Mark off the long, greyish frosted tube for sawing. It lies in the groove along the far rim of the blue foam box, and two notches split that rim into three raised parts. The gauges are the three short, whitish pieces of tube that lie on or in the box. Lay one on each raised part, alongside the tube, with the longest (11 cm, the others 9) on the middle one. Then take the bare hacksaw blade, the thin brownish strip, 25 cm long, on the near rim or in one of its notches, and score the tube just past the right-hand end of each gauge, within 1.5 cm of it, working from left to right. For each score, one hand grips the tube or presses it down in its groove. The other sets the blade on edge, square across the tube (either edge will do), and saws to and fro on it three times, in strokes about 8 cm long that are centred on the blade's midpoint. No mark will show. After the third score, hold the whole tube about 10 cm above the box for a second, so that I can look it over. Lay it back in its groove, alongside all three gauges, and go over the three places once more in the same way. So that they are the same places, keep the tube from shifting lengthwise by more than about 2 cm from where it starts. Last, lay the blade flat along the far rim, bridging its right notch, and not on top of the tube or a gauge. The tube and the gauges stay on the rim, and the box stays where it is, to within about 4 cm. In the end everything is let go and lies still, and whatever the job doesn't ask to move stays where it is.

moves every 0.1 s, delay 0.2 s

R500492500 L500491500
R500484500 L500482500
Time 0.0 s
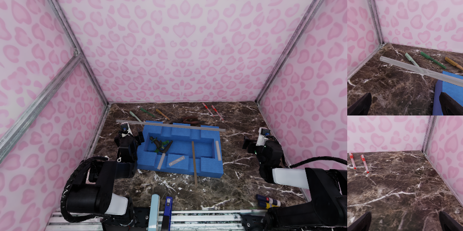C550 R609678360518537591598495483095 L435670367472524593596500529095

R500462500 L510476493493503500492
R500442502 L520472487486506500492
R493453500499500500500 L534485477474510499485
R485479494494499501500 L541507468463513500489
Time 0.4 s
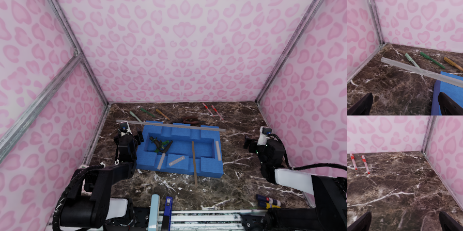C550 R609668360518535592598495482095 L437662366474526593596500527088

R465510483485498502487 L543529459453514500484
R451518477480498503487 L542539452449514501489
R443506474482499504483 L541536447449513501484
R444496474484501504490 L541529446451513501489
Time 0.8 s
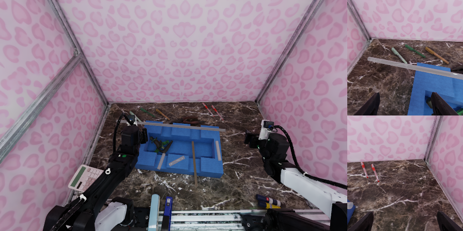C550 R598664358512542590599495489082 L452658359489553584599506509067

R448498472483503503485 L540526445452513501484
R449502470481504502490 L539523443453513501489
R450505470480504502484 L539519442454513501483
R450507470480504501489 L539515442455513501489
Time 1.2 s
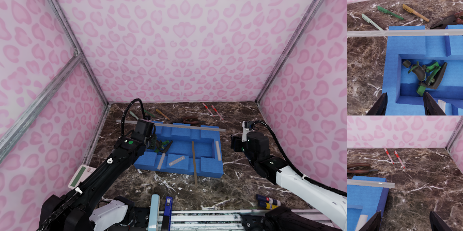C550 R574660351502554584600498498063 L468664347500583555599508489046

R462507473483505500490 L531510449462510501489
R474505477487506500495 L523507455468508501494
R493503486492507499500 L509502467478503501500
R503501492495507498500 L502499478486501501500
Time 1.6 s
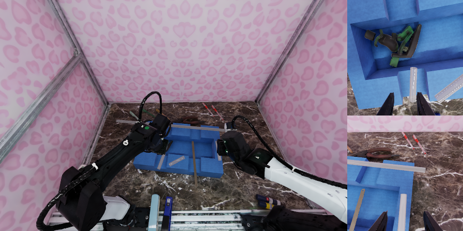C550 R555661344498568573600501502048 L480668336504598521596502472030

R507499497498506498500 L498497485492499501500
R505497499500504498500 L498497490495499501500
R504496500501503498500 L498496493497499501500
R503495501501502498500 L499496494
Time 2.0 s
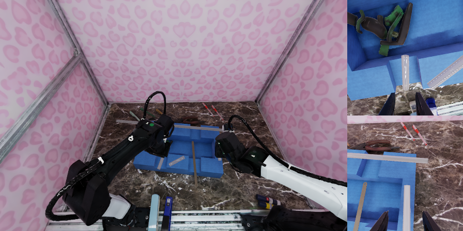C550 R555663342501572570600501498048 L481668332504599512596500471030

R502496501 L499497496
R501497501 L499498497
L500499498
hold
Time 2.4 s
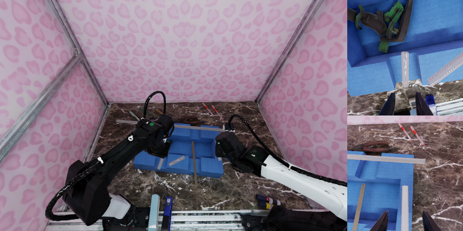C550 R556662342503571570600500496048 L481668331503599510596500471030

hold
hold
hold
L500508502
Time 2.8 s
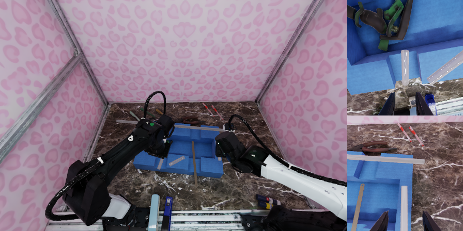C550 R556662342504571570600499496048 L481668330503599510596500472030

L500517502
L500529501
L499537500499500501500
L499536501
L501526504
L501521504
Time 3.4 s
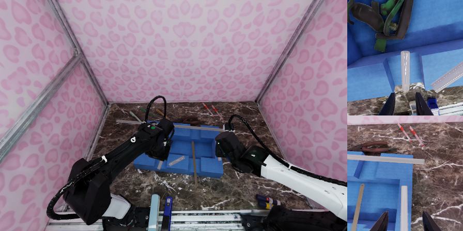C550 R556662342504571570600499496048 L480676329502600508596501472030

L501519503
L499521501
L498520499
L499518500
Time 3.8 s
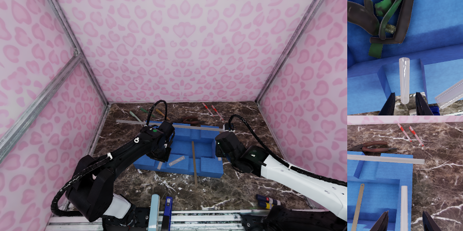C550 R556662342504571570600499496048 L481680331503600510596500472030

L499514500
L498514499
L498515498
L497515497
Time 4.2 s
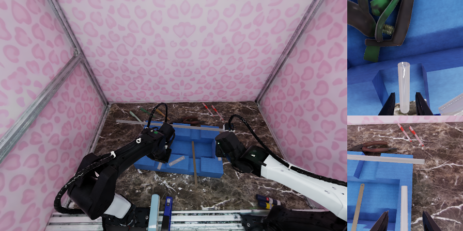C550 R556662342504571570600499496048 L481683331503599510596500472030

L497514497
L497512497
L497510497
L497509497
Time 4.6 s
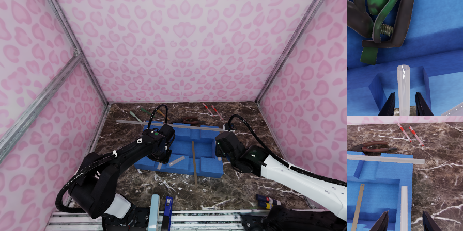C550 R556662342504571570600499496048 L481685331503599510596500472030

L497509497
L496509496
L496509496
L497507496
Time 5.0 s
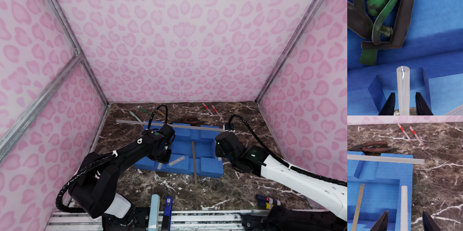C550 R556662342504571570600499496048 L481685331503599511596500472030

L498503499
L500501500
hold
hold
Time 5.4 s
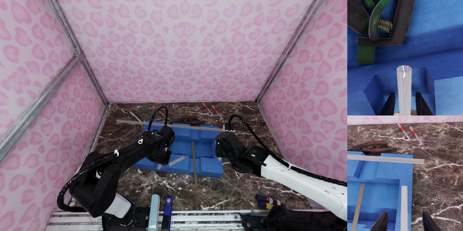C550 R556662342504571570600499496048 L481687330503600509596500472030

hold
hold
R499508502 L499500499499500500470
R498516503 L499500499499500500470
R498531503 L500500500499500500486
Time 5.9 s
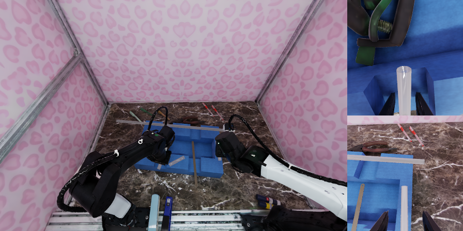C550 R556662342503571571600499496048 L481687330503600509596500472015

R500544502 L500500500500500500486
R501545502 L500492501500500500486
R500538503 L500484501
R499524504502500502500 L500472501
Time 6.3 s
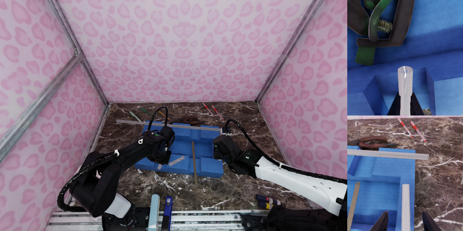C550 R556673342504572569600498496048 L481687330503600509596500472015

R499514504503500503500 L501462502
R500508503502500502500 L500457501
R501507502 L499455498
R503508500 L494463508501504500490
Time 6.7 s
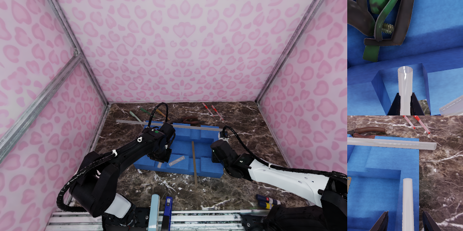C550 R555678343502571571600500497048 L481680331502600509596500472015

R504509499 L490472520500508500490
R505508498 L485480532500516500490
R505508498 L484488538499522501490
R505508497 L484492542500533501490
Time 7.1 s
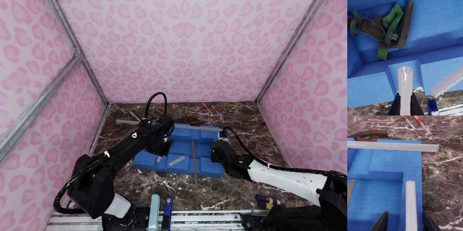C550 R554678344501570572600502497048 L480671337503599510595500468015

R505508497 L486492544500542500490
R505507498 L487492543501546499490
R504504499 L489493541501548499490
R502502500 L490495537501549499490
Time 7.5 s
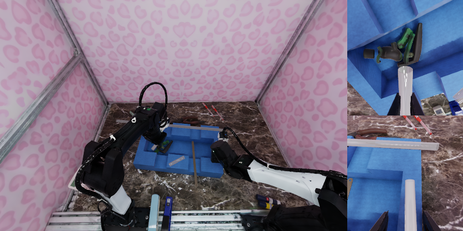C550 R555680343502571571600501497048 L474670352505600508580501440015

L490495535500549499490
L490496534500548499490
L489496534500548499490
L489496532499547499490
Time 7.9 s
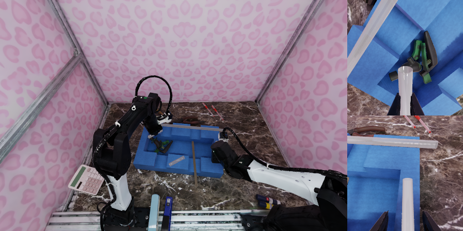C550 R555680343502571571600500497048 L471670366507600506547502412015

L489496531499546499490
L491497522498539499490
L493497512497531499490
L497509500496520499490
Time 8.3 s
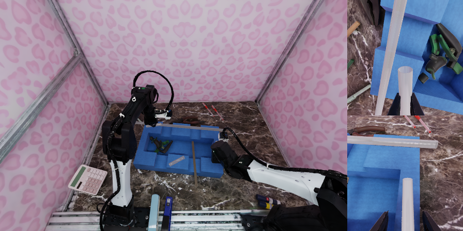C550 R555680343502571571600500497048 L467670380508600505507504400015

L499521495497512498490
L500525493497506498490
L500522498499503498490
L501507505503502497490
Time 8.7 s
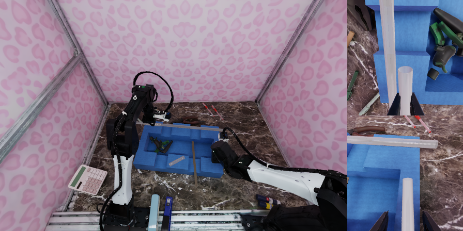C550 R555680343502571571600500497048 L466677379507600497491498400015

L501503506504501497490
L501501503502501497490
L501499502502500497490
L501499502
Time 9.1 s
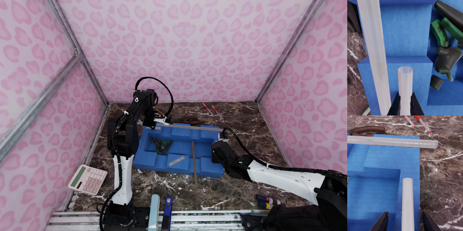C550 R555680343502571571600500497048 L466681379508600498489499401015

hold
L501499501
L501499501
L501499501
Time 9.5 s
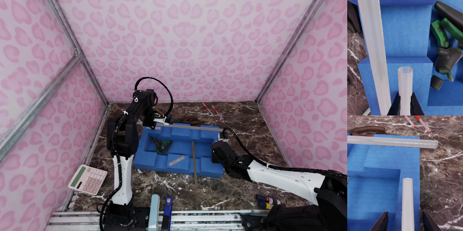C550 R555680343502571571600500497048 L466681379508600499489500401015

L501499502
L501499501
L500498501
hold
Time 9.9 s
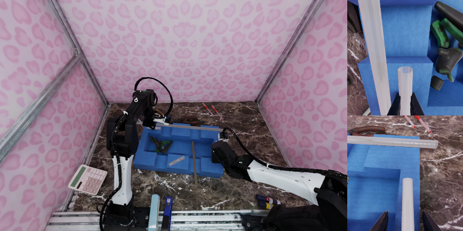C550 R555680343502571571600500497048 L466681379509600499489500401015

hold
hold
hold
hold
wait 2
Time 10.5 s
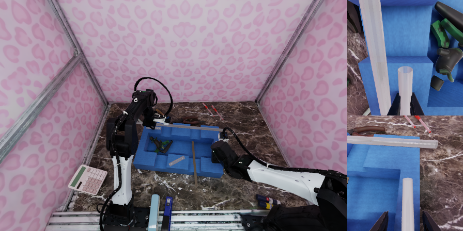C550 R555680343502571571600500497048 L466681379510600499490500401015

hold
hold
R500500500500500500460 L500499501500501501514
R500500500500500500460 L501499501500501501508
R500500500500500500472 L501499501500500501506
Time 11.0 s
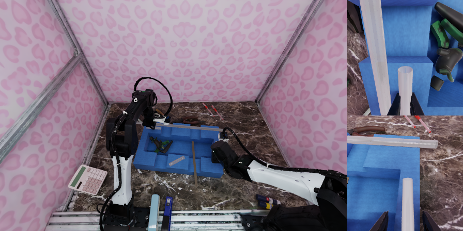C550 R555680343502571571600500497028 L466681380510600500489501401015

R500500500500500500485
R500500500500500500486
R500500500500500500486
hold
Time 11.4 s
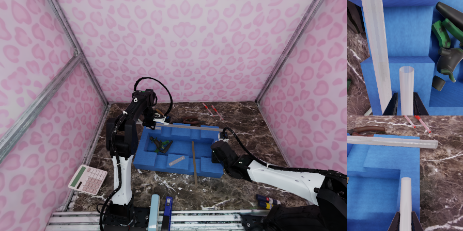C550 R555680343502571571600500497014 L466680380510599501489502401022

L499501497
L499502497
R500492500 L499494498
R500484500 L499486499
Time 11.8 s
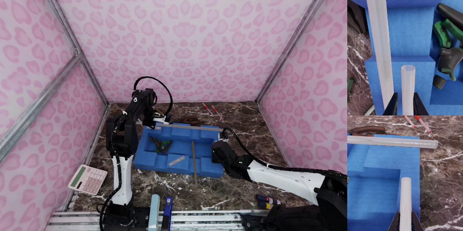C550 R555680343502571571600500497014 L466680380510599501489502401022

R500473500 L498471499
R500462500 L498461496
R488463509502496501490 L502472487497498498500
R477471516501492501490 L506489478496496496500
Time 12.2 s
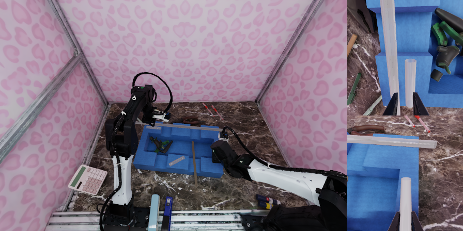C550 R555677343503571570600499497014 L467670382511599504489505401022

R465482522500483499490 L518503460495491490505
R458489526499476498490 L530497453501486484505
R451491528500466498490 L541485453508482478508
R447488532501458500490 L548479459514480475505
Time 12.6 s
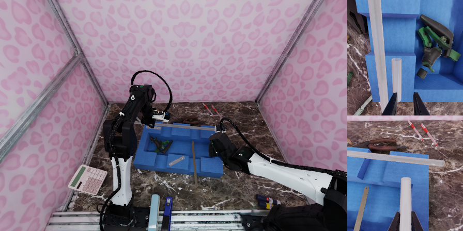C550 R547671349494571570600500509014 L468672370514599494496495400027

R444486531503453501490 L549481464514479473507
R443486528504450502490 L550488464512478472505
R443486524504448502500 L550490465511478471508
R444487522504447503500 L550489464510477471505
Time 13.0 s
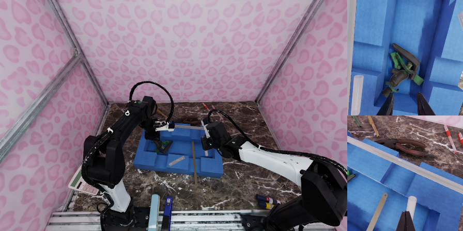C550 R535672360470574561590499544000 L480668351534594507514502401036

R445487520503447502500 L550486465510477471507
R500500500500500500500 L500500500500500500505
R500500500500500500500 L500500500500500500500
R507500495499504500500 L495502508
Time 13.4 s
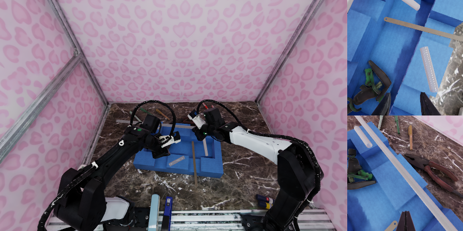C550 R522671371448571547567499575000 L491668334549586516528502404045

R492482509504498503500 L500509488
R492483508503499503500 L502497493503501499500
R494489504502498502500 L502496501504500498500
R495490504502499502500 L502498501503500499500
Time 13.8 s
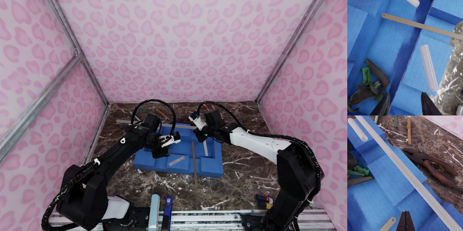C550 R525673368452573548570499571000 L489670336546588513528500404045

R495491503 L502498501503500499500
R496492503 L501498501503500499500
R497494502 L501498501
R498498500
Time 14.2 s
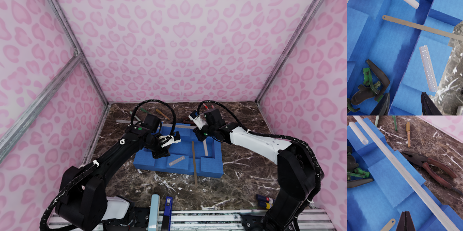C550 R525671369451572549570499571000 L489669336547587514528501404045

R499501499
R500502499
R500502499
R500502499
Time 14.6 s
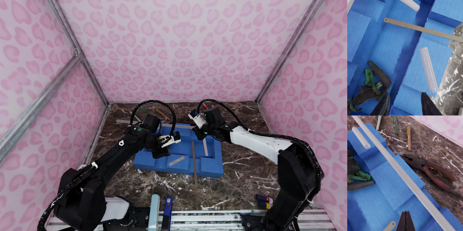C550 R524670369450571549570499572000 L489669336547587516528502404045

R504497499500500501514 L503501497501498498500
R508492498501500502507 L508502494501496495500
R532488494508501507508 L517501489503491489500
R555484489514503512500 L524498488506487484500
R573479488519504516513 L529497488507485481500
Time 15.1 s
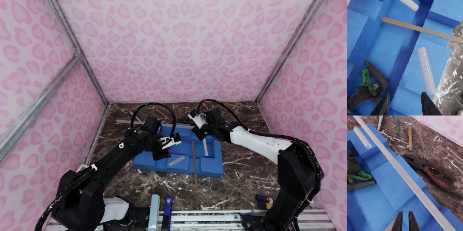C550 R525671368449571549569500572007 L491671333549585517531501405045

R570464496525504520509 L531494493508483480500
R561458499529502522513 L524500503507485483500
R558461495530500521509 L517507509505487487500
R558463492530499520514 L509512514504491492500
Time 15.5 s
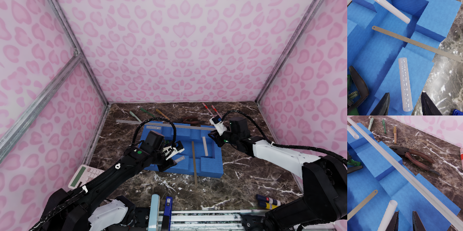C550 R553670363446556562576502565023 L499674324560576526541500409045

R559463490530498520509 L506514515504494495500
R558461489531498519513 L506510513504497497500
R558460486531497518509 L505508510504498498500
R545465486527496515509 L504502509504499498500
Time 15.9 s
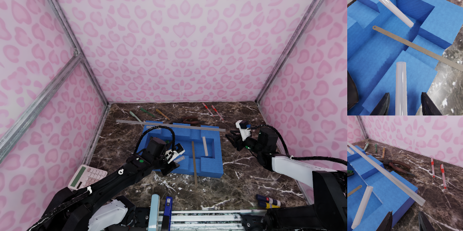C550 R577667361443530576581503559040 L500680326561573531547498412045

R532471486522495512505 L503501508503499498500
R511474488516494507500 L502501507
R498478489512494504500 L501501505
R494484491507496502500 L501501505
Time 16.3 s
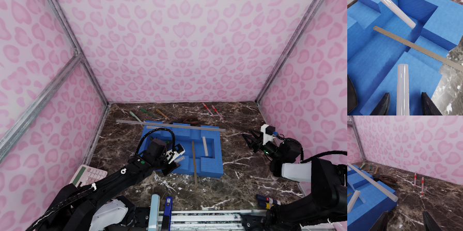C550 R593661360442507582582502558049 L501680327562571533548499412045

R496492492503498502500 L501501504
R498498494 L500501504
R499500494 L500501503
R499500496 L500500502
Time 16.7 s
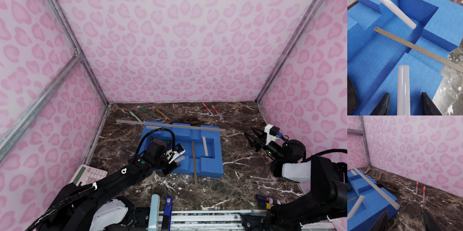C550 R591657358439501579579498561049 L501680327562571533548499412045

R500499498
R500498499
R501498500
hold
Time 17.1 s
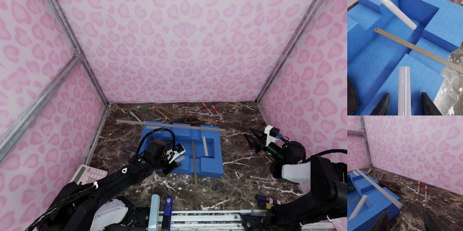C550 R591658357439501579579500561049 L501680328563570534548499412045

R500498500
hold
hold
hold
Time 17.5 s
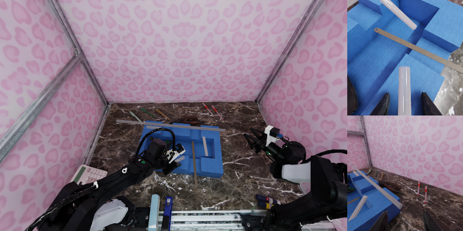C550 R591657357439500579579500561049 L501680328563570534548499412045

hold
hold
L500500500500500500460
L500500500500500500460
L500500500500500500476
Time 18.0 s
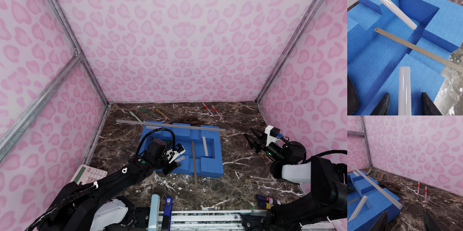C550 R591657357439500579579499561049 L501680328562570534548499412024

L500500500500500500486
L500500500500500500486
L500500500500500500486
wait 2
L500492500
L500484500
L500474500
L500465501
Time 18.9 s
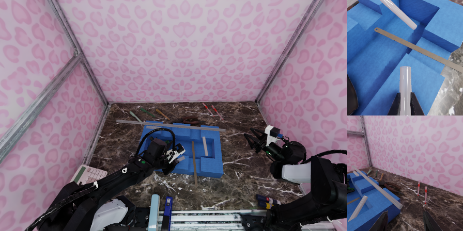C550 R591657357439500579579499561049 L501680328562571533548499412015

L511468511501501499490
L520477518500503500490
L533486529499507501490
L541490535499510501490
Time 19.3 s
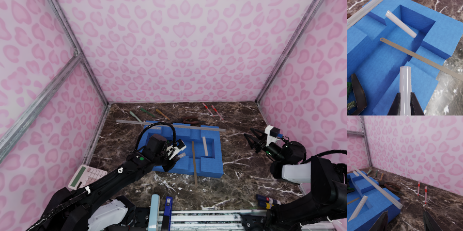C550 R591657357439500579579500561049 L504671331563570534548500412015

L547489539501515500490
L551488539502519498490
L552489537502524498490
L552492535502526498490
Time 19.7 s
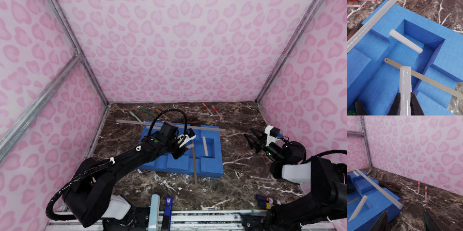C550 R591657357439500579579500561049 L517671345564572528540499409015

L551494533501528498490
L549496531500529498490
L548497529499529499490
L546499526498529500490
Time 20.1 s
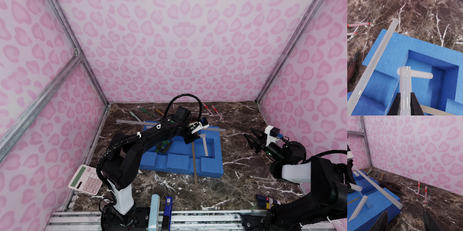C550 R591657357439500579579500561049 L535669361569571515519502402015

L534501514497524500490
L522504503495520501490
L508518488493514502490
L503527486494510501490
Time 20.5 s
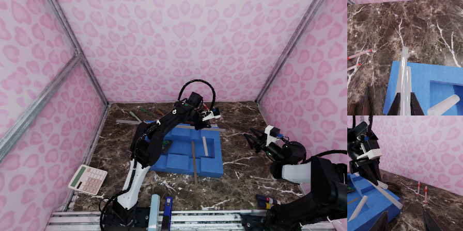C550 R591657357439500579579500561049 L548669374571570502498505400015

L499531484494507501490
L501529487495505500490
L503519492497504498490
L505513494499504497490
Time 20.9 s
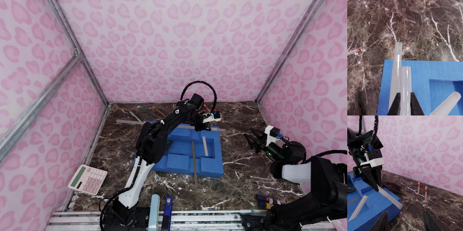C550 R591657357439500579579500561049 L548676372569572496493501400015

L505509494499504497490
L505508494498504497490
L504506493498504498490
L504505493498504498490
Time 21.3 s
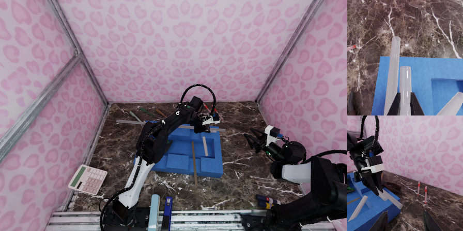C550 R591657357439500579579500561049 L548679372569572496493501400015

L503506492497504498490
L503506492497504498490
L503506492497504498490
L503506493497503499490
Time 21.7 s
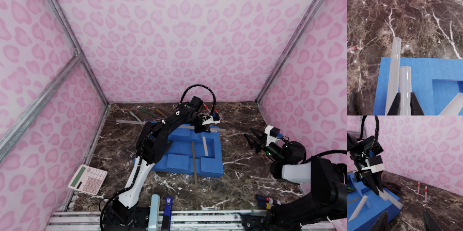C550 R591657357439500579579500561049 L548678372570571496493502400015

L502505495498502500490
L501502496
L500500497
L500499498
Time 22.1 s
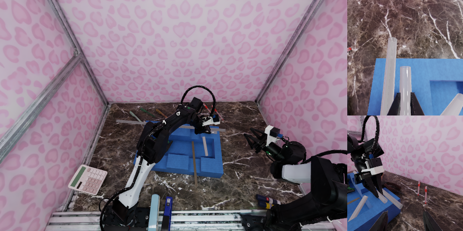C550 R591657357439500579579500561049 L549680371571570493490500400015

hold
hold
hold
hold
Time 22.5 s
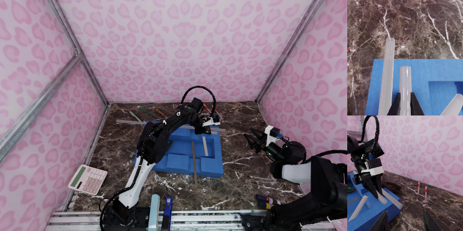C550 R591657357439500579579500561049 L549680370571570492490500401015

L499498501
L500498501
L500498501
L500498501
L500498501
L500498501
L500498501
L500498501
L500498501
L500498501
L500498501
L500498501501500499514
L500498501501500499508
L500498501501500499506
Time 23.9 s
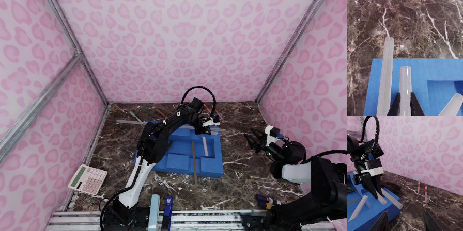C550 R591657357439500579579500561049 L549680370570571492490499401015

L500497501
L500497501
L500497501
L500497501
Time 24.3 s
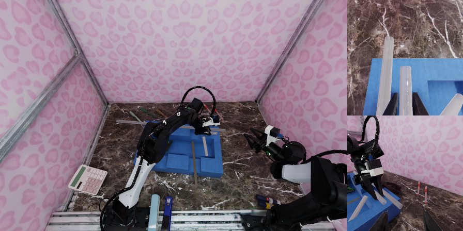C550 R591657357439500579579500561049 L549681370570571492490499401022

L500496501
L500496501
L500488500
L500481500
L499463500
L500445501
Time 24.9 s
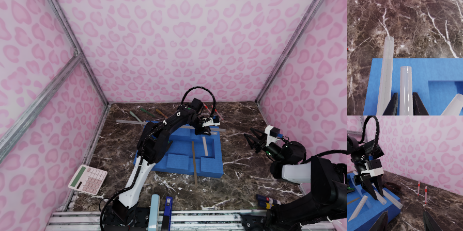C550 R591657357439500579579500561049 L549681370570571492490499401022

L499453499500495499500
L497472495498491500500
L493494489494480501500
L494506490494470501500
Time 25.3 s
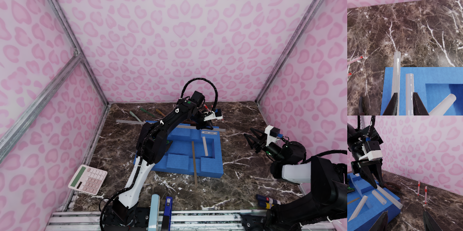C550 R591657357439500579579500561049 L549666371573569495492502400022

L497505493495461500505
L501495502499456497505
L503488510501452495505
L500488512501450495500
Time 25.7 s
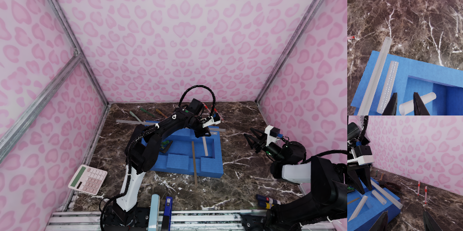C550 R591657357439500579579500561049 L546672361568573508520492402027

L497491512500449495500
L494495511499448496500
L491496509499447496505
L488496508499447496505
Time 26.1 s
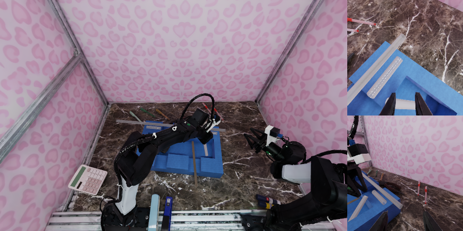C550 R591657357439500579579500561049 L546671358559573534559490420028

L485497506499446497506
L482497504499446497500
L480498502498446498500
L481497501499446498500
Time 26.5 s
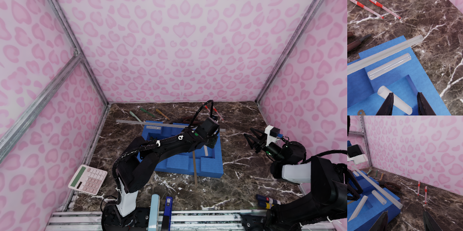C550 R591657357439500579579500561049 L546671356541574554587486454036

L482503503499453500500
L479514501498461503500
L478519502498472506500
L481516503499482507500
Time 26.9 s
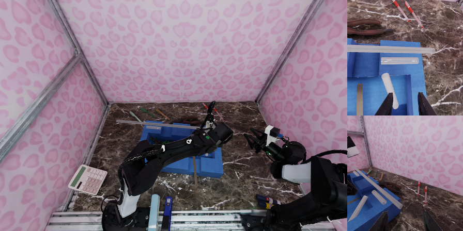C550 R591657357439500579579500561049 L545666354521574564597479493036

L487511504501489506500
L491509505502493505500
L494508505503494505500
L495508505503495505500
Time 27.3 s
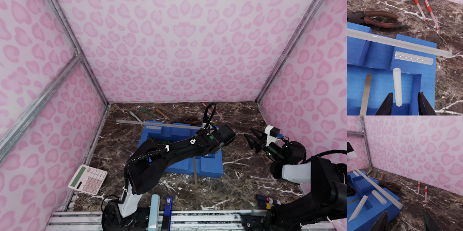C550 R591657357439500579579500561049 L542669354512576564598480505036

L496507504502497505500
L497505503501498504500
L498501502
L500498502
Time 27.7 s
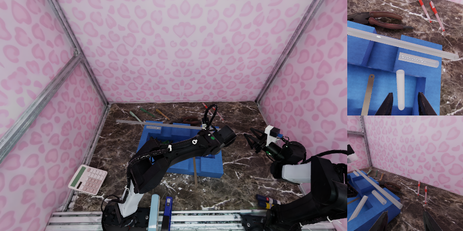C550 R591657357439500579579500561049 L540671355506575565598484509036

hold
hold
hold
L500502499
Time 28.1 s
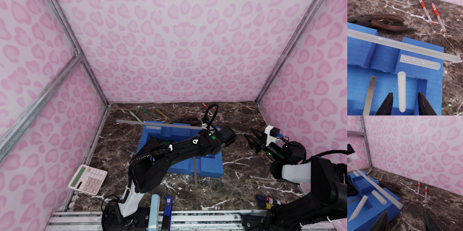C550 R591657357439500579579500561049 L540670355505575566598485509036

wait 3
L502507500
L503513500500502499500
L503522500
L502528499
L503529499
L504521500
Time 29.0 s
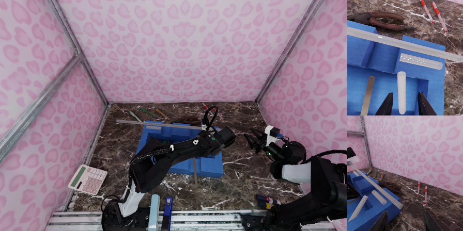C550 R591657357439500579579500561049 L540674355506575566598484509036

L504517500
L503514500
L502515499
L501516498
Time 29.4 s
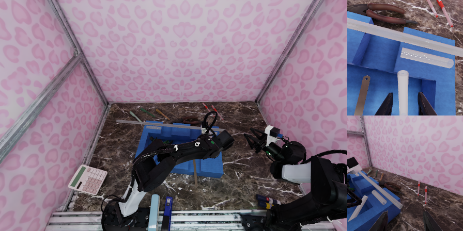C550 R591657357439500579579500561049 L541680356506574567598484509036

L501515498
L501513498
L501513498
L500512498
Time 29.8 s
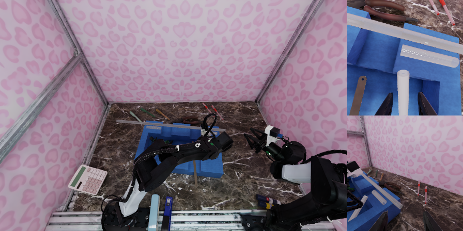C550 R591657357439500579579500561049 L541683356506574567598484509036

L500512498
L500510498
L500508498
L499507497
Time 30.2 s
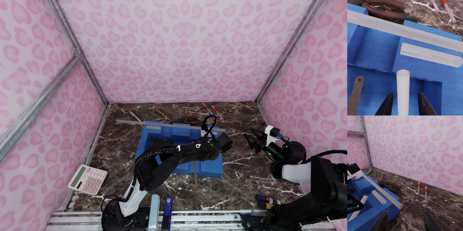C550 R591657357439500579579500561049 L541684356507574567598483509036

L499507497
L499507497
L500506498
L501503498
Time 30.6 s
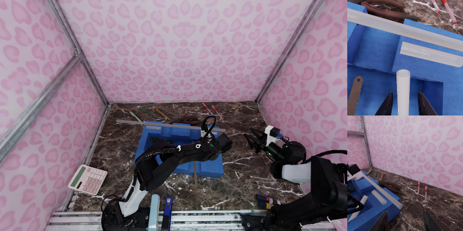C550 R591657357439500579579500561049 L541685356506574567598484509036

L501502499
hold
hold
hold
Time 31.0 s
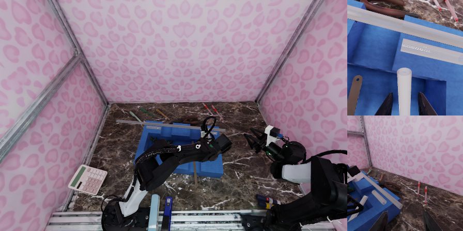C550 R591657357439500579579500561049 L541686355507575566598484508036

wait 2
L500502500
L500505500
L500504500500500500463
L500503500500500500463
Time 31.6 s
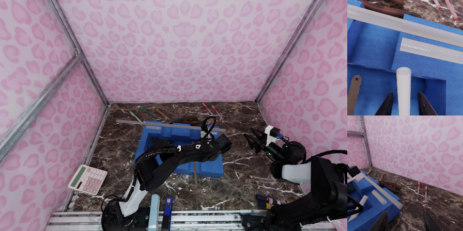C550 R591657357439500579579500561049 L541686355507575566598484508036

L500501500500500500485
L500501500500500500486
L500501500500500500486
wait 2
L500493500
L500484500
L499472500
L499460500
L501448501
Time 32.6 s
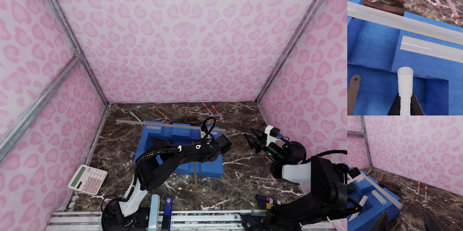C550 R591657357439500579579500561049 L541687355506575565599485508014

L501440501
L491444506501505500490
L481453510500510502490
L475464513499518506490
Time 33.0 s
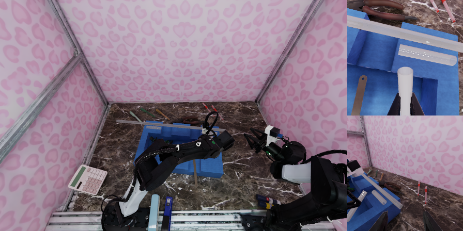C550 R591657357439500579579500561049 L542678355506576565599486506014

L470473517498522509490
L470479517496531514490
L475481517496540516490
L475481516494548519490
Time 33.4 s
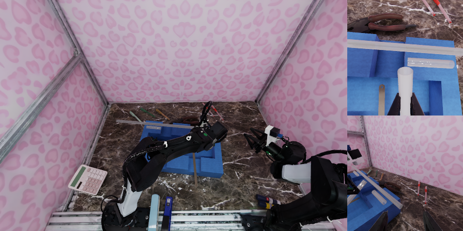C550 R591657357439500579579500561049 L533673360510579560599496489014

L474482514494554522490
L477482510494554521490
L483479509495552519490
L485484507494550518490
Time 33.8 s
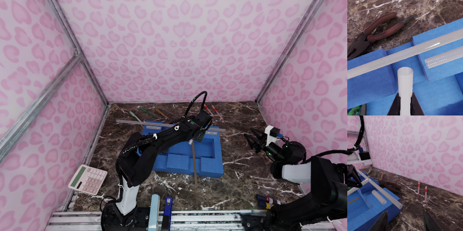C550 R591657357439500579579500561049 L523673366516587547584513447014

L484492506493548519490
L480500505491547520490
L477501503491546521490
L476498503491545520490
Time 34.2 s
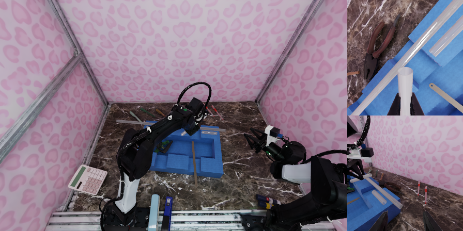C550 R591657357439500579579500561049 L519670372518592535548523415014

L475495502491544519490
L478495499492536516490
L481496496492529513490
L486509492493518508490
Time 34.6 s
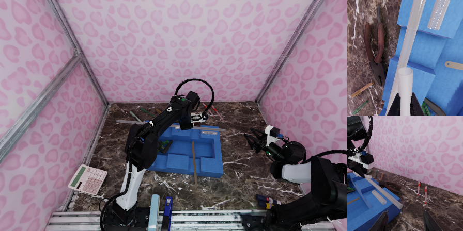C550 R591657357439500579579500561049 L514671376511596524506523403014

L491520493495511504490
L492523494497505502490
L495518498
L499504505502500497490
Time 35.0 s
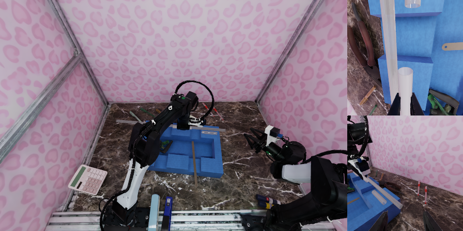C550 R591657357439500579579500561049 L510678373505599515488516402014

L500496507503499496490
L500496506503499496490
L500497506503498497490
L500497506502498497490
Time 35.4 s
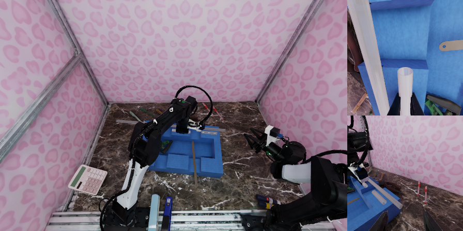C550 R591657357439500579579500561049 L510681373505599515487515402014

L500497506502498497490
L500497506502498497490
L500497506502498497490
L500497506502498497490
L500497506502498497490
L500497506502498497490
L500497506502498497490
L500494506502498497490
L500490506502498497490
L500492506502498497490
L500494506502498497490
L500495506502498497490
L500496506502498497490
L500496506502498497490
L500496506502498497490
L499496506502498497490
L500496506502498497490
L500496505502498497490
L500496505502498497490
L500496506502498497490
L500496505501498497490
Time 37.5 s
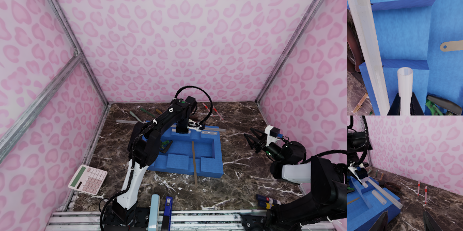C550 R591657357439500579579500561049 L510681373506599515487516402014

L500491506501498498490
L500487506501498498490
L499488504
L499492501
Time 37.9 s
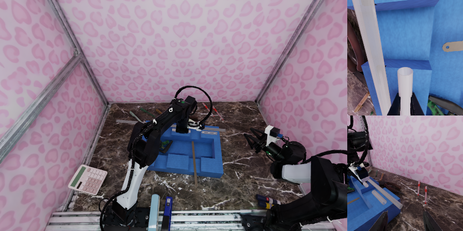C550 R591657357439500579579500561049 L510680375507598517487518402014

L498496498
L498497497
L497497497
L497497497
L498497498
L499498498
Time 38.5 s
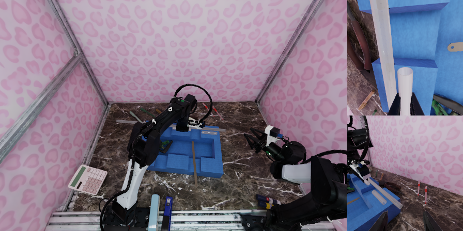C550 R591657357439500579579500561049 L511679376508598519488519403014

L500500498
L500501498
hold
hold
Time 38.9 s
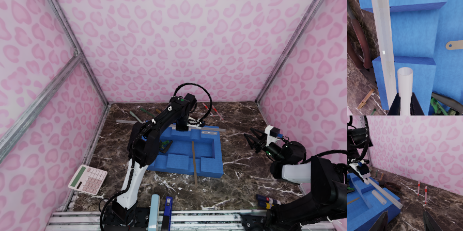C550 R591657357439500579579500561049 L510678375508598517489518402014

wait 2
L500502501
L501504501
L500506501
L500508500
L500509500
L499510499
L499510498
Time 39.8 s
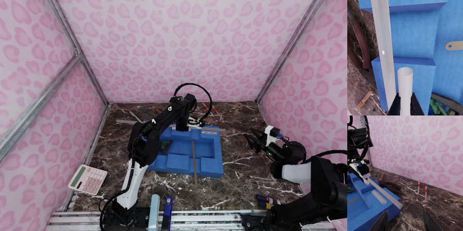C550 R591657357439500579579500561049 L510678375508598517489518402014

L499509498
L499507499
L499506499
L499506499
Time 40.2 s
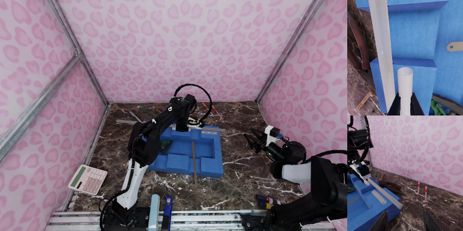C550 R591657357439500579579500561049 L510679375508598517489518402014

L499506499
L499504499
hold
hold
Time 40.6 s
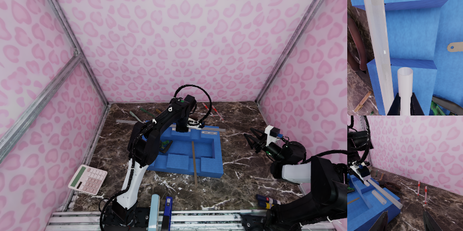C550 R591657357439500579579500561049 L510681375508598517489517402014

hold
L500500500500500500514
L500500500501500500508
L500500500501500500506
hold
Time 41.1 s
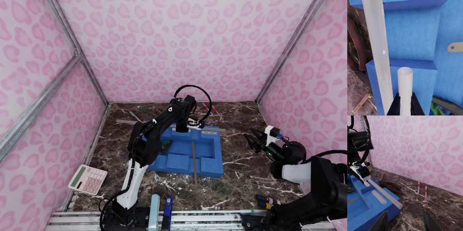C550 R591657357439500579579500561049 L510681375508598516489517402024

L500498501
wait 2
L500498501
hold
L500490501
L500482501
L500464501
L500447501
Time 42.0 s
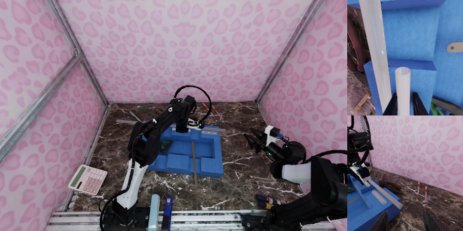C550 R591657357439500579579500561049 L510681375508598516489517402022

L500457494501496499500
L498477483499492499500
L499496464497482497500
L505491455500473493500
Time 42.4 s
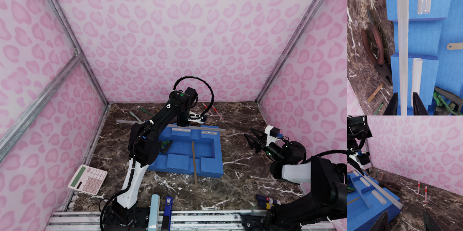C550 R591657357439500579579500561049 L511671376509598519492520402022

L515477453507466489505
L523468459513461486505
L522471462514458485506
L518478463512455485500
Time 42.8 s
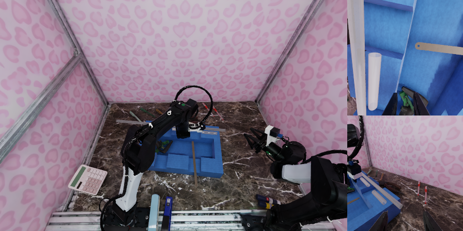C550 R591657357439500579579500561049 L511674358507599515519513403026

L516483464511454485505
L516484463511453485500
L516483463511453485500
L515481463511452485500
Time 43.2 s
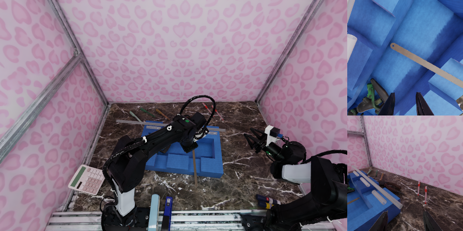C550 R591657357439500579579500561049 L515674341508597523556514418032

L513481463511452485505
L511483462511451485505
L509484460510451485506
L507485460510451486500
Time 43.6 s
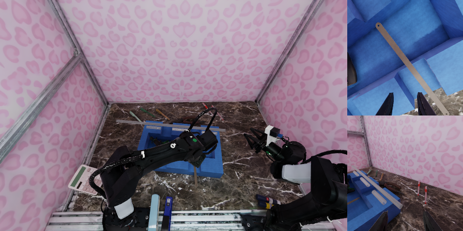C550 R591657357439500579579500561049 L521674326507595531585510448037

L503485468509457488500
L499485476509463490500
L495485490508474494500
L494486500507483497500
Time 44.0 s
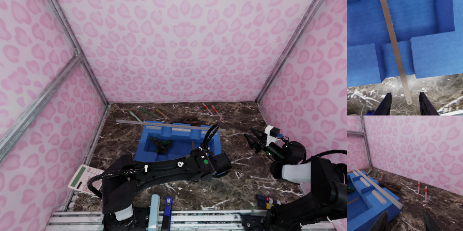C550 R591657357439500579579500561049 L525674311505593536599501484040

L494486505506490498500
L497486506506495499500
L497486506506498500500
L498486505506499500500
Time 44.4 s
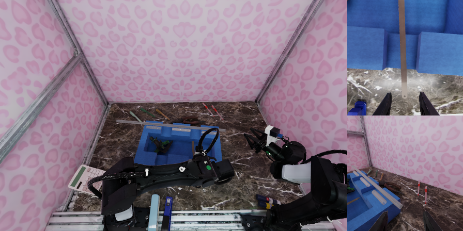C550 R591657357439500579579500561049 L524674310502593537600498498040

L499487505505499500500
L500489503504500499500
L500492501
L500495499
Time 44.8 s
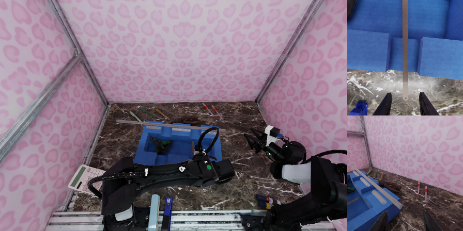C550 R591657357439500579579500561049 L524672312501591541600499500040

L500497499
hold
hold
hold
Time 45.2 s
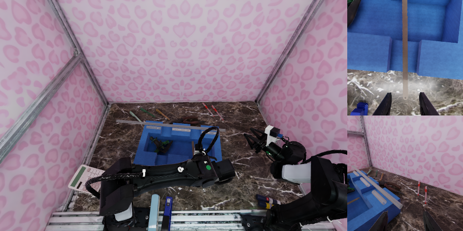C550 R591657357439500579579500561049 L524670312502590543600498500040

hold
L501509499
L501518499
L501534499499500501500
L501546498
L503549499
L505549500
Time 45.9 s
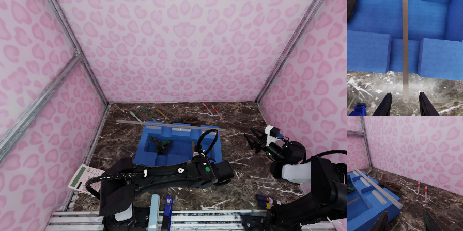C550 R591657357439500579579500561049 L523676312502590543600498500040

L505538500
L505528500
L504519500
L502516499
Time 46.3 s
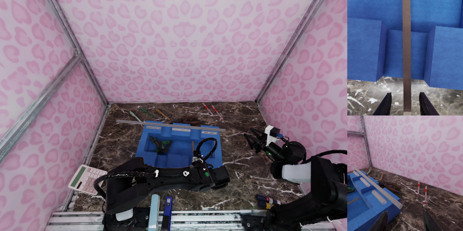C550 R591657357439500579579500561049 L524685312502590543600498500040

L499516498
L497516498499500504500
L496516498499500504500
L495516498499500504500
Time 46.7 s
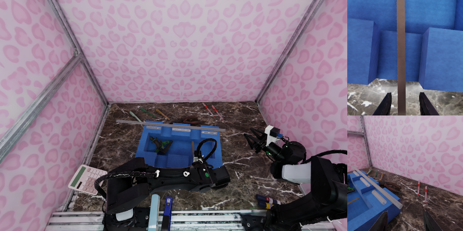C550 R591657357439500579579500561049 L525685312504590543600496499040

L496513498499500503500
L498507499
hold
hold
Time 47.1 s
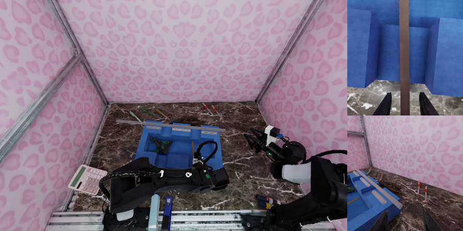C550 R591657357439500579579500561049 L524689311501591542600499499040

hold
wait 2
L499500500500500501495
L499500500500500501495
L499500500500500501492
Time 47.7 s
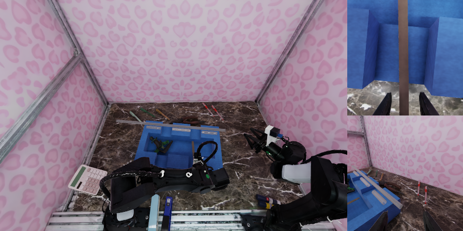C550 R591657357439500579579500561049 L524689311501591542600499499038

L499499500500500500492
L499499500500500500492
L499499500500500500492
L499499500500500500492
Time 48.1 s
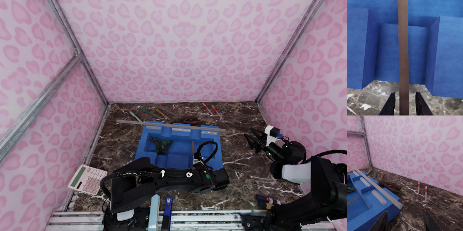C550 R591657357439500579579500561049 L524690311501591542600499499027

L499499500500500500492
L499499500500500500492
L499499500500500500492
L499499500500500500493
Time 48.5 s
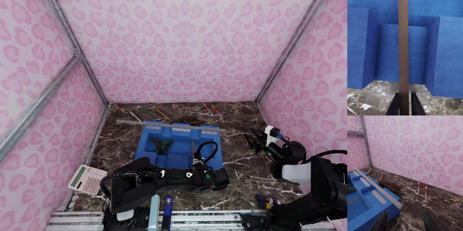C550 R591657357439500579579500561049 L524690311501591542600499499015

L500499500500500500495
L500499500500500500495
L500499500500500500495
L500499500500500500506
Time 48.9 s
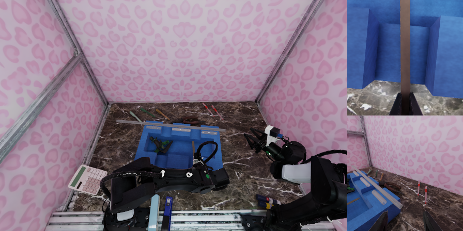C550 R591657357439500579579500561049 L524690311501591542600499499012

hold
L500491500
L500483500
L500468500
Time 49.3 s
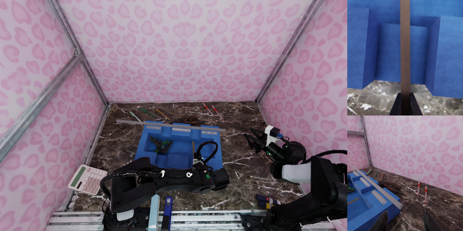C550 R591657357439500579579500561049 L524690311501591542600500499012

L503454501
L505444502501500496500
L503442501501500497500
L496460506500508499500
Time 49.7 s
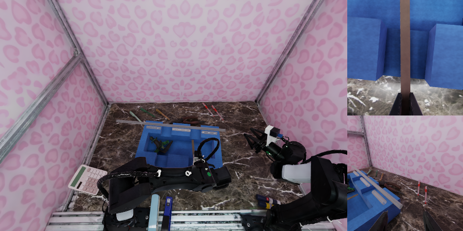C550 R591657357439500579579500561049 L524680311500591542600500499012

L490476512500516501500
L484488520499528501500
L484492527499536501500
L489491529499543499500
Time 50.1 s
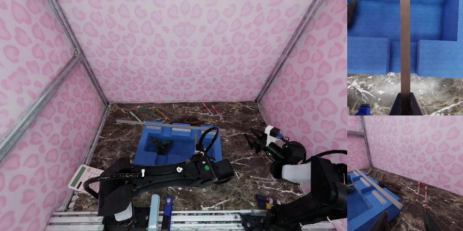C550 R591657357439500579579500561049 L521671314503590543599501489012

L497488529500548497500
L501488528500550495500
L502488528500552495500
L503488527501553494500
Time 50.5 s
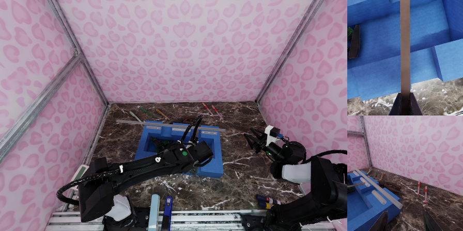C550 R591657357439500579579500561049 L512670324514592536590504456012

L503488526501554493500
L503485526502555492500
L504483527502555492500
R492501495500497500500 L504483528502555492500
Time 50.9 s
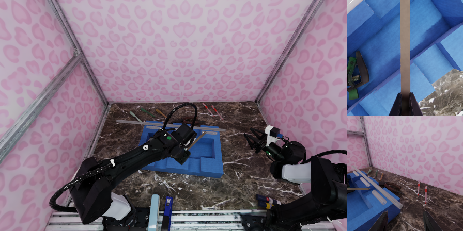C550 R591657357439500579579500561049 L505669333527594523564501423012

R483502489500494500500 L502486525502554493500
R463504475500487500500 L498488523501554493500
R446504464501482500500 L496488521500554492500
R436502456503477499500 L494488521500553492500
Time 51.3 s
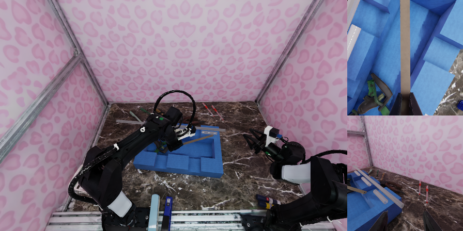C550 R588659355437502577577502563049 L502666344535593508523500403012

R434500455504476499500 L492489519499552492500
R436500455504476500500 L494490513499545492500
R436500455504477500500 L495491506498538493500
R448500462504481500500 L499493496497525493500
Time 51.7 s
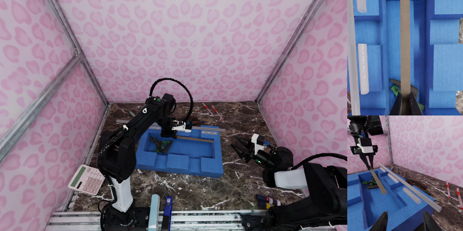C550 R566661342420502559559503580049 L498664356535593493478501402012

R460499470504486500500 L503494493497516493500
R480497485504493500500 L505495493497509493500
R492498493503498500500 L507495497497505492500
R499499499 L508495500498503492500
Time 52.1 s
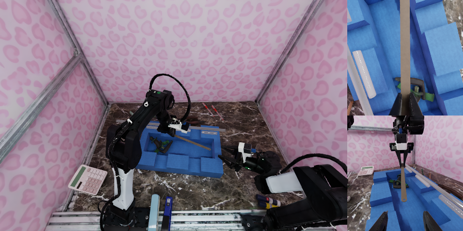C550 R550662331409501542542501591049 L496664355532593485459499409012

L508496502498501492500
L507497502498500493500
L505498501499500495500
L504498500499500497500
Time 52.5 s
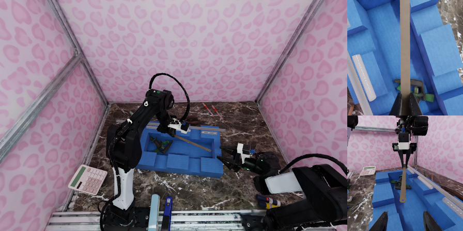C550 R550661331409500542542500591049 L497663355536592483457500410012

L502499500
hold
hold
hold
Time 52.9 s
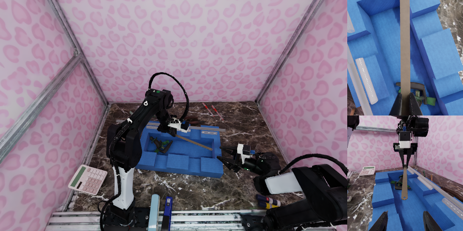C550 R550661331409500542542499591049 L498662355539590482457500410012

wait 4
R495499502
R490498503
R482498508
R477498514
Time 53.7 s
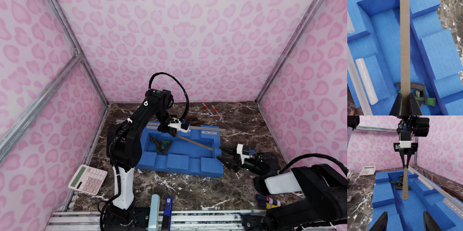C550 R549661330409500542542499591049 L498662355539590482457500410012

R474498520
R474498522499503500500
R479499520499504500500
R484499517499504500500
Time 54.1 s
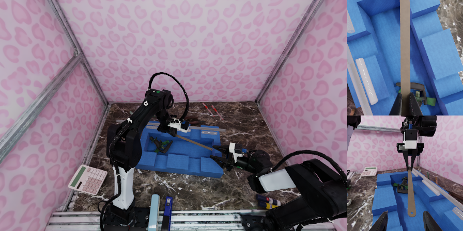C550 R540661333408500539539499592049 L498662355539590482457500410012

R492500513499504500500
R497499510499503500500
R500499508
R500498506
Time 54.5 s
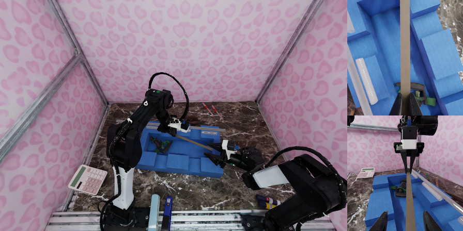C550 R536661336409500542542499591049 L498662355539590482457500410012

R499498505
R499498505
R499498504
R500499503
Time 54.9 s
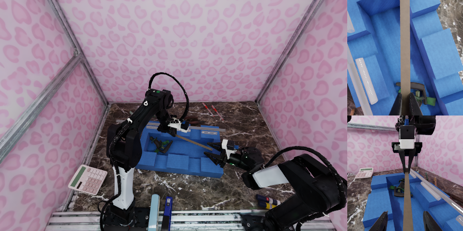C550 R536661337409500542542499591049 L498663355538591482457500410012

hold
hold
hold
hold
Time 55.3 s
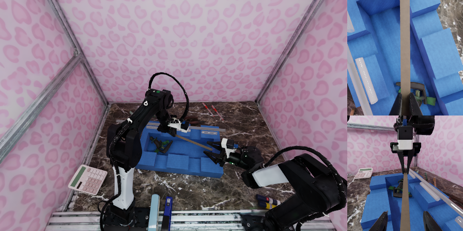C550 R536661338410500543543499590049 L498663355538591482457500410012

hold
R500499500500500500460
R500499500500500500460
R500500500500500500469
R501499500500500500488
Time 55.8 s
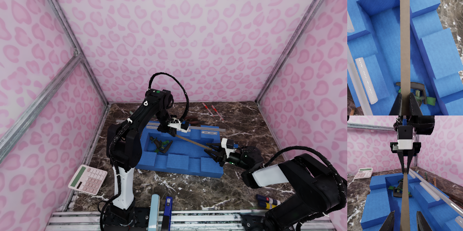C550 R536661338410501543543500590012 L498663355538591482457500410012

R501499500500500500489
R500499499500500500489
hold
hold
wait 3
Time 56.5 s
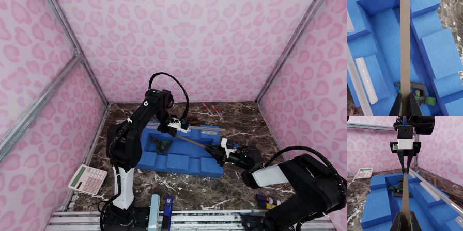C550 R536661338410501543543500591011 L498663355538591482457500410012

hold
hold
L500500500500500500524
L500500500500500500524
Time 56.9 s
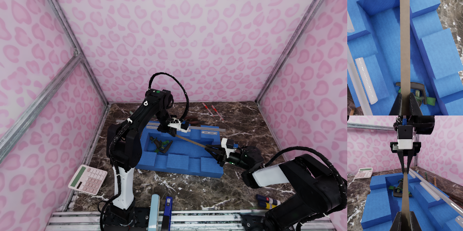C550 R536661338410501543543500591011 L498663355538591482457500410012

L500500500500500500515
hold
hold
hold
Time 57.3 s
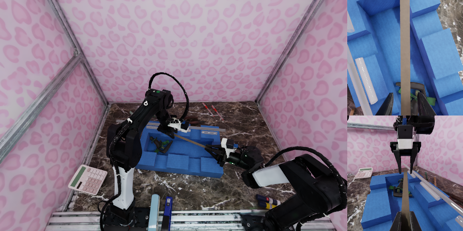C550 R536661338410501543543500591011 L498663355538591482457500410035

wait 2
L500492500502500499500
L501484500504500498500
L501466500507500496500
L501449500510500494500
R495499502504503497490 L494452504510499494500
R489498504507506495490 L486464505508498495500
R476498508513512488490 L469479514505495495500
R468499513517518482490 L457488523503493495500
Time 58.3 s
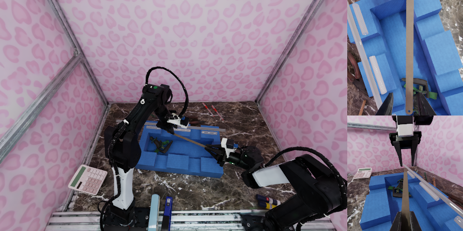C550 R535660338410501544544497590011 L496653358541591489459508409035

R463500520521524477490 L448489532506492494500
R465501526523529475490 L446494536507492493500
R468505529521531471490 L449501535508494493500
R471507531519532468490 L451503536508494493500
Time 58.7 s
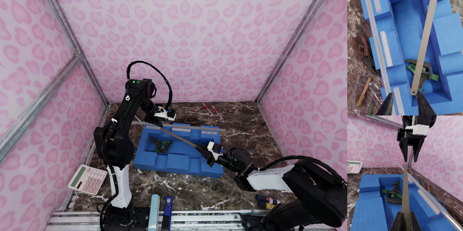C550 R520657338417504556553472580011 L478651368544590499471513405035

R471511531517532464490 L455511536507495494500
R471513530515532462490 L458518537505495494500
R471515527512531460490 L462532534503496494508
R472515525510530458490 L465541533502496494508
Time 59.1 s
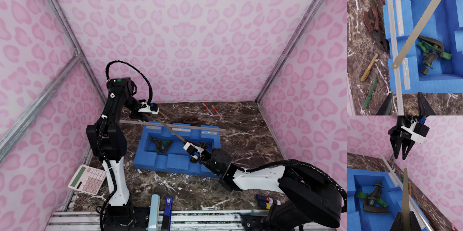C550 R506654344436510576559442556011 L459656379547588507482517403035

R472514523508529457490 L473536527503497495507
R472514521506528456490 L480526525506498495500
R471515518502526454490 L492523518508500496500
R471517516499524453490 L500526513508501497500
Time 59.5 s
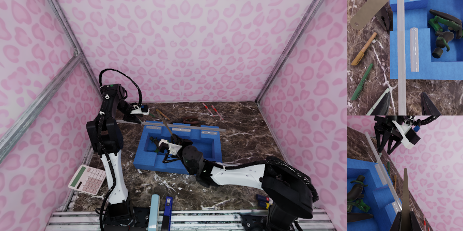C550 R492653351462517591547419535011 L447671386549587507489513402045

R474519513496522453490 L505529508505501497500
R478523510494521454490 L505521510507501498500
R491535502494515461490 L504509512508501498500
R504547494494510469490 L505505510507501498500
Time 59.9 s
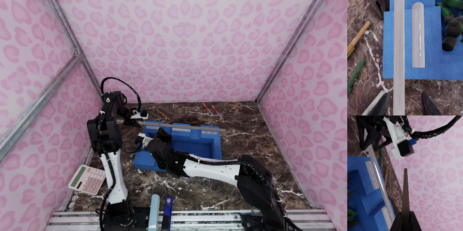C550 R477649358489525596524407527011 L446681387550587507490514402045

R513550489495506476490 L505499508506501498500
R510540491497504485490 L505497506505501498500
R505527494499503492490 L506494504504501498500
R504520495499502495490 L506494503503501497500
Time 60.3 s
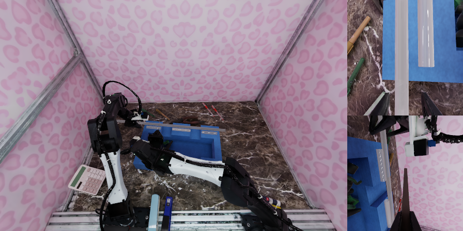C550 R477658356502531595504405530011 L446684389549586510490517402045

R502517497500502496490 L506494502503501497500
R502517497500502496490 L506494502503501497500
R501515497500502496490 L505494502503501498500
R501514497500501496490 L504493502502501499500
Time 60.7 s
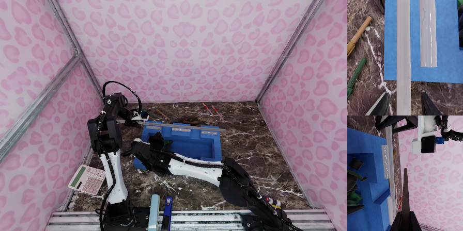C550 R478660356503531595503405531011 L446684389550586511490518402045

R500514497499501496490 L503493502
R500511498499501497490 L502493501
R500507499 L501494501
L500494501
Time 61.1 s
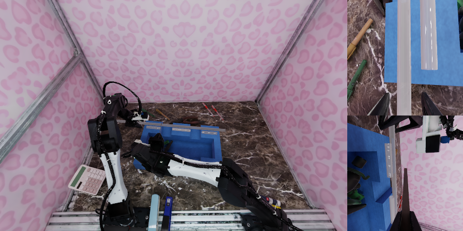C550 R478663355505531595501405531011 L447684389551585511490519402045

R499493501 L500494501
R499491501 L500495501
R499493501 L500496501
R500496501 L500498501
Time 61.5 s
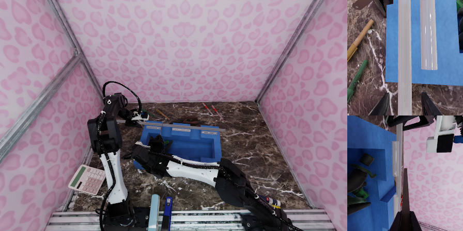C550 R478664355506531595500405531011 L447683389551585512490520402045

R500497500
R500497500
R500497500
R500497500
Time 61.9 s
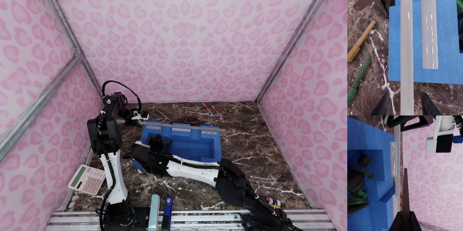C550 R478664355506531595500405531011 L446683390551585512490520403045

R500501498501499502490 L500501499500500500460
R501505496501499503490 L500501499500500500460
R500512494500498501490 L500501500500500500476
R499515493498497500490 L500501500500500500484
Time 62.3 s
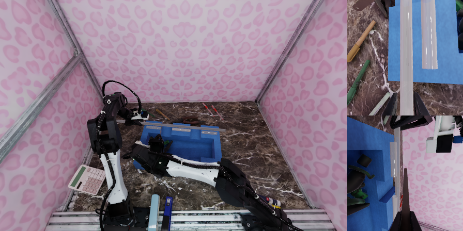C550 R478665355506531595501405531011 L446683389551585512490520403016

R497514493497495499490 L500501500500500500484
R496520492494494497490 L499502499500500500484
R497524504494496496490
R499529517493498495490
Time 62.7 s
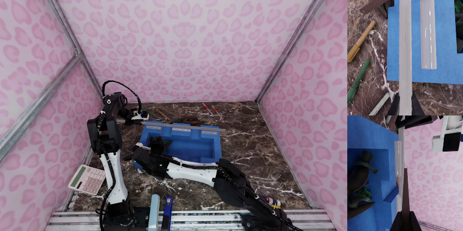C550 R479668354506530595501405530011 L446683390551585512490520403016

R498532531493501495490
R498536540494503495490
R503538543494505494490
R506536541495505493490
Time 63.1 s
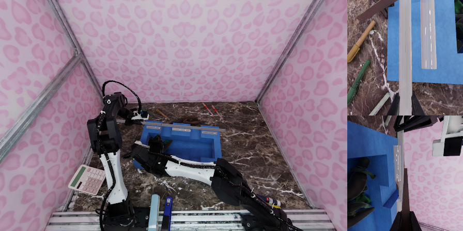C550 R476669361507531595504405531011 L447683390551585512489520403016

R505534538495504494490
R498524512495500494490
R491514487495495495490
R491507465495491494490
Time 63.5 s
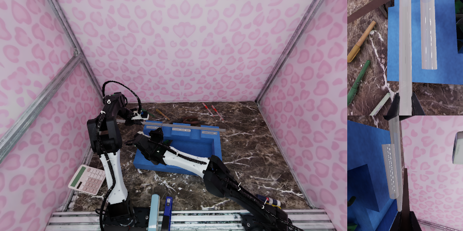C550 R478674375515530594507405530011 L447683390551585513489521403016

R491503452495488495490
R491502447494486496490
R490502448494486498490
R492503452494486499490
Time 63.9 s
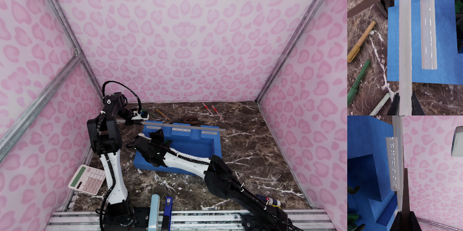C550 R479671365513530595501405530011 L447683390551585512489521403016

R499513480494491498490
R503523505493496498490
R502529527493500498490
R499532538494502498490
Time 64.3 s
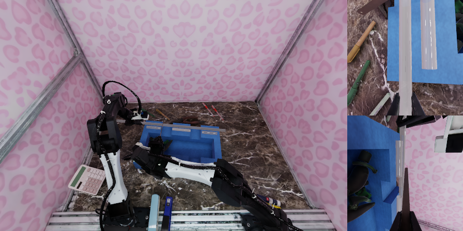C550 R478668355508530595499405530011 L447683390551585512489521403016

R501536543494504496490
R504536542495505495490
R505533538495504494490
R498523512495499495490
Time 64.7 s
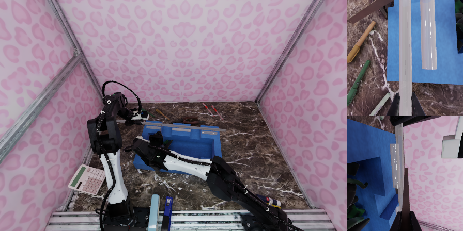C550 R478672369512531594505405531011 L447683390551585512489521403016

R491513487496495495490
R490506465495491495490
R491503452495488495490
R491501447494487496490
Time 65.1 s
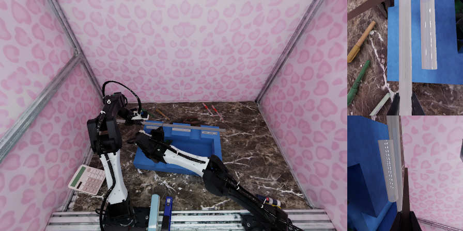C550 R479673373516530594506405529011 L447683389551585512489521403016

R491501448494486498490
R493503452494486499490
R500513480494491498490
R503522505493496498490
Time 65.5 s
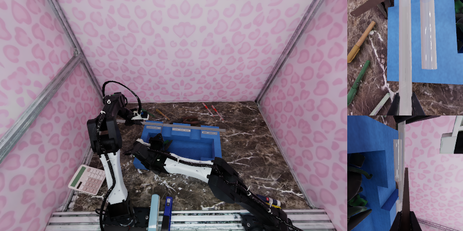C550 R479669357509530595500405530011 L447683389551585512489521403016

R501529528494500498490
R499533539494502497490
R501536543494504496490
R504535542495505495490
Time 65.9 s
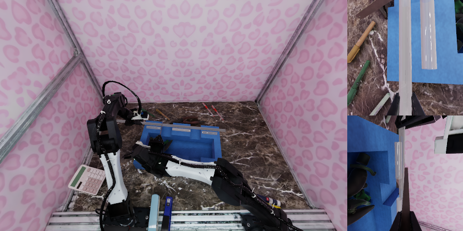C550 R477669360508531595503405531011 L447683389551585512489521403016

R505533538495504494490
R498523512495499495490
R491513487496495495490
R490506464495491495490
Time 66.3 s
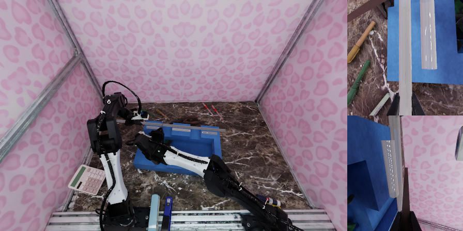C550 R479674375516531594507405530011 L447683389551585512489521403016

R490503451495488495490
R490501447494486496490
R491501449494486497490
R494503453494486498490
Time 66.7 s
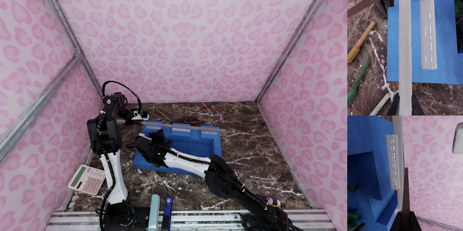C550 R479671364513530595502405530011 L447683389551585512489521403016

R500496471497491501490
R503489486500496504490
R500492495500497504490
R501486502500498503490
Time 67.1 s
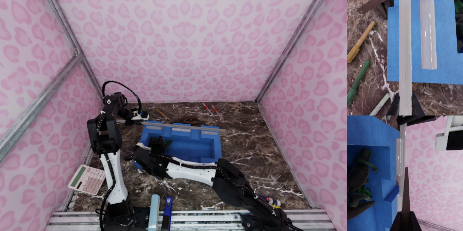C550 R479668354507530595500405530011 L447683389551585512489521403016

R501479504
R501474506500499502490
R501470507
R501469507
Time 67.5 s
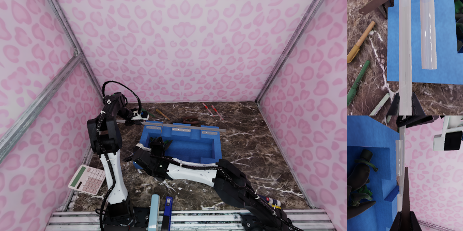C550 R479667354506530595500405530011 L447683389551585512489521403016

R502473506
R503477505499499501490
R503478505
R504478506
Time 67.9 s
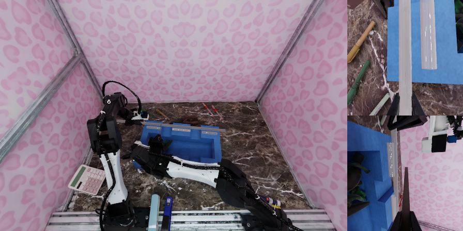C550 R478662354506529595502404529011 L447683389551585512489521403016

R504479506
R504482506
R503483505
R502484504
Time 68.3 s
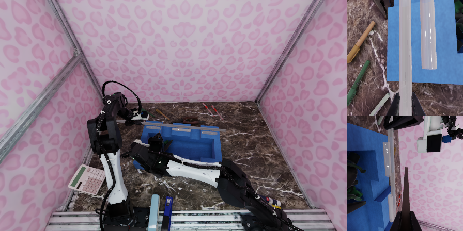C550 R478660355507529595501404529011 L447683389551585512489521403016

R502485503
R502485503
R502485503
R502486503
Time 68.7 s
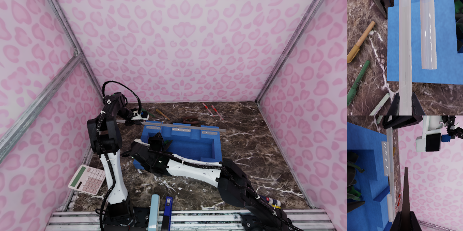C550 R478660355506530595501404530011 L447683389551585512489521403016

R501491502
R500497501
R499503500
R499504500
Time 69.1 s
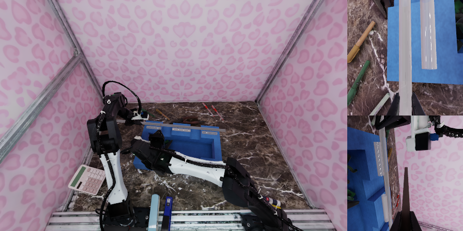C550 R479655356505530595503405530011 L447683389551585512489521403016

R499504499
R499504499
R500504500
R510504500500501499490 L500500500500500500520
R520504499 L500500500500500500520
R542504496500502498490 L500500500500500500517
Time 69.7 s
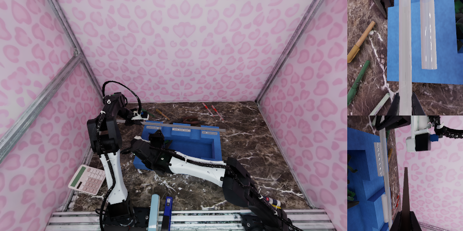C550 R479655356505530595503405530011 L447683389551585512489521403018

R559498496
R569491496502502503490 L501491502
R569487497503502505490 L501483502
R564489497503502506490 L501463502
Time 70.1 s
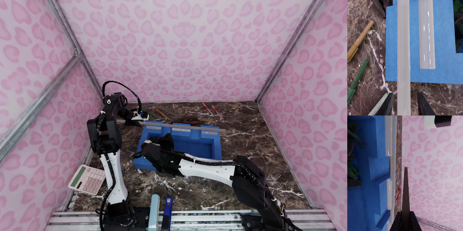C550 R498659353509533594495406533011 L446683389551585511489519403035

R561495495503501505490 L500444504
R542508494502499504490 L508455502
R524519492502498503490 L518476496
R506521494502497503490 L539498489496500498500
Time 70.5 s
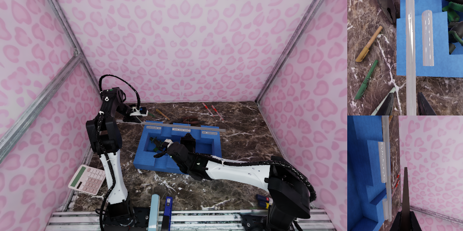C550 R520657351511532594499405532011 L446669391550585515489524404035

R499522493501497502490 L556497490
R496513496501498503490 L566488496504500500507
R495508497501498503490 L569478504510499501507
R495508497 L567475509512498500506
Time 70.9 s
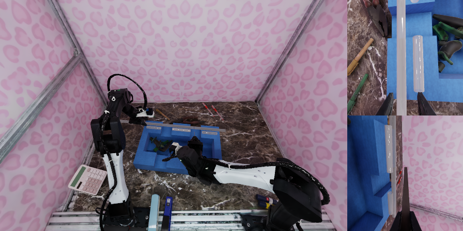C550 R523661351510531595500405531011 L462676384552586502487511401038

R497509496 L565479509511497500500
R497510496 L553483510509496499500
R498511496 L542484510508496499500
R498509496 L523496512508495499500
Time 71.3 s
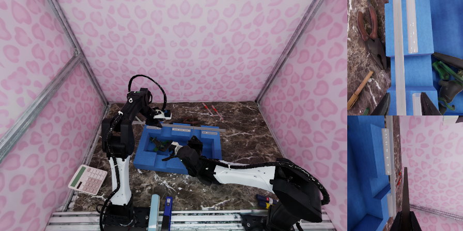C550 R523661351509530595502405530011 L484675381551586504485513402043

R498507498 L508509513508496499500
R499505499 L501515512508497499500
R499504500 L501511514509498498500
R500503500 L501503515510499498500
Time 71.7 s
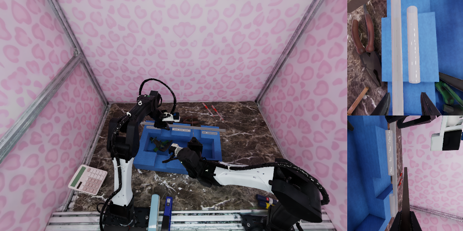C550 R522662350508530595501405530011 L490681380550586504487512402044

R500502500 L501499514509499498500
L501494513508500499500
L501491513507500499500
L501489512507500499500
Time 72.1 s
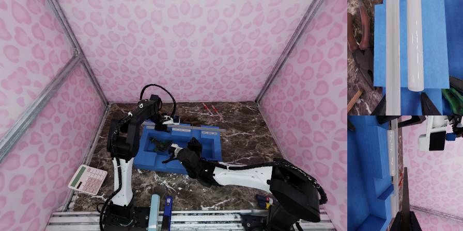C550 R522663350508530595501405530011 L490685381550586506488514402044

L501489511507500499500
L501489511507500499500
L501489511506500499500
L501490509505500499500
L501490507505500499500
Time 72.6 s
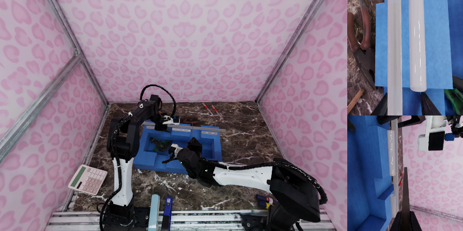C550 R522663350508530595501405530011 L490685382550586508488516402044

L500491506504500499500
L500491505503500499500
L500492503
L500492502
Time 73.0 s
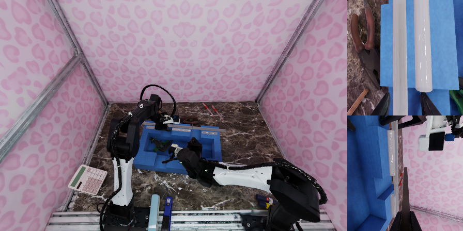C550 R522663350508530595501405530011 L490685383551586510488518402044

L500494501
L500496500
hold
hold
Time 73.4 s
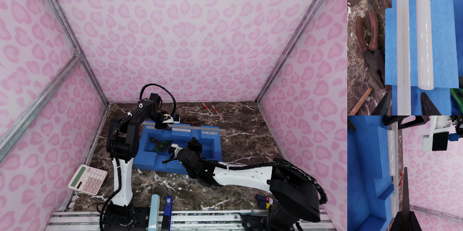C550 R522663350508530595501405530011 L490683384551585511488520403044

hold
hold
R502506498 L499501499500500500460
R503511496 L500501500500500500460
R502517495499499498490 L500501499500500500478
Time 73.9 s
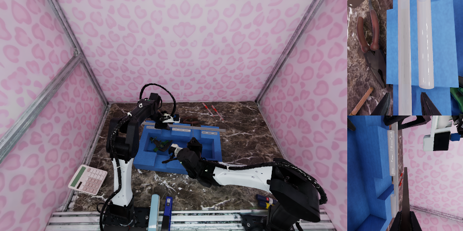C550 R522663350508530595501405531011 L490683384551585511488520403022

R501518495498498498490 L500502499499500500484
R499516496497497498490 L500502499499500500484
R499519495495496496490 L501502500499500500484
R499523508494499495490
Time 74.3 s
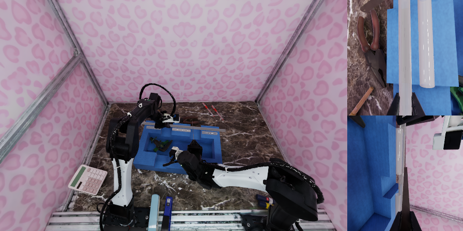C550 R523667348508531595499405531011 L490683384551585512488520403016

R500528520494502495490
R500530534494505495490
R501531541494506495490
R502530539494506495490
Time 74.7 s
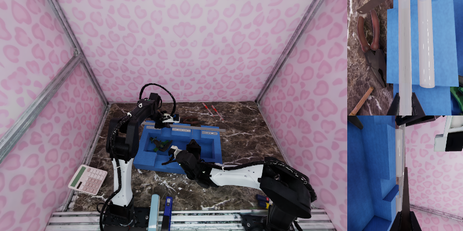C550 R522669353511530595500405530011 L490683384551585512488520403016

R504528537494506495490
R505527536494506495490
R501519512494500496490 L501502500
R497510488495495496490 L501502500
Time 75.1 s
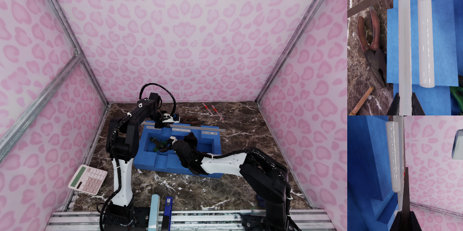C550 R521673366520530593504404529011 L490682384551585512489520403016

R498504467494491496490 L501502500
R498501453494488496490 L501502500
R498500451494487496490 L501502501
R500501453494487496490 L501502501
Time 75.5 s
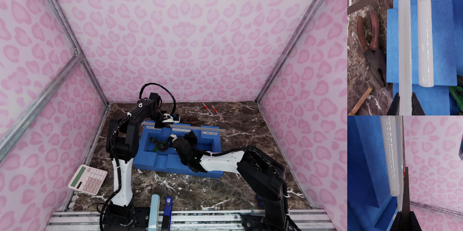C550 R522672363518530594503404530011 L490682384551585511489519403016

R503501456494488496490 L501502501
R505510481493494495490 L501502501
R506519505493499495490 L501502501
R505525528493504495490
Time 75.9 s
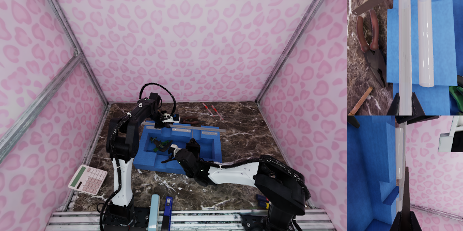C550 R522669350509530595499405530011 L490682384551585511489519403016

R503528539494506496490
R504529540494507496490
R505528538494506496490
R505527536494506496490
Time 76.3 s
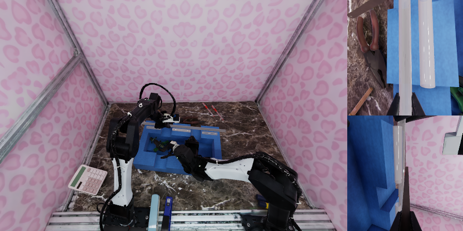C550 R522672361516530594502405530011 L490683384551585511488519403016

R500518512495501496490
R496510488495496497490
R497504466495491497490
R498500453494488496490
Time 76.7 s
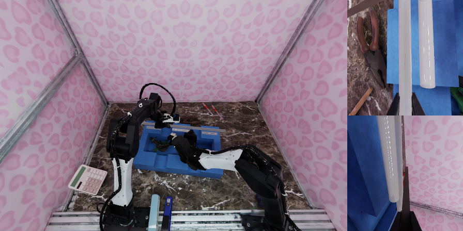C550 R522674369521530593504405530011 L490683384551585511488519403016

R498499450494487496490
R500500453494488496490
R503501456494488496490
R506510481493494496490
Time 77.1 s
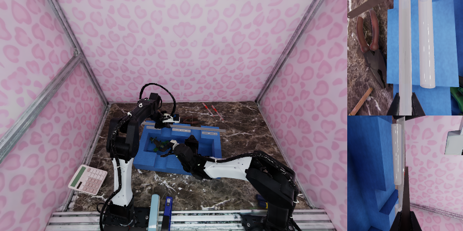C550 R522670355513530595500405530011 L490683384551585511488519403016

R507519506493499495490
R505525528494504496490
R503529539494506496490
R504529540494507496490
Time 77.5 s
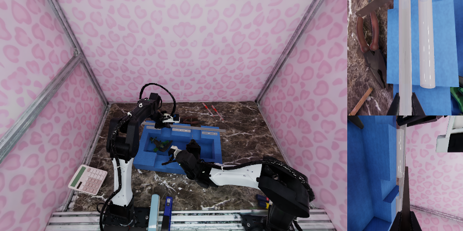C550 R522669353511530595500405530011 L490683384551585511488519403016

R505528538494507496490
R506527536494506496490
R501518512495501497490
R496510487495495497490
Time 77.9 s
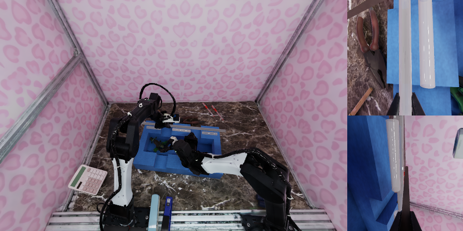C550 R522673366520530593503405530011 L490683384551585511488519403016

R497504467495491497490
R497500453494488496490
R497499451494488496490
R500500453494488496490
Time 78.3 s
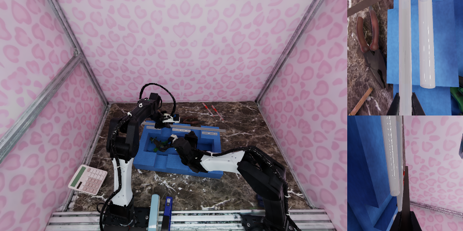C550 R523672362518529594503404530011 L490683384551585511488519403016

R504501456494488496490
R507496471497493499490
R506490486500497502490
R504479500500501502490
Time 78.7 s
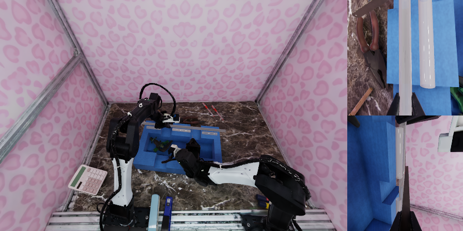C550 R523669349509530595499405530011 L490683384551585511488519403016

R503466507
R502454511500503502490
R516456510501502504490
R533465506501501504490
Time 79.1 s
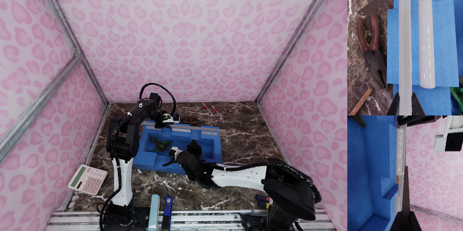C550 R522665349508531595497405531011 L490683384551585511488519403016

R543479502
R545488500
R541491499
R535491499
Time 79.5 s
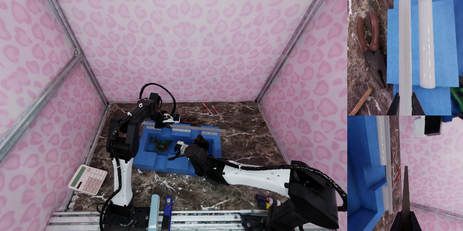C550 R533658350510531594499405532011 L490683384551585511488519403016

R536487499503499504490
R537485500503500504490
R534486499503500504490
R532489499503499504490
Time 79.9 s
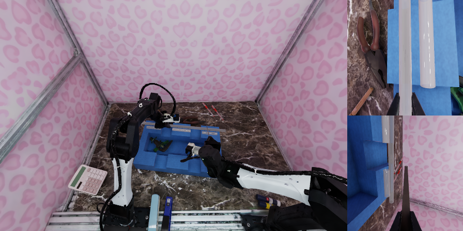C550 R545659348510533594497406533011 L490683384551585511489520403016

R529493498503499504490
R528496498503498504490
R523494499503499504490
R513490501504499505490
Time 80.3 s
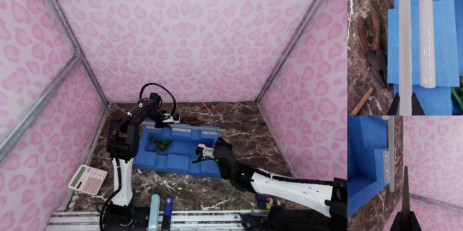C550 R556660347511533594497406534011 L490683384551585511489520403016

R504493500504498505490
R501497500504498504490
R501500499503499504490
R501499499504499504490
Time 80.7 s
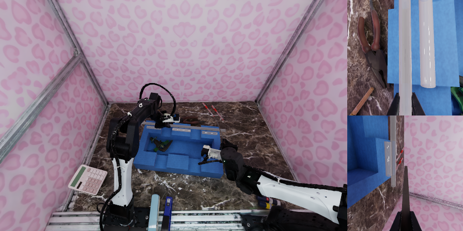C550 R559661346509533594497406533011 L490683384551585511489520403016

R500496501504500504490
R501498501503500504490
R501499501503500504490
R502501500503500504490
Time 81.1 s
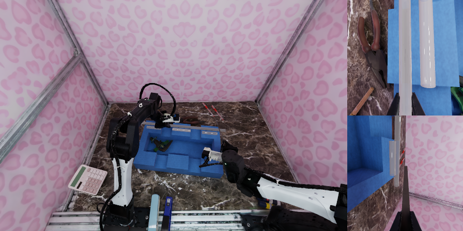C550 R560663345509532594498406533011 L490683384551585511489520403016

R501501500502500503490
R500497501503500503490
R500494502503500504490
R500494502503500504490
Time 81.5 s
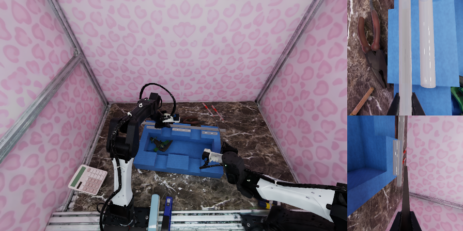C550 R560665344508533594497406533011 L490683384551585512489520403016

R500494502502500503490
R500494502502500503490
R500495502502500503490
R500495501
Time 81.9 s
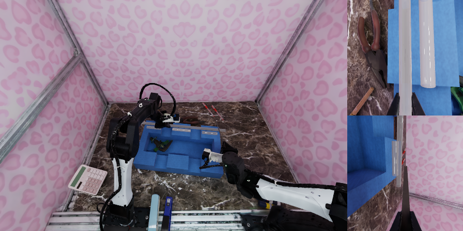C550 R560665345508532594498405532011 L490683384551585511489520403016

R500496501
R501498500
R501498500
hold
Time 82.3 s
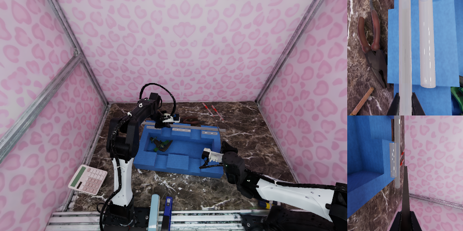C550 R560664345507531595500405531011 L490683384551585511489520403016

hold
hold
hold
hold
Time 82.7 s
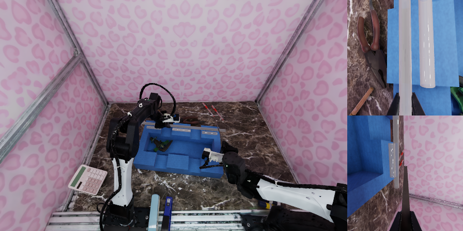C550 R560664345506530595500405530011 L490683384551585511489520403016

R502502499
R504504498500501500490
R506506497
R506507497
R504503499
R502500500
hold
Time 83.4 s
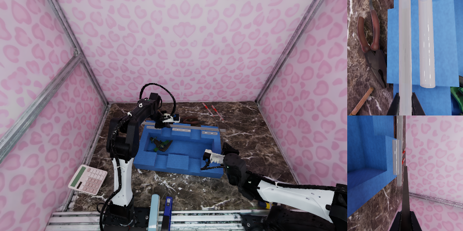C550 R562666344507531595500405531011 L490683384551585511489520403016

hold
hold
hold
hold
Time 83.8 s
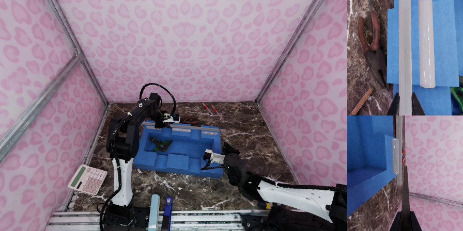C550 R562665344507530595501405530011 L490683384551585511489520403016

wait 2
R499502500
R499504499
R499510497498499498490
R500517495496499496490
R501522494494498494490
R501524494492498493490
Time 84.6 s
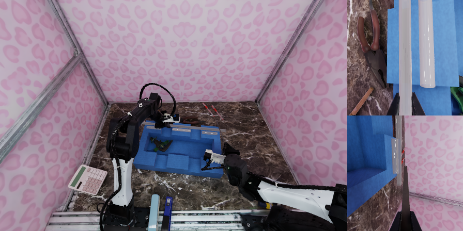C550 R562667343507531595500405531011 L490683384551585511489520403016

R500526507492501493490
R499531520492503493490
R498533532492506493490
R498533536492507494490
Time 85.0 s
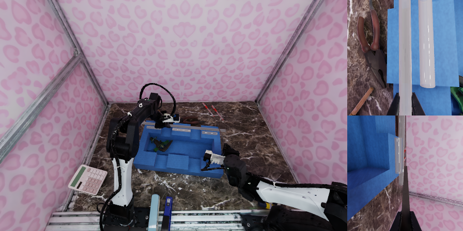C550 R562668346510530595501405531011 L490683384551585511489520403016

R498531534492506494490
R500530533493505495490
R502529533493505495490
R498521508494500496490
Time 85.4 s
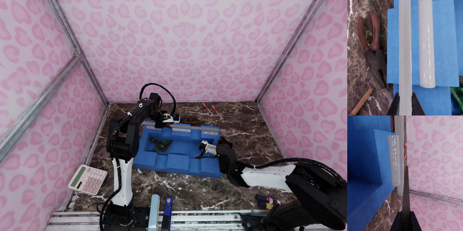C550 R562673359519531593503405531011 L490683384551585511489520403016

R493512484494495496490
R494506463494491496490
R495504452493489495490
R498504454493489495490
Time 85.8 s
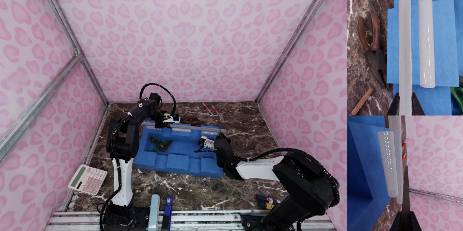C550 R562673360519530593504405530011 L490683384551585511489520403016

R502506456493490494490
R504507457493491494490
R504516481492496493490
R503525506491502492490
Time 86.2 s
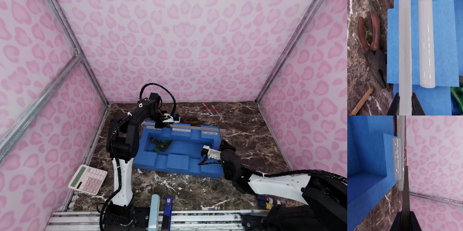C550 R562669347509530595501405530011 L490683384551585511489520403016

R501531528492506493490
R500532537492508493490
R500531534493507494490
R501530533493506495490
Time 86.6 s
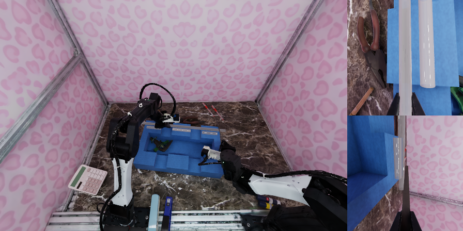C550 R562671353514531594502405531011 L490683384551585511489520403016

R502529532493506495490
R499520509494501496490
R494512484494495496490
R495506462494491496490
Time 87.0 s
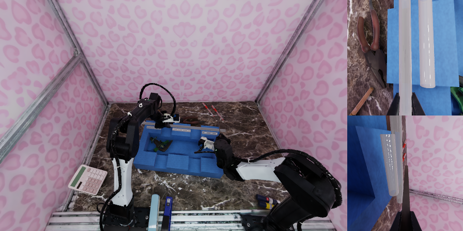C550 R562674364522531593505405530011 L490683384551585511489520403016

R496504452493489495490
R498504454493490495490
R501506457493490494490
R504507457492491494490
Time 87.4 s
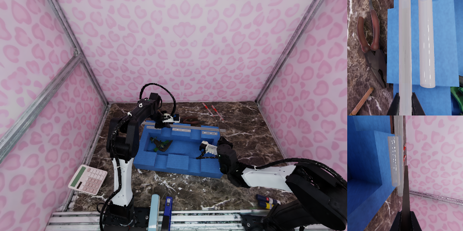C550 R561671353513531594502405530011 L490683384551585511489520403016

R504516481492496493490
R503525506491502492490
R501531528492506493490
R501532536492508493490
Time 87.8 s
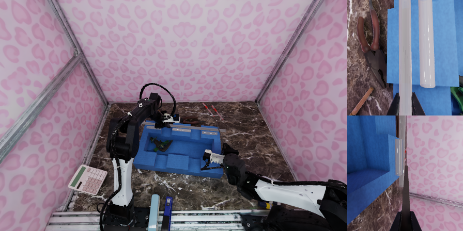C550 R561669346509531595501405531011 L490683384551585511488520403016

R501531534493507494490
R501530533493506495490
R502529533494506495490
R498520509494501496490
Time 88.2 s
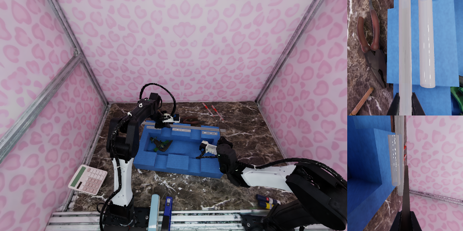C550 R562673359519531593503405531011 L490683384551585511488520403016

R494511484494495496490
R495506462493491496490
R496504452493489495490
R498505454493490495490
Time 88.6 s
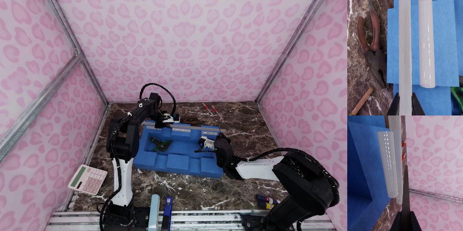C550 R562673360519530593504405530011 L490683384551585511488520403016

R501506457493490494490
R504507457492491494490
R504501472496495497490
R502494487500499500490
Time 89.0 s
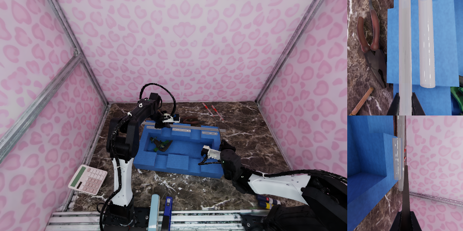C550 R562669347509531595501405531011 L490683384551585511488520403016

R500477504500502500490
R499458512500504499490
R498459512500504500490
R499474507
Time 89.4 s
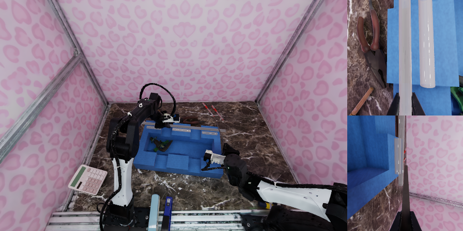C550 R561663345507530595501405531011 L490683384551585511488520403016

R504502500496502496490
R506512498495502494490
R504508499497502496490
R503506499498502497490
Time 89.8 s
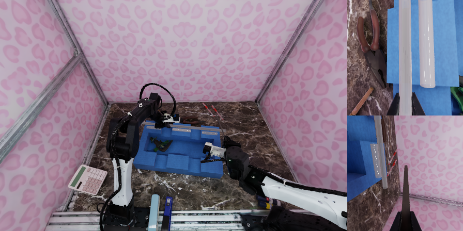C550 R560655347507529596503404528011 L490683384551585511488520403016

R503505499498502498490
R502503500
hold
hold
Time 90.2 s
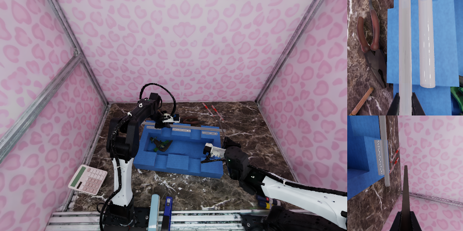C550 R561657346509531595501405531011 L490683384551585511488520403016

R499498501
R499497501
R499497501
R499497501
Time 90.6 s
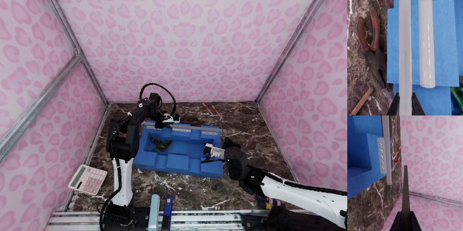C550 R562658346510531595501405531011 L490683384551585511488520403016

R491493500504500500490
R484490498507501500490
R468482495514502500490
R456474491520503500490
R450467490525505501490 L500496500
R452461490528507502490 L500491500
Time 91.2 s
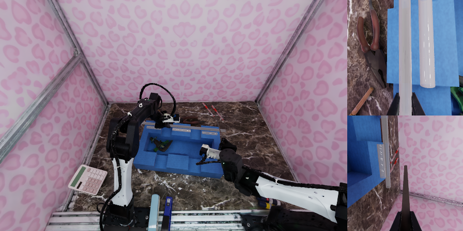C550 R553657345510524597497403524011 L490683384551585511488520403016

R464460492525508504490 L500479500
R475460492522507506490 L500468501
R491465494516506507490 L501453501
R501473495510504506490 L503443501502501498490
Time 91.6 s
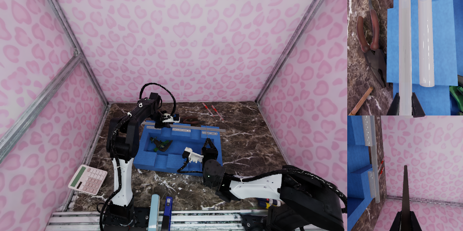C550 R536652343513501599493400502011 L490681384550586510489518402016

R505482495505502504490 L504439499502501496490
R502489496503500501490 L504440496501501496490
R499493497 L504451494500501496490
R498494497 L504461493499501496490
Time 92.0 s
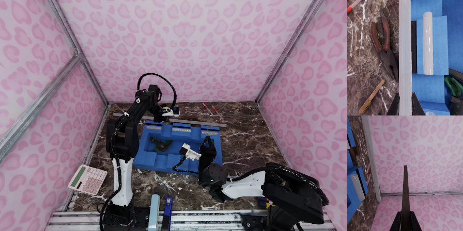C550 R537647343518495598498400495011 L489667386549586513489521403016

R498496498 L504478493498501497490
R498498498 L504487494498501497490
R498499499 L505492497499501496490
L505492500500501496490
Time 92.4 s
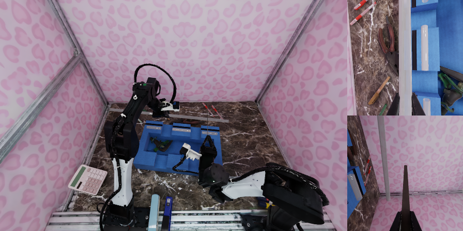C550 R537646342518494598498400494011 L489659384548587512489520403016

L506491501501501496490
L506491502501501496490
L506492502502501496490
L506493501501501496490
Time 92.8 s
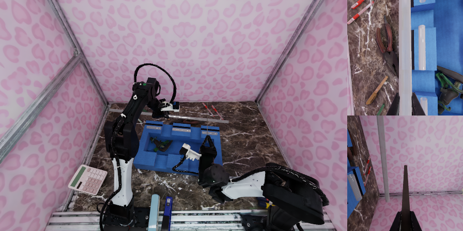C550 R536645342517493598498400494011 L489659384548587512489519402016

L505496500500501497490
L503497500
L502498500
hold
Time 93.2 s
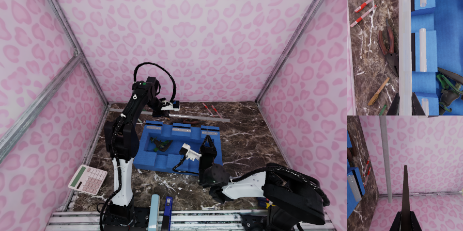C550 R536645342517493598498400493011 L490657384551585512489520403016

hold
hold
hold
hold
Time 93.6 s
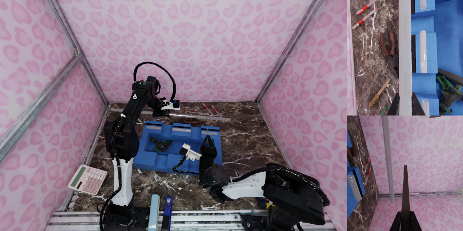C550 R536645342517493598498400493011 L490657384551585512489520403016

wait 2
L500507501
L500514503
L500529502
L500541503
L500546503
L501541506504500499490
L501533508506500499490
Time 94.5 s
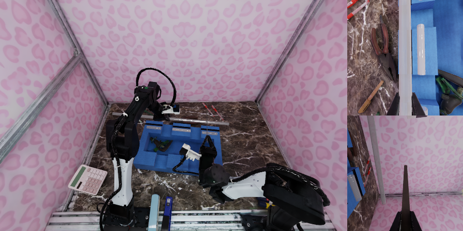C550 R536645342517493598498400494011 L490669383550586507489515402016

L501526509506500499490
L501517509506500499490
L501514507505500499490
L500512503503500499490
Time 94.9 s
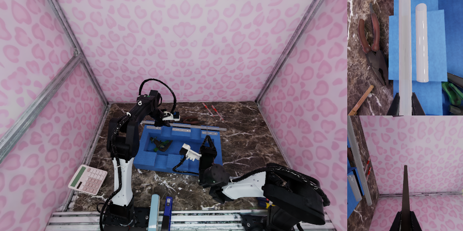C550 R536645342517493598498400494011 L490679384551586509489517402016

L500511500
L500508499
L499506498
L500504498
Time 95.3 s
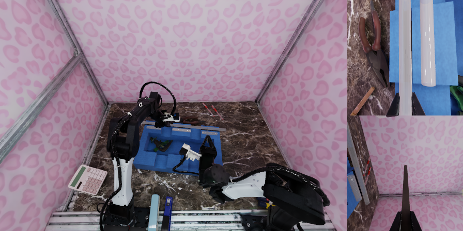C550 R536645342517493598498400494011 L490682385551585511489519403016

L499502498
L499502498
L499502498
L499502498
L499502499
hold
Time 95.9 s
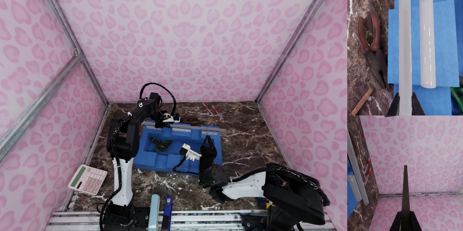C550 R536645342517493598498400494011 L490683384551585511489519402016

hold
hold
hold
hold
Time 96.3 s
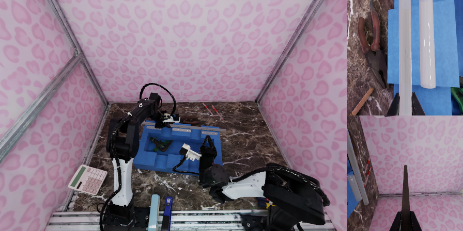C550 R536645342517493598498400494011 L490683384552585512489520403016

hold
L499501499500500501520
L499501499500500501520
L499501499500500501517
L499498501
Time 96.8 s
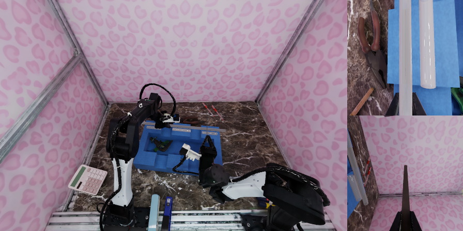C550 R536645342517493598498400494011 L490684384552585511489520403035

L499497501
L499497501
L499497501
L500497501
L500489501
L500481502
R491501502498500501490 L499462501
R482503505497500501490 L499447499
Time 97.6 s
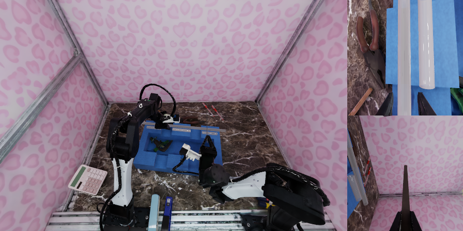C550 R536645342517493598498400494011 L490682384552585512489520403035

R462505510493500501490 L491457498
R446508514490500502490 L482473495
R435517516487500499490 L461492493497500501500
R434527516485501496490 L444499497497500501500
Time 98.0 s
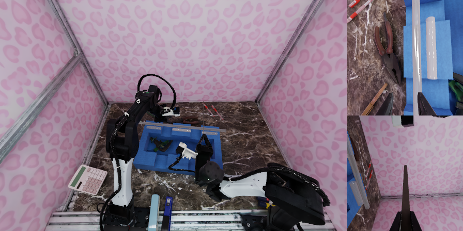C550 R527643345516497599503400496011 L490669386552584514489523403035

R436534516483501493490 L433498502499501500506
R438535516483501493490 L432499503500503499506
R440534514483501493490 L435505501499504499506
R441535513483500493490 L438512498496505498500
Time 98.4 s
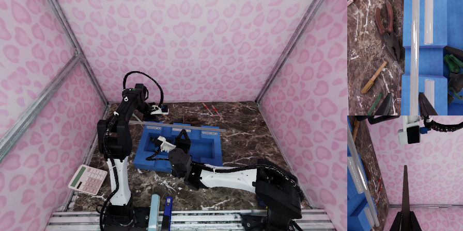C550 R503645351513509599507401509011 L468667389549585517493523403041

R444536511483499493490 L451514496495506498500
R448538509483499492490 L462511495496505497500
R468544502487499491490 L483523491496505497500
R487550495490499490490 L498534491496505497500
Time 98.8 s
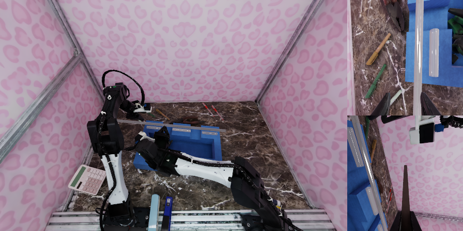C550 R481648357511522597509403521011 L448669392549586517492524403043

R502549490493500489490 L504540493496504497500
R502540493496500493490 L504538497498503497500
R501530496498501495490 L503528501
R501523499499501496490 L504523501
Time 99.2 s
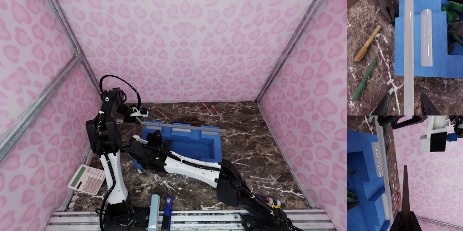C550 R478657356511529595504404529011 L447677389550586513489520403043

R500515500 L504517501
R500514500 L504514499
R500514500 L504512498498501498500
R500513501 L504512496497501498500
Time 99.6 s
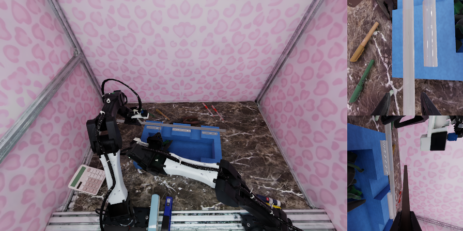C550 R478659355511530595503405530011 L446680390550586514489523403043

R500513501 L504512495496501498500
R500511500 L504512495496501497500
R500505500 L504511495496501498500
L503509496497501498500
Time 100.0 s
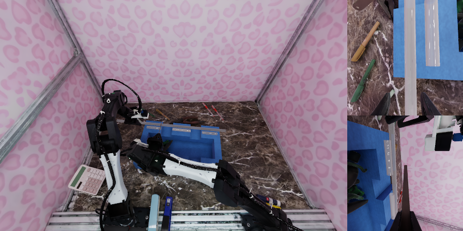C550 R478663355512531594501405531011 L446680391550585514489523403043

R501496500 L502504497
R501496500 L501500498
R501496500 L501499498
R501496501 L501499498
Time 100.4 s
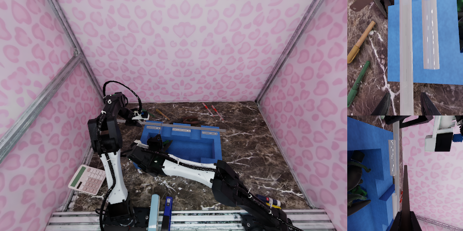C550 R478664355512531594501405531011 L447683390551585512488521403043

R501497501
R500497500
R500498500
R500498500
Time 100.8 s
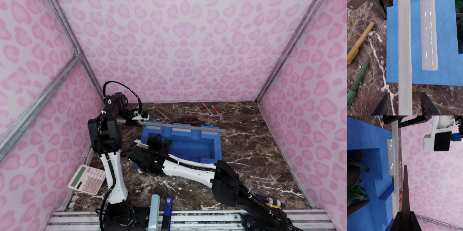C550 R478663355513530595501405530011 L447683389552585511488520403043

R500498500
hold
R500498500 L500498501
L500498501
L499498501
L499498501
L499498501
L500498501
L500498501
R501504498 L500498501501499500460
R501510496500499500490 L499498501501499500460
R500517495498498499490 L500498501501500500478
R499519494496497498490 L500499501500500500484
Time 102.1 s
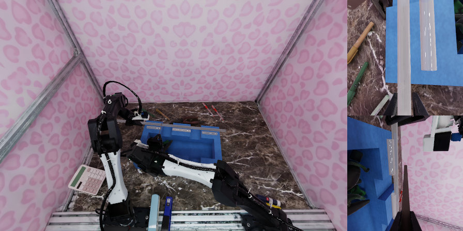C550 R478665355513530595501405530011 L447683389552585511488520403016

R497514495495496499490 L500500500500500500484
R496520494493495498490 L500501500500500500484
R497525506493497497490
R498530519492499497490
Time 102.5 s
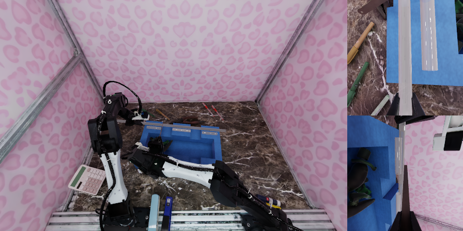C550 R479667354513530595499405530011 L447683389552585511488520403016

R498533533493502497490
R499537541493504497490
R505538544494505495490
R511537541496505498490
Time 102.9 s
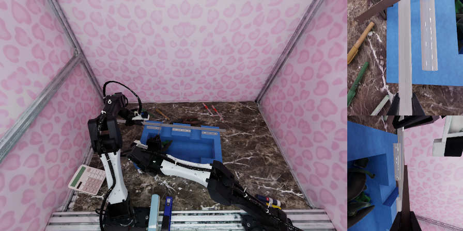C550 R476669361515530594503405530011 L447683389552585511488520403016

R513536536498505501490
R503525511497500498490
R489515489496495497490
R486508470494491494490
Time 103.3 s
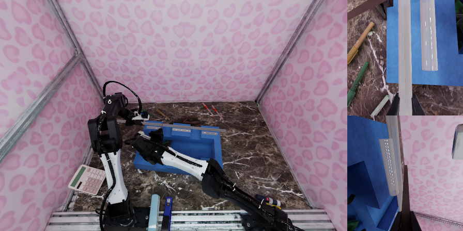C550 R480674373522529593510404527011 L447683389552585511488520403016

R486504457492488492490
R487501452491487491490
R487501451491486494490
R491503453491486496490
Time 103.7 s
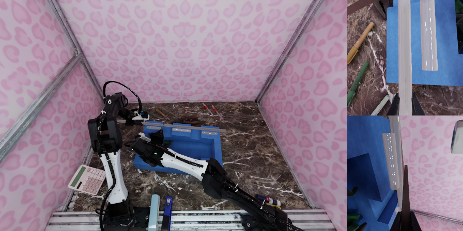C550 R479671365520528594503404528011 L447683389552585511488520403016

R501513480491492497490
R504522505491496497490
R503529528492500498490
R501533539493503498490
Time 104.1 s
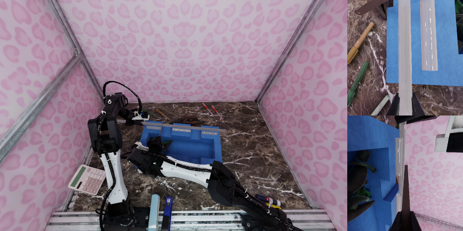C550 R478668355515529595499404529011 L447683389552585511488520403016

R502537545493504496490
R508537542496505498490
R512536536497505500490
R503524511496500498490
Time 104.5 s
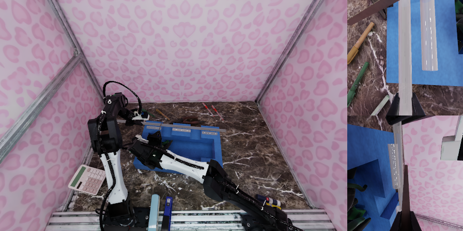C550 R477672369519530594507405529011 L447683389552585511488520403016

R491514489495495496490
R488507468493491493490
R487503454492488491490
R487500450491487491490
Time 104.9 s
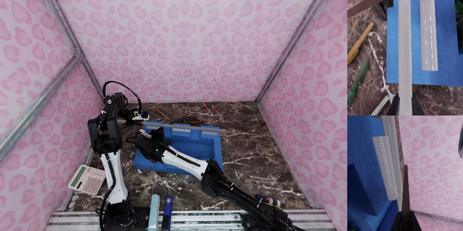C550 R480674372523528593509404527011 L447683389552585511488520403016

R487501450491485495490
R492503453492486497490
R501513481492492497490
R503523507491496498490
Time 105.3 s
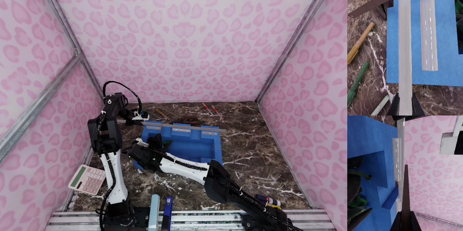C550 R479669357517528594499404529011 L447683389552585511488520403016

R502530529492500498490
R500533540493503498490
R502537544493504496490
R508537541496505498490
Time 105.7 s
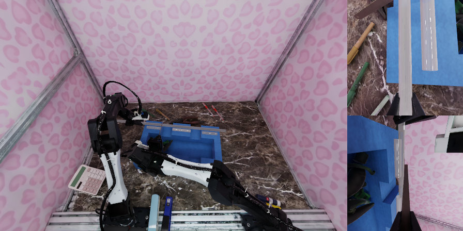C550 R477669360515531594503405531011 L447683389552585511488520403016

R512535536497504500490
R502524511496500497490
R489514490495495496490
R486508470494491494490
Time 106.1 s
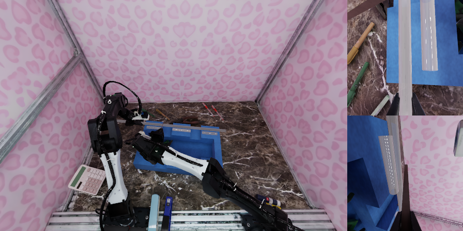C550 R481674373522529593509404528011 L447683389552585511488520403016

R487504456493489492490
R489501452492487492490
R489501451491486495490
R492503453492486497490
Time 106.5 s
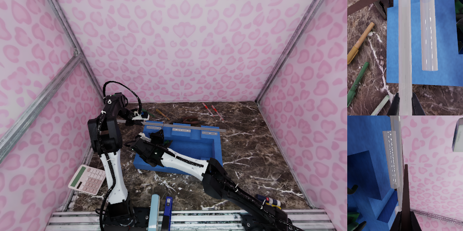C550 R480671364521528594502404528011 L447683389552585511488520403016

R498496471495491501490
R502489486499495504490
R500479501499498504490
R501467509499500503490
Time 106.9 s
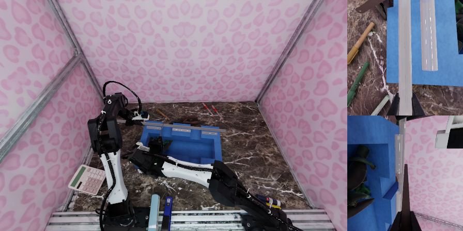C550 R479668354514529595499404529011 L447683389552585511488520403016

R500454513
R516462511
R534484506497499498490
R547500503496499494490
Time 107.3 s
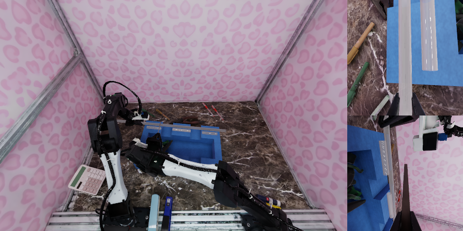C550 R478655355512527595506404527011 L447683389552585511488520403016

R546495503
R541486502500498505490
R540484501500498507490
R525485502501497507490
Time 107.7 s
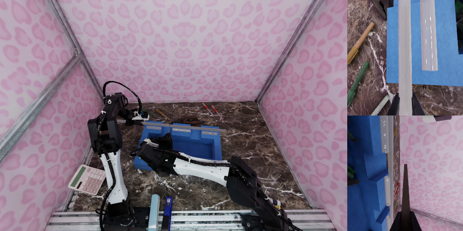C550 R495659354517530594496405531011 L447683389552585511488520403016

R525488502501497506490
R529493502500497505490
R539496500499497503490
R528492502500498504490
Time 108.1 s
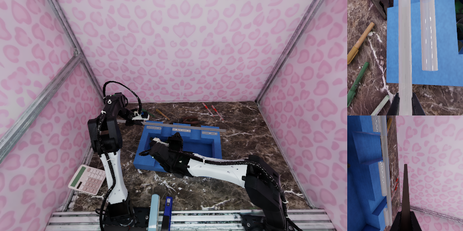C550 R505657352515529594498405530011 L447683389552585511488520403016

R527492502500498504490
R525496500500497504490
R530502498499496502490
R525500498500496503490
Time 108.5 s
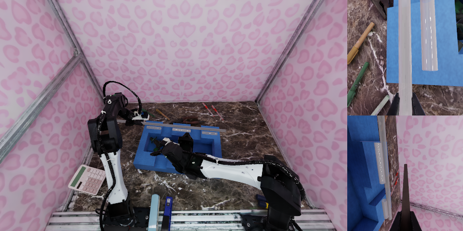C550 R516657352516530594499405530011 L447683389552585511488520403016

R518497501500497504490
R508500501500497504490
R502504500500497503490
R500508499500496502490
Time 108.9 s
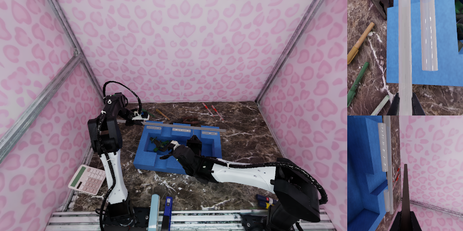C550 R524658350515530594499405530011 L447683389552585511488520403016

R500509499500497502490
R500506500499497502490
R500505501499497502490
R500508500499497502490
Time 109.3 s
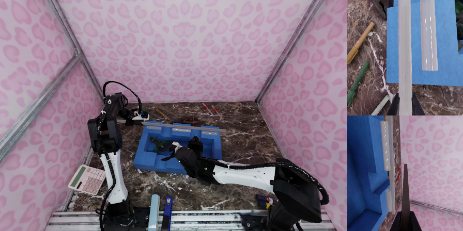C550 R524660350514529595500404529011 L447683389552585511488520403016

R500511499499497501490
R499509499499497501490
R498507500499497501490
R498506500499497501490
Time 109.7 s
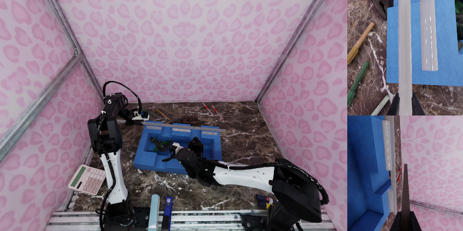C550 R525662349514529595501404529011 L447683389552585511488520403016

R498506500498497500490
R499506500498497500490
R498506500498497499490
R499505500498498499490
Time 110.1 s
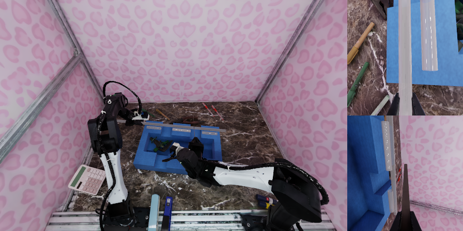C550 R525662349513529595502404529011 L447683389552585511488520403016

R499503501
hold
hold
hold
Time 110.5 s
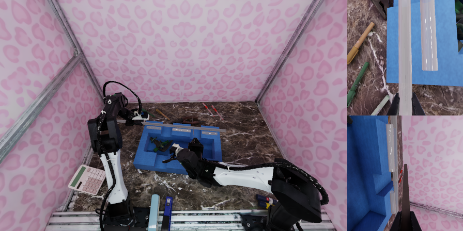C550 R524663349511530595501405530011 L447683389552585511488520403016

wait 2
R502506498
R503512496500499500490
R503518495499498498490
R502520495497497497490
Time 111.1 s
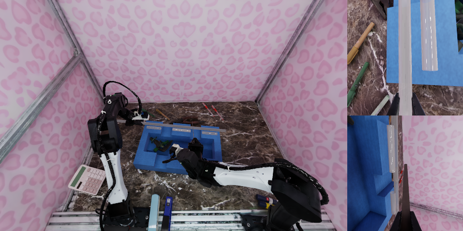C550 R524664349511530595501405531011 L447683389552585511488520403016

R498518496496497497490
R497519495495496496490
R497524508495499496490
R497528520494502495490
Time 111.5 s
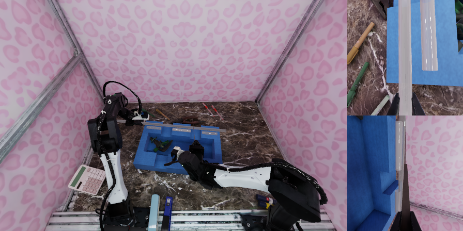C550 R526667348511531594499405531011 L447683389552585511488520403016

R496530532494505495490
R497531539494506495490
R499530536494505495490
R500529534494505495490
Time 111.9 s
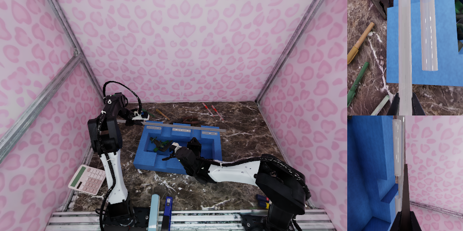C550 R524670357517530594502405530011 L447683389552585511488520403016

R501528533494505495490
R496519509495500496490
R493510484495494496490
R495504463495490496490
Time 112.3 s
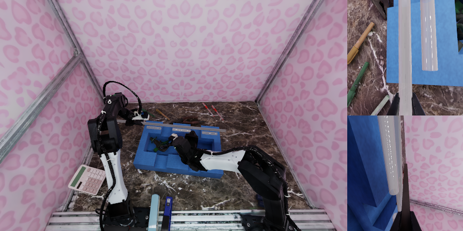C550 R524674369524531592505405530011 L447683389552585511489520403016

R495501450495488495490
R496500449494487495490
R499501452494487495490
R503502454494487495490
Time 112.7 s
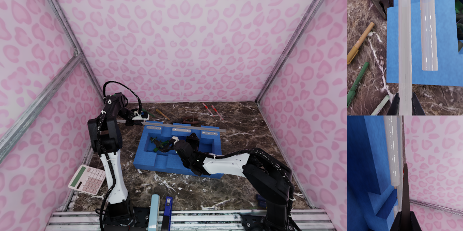C550 R524671359518530594502405530011 L447683389552585511488520403016

R504512478493493494490
R503520503493499494490
R501527525494504494490
R499530536494506494490
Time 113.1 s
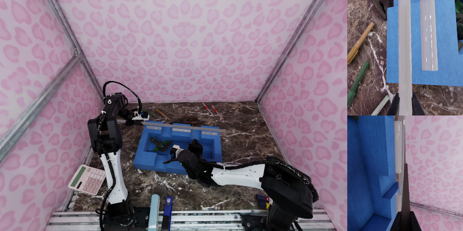C550 R524668351512530595500405530011 L447683389552585511488520403016

R500530537494506495490
R501529535494505495490
R501528533494505495490
R497519509495500496490
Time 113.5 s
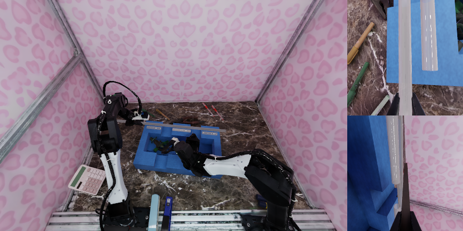C550 R524672364521530593504405530011 L447683389552585511488520403016

R492510484495495496490
R495504463495491495490
R496500450494488495490
R497500448494487495490
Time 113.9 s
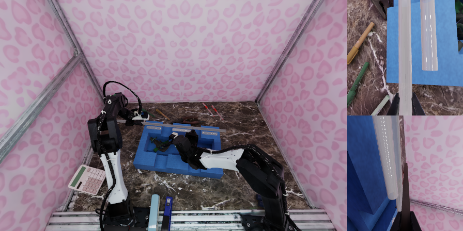C550 R524673367523530593505405530011 L447683389552585511488520403016

R500500451494487495490
R503502454494488496490
R504511479494493495490
R503520503493499494490
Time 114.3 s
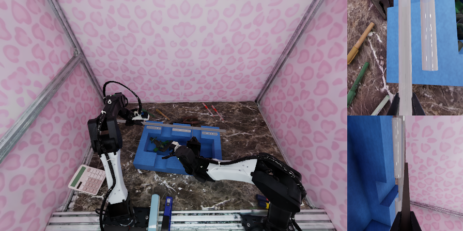C550 R525669352514530594500405530011 L447683389552585511488520403016

R501526525494504495490
R499529536494506495490
R500529537494506495490
R501528535494506496490
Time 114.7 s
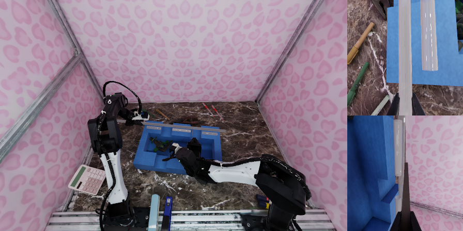C550 R524671357517530594501405531011 L447683389552585511488520403016

R501527534495505496490
R497518509495500496490
R493510484495495496490
R495503464495491496490
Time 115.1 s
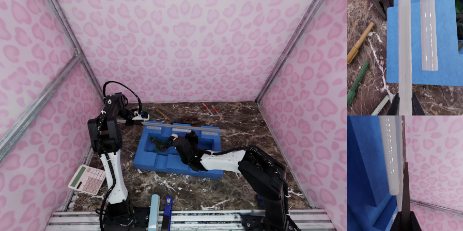C550 R525674369524531592505405530011 L447683389552585511488520403016

R496500450495488495490
R497499449495487496490
R500500452495487496490
R502501455494488496490
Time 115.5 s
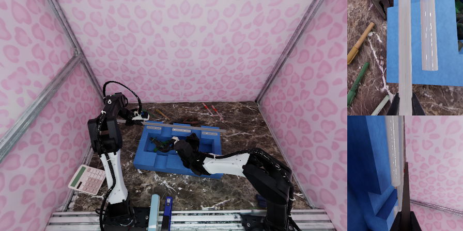C550 R524671358518530594502405530011 L447683389552585511488520403016

R503495469497493498490
R503490483501497501490
R502473500501501501490
R502454509500503501490
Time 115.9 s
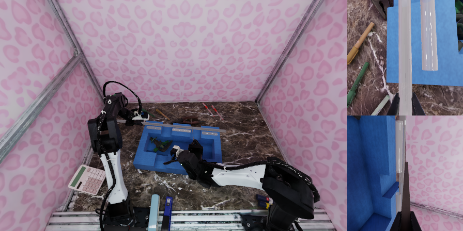C550 R525668349511531595499405531011 L447683389552585511488520403016

R516453508501504501490
R531459504501504502490
R537479499500504500490
R540495496499502497490
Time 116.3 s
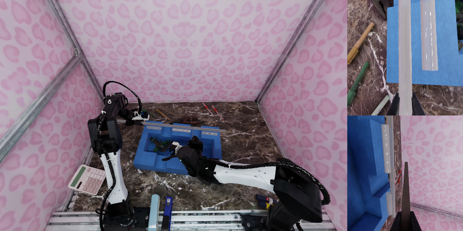C550 R527657351512529595503404529011 L447683389552585511488520403016

R539502494498500497490
R536501494
R535492496
R536488498503499503490
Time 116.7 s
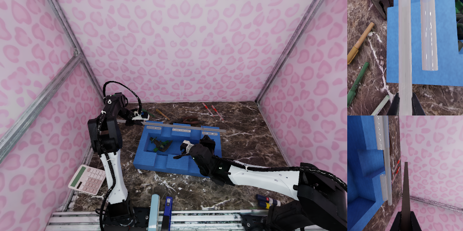C550 R541658349516532593498406533011 L447683389552585511488520403016

R532491498503499503490
R531494497502498502490
R526496497502498503490
R524498496502497503490
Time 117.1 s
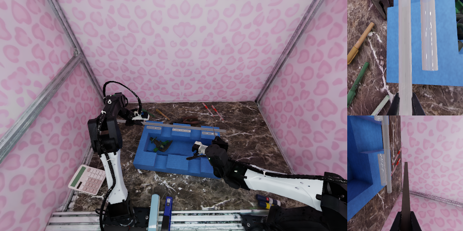C550 R553657348517532593499405532011 L447683389552585511488520403016

R520497497502498503490
R510495498502498503490
R503499498503498503490
R499503498503498502490
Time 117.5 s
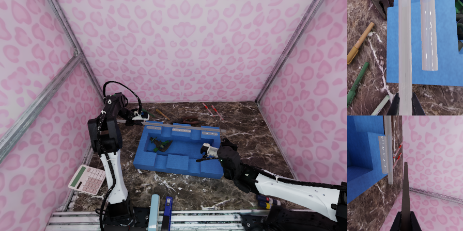C550 R561659346516532593499405533011 L447683389552585511488520403016

R499506497502498502490
R498504498502498502490
R498501499502499503490
R499503499502499502490
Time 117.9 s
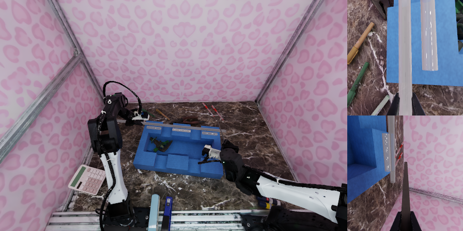C550 R562661345515531594499405532011 L447683389552585511488520403016

R499505499
R499507498
R498505499
R498501499
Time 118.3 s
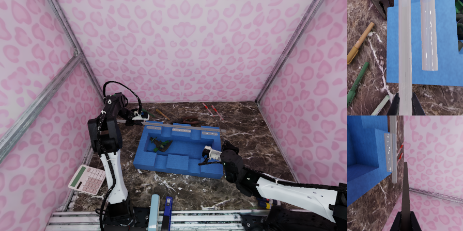C550 R562663345515531594499405532011 L447683389552585511488520403016

R497498500502499502490
R498497500
R498498499
R498498499
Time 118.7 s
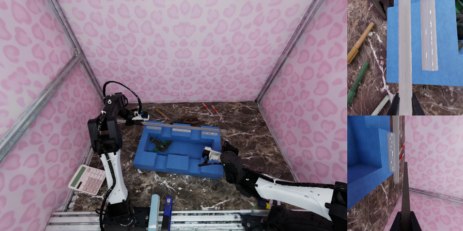C550 R562664345515531594499405531011 L447683389552585511488520403016

R498499499
R498498500
R498498500
hold
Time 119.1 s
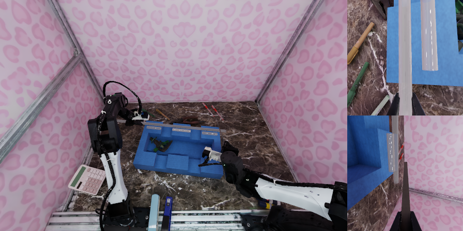C550 R562664345514530594500405530011 L447683389552585511488520403016

hold
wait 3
R502505497
R503511494500499500490
R503517493498498499490
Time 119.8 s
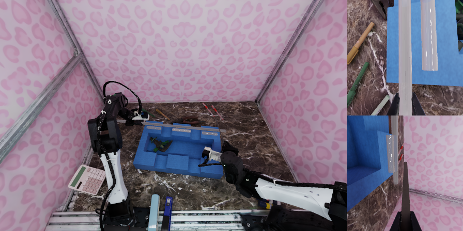C550 R562664345514530594500405530011 L447683389552585511488520403016

R502519494496498497490
R500517495495498497490
R501521494493497494490
R500526507493500494490
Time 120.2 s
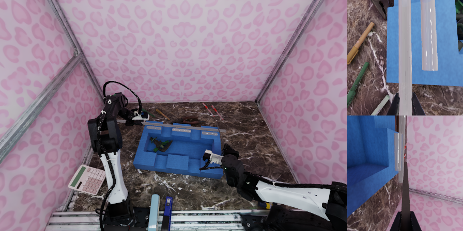C550 R563667343513531594499405531011 L447683389552585511488520403016

R499530519492503494490
R498532532492506494490
R499532538492507494490
R500530535493506495490
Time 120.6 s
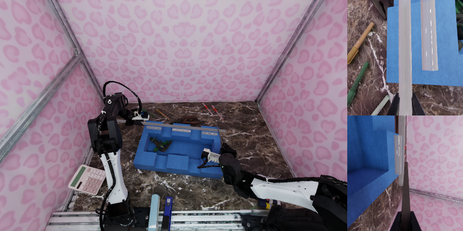C550 R561669348516530594500405531011 L447683389552585511488520403016

R502529534493506495490
R504528534493506496490
R502520511494501496490
R499511486494496496490
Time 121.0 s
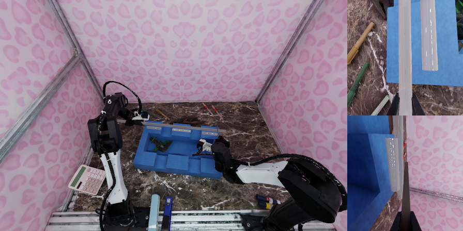C550 R560673361524530592503405530011 L447683389552585511488520403016

R502506464494492496490
R502503453493490495490
R505503455493491495490
R508505458493491494490
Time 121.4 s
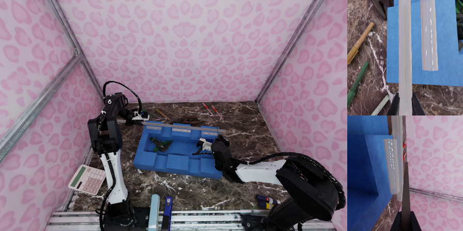C550 R560672355519530593503405530011 L447683389552585511488520403016

R511507459493492493490
R510516482492497493490
R507524507492503492490
R504530529492507492490
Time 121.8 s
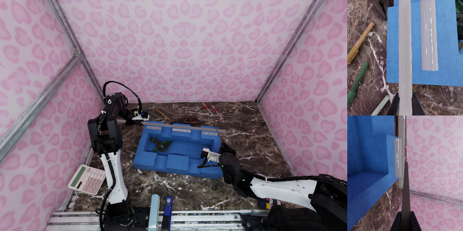C550 R561668344511530595500405531011 L447683389552585511488520403016

R503531537492509493490
R503530535493508494490
R504529534493507494490
R505529534493507495490
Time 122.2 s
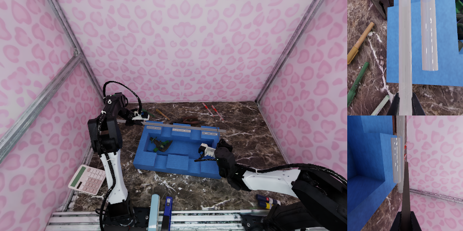C550 R560672355520531593502405531011 L447683389552585511488520403016

R503520510494502496490
R500511486494497496490
R503505464494493496490
R503503454493490495490
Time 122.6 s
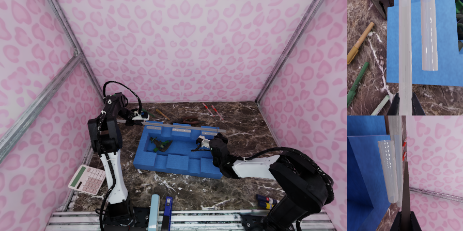C550 R560674363524530592504405530011 L447683389552585511488520403016

R506504455493491495490
R508505457493492494490
R511506458493492494490
R510515482492497493490
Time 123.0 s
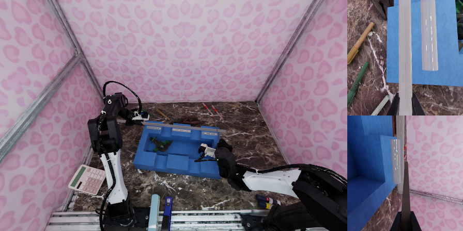C550 R560670349514531594501405531011 L447683389552585511488520403016

R508525507492503492490
R504530529492508493490
R503531538493509493490
R504530535493508494490
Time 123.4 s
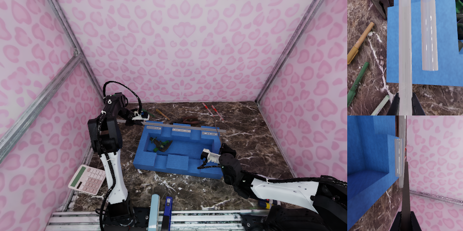C550 R560670348515530594500405531011 L447683389552585511488520403016

R505529534493507495490
R505528534493507495490
R503519510494502496490
R500511486494497496490
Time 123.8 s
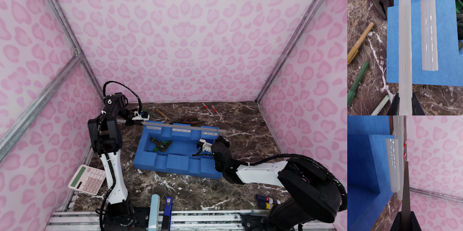C550 R560673361524530592503405531011 L447683389552585511488520403016

R503505464494493496490
R503503454493490495490
R505503455493491495490
R508505458493491494490
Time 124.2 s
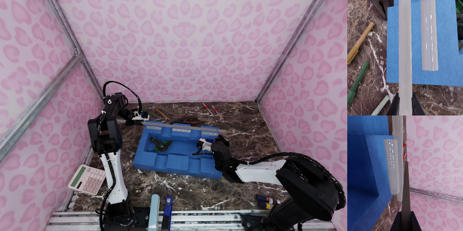C550 R560672355519530593502405531011 L447683389552585511488520403016

R511506459493492494490
R510500473497496497490
R508494488500500500490
R505476505500504500490
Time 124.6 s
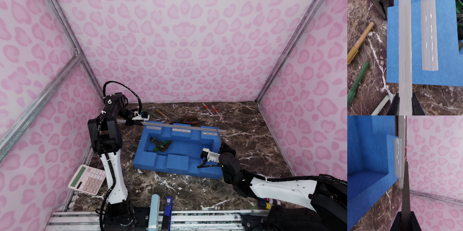C550 R561668343510531595500405531011 L447683389552585511488520403016

R504457513500506499490
R503459513501506500490
R505473508500505500490
R510500501497504496490
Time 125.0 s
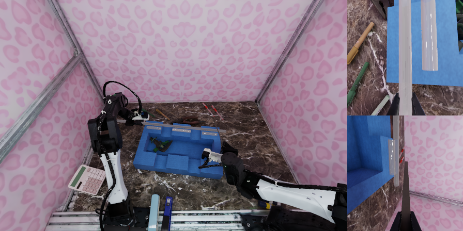C550 R559657346510528595503404528011 L447683389552585511488520403016

R510508500496504495490
R509504501498504497490
R508502501498504498490
R507501501499503499490
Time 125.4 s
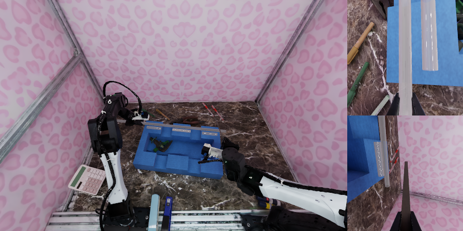C550 R560656346511530595501405530011 L447683389552585511488520403016

R504499501
R501497502
R499496502
R499496501
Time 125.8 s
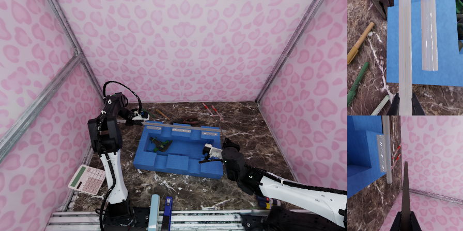C550 R562658345514531594500405531011 L447683389552585511488520403016

R499497501
hold
hold
R499495500 L500500500501500500520
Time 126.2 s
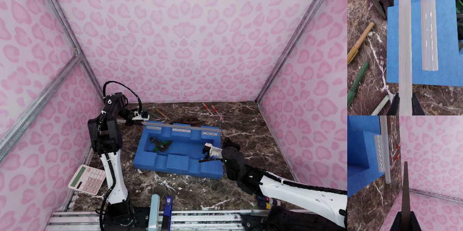C550 R562657346514531594501405531011 L447683389552585511488520403016

R498491500501499502490 L500500500501500500520
R492492500501492516490 L500500500500500500517
R487495499502486529490 L501496499
R482501498501480538490 L502487498
R476509495499476541490 L502479499
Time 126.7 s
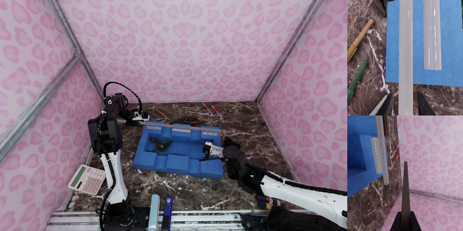C550 R561654347509530595510405529011 L447685390551585512489520403035

R470510495496473542490 L502458498
R466506494494471543490 L502441497
R465501493493470544490 L509448491
R464499490491469543490 L516466483496503499500
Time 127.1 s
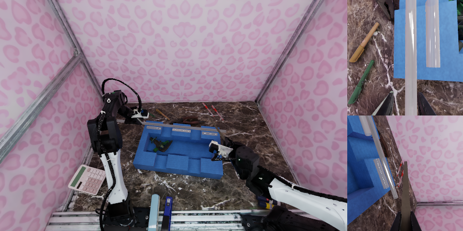C550 R560658347483532593540416536011 L446675392550585515489523403035

R463500488488468542490 L532475471491504499500
R463503486484467540490 L545465469493506499500
R464504483481466538490 L555453467497507500500
R465503481480466536490 L557442466501507500500
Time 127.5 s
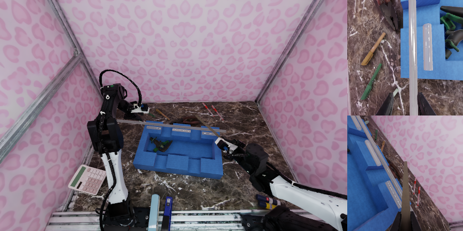C550 R554660349453527584561441554011 L453669388551586508486517402035

R466500480479465534490 L557444464501506500500
R468495480479465532490 L557454462499505500500
R472489482483469528490 L559472461495505500500
R476486482487473523490 L561484461494505501500
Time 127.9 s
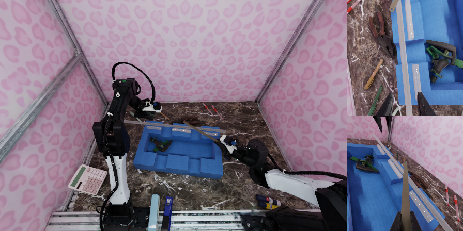C550 R548665348426525563559479578011 L473655380551586504477519404035

R482487482493480516490 L561488462492505502505
R488490484497486510490 L561486464492505503505
R492492487500490506490 L560483466496505501500
R494495490501493503490 L560484467498505499500
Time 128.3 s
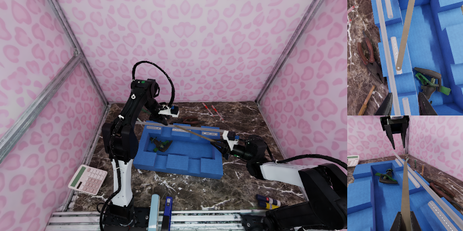C550 R544663346413516547548498588011 L494654368549587491468509406039

R496498492501494502490 L559491467498505498500
R496499493501495501490 L560490469500505497500
R497500494501496501490 L551489475500504497500
R498501496 L541488481500502497500
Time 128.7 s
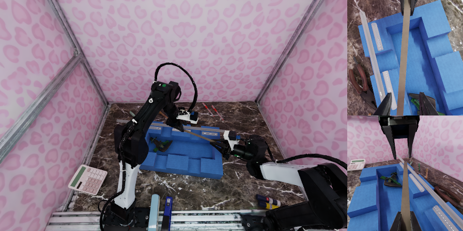C550 R543661345411514544544499590011 L515652356547587484460505409039

R499501497 L523489493
R500502498 L510492500
R500502498 L503495502
R500502499 L502495502
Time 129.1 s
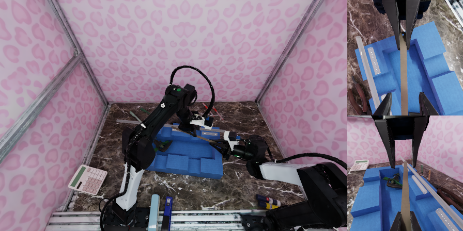C550 R542661344410512542542499591011 L525651351548586482457505410039

R500502499 L502494502
R501502499 L502494502
R501502499 L502495502
R501502500 L501497501
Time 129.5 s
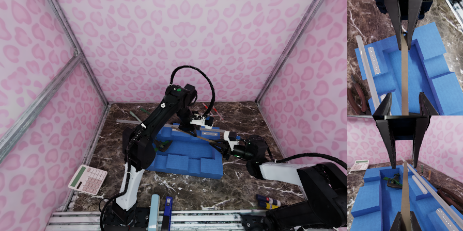C550 R542661344410512542542499591011 L525650351548586483458505409039

hold
hold
hold
hold
hold
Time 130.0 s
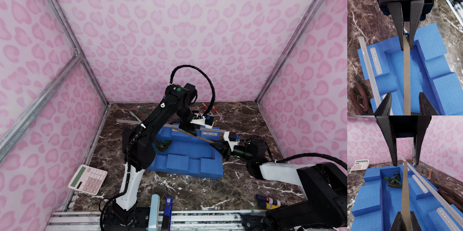C550 R542661344410513542542499591011 L525650351549586483458506409039

hold
hold
hold
hold
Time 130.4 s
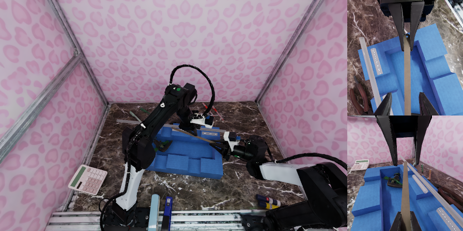C550 R542661344410513542542499591011 L525650351549585483458506409039

L500504499499501501500
L500509499498501502500
L499519499496500504500
L499529499495500506500
L499533499495500506500
L499532499497500505500
L500525500499501503500
L500518501
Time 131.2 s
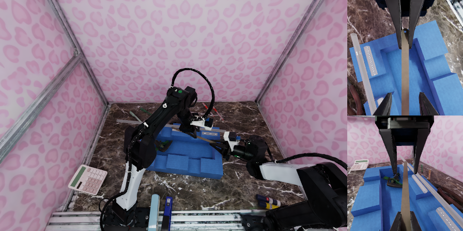C550 R542661344410513542542499591011 L525657351546586479458500409039

L501509502
L500506500
L499504499
L498504498
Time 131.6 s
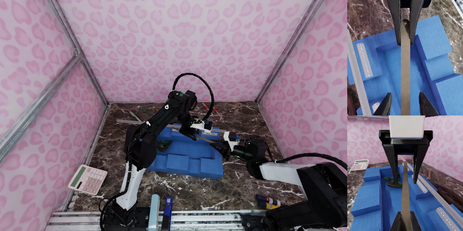C550 R542661344410513542542499591011 L526661352546586479458500409039

L498503498
L498503498
L498503498
L499502498
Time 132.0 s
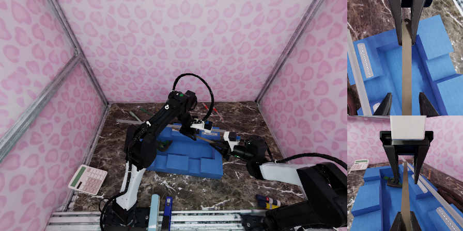C550 R542661344410513542542499591011 L526661352546586478458500409039

hold
hold
hold
L500498500
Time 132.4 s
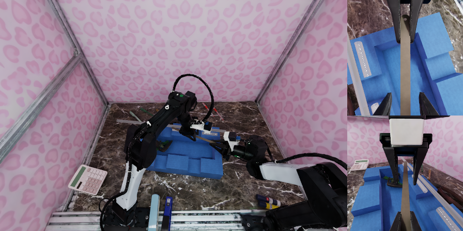C550 R542661344410513542542499591011 L525662351545587478458499409039

L500498500
L500498500
L500498500
L500498499
L500498500
L500498500
L500498500
L500498500
L500498500
L500498500
L500498500
hold
L500498500
L500498499500500500495
L500498500500500500495
L500498500500500500492
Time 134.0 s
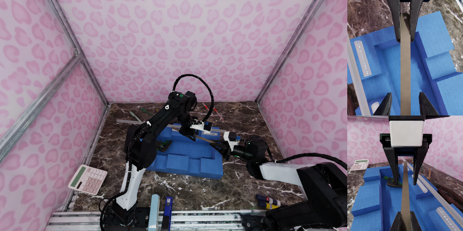C550 R542661344410513542542499591011 L525662352544587479458499409038

L500498500500500500492
L501499500500500500492
L501500500500500500492
L501500500500500500492
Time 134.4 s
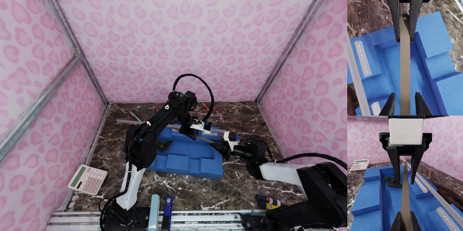C550 R542661344410513542542499591011 L525662351544587479458499409026

L500500500500500500492
L500500500500500500492
L500501500500500500492
L500501500500500500494
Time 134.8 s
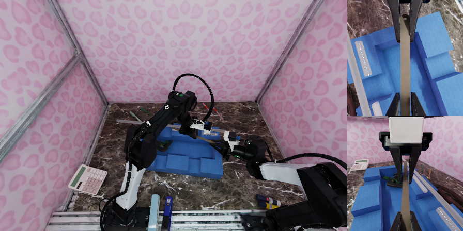C550 R542661344410513542542499591011 L525662352544587479458499409014

L500501500500499500495
L500501500500499500495
L500501500500500500495
L500501500500500500506
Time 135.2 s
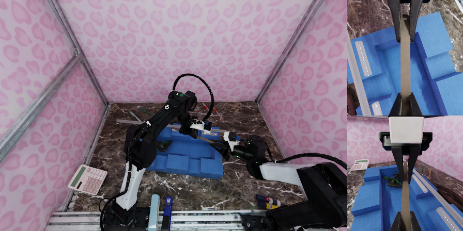C550 R542661344410513542542499591011 L525662352544587479458499409011

hold
hold
hold
R500500500500500500539
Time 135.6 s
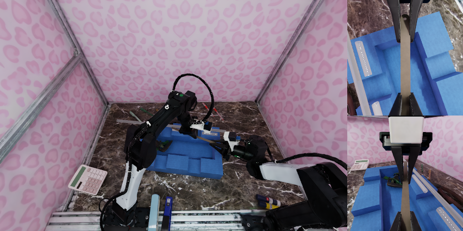C550 R542661344410513542542499591011 L525662352544587479458500409012

R500500500500500500539
R500500500500500500527
hold
hold
hold
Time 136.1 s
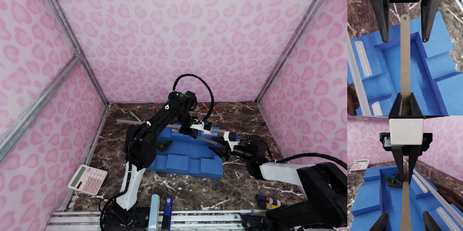C550 R542661344410513542542499591049 L525662352544587479458500409012

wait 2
R510500495
R520500491
R537502481
R547506472498497499500
R540508478498498499500
R526507488498499501500
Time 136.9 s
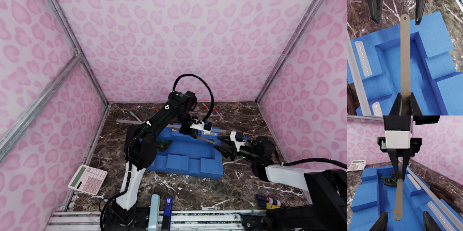C550 R554659342413512548548497588049 L525662352544587479458500409012

R525507502498504503500 L503505507500495500500
R535506512499510504500 L507510514500490500500
R547502523501516506500 L513520529500481500500
R549498526502518506500 L519529542500474500500
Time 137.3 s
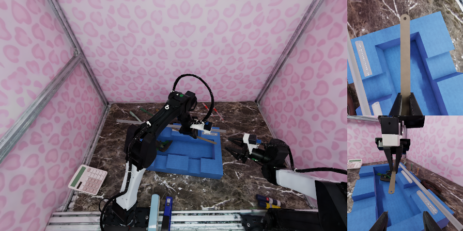C550 R566659343417511554554496584049 L525663352545587480460499408012

R547495527503519507500 L518531542500475500500
R549492529505520506500 L516534537499479500500
R542490526505518506500 L510543526498486501500
R535489523505515505500 L506548517498491501500
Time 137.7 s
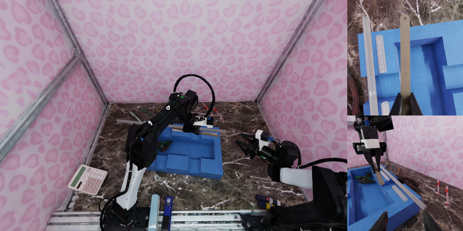C550 R582660351429505571571499571049 L530666361549586491480501402012

R520490514504509503500 L503548512498495502500
R510494508503505502500 L503543511499497501500
R505498504501503501500 L504533511
R503501503 L503529510
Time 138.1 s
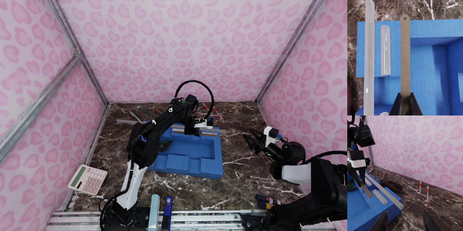C550 R590657356438500578578498562049 L530675363549587492486499401012

R503502503 L503524508
R503503503 L502521507
R502503502 L501521506
R502502502 L501520505498498502500
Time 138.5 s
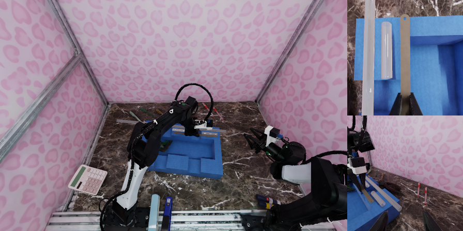C550 R590657357439500579579498561049 L531677364550586494486501401012

L501521504498499502500
L500521504498499502500
L499518504
L500511502
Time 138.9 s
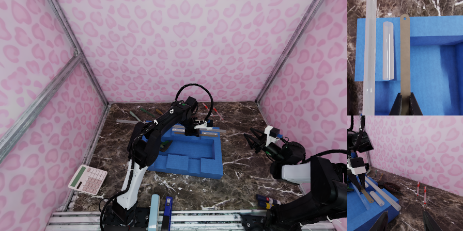C550 R591657357440500580580499560049 L531679364550586494487501401012

L500503501
hold
hold
hold
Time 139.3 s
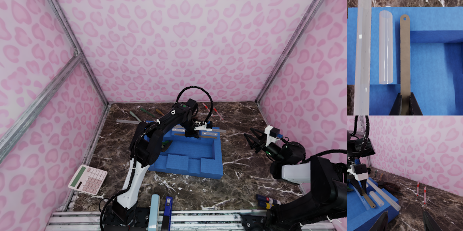C550 R591657357440500580580499560049 L531683365549587493487499401012

hold
L500500500500500500514
L500499500500500500509
hold
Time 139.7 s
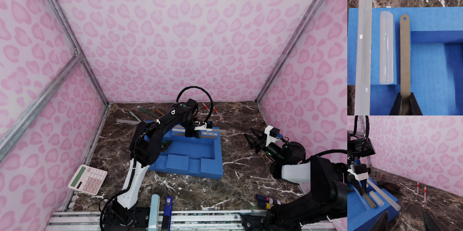C550 R591657357440500580580499560049 L531682365549587493487499401016

hold
hold
hold
hold
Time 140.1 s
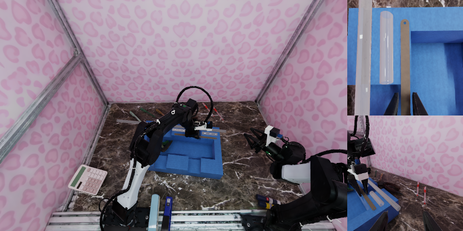C550 R591657357440500580580499560049 L531682365549587493487499401021

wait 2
L500492500
L500484500
L500463500
L500446500
L492456496
L482476489498500499500
L460492479495500498500
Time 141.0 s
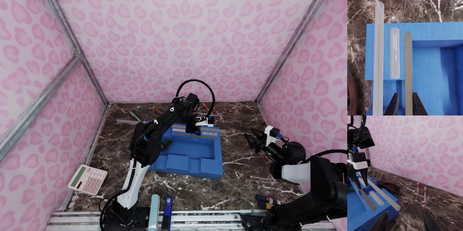C550 R591657357440500580580499560049 L533669367551586497487504401021

L444487477497500495500
L437473479502501490507
L439464482506502486507
L443466480507504484508
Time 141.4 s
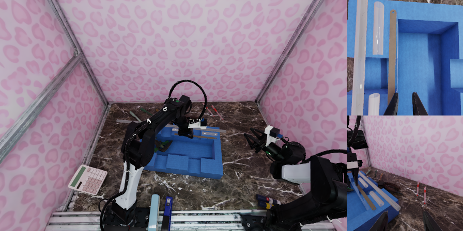C550 R591657357440500580580499560049 L515673359548587489492492401024

L444472477505505484500
L443478475504506485505
L443479472503506486500
L442479469503506486506
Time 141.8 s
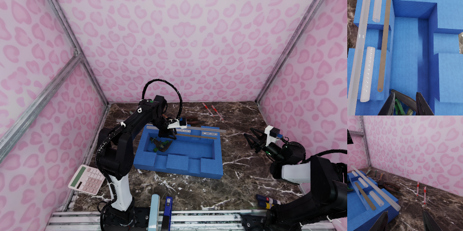C550 R591657357440500580580499560049 L494666355557582493493497400032

L443478466502507486500
L454479468502507487500
L467481470501507489500
L487484475501507491500
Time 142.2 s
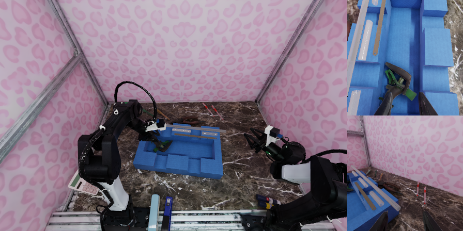C550 R591657357440500580580499560049 L471663350564576495494498400038

L499485480501506493500
L505487485501504494500
L506488488501503495500
L505488490500501495500
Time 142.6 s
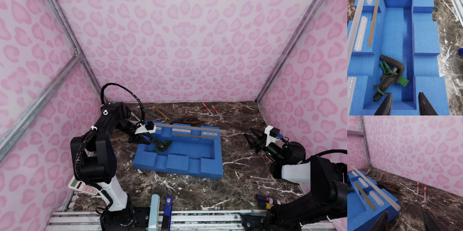C550 R591657357440500580580499560049 L467662347567574492489499401038

L505488491500501495500
L504490492500500496500
L502494495
L501497497
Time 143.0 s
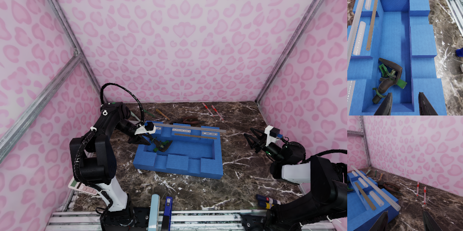C550 R591657357440500580580499560049 L468660345569572491487500401038

hold
hold
hold
hold
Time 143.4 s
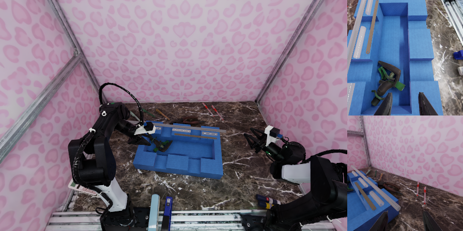C550 R591657357440500580580499560049 L468659344570571491487500401038

hold
hold
hold
hold
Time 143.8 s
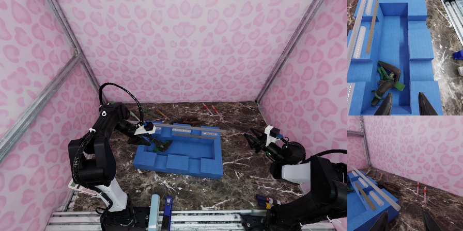C550 R591657357440500580580499560049 L468659344570571491487500401038

hold
hold
hold
hold
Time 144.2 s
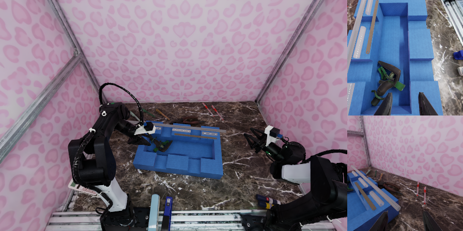C550 R591657357440500580580499560049 L468659344570571491487500401038

hold
hold
hold
hold
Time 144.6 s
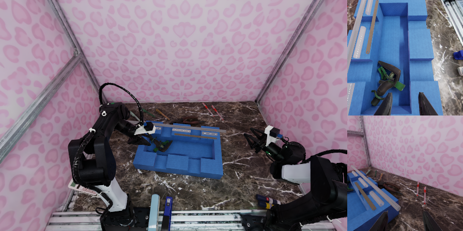C550 R591657357440500580580499560049 L468659344570571491487500401038

done
